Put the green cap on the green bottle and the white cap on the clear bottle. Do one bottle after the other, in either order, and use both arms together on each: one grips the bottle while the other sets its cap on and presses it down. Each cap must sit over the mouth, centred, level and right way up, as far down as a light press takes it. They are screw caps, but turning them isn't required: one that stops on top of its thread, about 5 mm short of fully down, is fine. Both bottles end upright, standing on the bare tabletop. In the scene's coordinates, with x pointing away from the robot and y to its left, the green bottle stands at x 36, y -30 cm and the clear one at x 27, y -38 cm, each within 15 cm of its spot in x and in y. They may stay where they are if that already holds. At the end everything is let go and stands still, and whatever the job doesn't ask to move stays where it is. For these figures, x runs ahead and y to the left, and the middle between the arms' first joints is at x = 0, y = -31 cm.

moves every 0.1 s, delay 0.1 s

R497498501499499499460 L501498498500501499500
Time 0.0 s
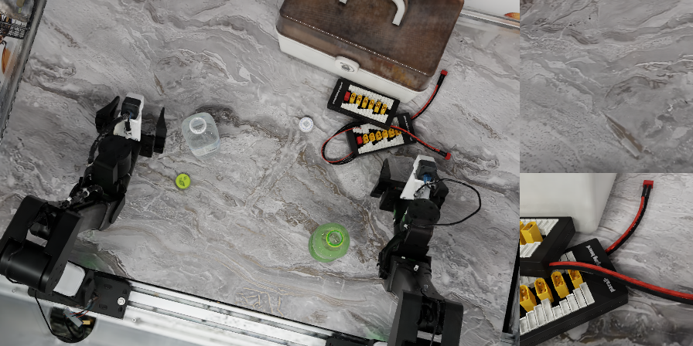C581 R573842314511546588598510483093 L437839345517541590597510478092

R493496502497499499460 L501497496501502498500
R484490506494497498473 L503492491502507497500
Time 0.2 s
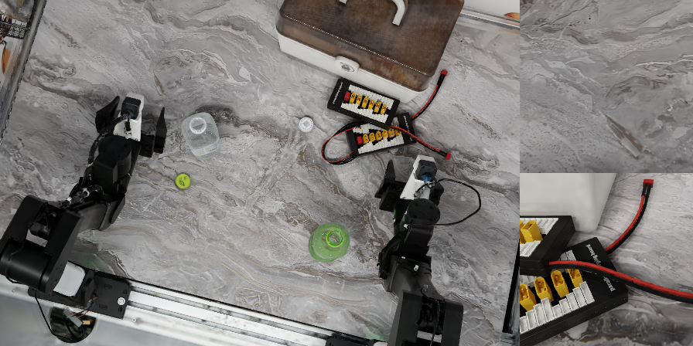C581 R573842314511546588598510483074 L437839345517541590597510478092

R476481510491496498493 L504486486504510495500
R469475515489496498500 L507477484507514494500
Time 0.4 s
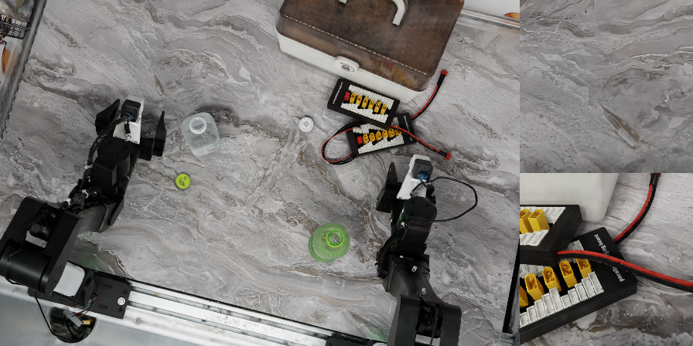C581 R569842314509550586598509485049 L436840342519542589597509475092

R467478513485497498500 L511473483509517493500
R473490506484499499500 L511477486508517495500
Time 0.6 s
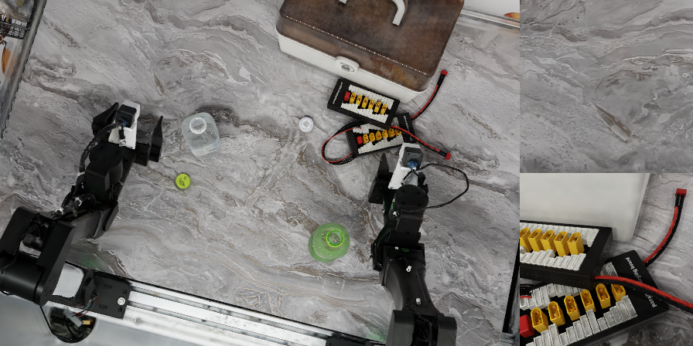C581 R563835318506552585599507489047 L436837340525539589595506470092

R473500502481500499500 L512478486508518495500
R471503501480500499500 L513479485508519495500
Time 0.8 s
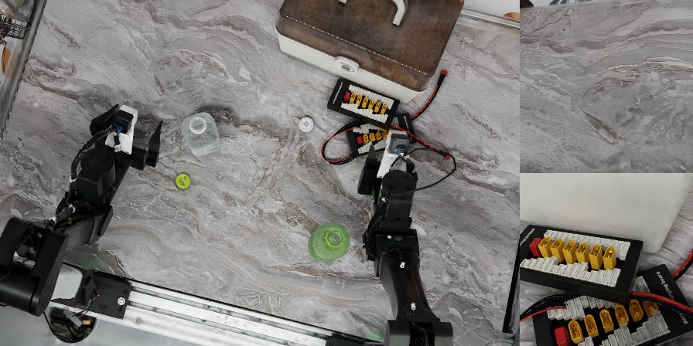C581 R558832321504557582599505491047 L437835338532536588593504464092

R472500503482499499500 L513481485507517495500
R469505506482499499500 L513481486507518494500
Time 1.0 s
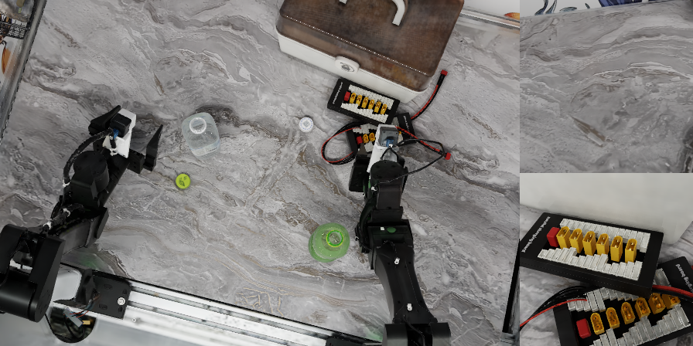C581 R552831322503563578600504493047 L438833336539533586590503457092

R469513504480499498500 L513481487508518494500
R467516504479499498500 L512482487508518494500
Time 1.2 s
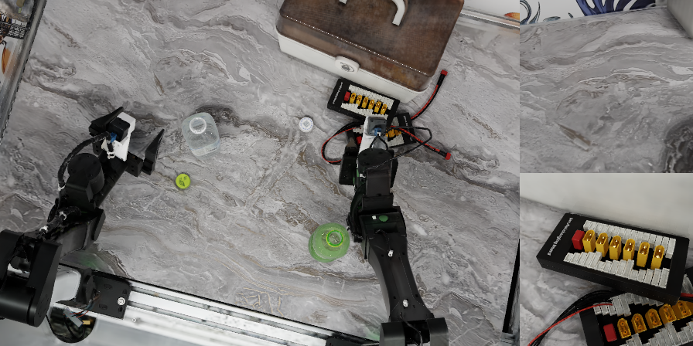C581 R547830324501568573600504495047 L439831334546530583587501451092

R465516504480498498500 L514481486508519494500
R466515505481499498500 L515481486508519493500
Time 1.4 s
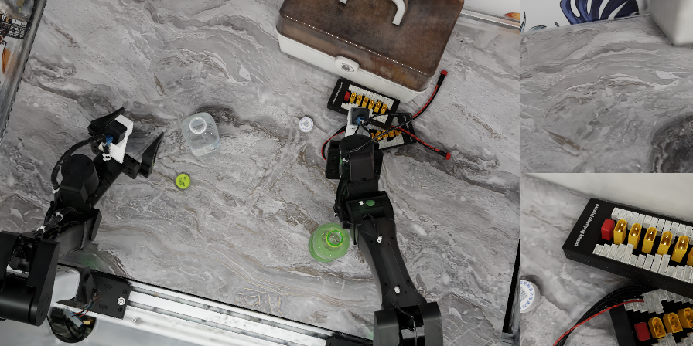C581 R540832326500574567600503497047 L440830333553527581584500445092

R467516504481499498500 L514482486507519493500
R467518504481499498500 L518482483507521493500
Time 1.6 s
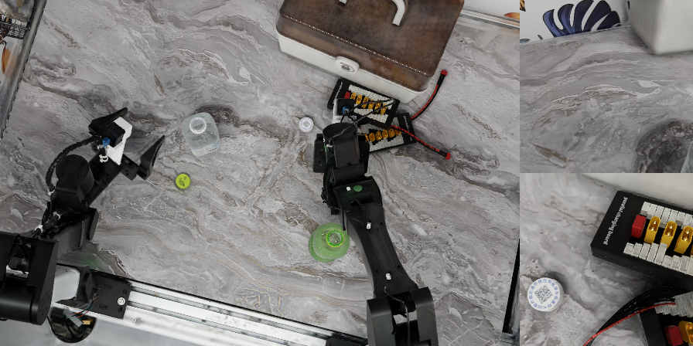C581 R534833328499579561600502499047 L441827331560522577579499439092

R470517502482500498500 L520483482507522493500
R480514499486501498500 L518485484506519495500
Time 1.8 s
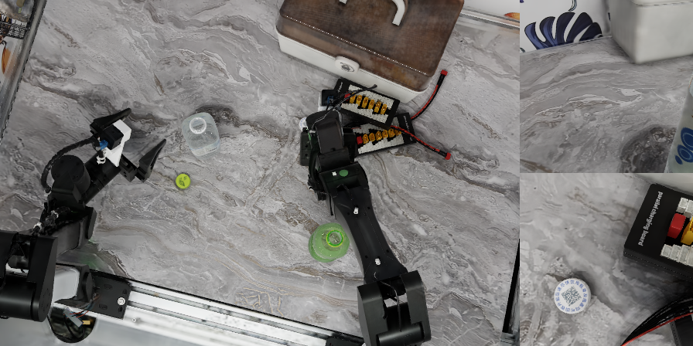C581 R529834330498583556600502501047 L443826330565519574575498434092

R488511495489501498500 L518484484506518495500
R495509494491502498500 L518482485506517494500
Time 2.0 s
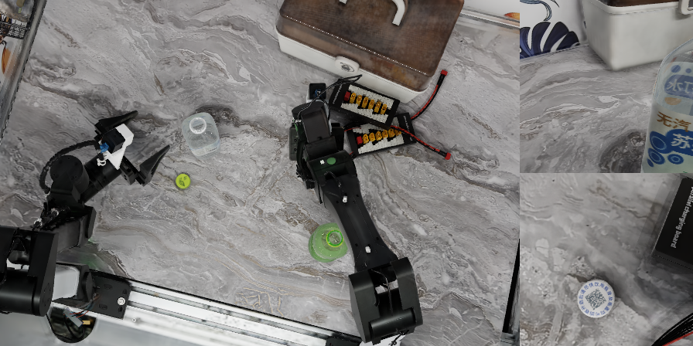C581 R524836331497586550600502502047 L445824328572516567568498427092

R496506497493501498500 L518483486506516494500
R496505499495501498500 L514486490504513495500
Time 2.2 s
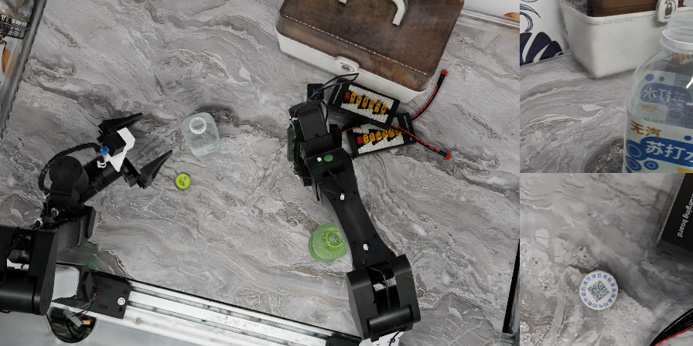C581 R523837330498589546600501501047 L448822325578512561561498421092

R497504498497501498500 L513486492504511496500
R499503498497501499500 L511486494504510496500
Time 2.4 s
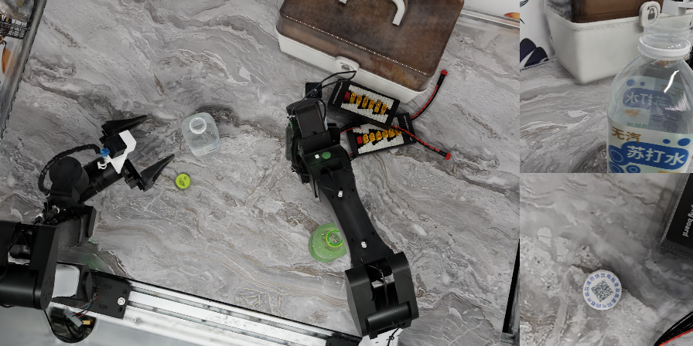C581 R522838330498589545600501501047 L450821323582510557557498418092

R500503499 L511487494504509496500
R500503500 L511489494503509496500
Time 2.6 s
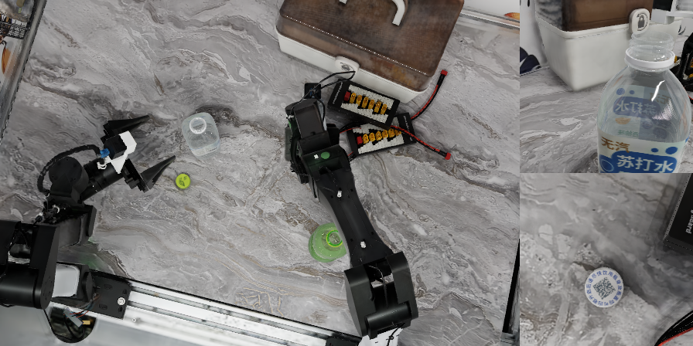C581 R522838330499590544600501501047 L451820323584508554554498416092

R500502501 L511489494503508497500
R500502501 L510489495503508497500
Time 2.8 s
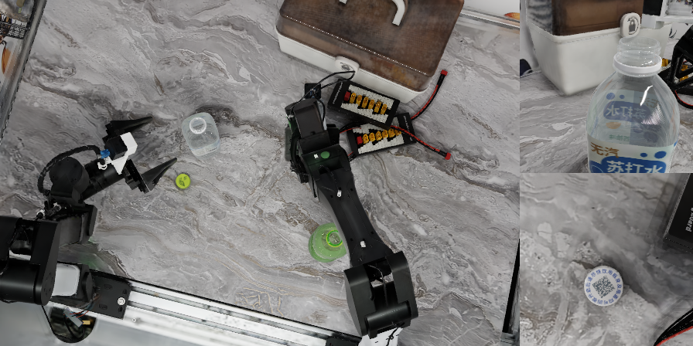C581 R522838330499590544600501501047 L452819322585507552552498415092

L510489495503508497500
L508491496502506497500
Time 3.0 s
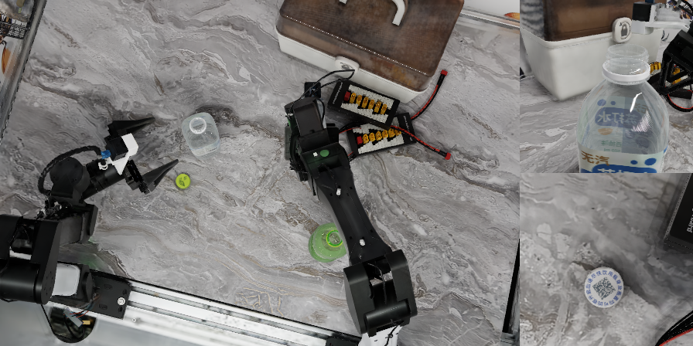C581 R522838330499590543600501501047 L453818321587505549549498413092

L506493497502505498500
L504495499502503499500
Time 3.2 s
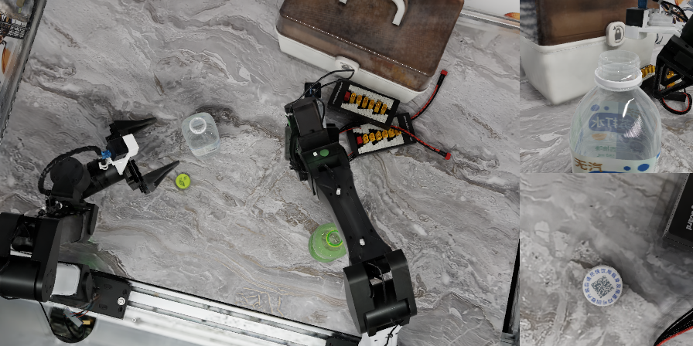C581 R522839330499590543600500500047 L454817321588504547547498412092

L503496500501503499500
L503496500
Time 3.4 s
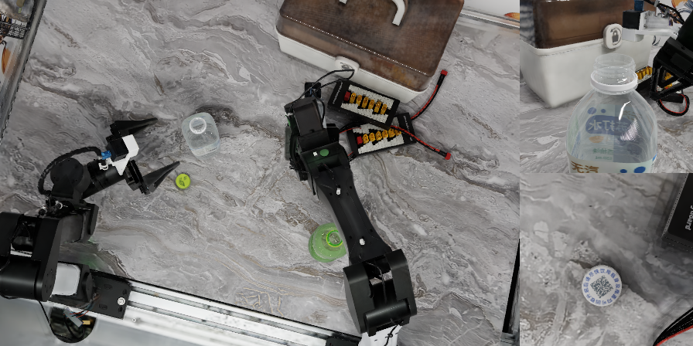C581 R522839330500590543600500500047 L454817320589503546546498411092

L503496500
L502497500
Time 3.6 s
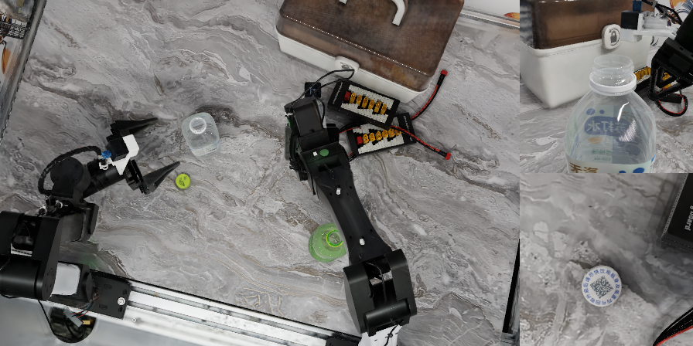C581 R522839330500590543600500500047 L454817320589503546546498411092

L502498500
hold
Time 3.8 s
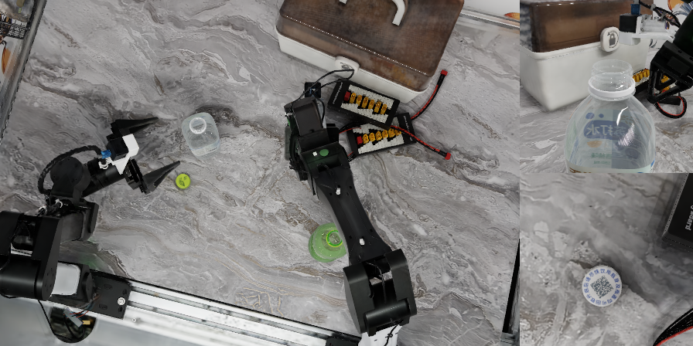C581 R522839330500590543600500500047 L454816320589502545545499411092

hold
hold
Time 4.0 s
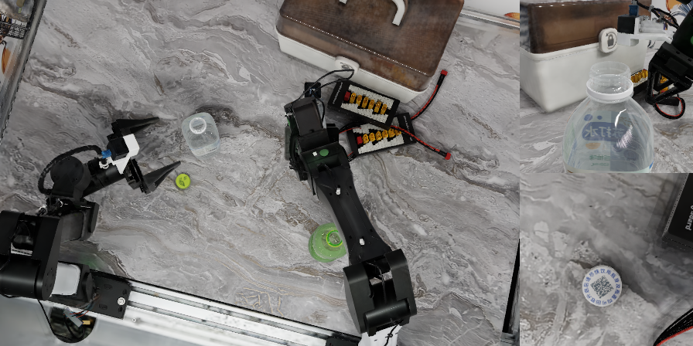C581 R522839330500590543600500500047 L455816320590502544544499410092

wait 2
R499503502 L503502501
R499507504 L507504503
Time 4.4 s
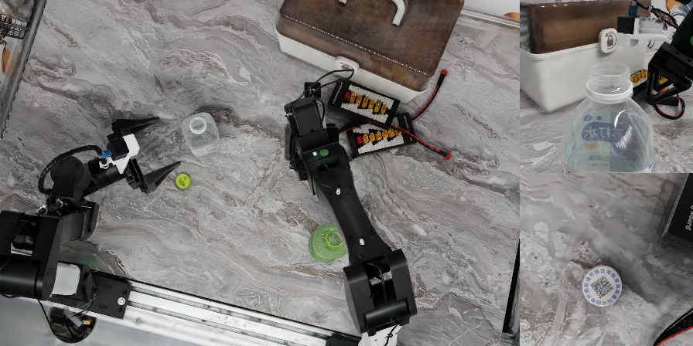C581 R522839330500590543600500500047 L455816320590502544544499410092

R498517509 L516508507
R497523514 L521510511
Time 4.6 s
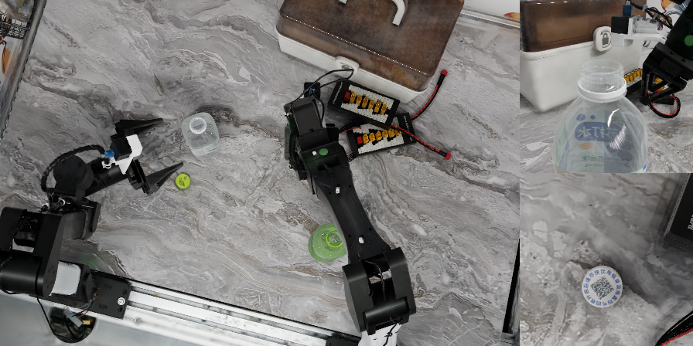C581 R522840330500591542600500500047 L457817320591503542542498409092

R498518513 L516507511502497500500
R499516514 L512504513503496500500
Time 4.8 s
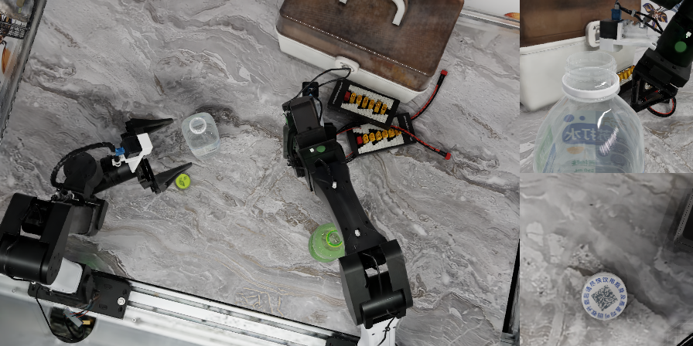C581 R521845331500591541600499500047 L461820321592504540540496409092

R499511514503499501500 L510501513503496499500
R499511515504499501500 L513502512503496499500
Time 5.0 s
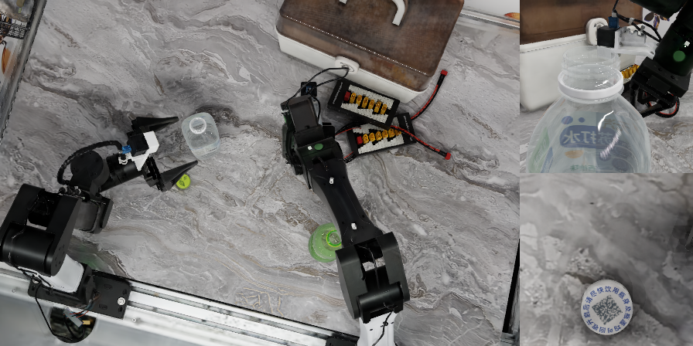C581 R521847332501592540600499501047 L463821322591504541541497409092

R500511513503499501500 L511503510502497500500
R500507509 L505501508502496500500
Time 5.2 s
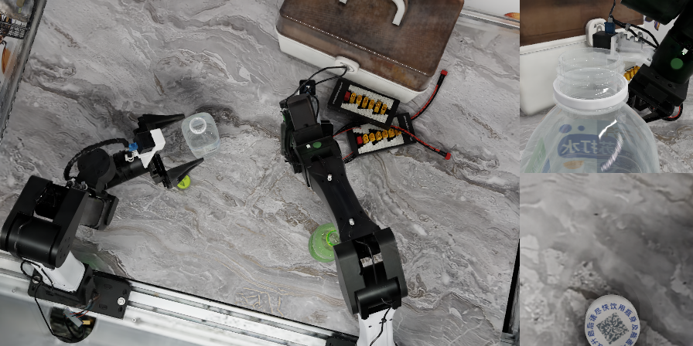C581 R520849334500591541600500501047 L465822323591503541541497409092

R500505508 L503500509502496500500
R501504508 L503502508501497500500
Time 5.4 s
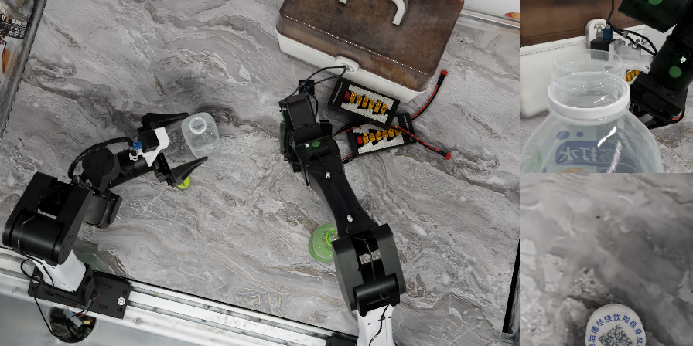C581 R520851335500591542600500501047 L467822324591503541541498409092

R501505509 L506503507
R501506508 L506503507
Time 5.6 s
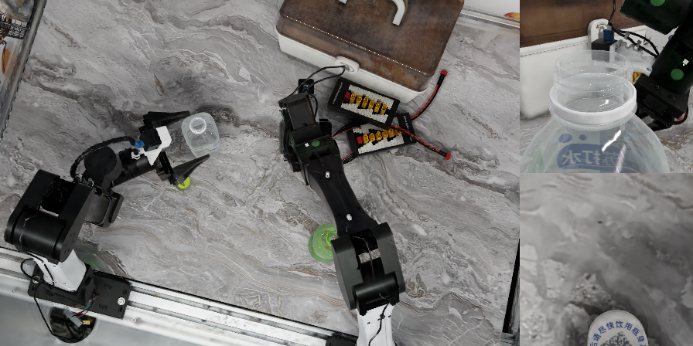C581 R520852336500591542600500501047 L468822325591503541541498409092

R502505507 L504502505501497500500
R502503506 L502502505501497500500
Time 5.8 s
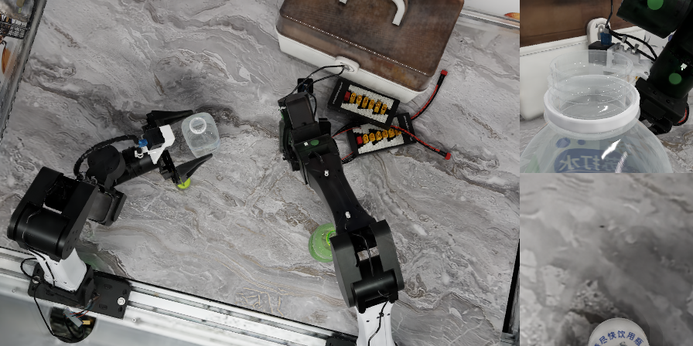C581 R520853336500591542600500501047 L469823325591503541541498409092

R503502506 L501501505501497500500
R503501505 L500501505
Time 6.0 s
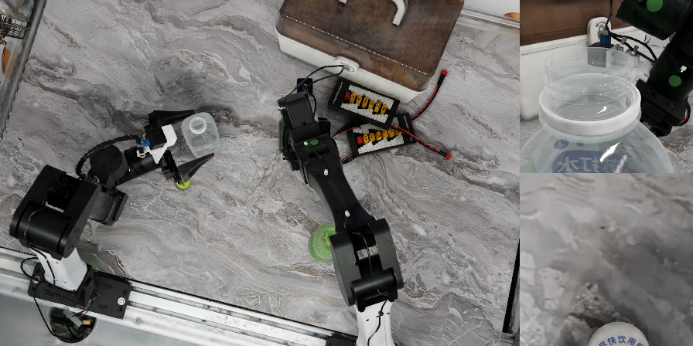C581 R520854336500591542600500501047 L470823326591503541542498409092

R503501504 L500500504
R503501503 L499500503
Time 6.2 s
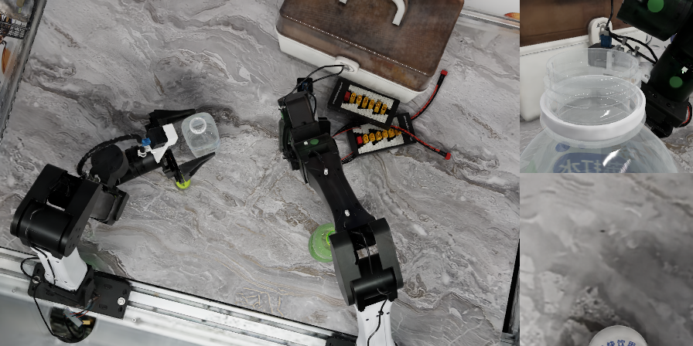C581 R520854337500591542600500501047 L470823326591503542542498409092

R503501503 L499500502
R503501503 L498500502
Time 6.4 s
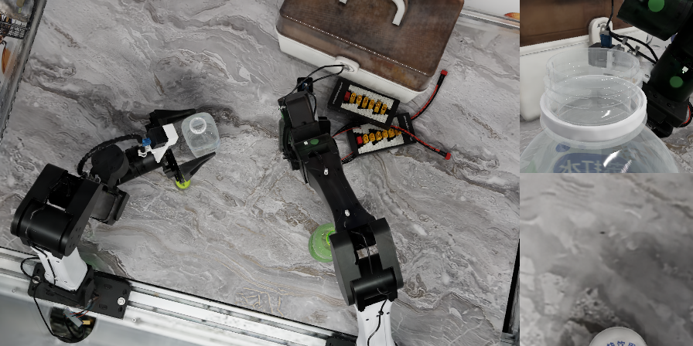C581 R520854337500590543600500501047 L471823326591503542542498409092

R502501502 L498500502
L498500502
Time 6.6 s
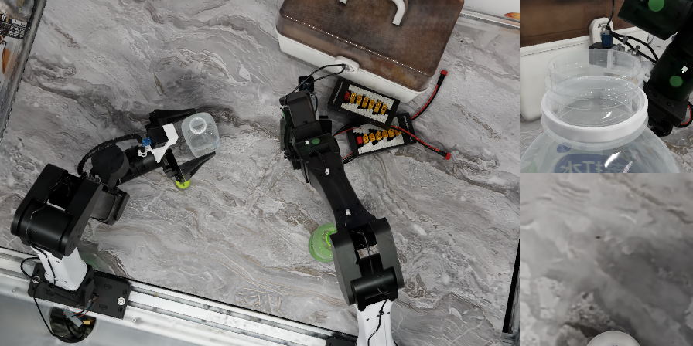C581 R520854338500590543600500501047 L471823327591503542542498409092

hold
hold
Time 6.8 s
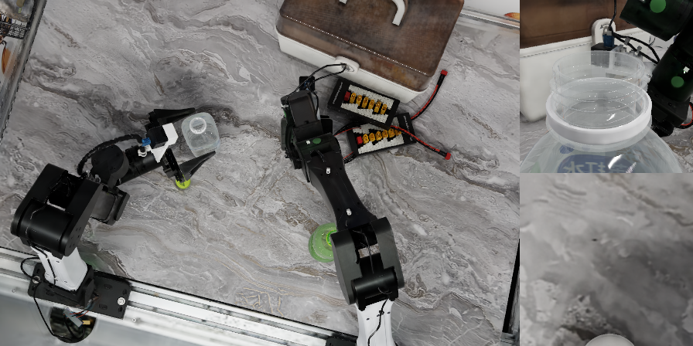C581 R520854338499590543600500501047 L470823327590502543543499410092

hold
hold
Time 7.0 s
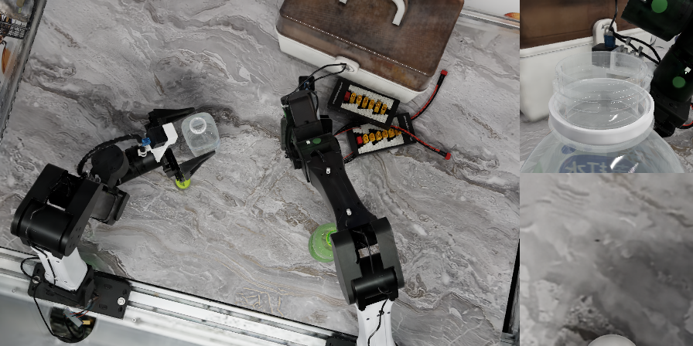C581 R520854338499590543600500502047 L470823327590502543543499410092

hold
R500501499500500499495 L500501500500500500495
R500501499500500499495 L500501499500500500495
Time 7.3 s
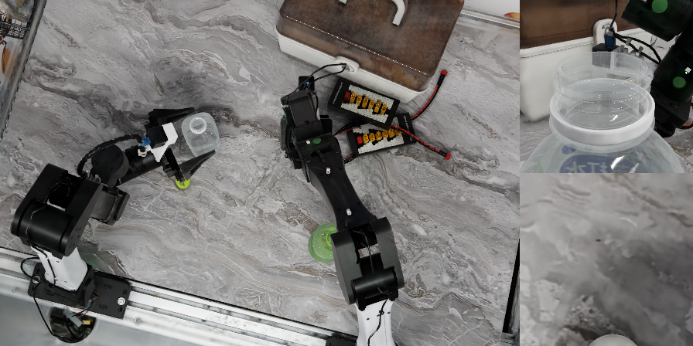C581 R520854338499590543600500502047 L470823327590502543544499410092

R500501499500500499491 L500501499500500500491
R501501499500500499491 L500500500500500500491
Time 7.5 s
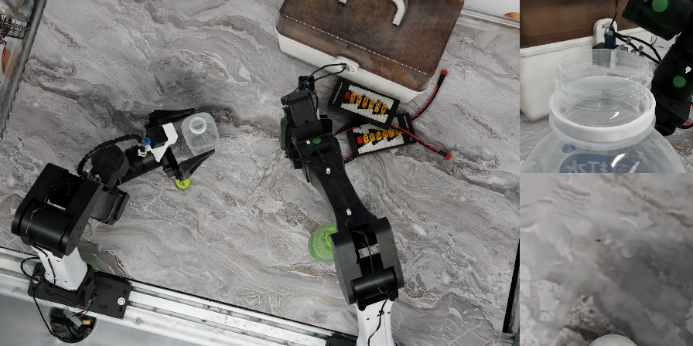C581 R520854338499590543600500502041 L470823327590502544544499410087

R501501499500501499491 L500501500500500500491
R501501499500501499491 L500501500500500500491
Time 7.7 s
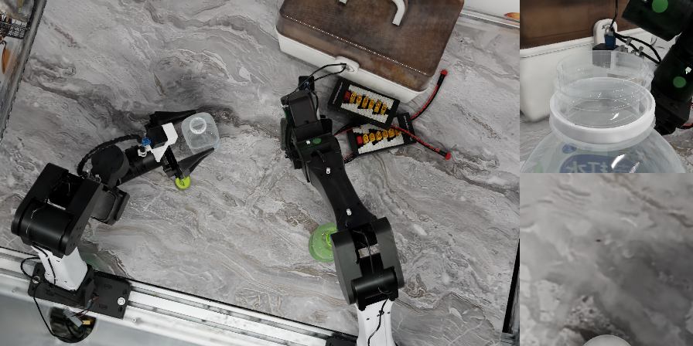C581 R520854338499590543600500502034 L470823327590502544544499410080

R502499499500501499491 L501499499500500500491
R502497498499501500491 L502497499500501500491
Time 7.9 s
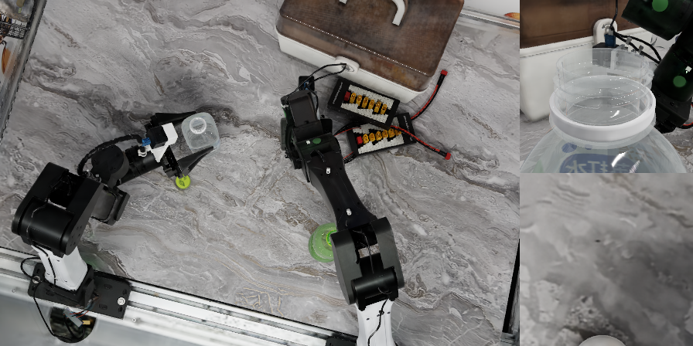C581 R520854338499590544600500502031 L470823327590502544544499410073

R502488496499500500495 L507492498500502500491
R501480494499499500495 L512487497500503500491
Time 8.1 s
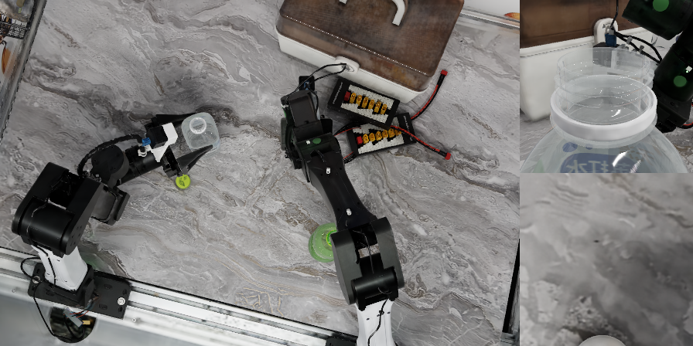C581 R520854338499590544600500502030 L470823327590502544544499410067

R501466488499496500495 L521483495500505500491
R501453483500492500506 L527480495501506500491
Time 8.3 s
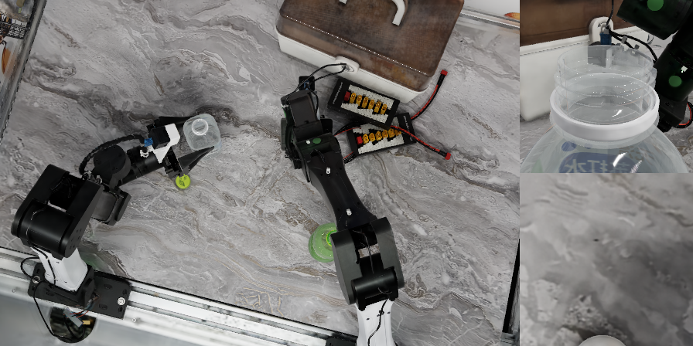C581 R521854337500590543600500502030 L472823326591503542542498409063

R500453486501493501500 L521485498500504500491
R500449483502489502500 L523491497499504500495
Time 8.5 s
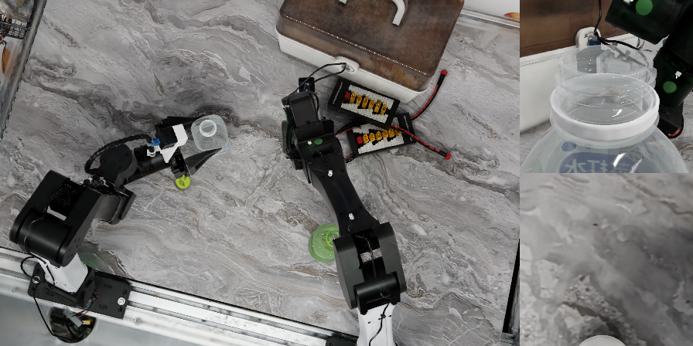C581 R521849336499591542600499505030 L477820325592502538538499408062

R500453477500485501500 L528494497499505500495
R501461476499485501500 L529493496500505500495
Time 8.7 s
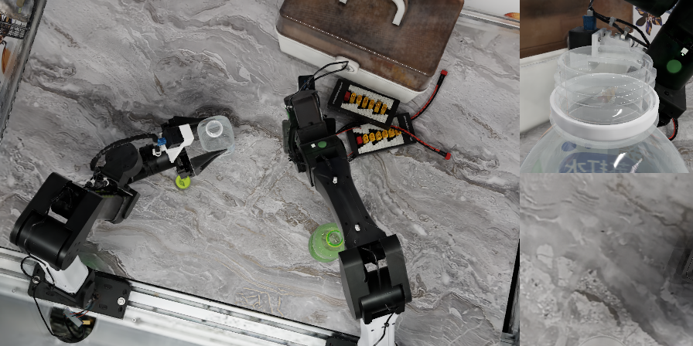C581 R521843335498590544600499508030 L478820325593503537537498407062

R502459473498483501500 L533495497500506500506
R503457472498482501500 L534500497499506501500
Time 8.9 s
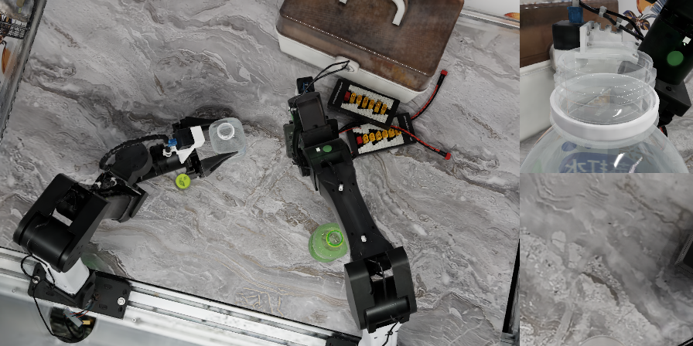C581 R521837332494590544599499517030 L485817323594501533533500405062

R502461471498482501500 L533502498498506501500
R502457471499481501500 L532501497499506501500
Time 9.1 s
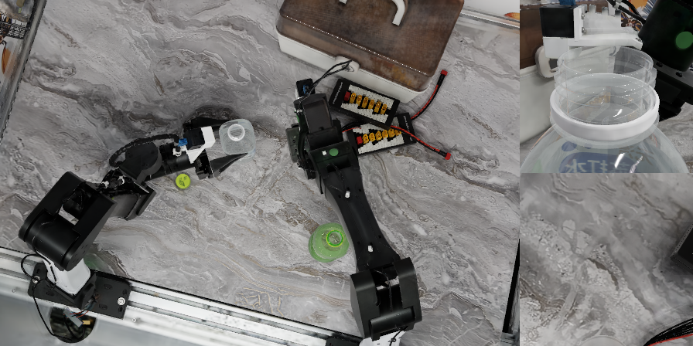C581 R522833330492590543598499522030 L489817323595501530530500405062

R501454470499480501500 L530501497499506501500
R500456472499481502500 L528500497499505501500
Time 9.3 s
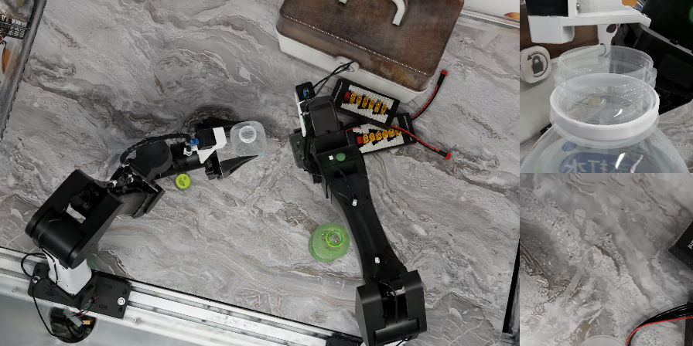C581 R523827326488590541595498532030 L495818322597502526526499403062

R498451472500480502500 L527502497499505501500
R497447472500478503500 L525504497499505501500
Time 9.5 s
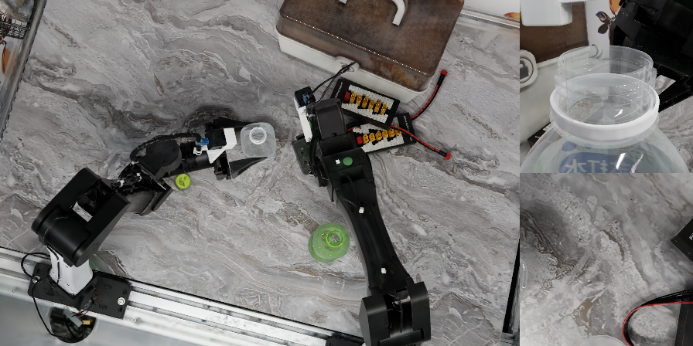C581 R523823323485591539592498538030 L499818321597502523523499403062

R496454474500481502500 L520504499499504501500
R493456473500479503500 L518507498499504501500
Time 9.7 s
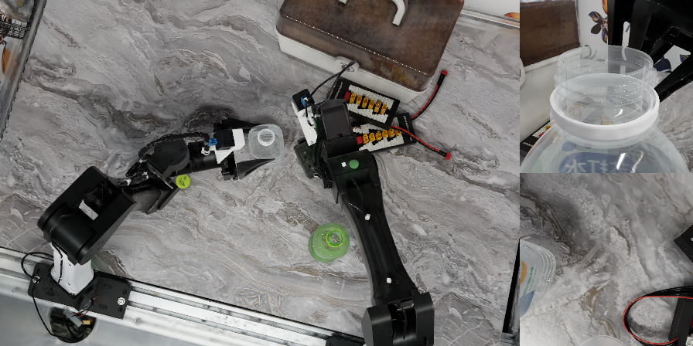C581 R523818321482591538589499546030 L502818320598502521521499402062

R491461472499479502500 L516508498499504501500
R491467475499481503500 L514507498500503500500
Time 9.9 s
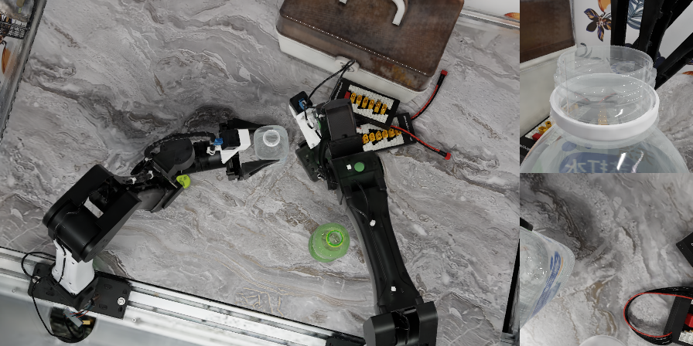C581 R522811318478591536583498556030 L505820320598503519519498402062

R489468478500483503500 L512506499
R487472480499484503500 L510503499501502499500
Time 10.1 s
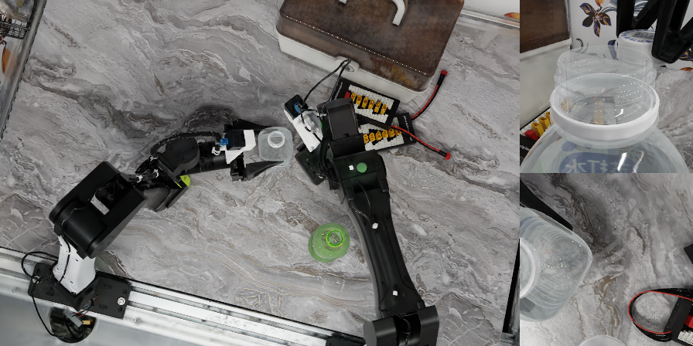C581 R521808317475591533578499563030 L507822320598504517517497402062

R486472483500485503500 L509500500502502499500
R486477487500488503500 L507498500
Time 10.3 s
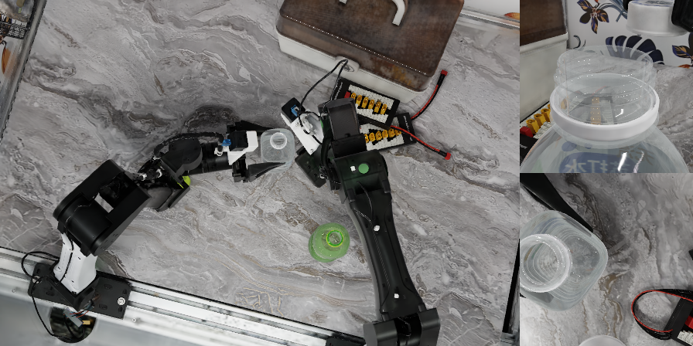C581 R521806315473591532575499567030 L508824319599504517517497401062

R486487489498490503500 L506498500
R485494491497492502500 L505499499
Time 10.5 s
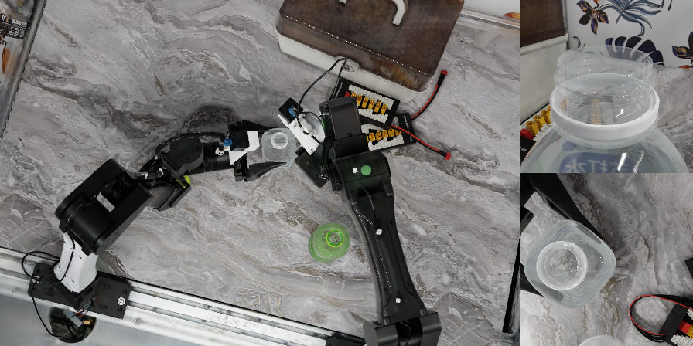C581 R520801315471590532570497571030 L508824320599504516516498401062

R485495493497493502500 L505499499
R486495495497495503500 L504499499
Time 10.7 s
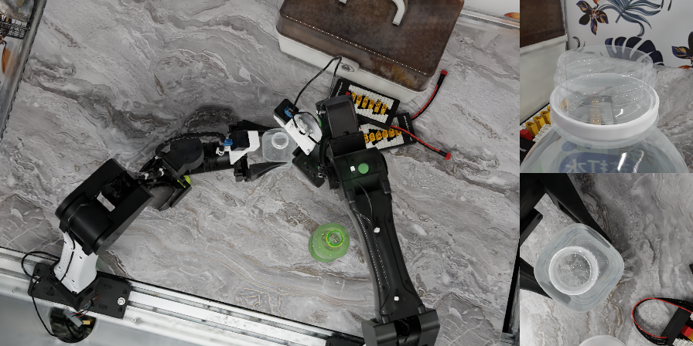C581 R518801315470590531568498573030 L509824320599504516516498401062

R487494496498496503500 L504499499
R489494496498497503500 L503499500
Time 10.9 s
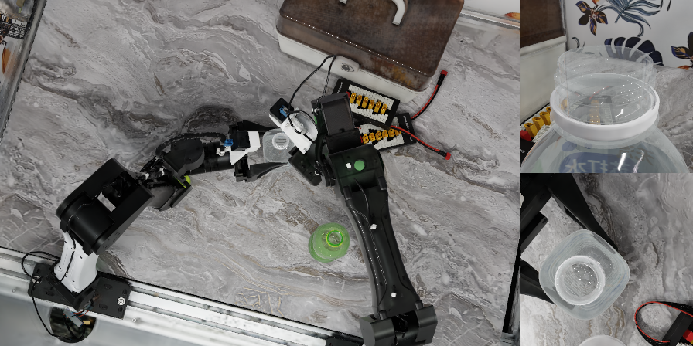C581 R517801315470591530567498574030 L509824320599504516516498401062

R491494494498498503500 L502499500
R493494493498498503500
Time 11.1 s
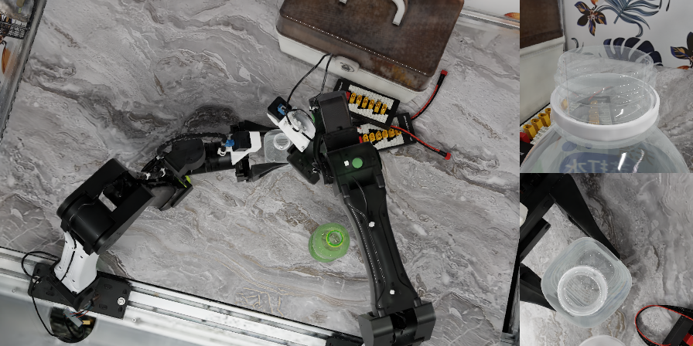C581 R516801316469591529566498575030 L510824319599503516516498401062

R494494493499498503500
R494493493499498503500
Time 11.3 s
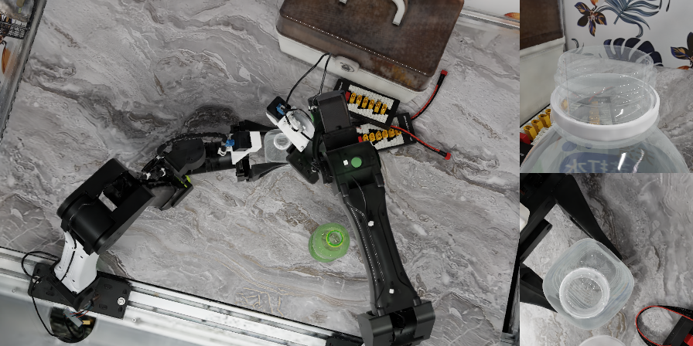C581 R516801316469591529566498575030 L510823320599503516516499401062

R494493493499498503500
R495493494499498503500
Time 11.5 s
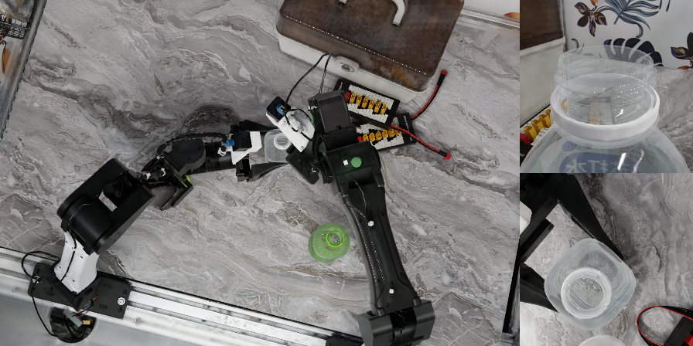C581 R515801316469591529566499575030 L510823320599503516516499401062

R496494495
R498496497
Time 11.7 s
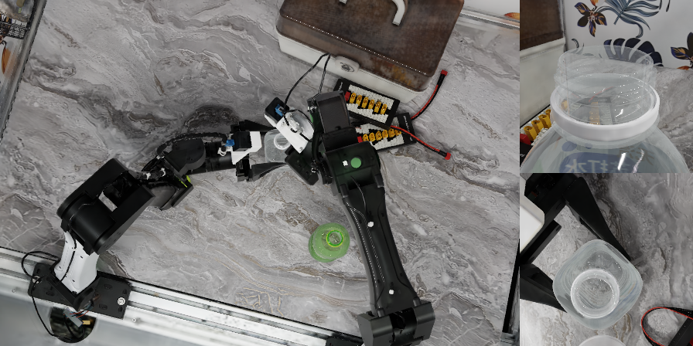C581 R515800315467590528565501576030 L510823320599503516516499401062

R499498498
R500497499
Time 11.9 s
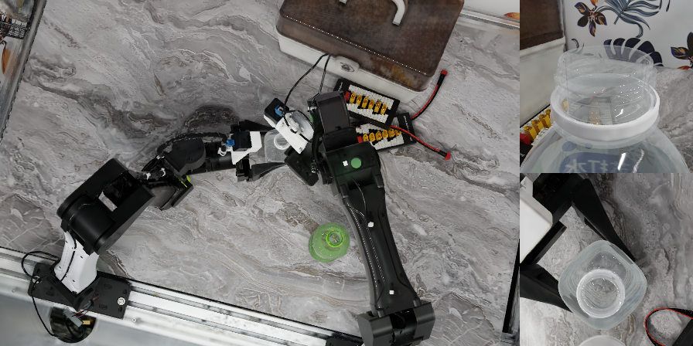C581 R514800314467590527565502576030 L510823320599503516516499401062

R501497499
R501498500
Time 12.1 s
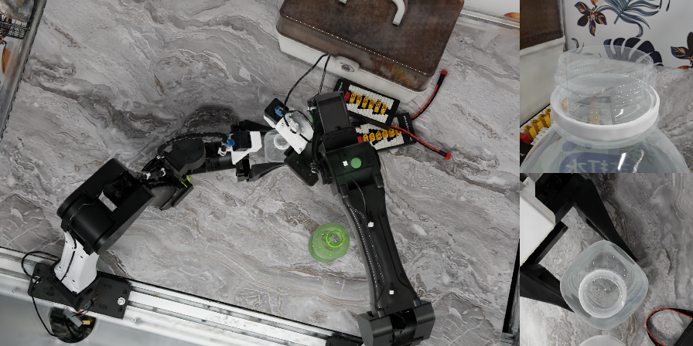C581 R514800314466590527565502576030 L510824320599503516516499401062

R501497500
R501498500
R501498500
R501498500
R501498500
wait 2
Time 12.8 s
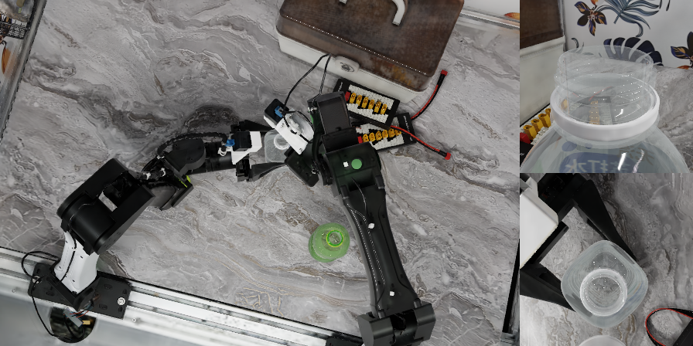C581 R514800314466590527565501576030 L510824320599503516516499401062

hold
hold
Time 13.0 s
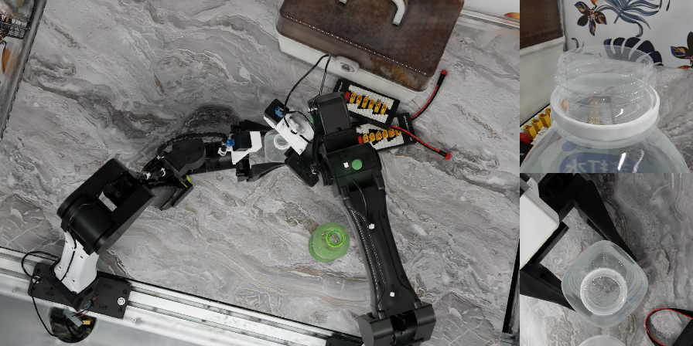C581 R514800314466590527565501576030 L510824320599503516516499401062

hold
R500501501
R499502502501501501500
R497503504502501502500
R495505505503501503500
R495505504502501503500
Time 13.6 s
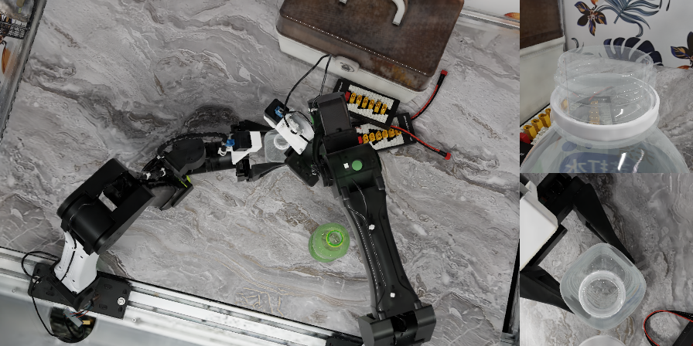C581 R514800315466589529565500576030 L510824320599503516516499401062

R493505505503500504500
R492505507503500505500
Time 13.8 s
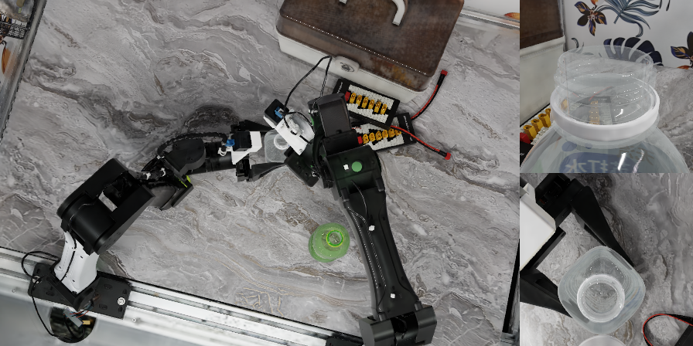C581 R514800315465589529565500576030 L510824320599503516516499401062

R492505506503501505500
R491505507503501506500
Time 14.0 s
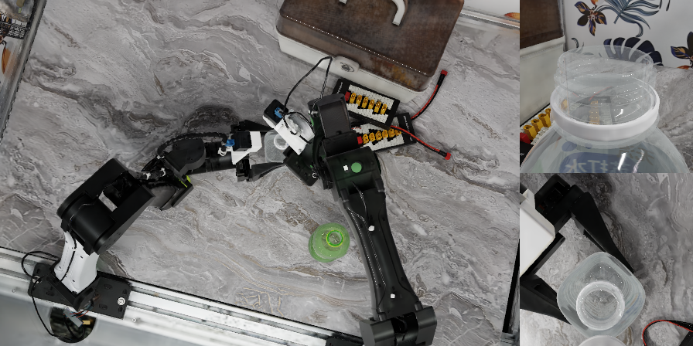C581 R513801316463588531564500577030 L510824320599503516516499401062

R491505507503501506500
R492504506503501506500
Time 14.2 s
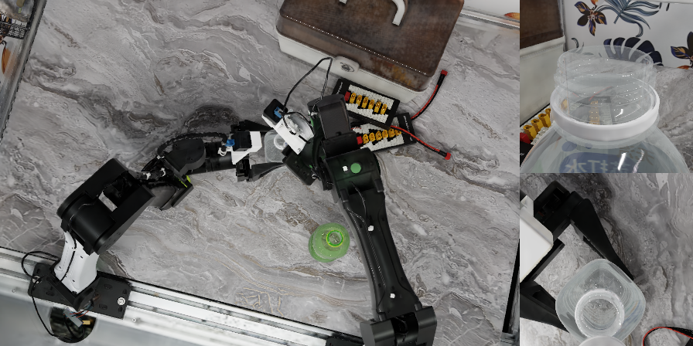C581 R512802316462587532564500577030 L510824320599503516516499401062

R493505505503501505500
R493506505502501505500
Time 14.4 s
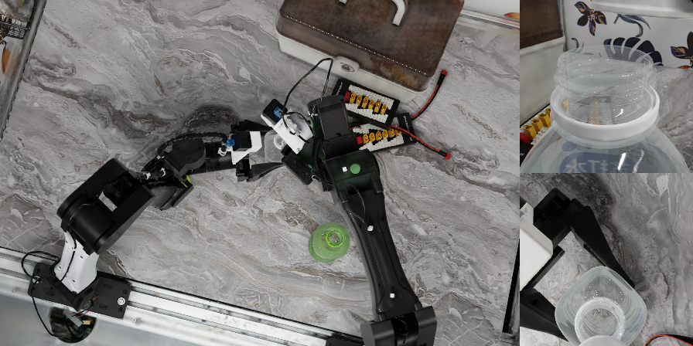C581 R511803317460585533564500577030 L510824320599503516516499401062

R494505504502501504500
R495506504500501502500
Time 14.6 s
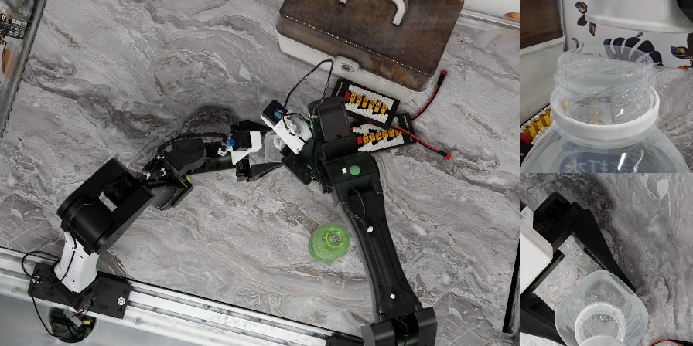C581 R511803317459584534564500577030 L510824320599503516516499401062

R496508503
R496509503497501498500
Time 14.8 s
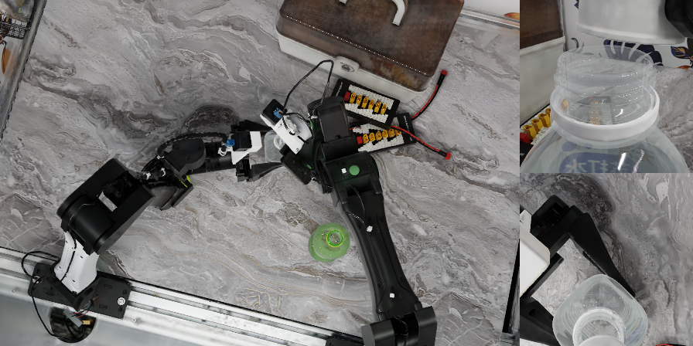C581 R511804318459584535564500577030 L510824320599503516516499401062

R495511503495501496500
R496514503492501493500
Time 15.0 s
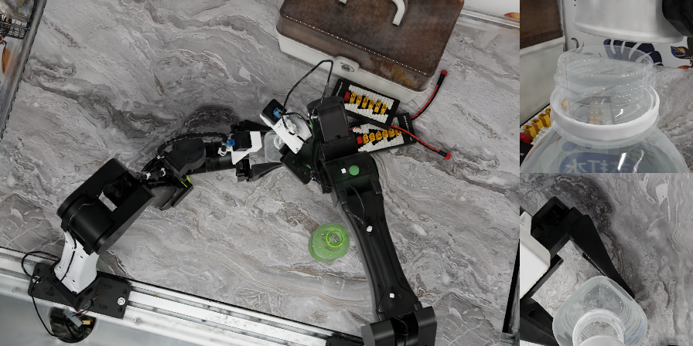C581 R510804318458584535564500577030 L510824320599503516516499401062

R498517503490502491500
R500522501490502491500
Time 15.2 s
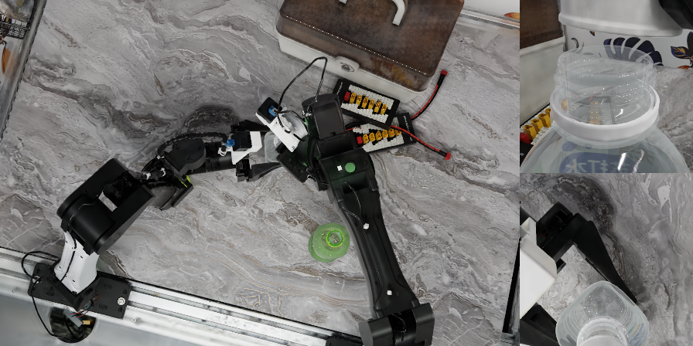C581 R509803319460585534563499577030 L510824320599503516516499401062

R502524498491503492500
R503521498493503494500
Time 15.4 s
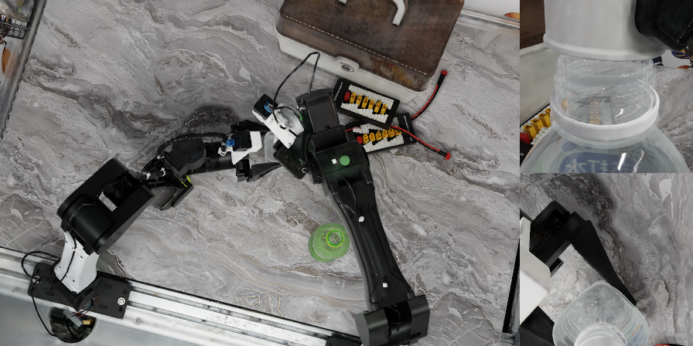C581 R509804319463587531563499577030 L510824320599503516516499401062

R503520500494503496500
R503522500494502496500
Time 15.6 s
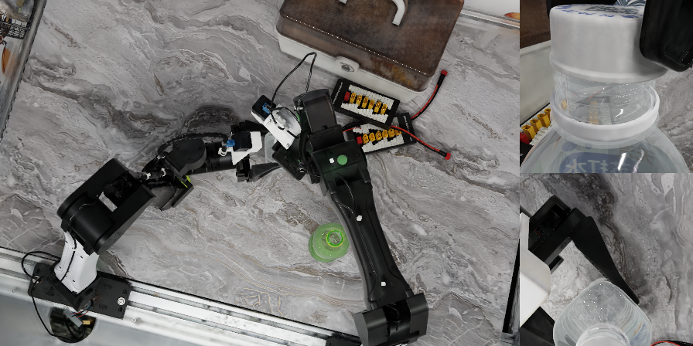C581 R509805319464588531563499577030 L510824319599503515515499401062

R503523500494502496500
R503524500494502496500
R503524500494502496500
R502524499493502496500
R503524499493502496500
R503524499493502496500
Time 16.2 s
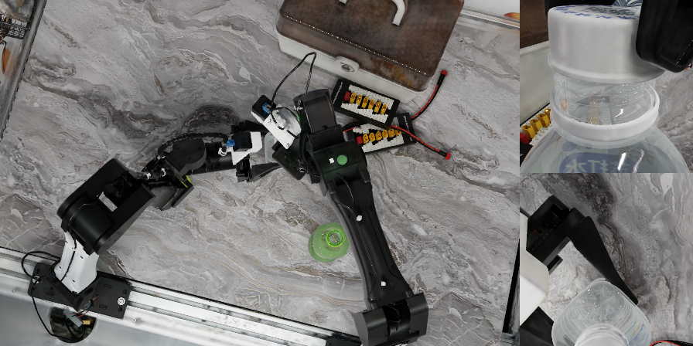C581 R509806319464588531564499577030 L510824319599503515515499401062

R503520499494502496500
R500500500500500500500
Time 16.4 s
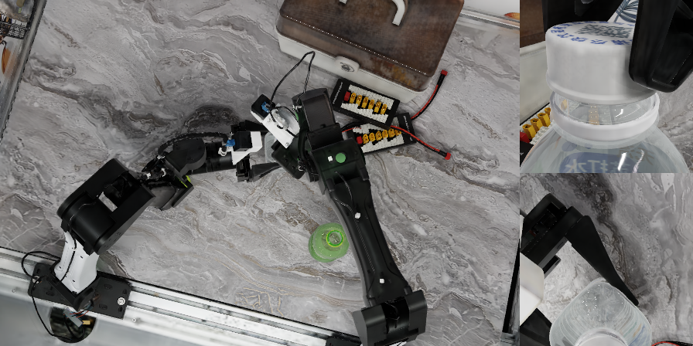C581 R508806319465588530564499577030 L510824319599504516516498401062

hold
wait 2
R501501500500501500540 L500499500500500499531
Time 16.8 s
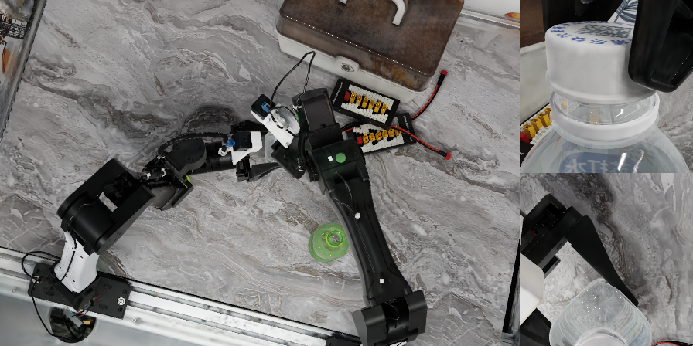C581 R508806319465588530564499577030 L510824319599504516516498401062

R500501500500501500540 L500499500500500499531
R500500500499501500540 L500500500500500500518
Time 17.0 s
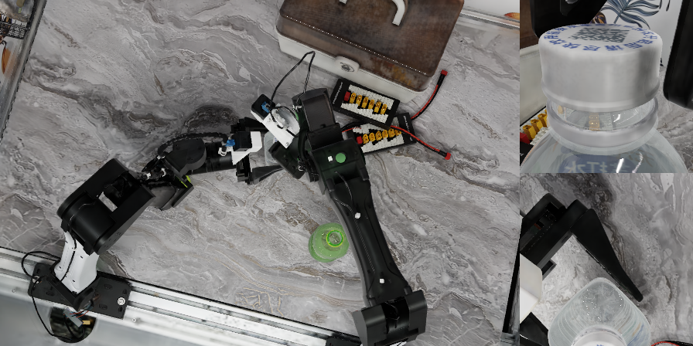C581 R509806319465588531564499577047 L510824319599503516516498401074

R500498500500501501524
R501492499501502502515 L494499499
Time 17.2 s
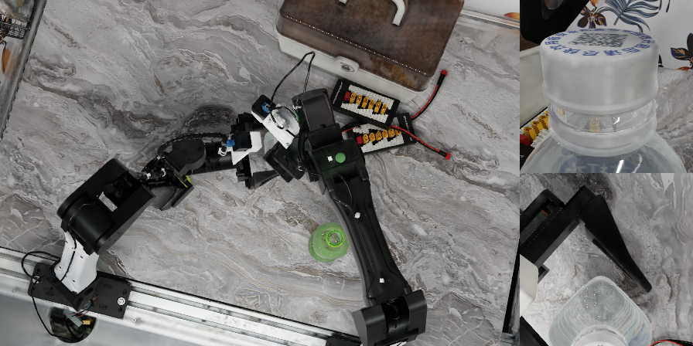C581 R509807319465589530564499577083 L510823319599503516516499401092

R503486498501502503500 L489497499
R507478490504502505500 L477493495
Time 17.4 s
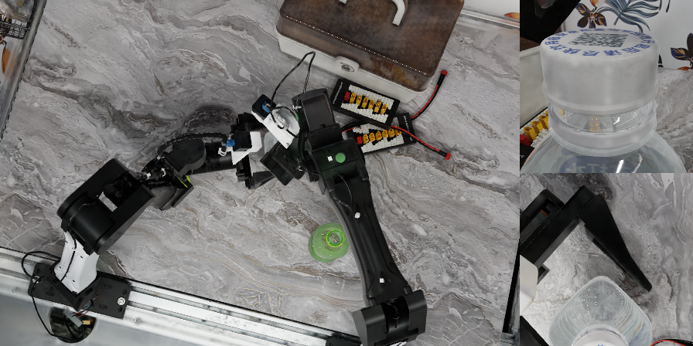C581 R509807319465589530565499576092 L510823319599503516516499401092

R511469482506502508500 L465489494
R514465470510502512500 L461489492500501502500
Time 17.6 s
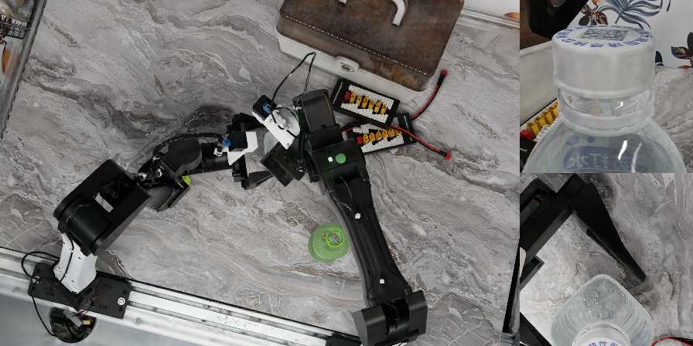C581 R509807318465589530565500576092 L506823319599503517517498401092

R516463466514503515500 L462491490500502504500
R511470471514502515500 L470498489499502506500
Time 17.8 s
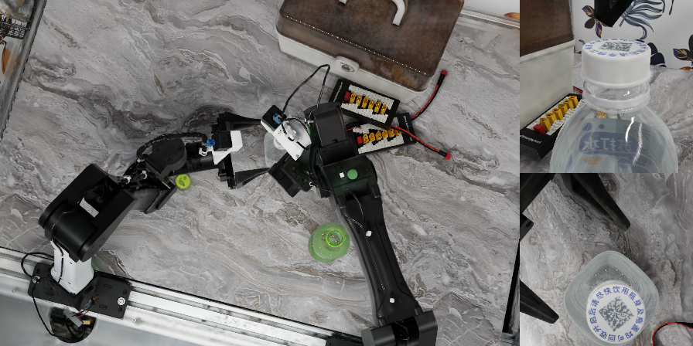C581 R513803312462587533567501575092 L500819319598503518518499402092

R509475473515502516500 L474507487497502510500
R508479475515502516500 L475516487495502514500
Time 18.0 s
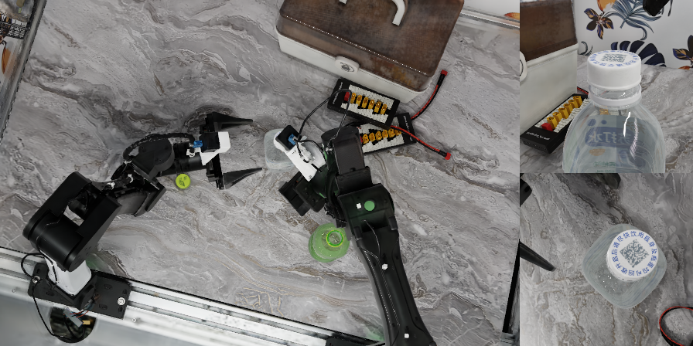C581 R516800305458582539568500573092 L495817318598504518518501402092

R510483471515502516500 L474521487494501517500
R511480469517502516500 L473525488493501519500
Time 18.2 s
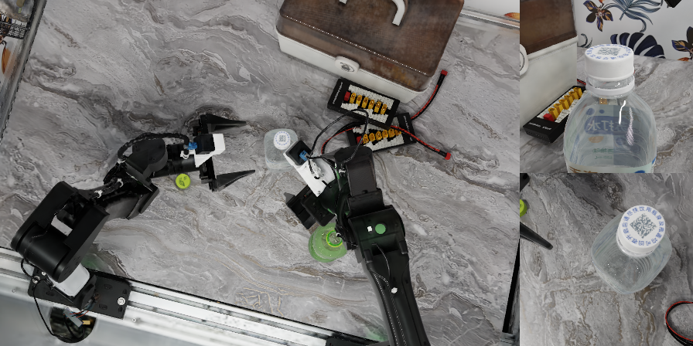C581 R519800299454578543570501572092 L492817317598509519519502402092

R511479469518501517500 L472530487492501520500
R512482468518501516500 L471534485491501521500
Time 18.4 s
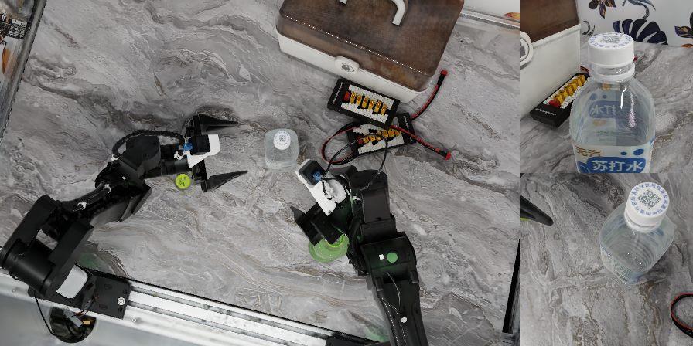C581 R522800293451572549571501570092 L488817317597515520519503402092

R505483481514500512500 L478532485491501517500
R505487480514499512500 L477532484491501518500
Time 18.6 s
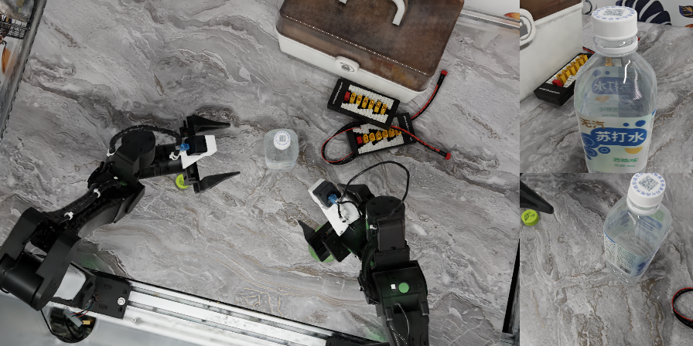C581 R525799287448565555573501568092 L484819317595523520520503402092

R507491477515499513500 L473532484491501519500
R513497469515501513500 L469530485492500520500
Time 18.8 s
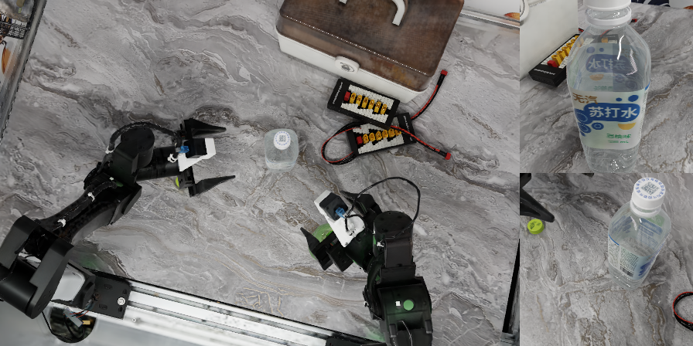C581 R527799284445560558574501568092 L482822315593530519520502402092

R512498468518499514500 L466528486492499521500
R510502472519498515500 L465528485492499522500
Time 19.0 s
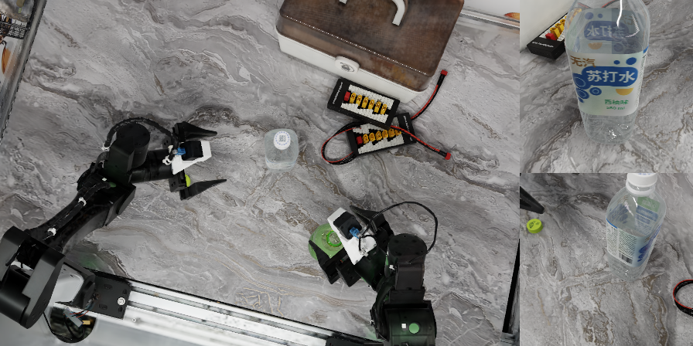C581 R530801278444553564576502565092 L477825314590539520520502402092

R507506477517496513500 L467525486492500520500
R505512479517494513500 L464525485492500522500
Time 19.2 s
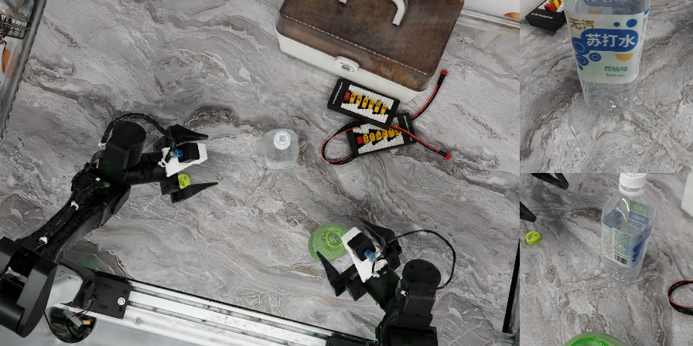C581 R533802275444545569578502562092 L474827313587545520521502402092

R504512480520493512500 L462526483492500523500
R501508483519493509500 L468522484493500520500
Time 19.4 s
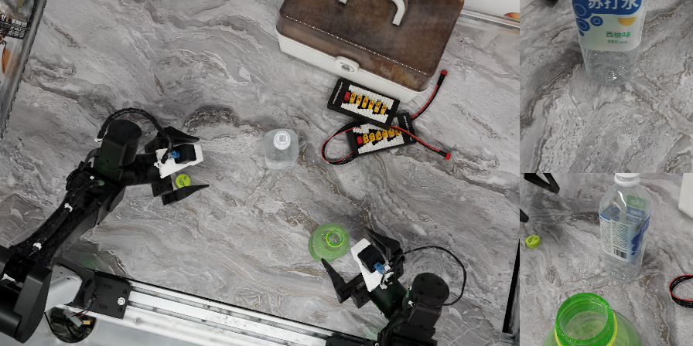C581 R537808271442536573580505560092 L468830312581555520522502403092

R496502486517491506500 L468521483492500520500
R494494489515490503500 L469520483492500519500
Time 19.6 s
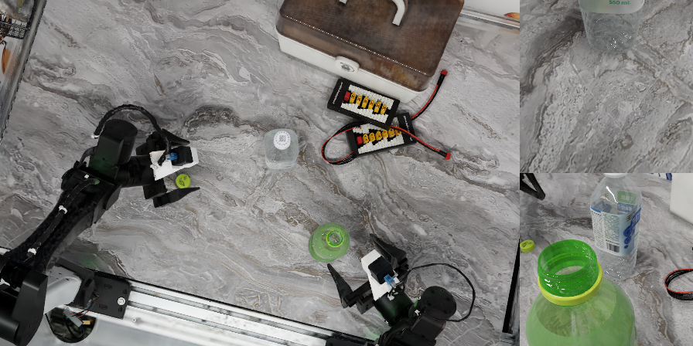C581 R539812269442529576581506559092 L464832311575563519523502403092

R496495491513492502500 L469518485492500518500
R496495493511494501500 L476513486494500514500
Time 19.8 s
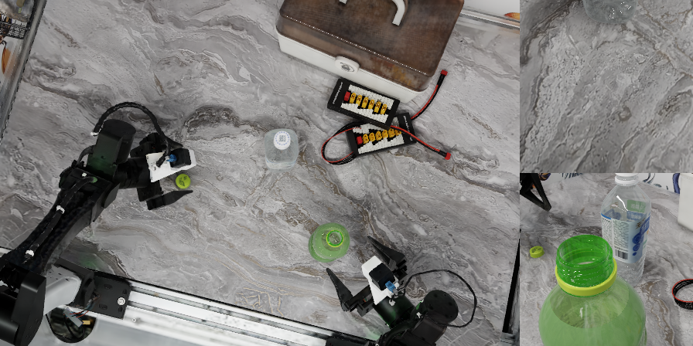C581 R539812268439524576579506561092 L460835310569570518523502403092

R494494494509494500500 L479511487494500512500
R495493496508495499500 L482509487494500511500
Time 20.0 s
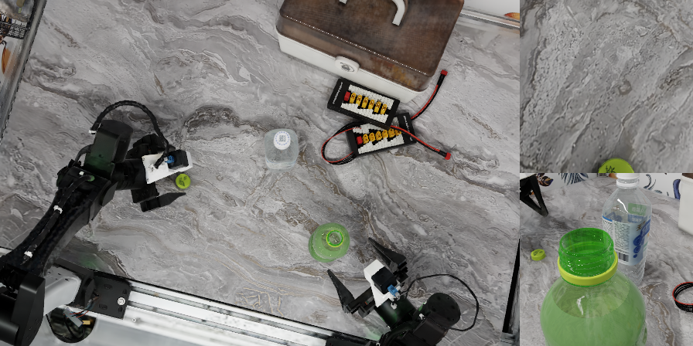C581 R539813267438521576578505563092 L457837309564575517524502403092

R497493497506496499500 L483507489495500510500
R497495497505497499500 L484506490495500508500
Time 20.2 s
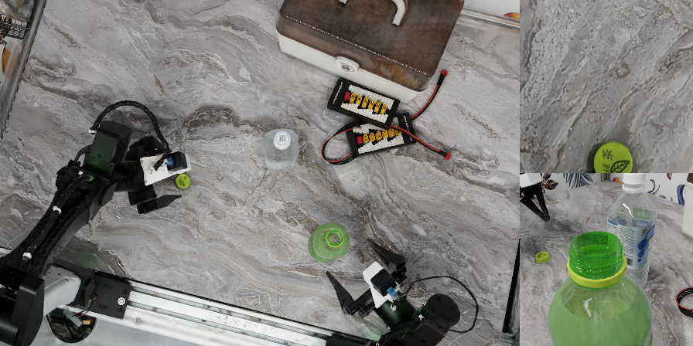C581 R538813267437519575577504564092 L455838308562577516524501403092

R497495498505497499500 L485506490495500507500
R498496498504498499500 L488504491496500506500
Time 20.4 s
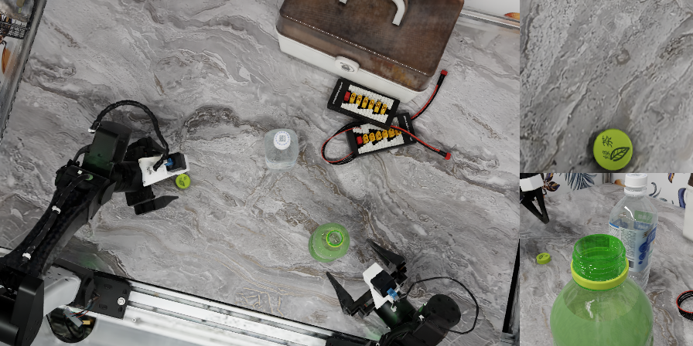C581 R538812267436519575577503564092 L453838307558580516524502403092

R499498499502499499500 L489504491496500506500
L489503491496500506500
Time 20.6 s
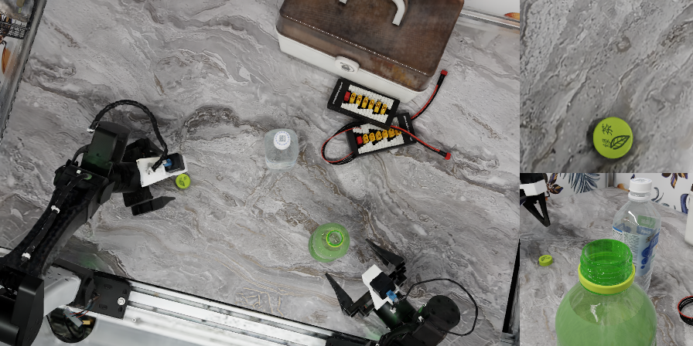C581 R538811266435517574575501566092 L451839307556582515524501403092

L490502492496500505500
L492501492496500504500
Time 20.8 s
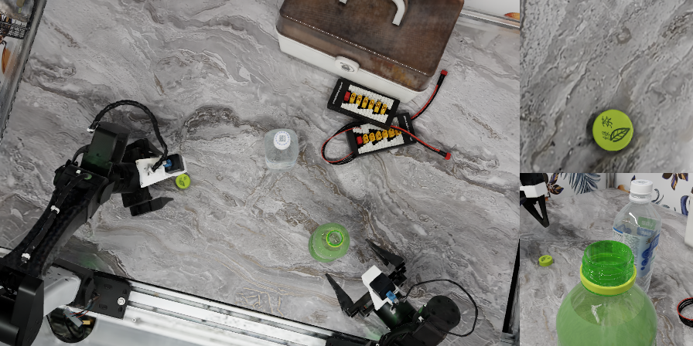C581 R538811266435517574575501566092 L450840307554583515524502403092

L494501493496500502500
L496500493496501502500
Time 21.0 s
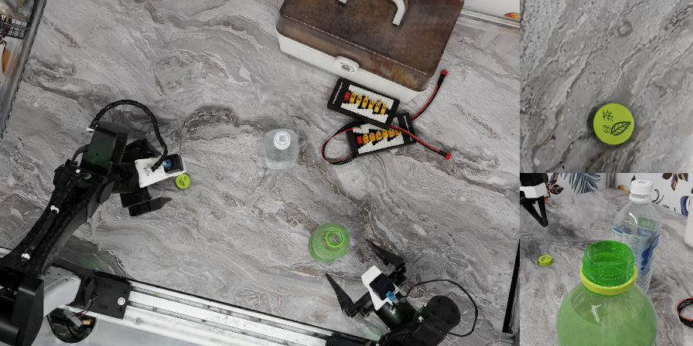C581 R538811266435517574575500566092 L450840307552584515524502403092

L497500493496501501500
L497500493496500501500
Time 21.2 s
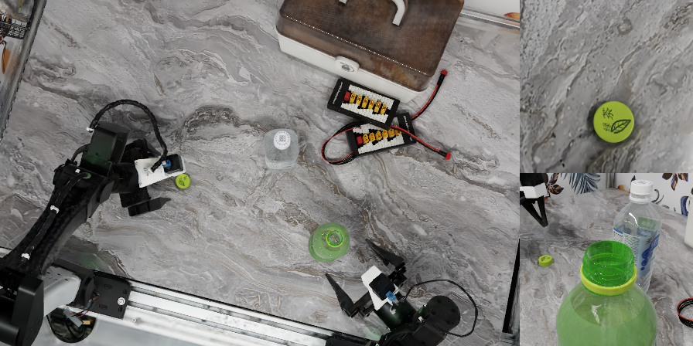C581 R538811266435517574575500566092 L449840306552584514524502403092

L497502493497500501500
L498501494
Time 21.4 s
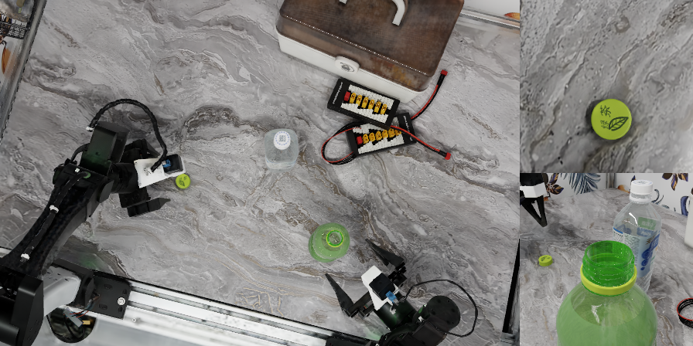C581 R538811266435517574575500566092 L449840306551585513524501403092

L499501496
L500500498
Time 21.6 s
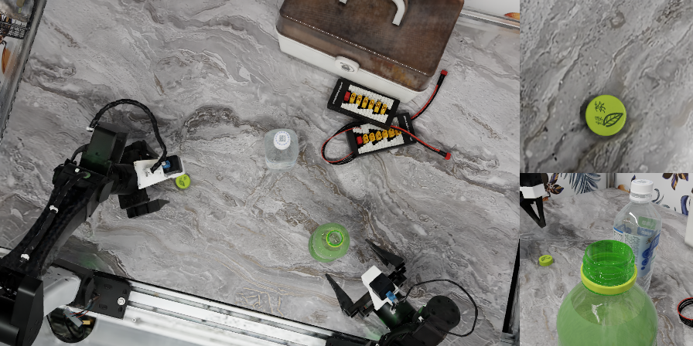C581 R538811266435517574575500566092 L449840305551585512524500403092

hold
hold
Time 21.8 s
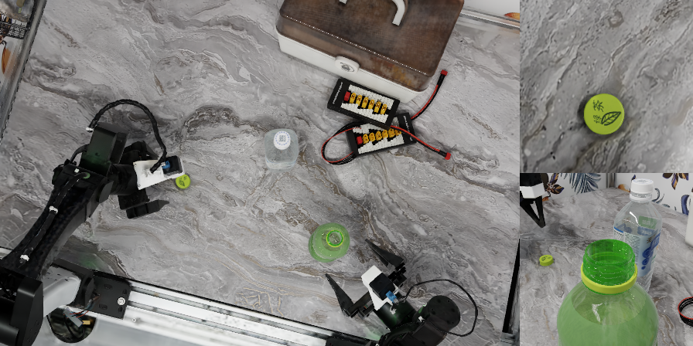C581 R537812266435517574575501566092 L449840305551585512524499403092

hold
R500500501 L502503500500500499495
R499501502 L504505501500500499495
R498504505 L510512503500500500491
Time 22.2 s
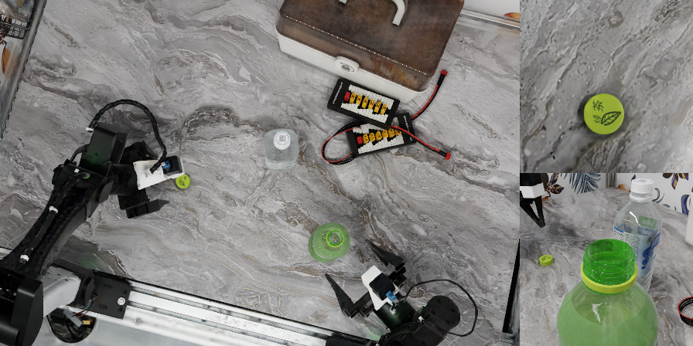C581 R537811266435517574575501566092 L449840305551585512524500403089

R496508507 L515519504499500500491
R495512510 L518528505498500500491
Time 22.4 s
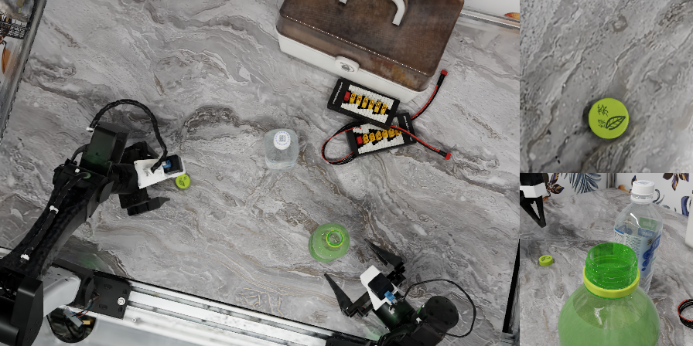C581 R537812266435517574575500566092 L450840306552585513523501403083

R496512512 L518531506499499500491
R499507512501504500500 L514524506500498500491
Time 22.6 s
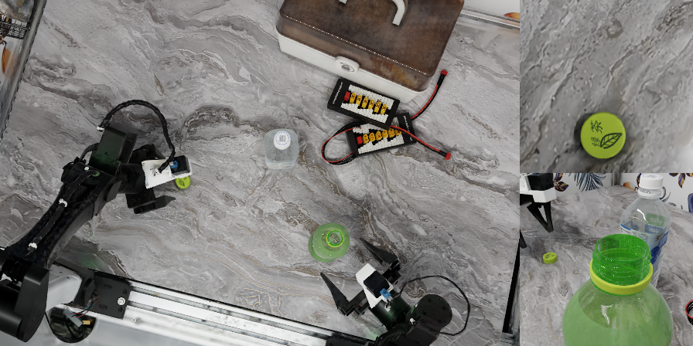C581 R535814267433518572574501568092 L452845306551585511522499403076

R499505514501504500500 L513519507501498500491
R498505515502504500500 L512517508502497499491
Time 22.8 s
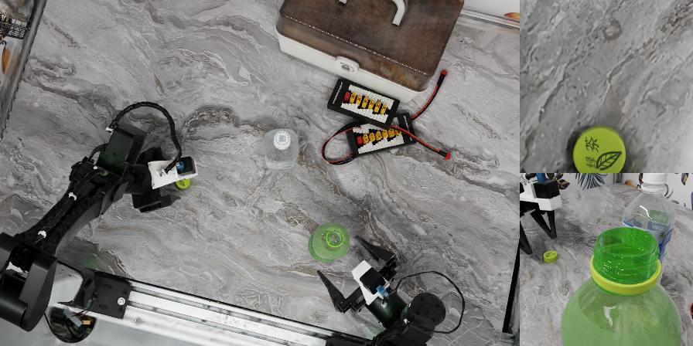C581 R534815268433518573574501568092 L454848306551585510522498402069

R498505513501504500500 L509515505501498500491
R499506513500504501500 L506514502500498500491
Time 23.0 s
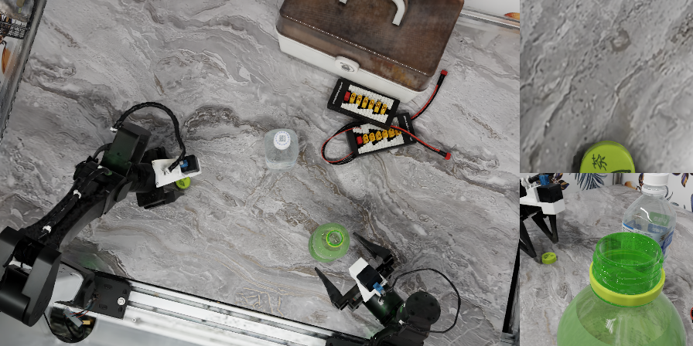C581 R533815269433517572574500568092 L456849307552585511522499403065

R500504513501504500500 L504510502500498500491
R499505513501504501500 L503510501500498501491
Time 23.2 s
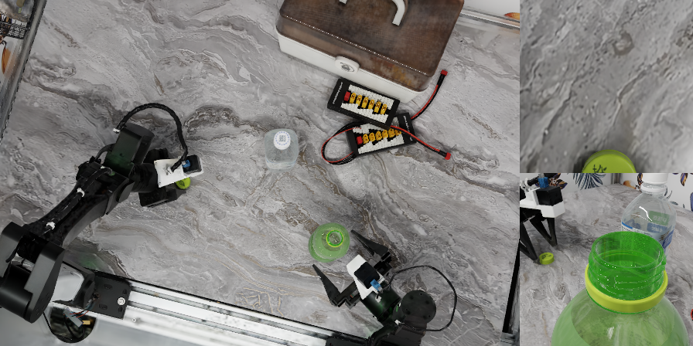C581 R532816271434517573574500567092 L457851308552585512523500403056

R500505510501503500500 L502510499499499501492
R500503509502503500500 L501510498499499501495
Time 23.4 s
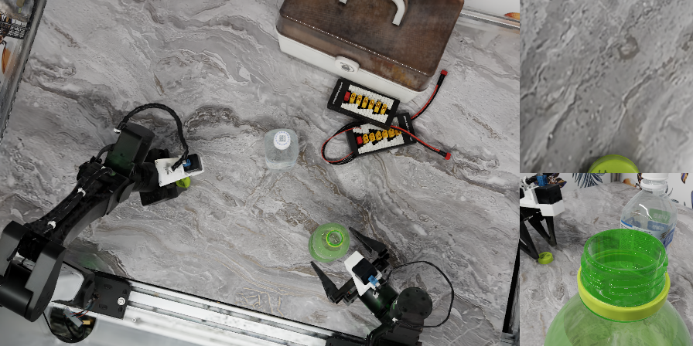C581 R531818272434518573574501567092 L457851308552584513523500403050

R499502510502503500500 L501509498
R497504509 L500509497
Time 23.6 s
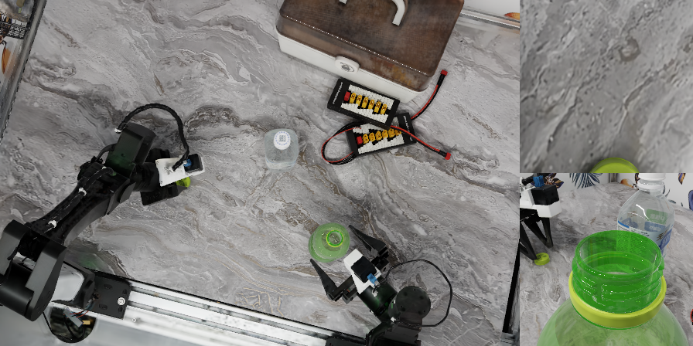C581 R531818273434518573575500567092 L457851308552584513523501403047

R499504508 L500509498
R501502507501503501500 L500509497
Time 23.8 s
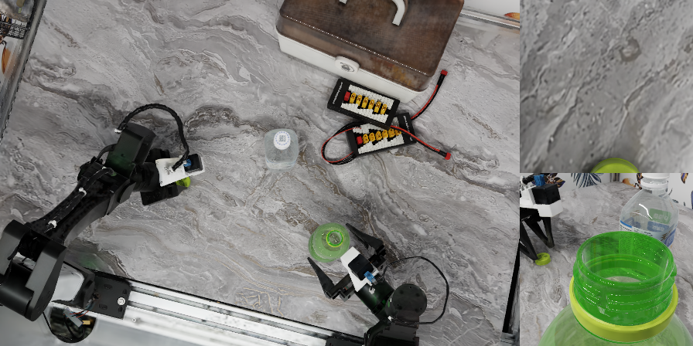C581 R530818274434518573574500567092 L457851309552584513524501403047

R501500505501503501500 L500507497
R501501503 L500503499
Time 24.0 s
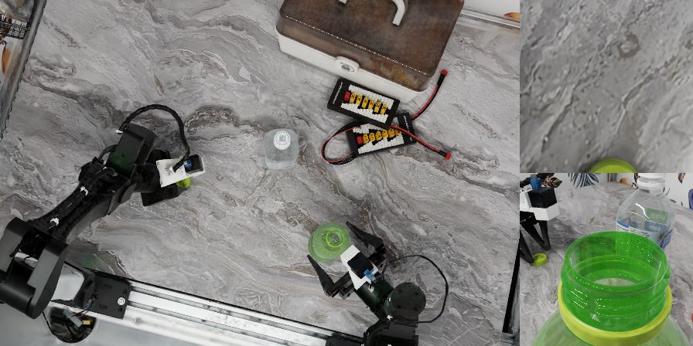C581 R530819275435518574575500566092 L457853308552585513524500403047

R501502502
R501502502
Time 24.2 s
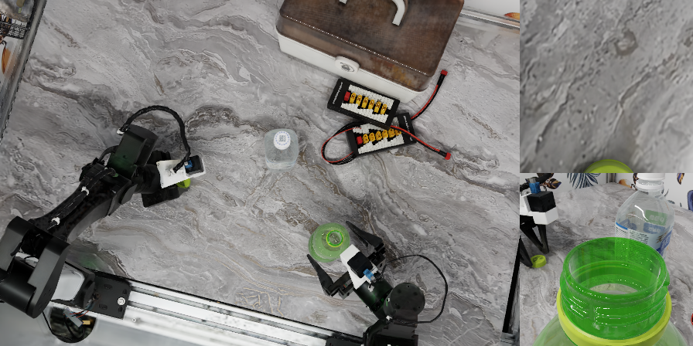C581 R530818275435518574575500566092 L457853308551585512524500403047

R501502502
R501502501
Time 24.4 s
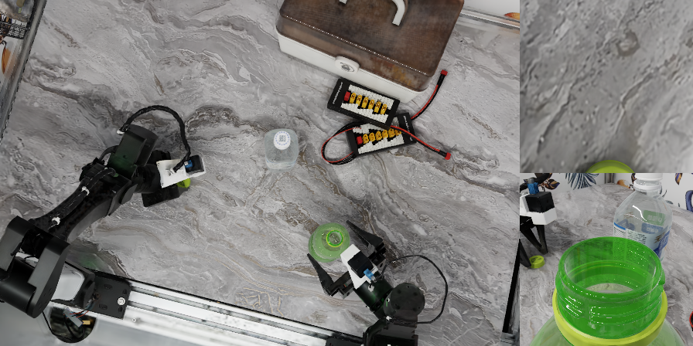C581 R530818275436517575576500565092 L457853308551585513524500403047

hold
hold
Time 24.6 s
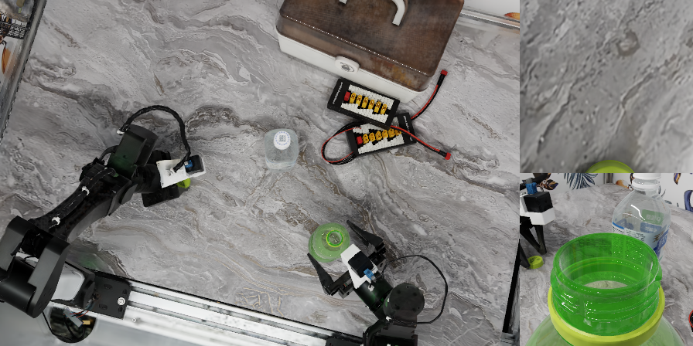C581 R530819275436517575576501565092 L457853308551585513524500403047

hold
hold
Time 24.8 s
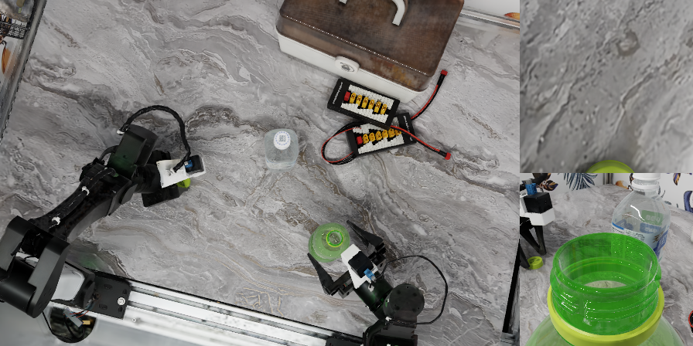C581 R530819275436517575576500565092 L457853308551585513524500403047

hold
hold
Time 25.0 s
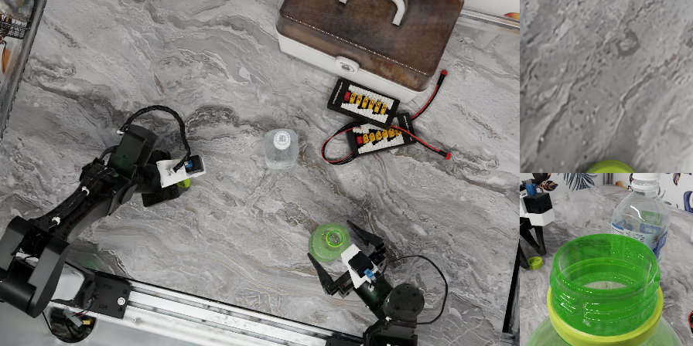C581 R530819275436517575576500565092 L457853308551585513524500403047

R499501500500500500495 L500500500500500500495
R499501500500500500495 L500500500500500500495
R500500500500500500491 L500500500500500500491
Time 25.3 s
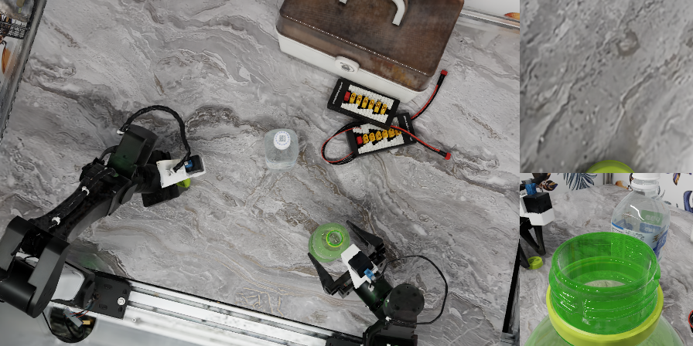C581 R530819275436517575576500565091 L457853308551585513524500403045

R500499500500499500491 L500500500500500500491
R500499500501499500491 L500500500500500500491
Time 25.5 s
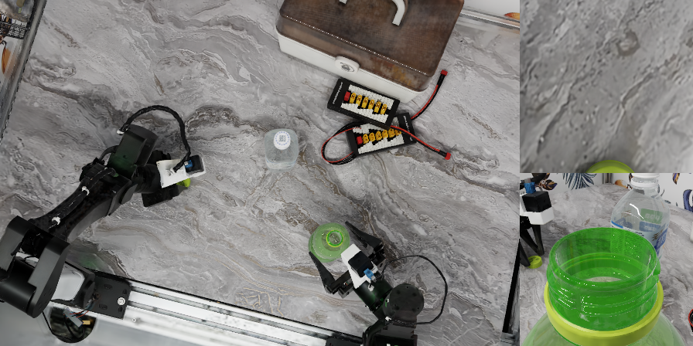C581 R530819276436517575576501565083 L457853308551585513524500403038

R499499500501499500491 L500500500500500500491
R497495500501499500491 L500496500500500500491
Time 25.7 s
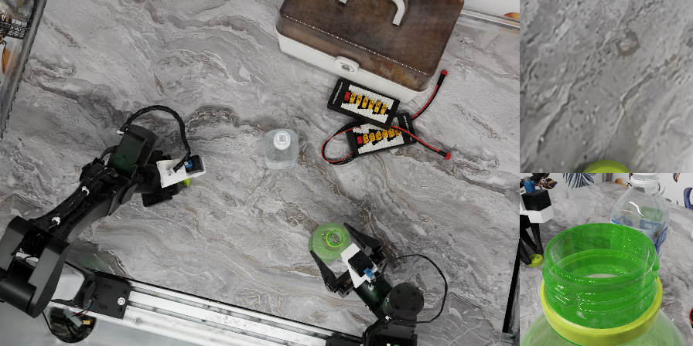C581 R530820276436517575576501565078 L457853308551585513524500403033

R495493501501499500491 L499493500500500500491
R488487505501499500491 L498481499500501500495
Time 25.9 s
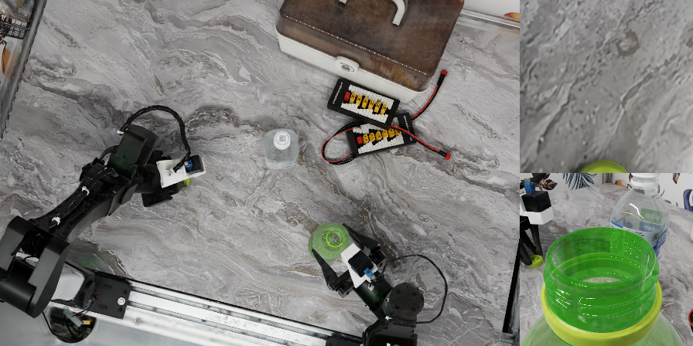C581 R530819276436517575576501565070 L457853308551585513524500403030

R482482510501499500491 L497470498500503500495
R475479518501500500491 L501457498501507499495
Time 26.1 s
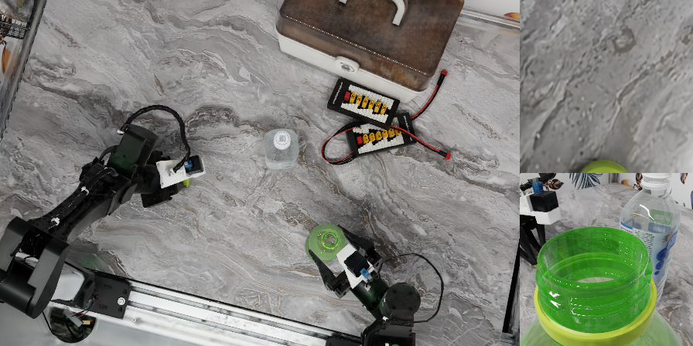C581 R527819275433518573574501567067 L457852307551585511524498403029

R472476525503502500491 L504450498501510499506
R475476527505504500495 L505456494499511499500
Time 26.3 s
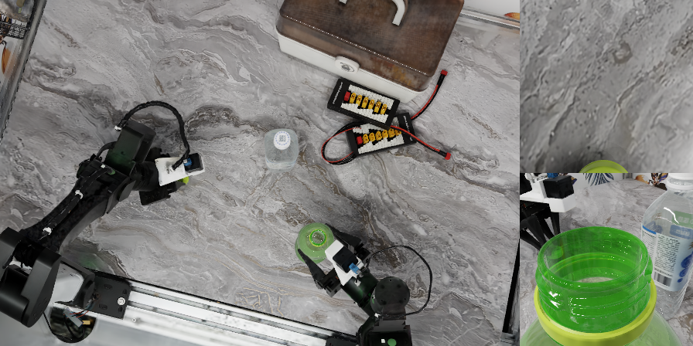C581 R521819276430520569571503571066 L458845308551585512522500402029

R475475530507505501495 L506459489498514500500
R474474532508506501495 L507461486497516500500
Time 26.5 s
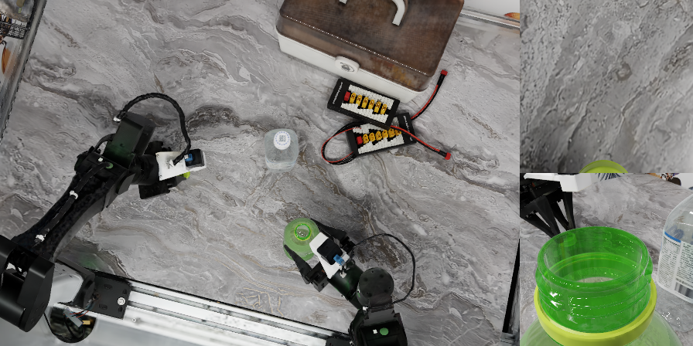C581 R516819278429523567569504572066 L459840309552585511518502402029

R469474533508505502506 L510457486497518500500
R478473527509505503500 L509466487498515499500
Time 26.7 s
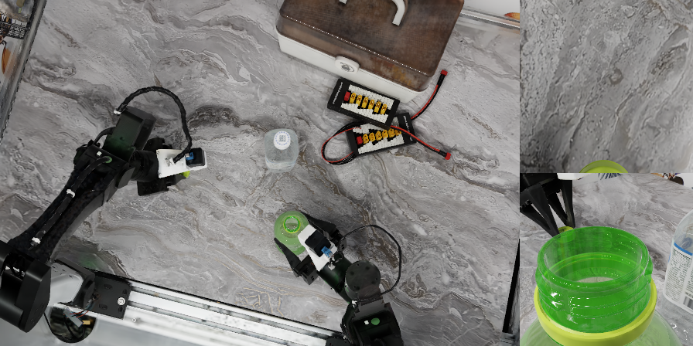C581 R512819281429524567569504572066 L459835309551585508513501401029

R478475527508505503500 L509469484497516499500
R475477527508504504500 L508470482495517500500
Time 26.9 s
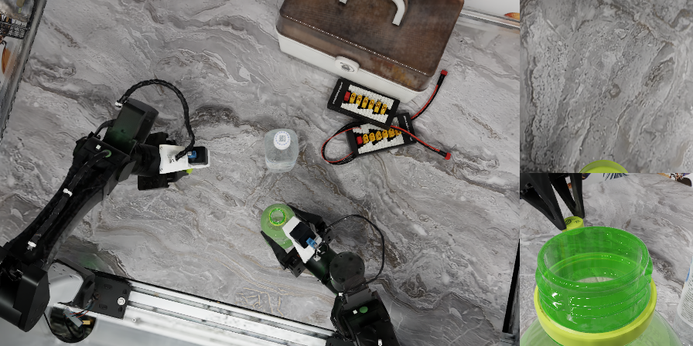C581 R505819284429525566569503573066 L462826309553585505504503400029

R465479530507502503500 L511462485496519500500
R474478524507502504500 L510469487497516499500
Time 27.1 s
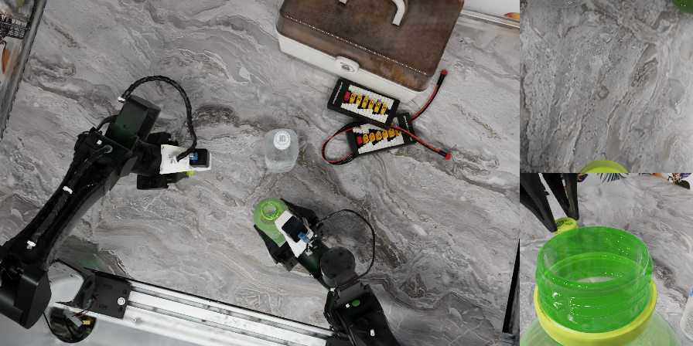C581 R500819287429525566569503573066 L463822309552585500497502400029

R478480523507503504500 L509469484496516499500
R478483522506503504500 L509467482495518500500
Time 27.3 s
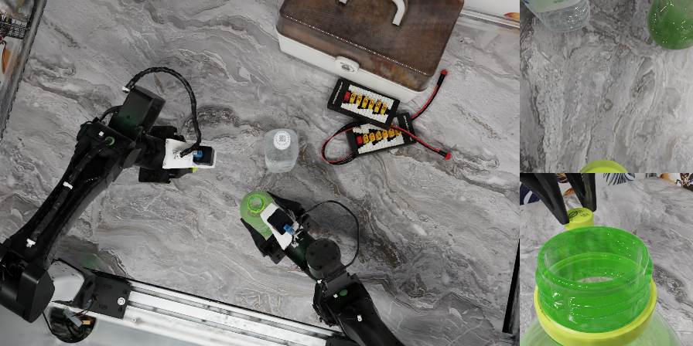C581 R495819290429524566568502573066 L465816309553585498490503401029

R472487523505502503500 L511460484496519500500
R476490520505502503500 L513458483497519499500
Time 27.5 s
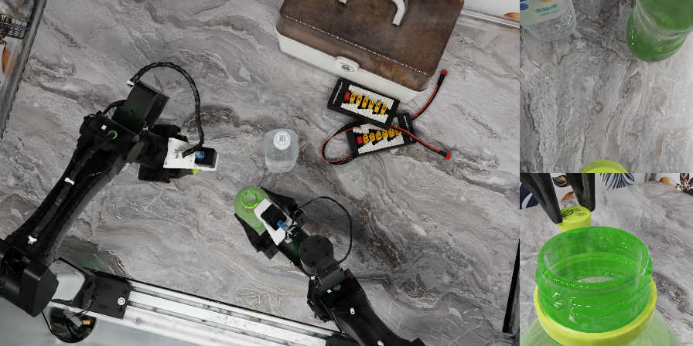C581 R493819292429523566568502573066 L466814308551586493485502401029

R483491517505502504500 L511464479495518500500
R489493514505502503500 L509471478494516501500
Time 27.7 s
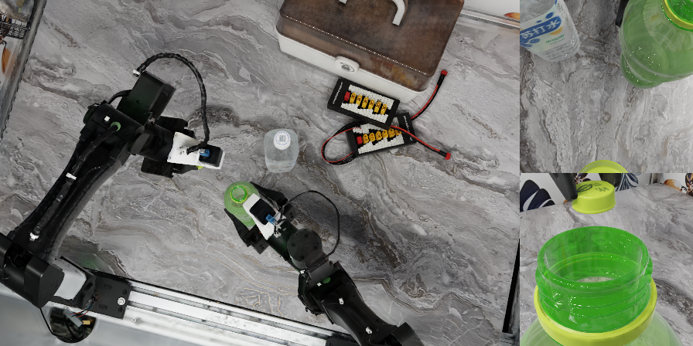C581 R488819295428523566567501574066 L470805309551585490474505404029

R492494512504502503500 L506477480494513501500
R493496509503502502500 L506483481494510501500
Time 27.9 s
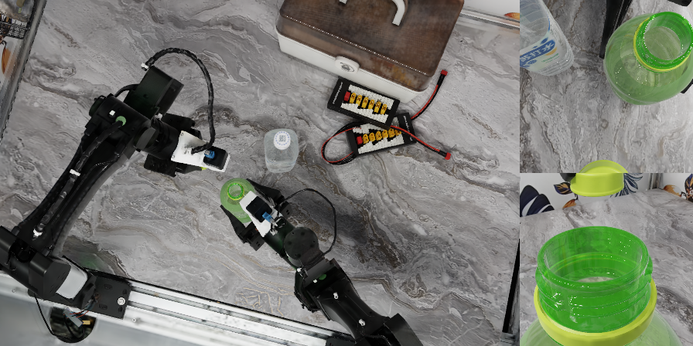C581 R486819296428521566568501574066 L472801308550585487468504405029

R495497508 L506486481495508500500
R496498507 L508489483495507499500
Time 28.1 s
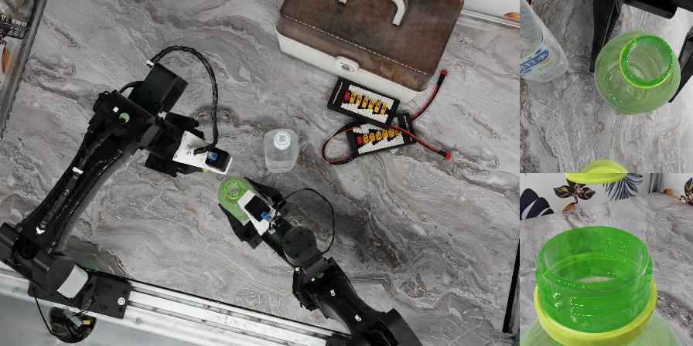C581 R485819297428519566568501574066 L473798306549586483463503407029

R497498507 L507490485496506499500
R497499506 L507490488496505499500
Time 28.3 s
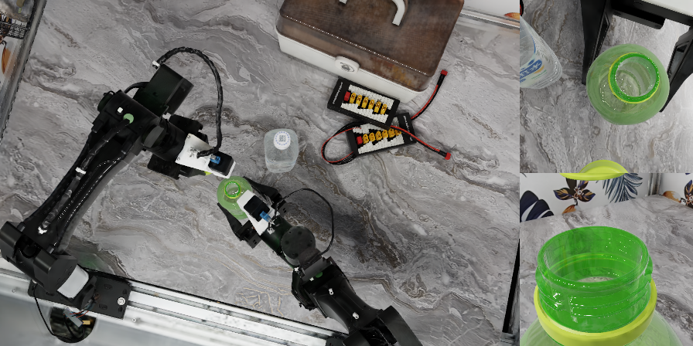C581 R485819297428519566568500574066 L474797305548586482461502408029

R497499506 L506491489497504499500
R498500505 L506493489497503499500
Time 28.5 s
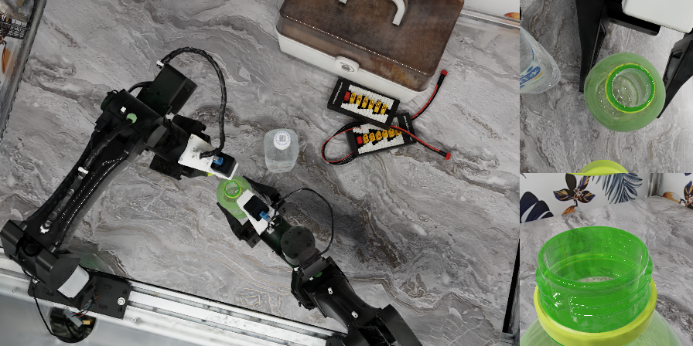C581 R485819297428518567568500573066 L475796304547586480459502409029

R498500505 L507495488497502499500
R498500505 L506496489497502499500
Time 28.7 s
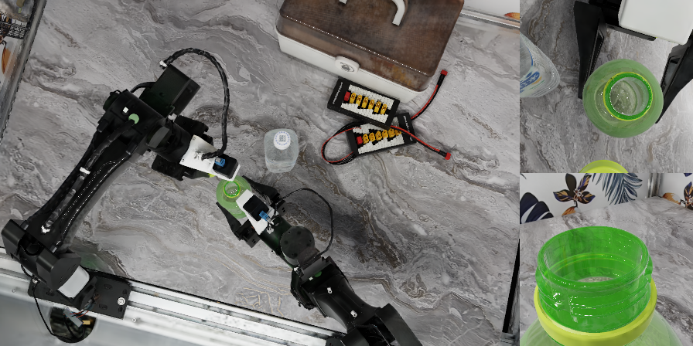C581 R484819297428518567568500573066 L476796303547586480458502409029

R499500505 L505496492497501499500
R499500505 L503496494497500499500
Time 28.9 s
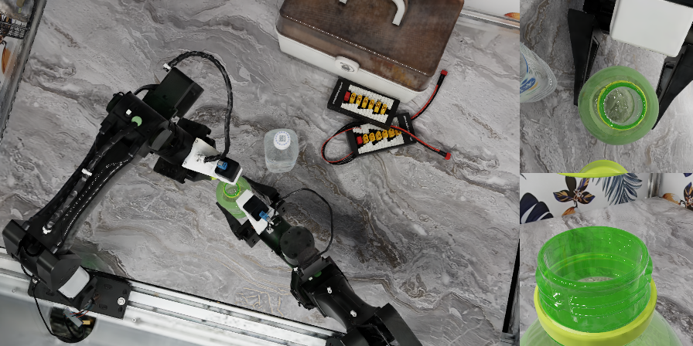C581 R484819297428518567568500573066 L477796302547586479457501410029

R499500504 L502496495497500499500
R500500503 L502496495497500498500
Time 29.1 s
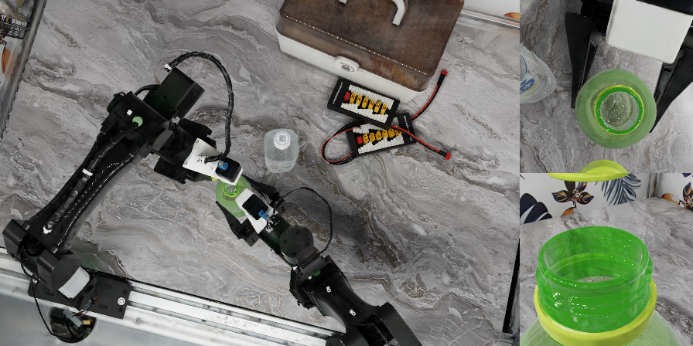C581 R484819298428518567568500573066 L477796302547586479457501410029

L502496495497500498500
L502496495
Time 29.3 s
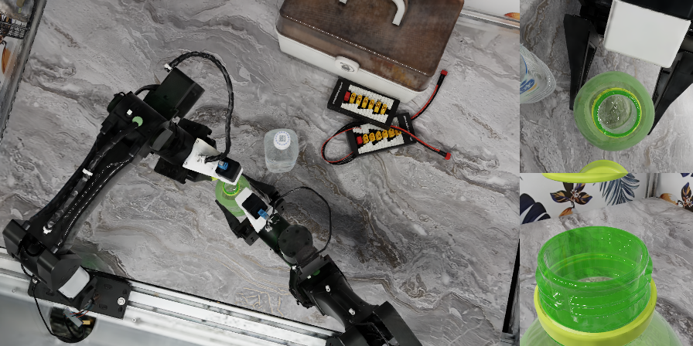C581 R484819298428518568569500573066 L477796302547586479457501410029

L501496496
L500497497
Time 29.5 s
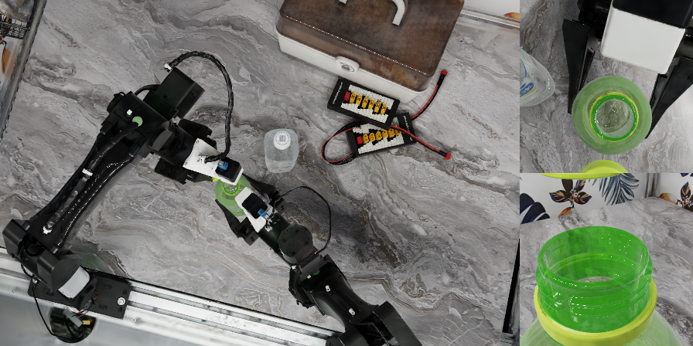C581 R484819298429518568569500573066 L477796302548585478457500410029

L500499498
hold
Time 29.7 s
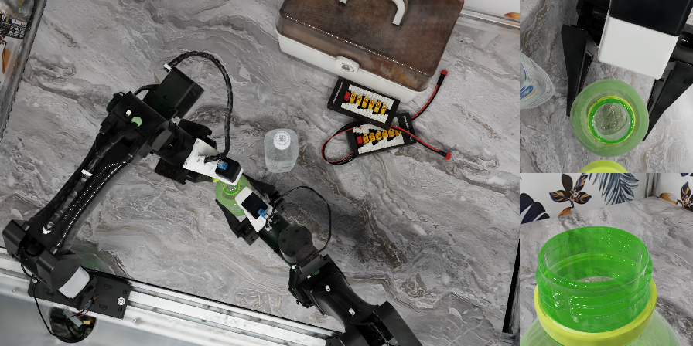C581 R484819299429518568569500573066 L478795301548585477457500410029

hold
hold
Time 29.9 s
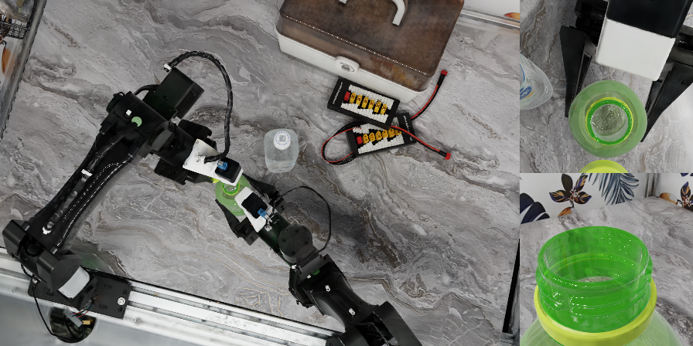C581 R484819299429518568569500573066 L478795301548584477457500410029

hold
L501501499
L502502499500500499500
L505502497499500497500
L507503497498500496500
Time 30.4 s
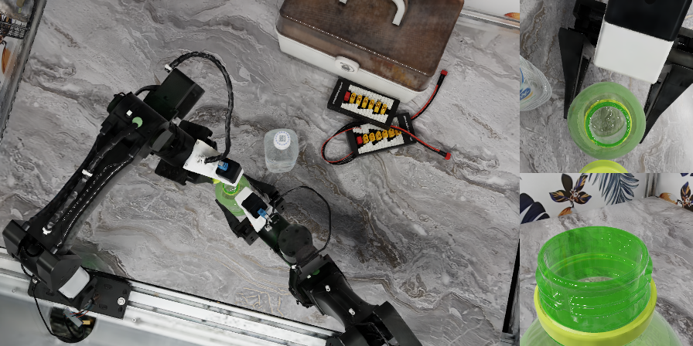C581 R484819299429518568569500573066 L478795301548584476457499410029

L507503497498500495500
L508501497499500494500
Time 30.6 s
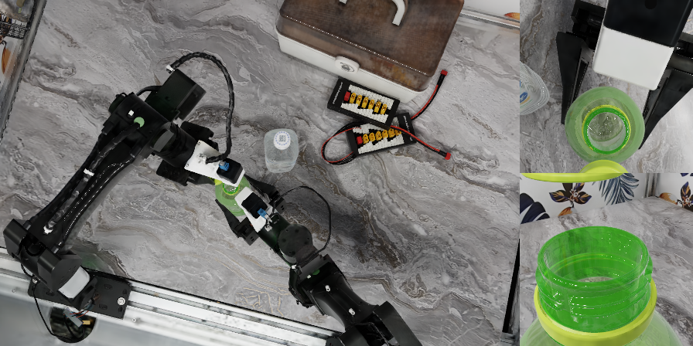C581 R484819299429518568569500573066 L479796300549583475457498410029

L508501497499500493500
L508499496500500493500
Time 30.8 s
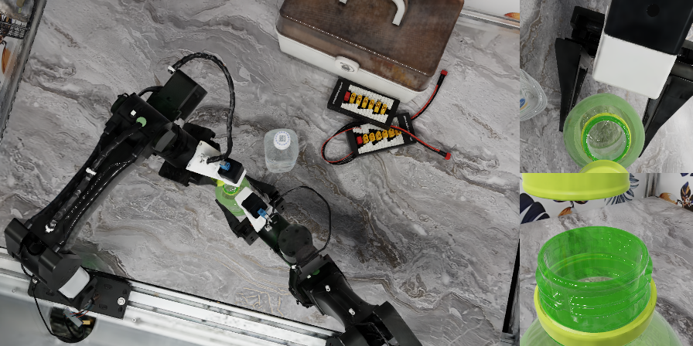C581 R484819299429518568569500573066 L480797300551582473457497410029

L508498496500500493500
L509497496501500492500
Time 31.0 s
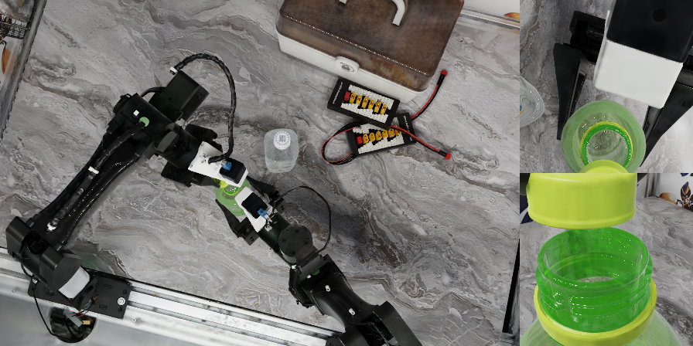C581 R484819299429518568569500573066 L481798299552581472457496410029

L506497496501500493500
L504500497502500495500
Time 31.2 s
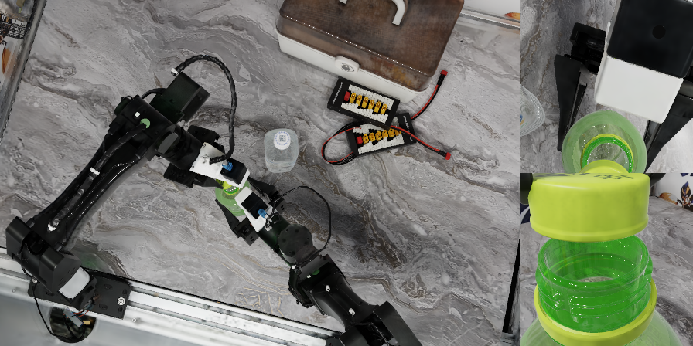C581 R484819299429518568569500573066 L482798299554579471457496410029

L502502499502500497500
L501501499503500498500
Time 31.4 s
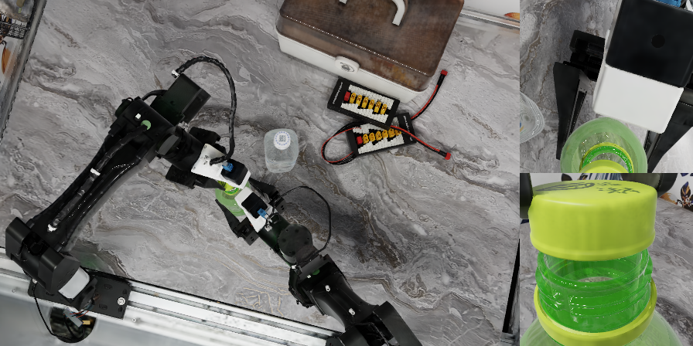C581 R484819299429518568569500573066 L483798298556577470457496410029

L500503500504500501500
L500505500506499503500
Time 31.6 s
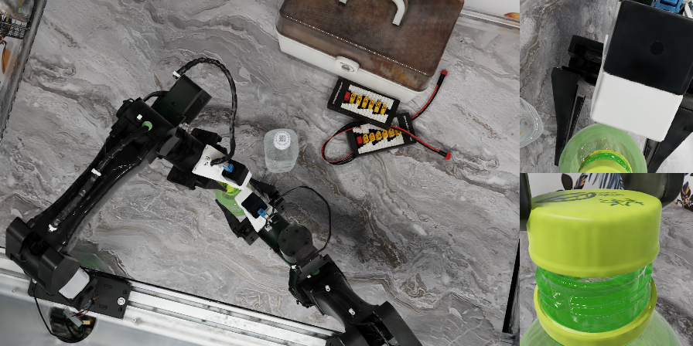C581 R484819299429518568569500573066 L484799298557576469456496410029

L499507501508499507500
L498509502509499510500
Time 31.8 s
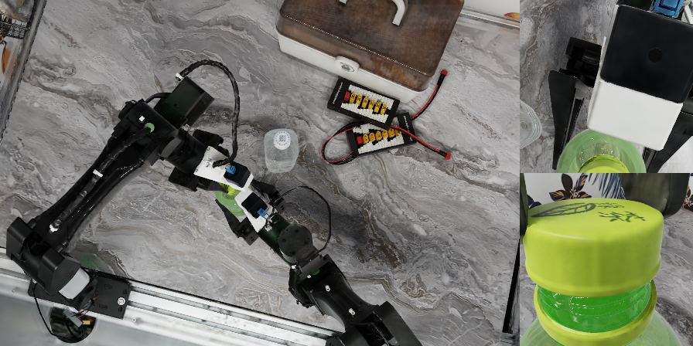C581 R484819299429518568569500573066 L484799297556577469456496410029

L497509503509499510500
L497512503508499510500
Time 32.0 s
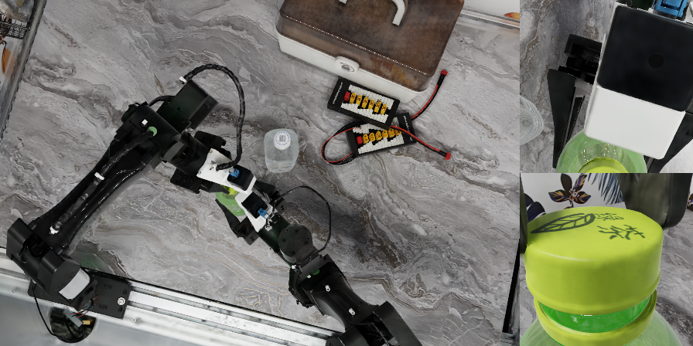C581 R484819299429518568569501572066 L485800297554580472456498410029

L500500500500500500500
L500500500500500500500
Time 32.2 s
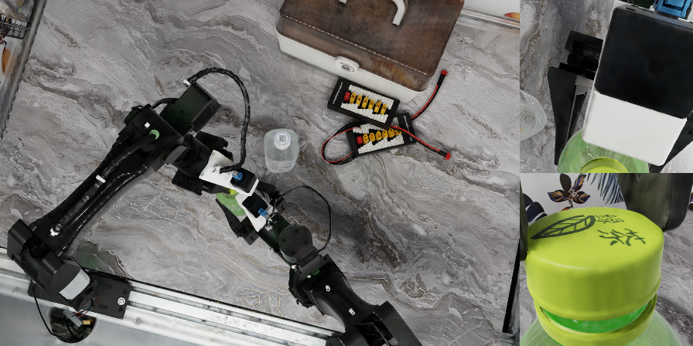C581 R484819299429518568569501572066 L485800297552582474456499410029

hold
hold
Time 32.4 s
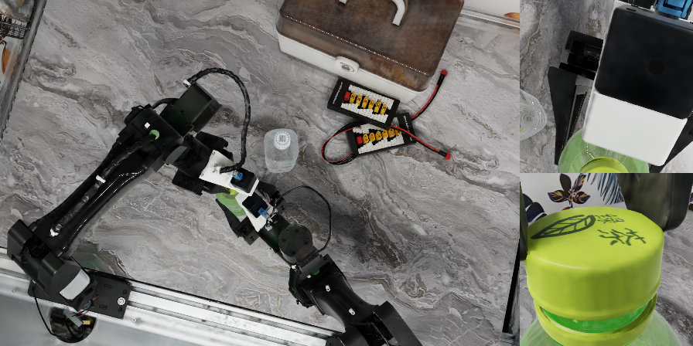C581 R484819299429518568569501572066 L485800297552582474457499410029

hold
R500500499500499499527 L500501500500500500517
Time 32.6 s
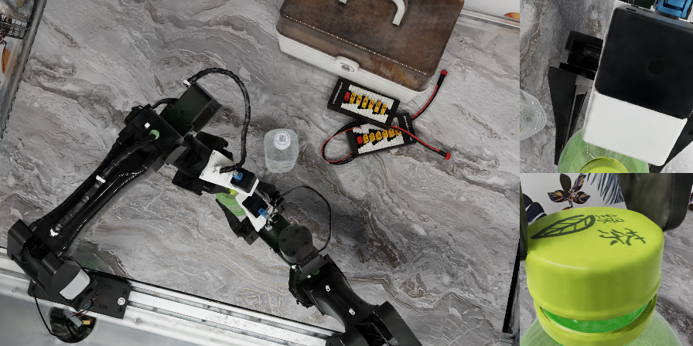C581 R484819299429518568569501572066 L485800297552582474457499410029

R500500500500499499527 L500500500500500500517
R499499499500499500516 L500500500500500500511
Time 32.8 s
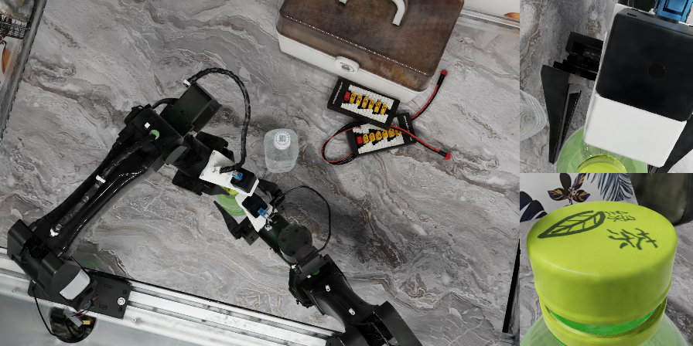C581 R484820299429519568569500572084 L485800297552581474457499410040

R498496499 L499500500
R502492496 L498494501500500499500
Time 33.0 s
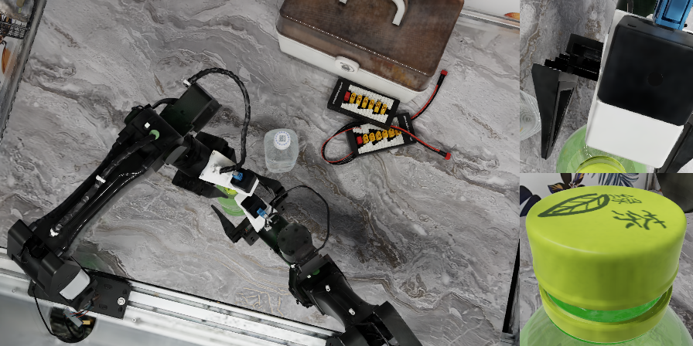C581 R484821298429520568569500572092 L485800297552581474457499410045

R507491493 L496489503499500498500
R515488485 L490481506498500495500
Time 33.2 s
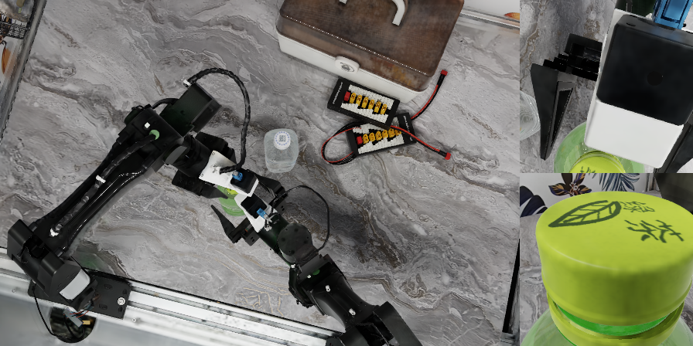C581 R484820298429520567569500573092 L485799297552581473456498410045

R520491480 L487476508498501493500
R520497481 L485479508498501494500
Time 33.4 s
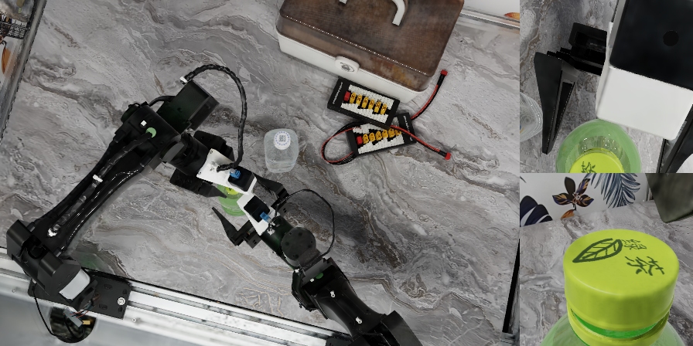C581 R486816296428517567568500573092 L484797297554580473457498410045

R517501484 L486483506498502494500
R514506486497500499500 L487488504497502494500
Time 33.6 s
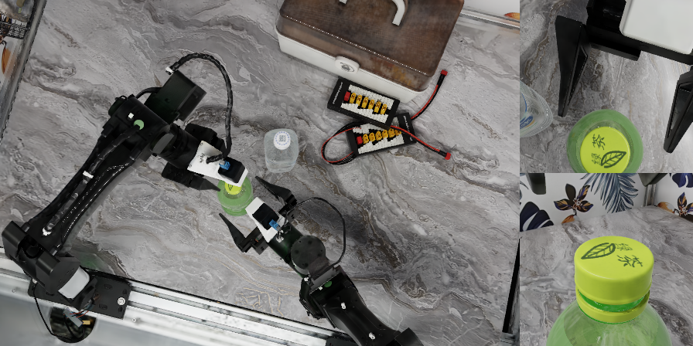C581 R488814294428515568568499573092 L482794299556578473458499409045

R513508487496500498500 L487491504497502494500
R511508489497500498500 L488491504498502495500
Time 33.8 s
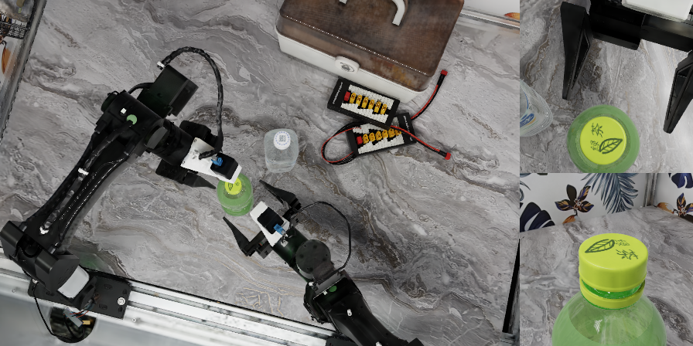C581 R491813292428516568568500573092 L479792300558576471457498410045

R510507490497500499500 L491491503499502495500
R508508492497500499500 L494492502499502496500
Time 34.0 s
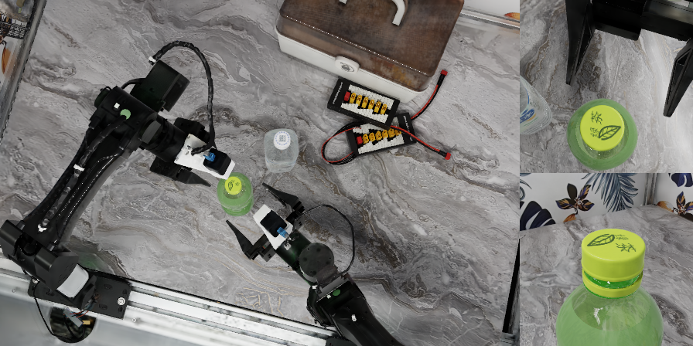C581 R492812290428516567568500573092 L478791301560574470457498410045

R508509493497501499500 L493493502499502496500
R507507494497501499500 L492494503499501496500
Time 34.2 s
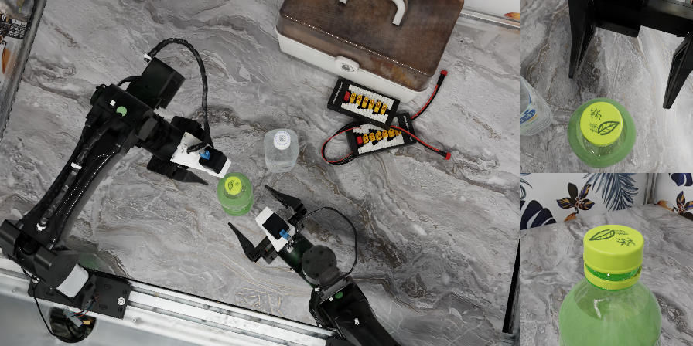C581 R493812289428516567568500573092 L477790301561573469457498410045

R508507494 L491494504499501496500
R507507495 L493495503500501496500
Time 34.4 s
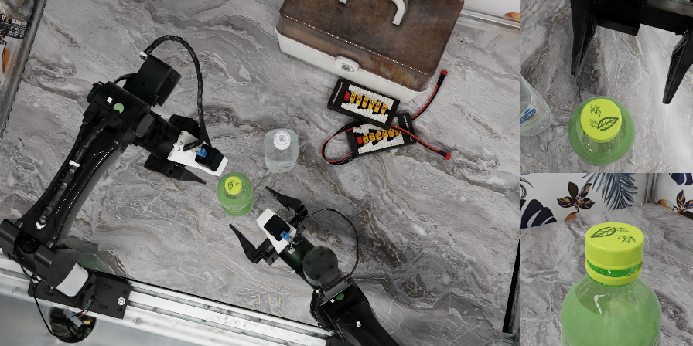C581 R493812289428516567568500573092 L476789302562572468457498410045

R505508496 L496496501
R504510497 L498497500
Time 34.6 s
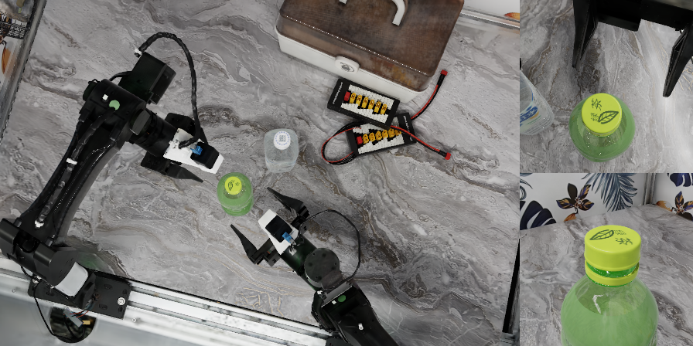C581 R494812288428516568568500573092 L475789302563571468456498410045

R504509498 L498498500
R503508498 L498498500
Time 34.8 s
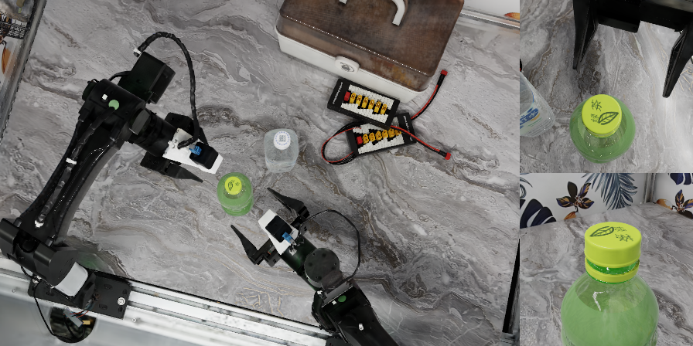C581 R494812288428517568568500573092 L475789302563571468456499410045

R503508498 L498498500
R503507498 L498499500
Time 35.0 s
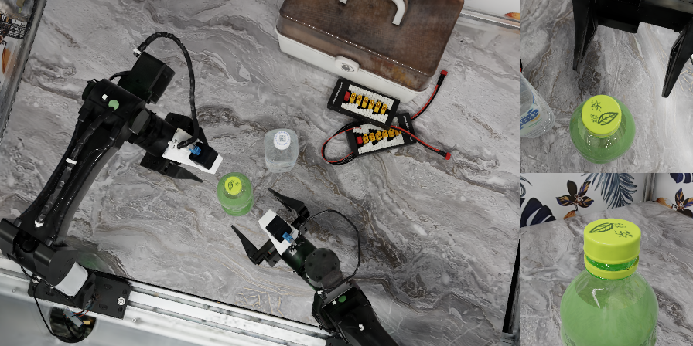C581 R494813288428517567569500573092 L475789302563570468456499410045

R502504499
hold
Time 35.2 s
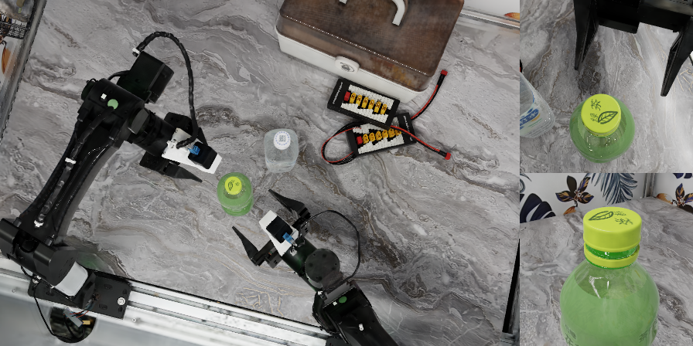C581 R495814288429518567569500573092 L474789302564570468456499410045

hold
hold
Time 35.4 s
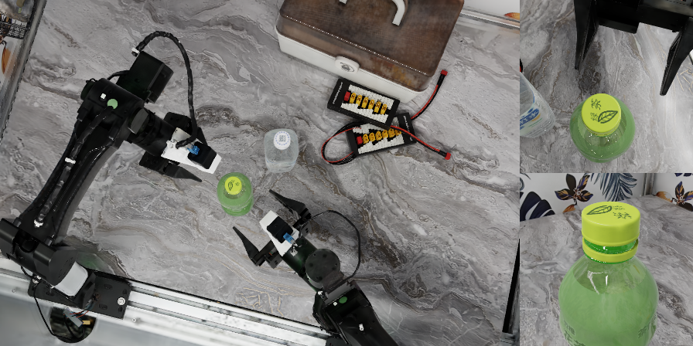C581 R495814288429519568569500573092 L474789302564570468455499410045

hold
hold
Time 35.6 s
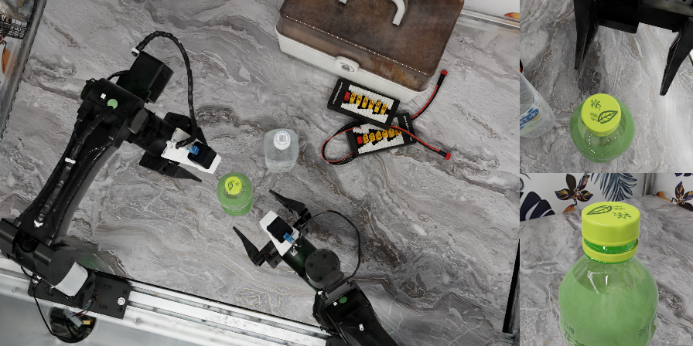C581 R495814288429519568569500573092 L474789302564570468455499410045

hold
hold
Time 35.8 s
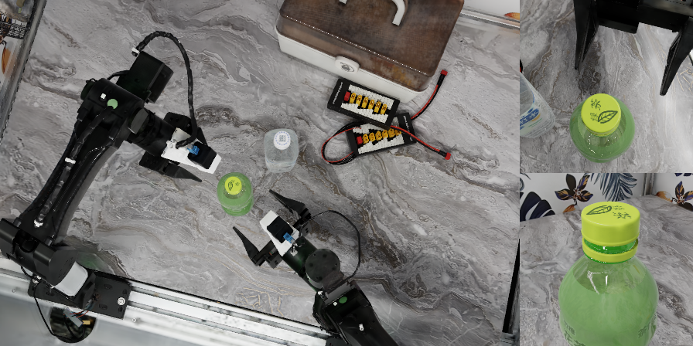C581 R495814288429519568569501573092 L474789302564570468455499410045

hold
hold
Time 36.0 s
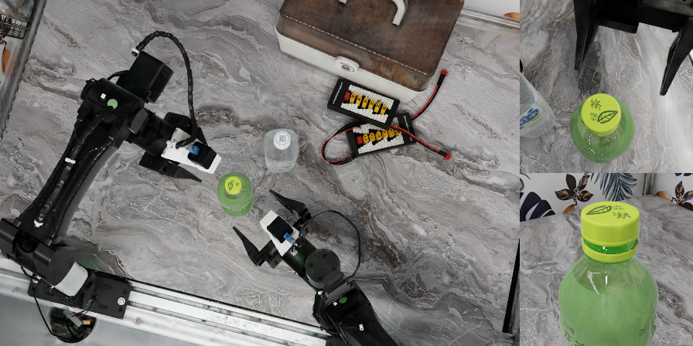C581 R495814288429519568569501573092 L474789302564570468455499410045

hold
hold
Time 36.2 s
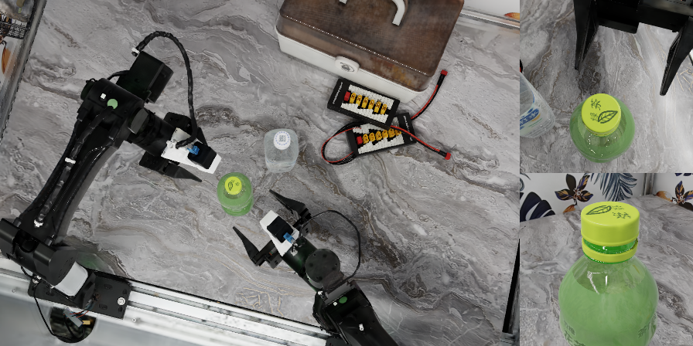C581 R495814288429519568569501573092 L474789302564570468455499410045

hold
hold
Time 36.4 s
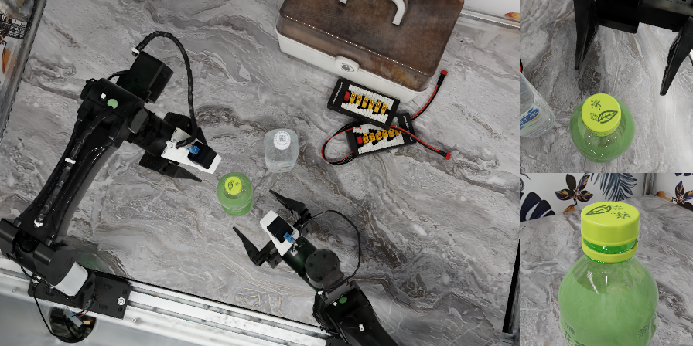C581 R495814288429519568569501573092 L474789302564570468455499410045

done
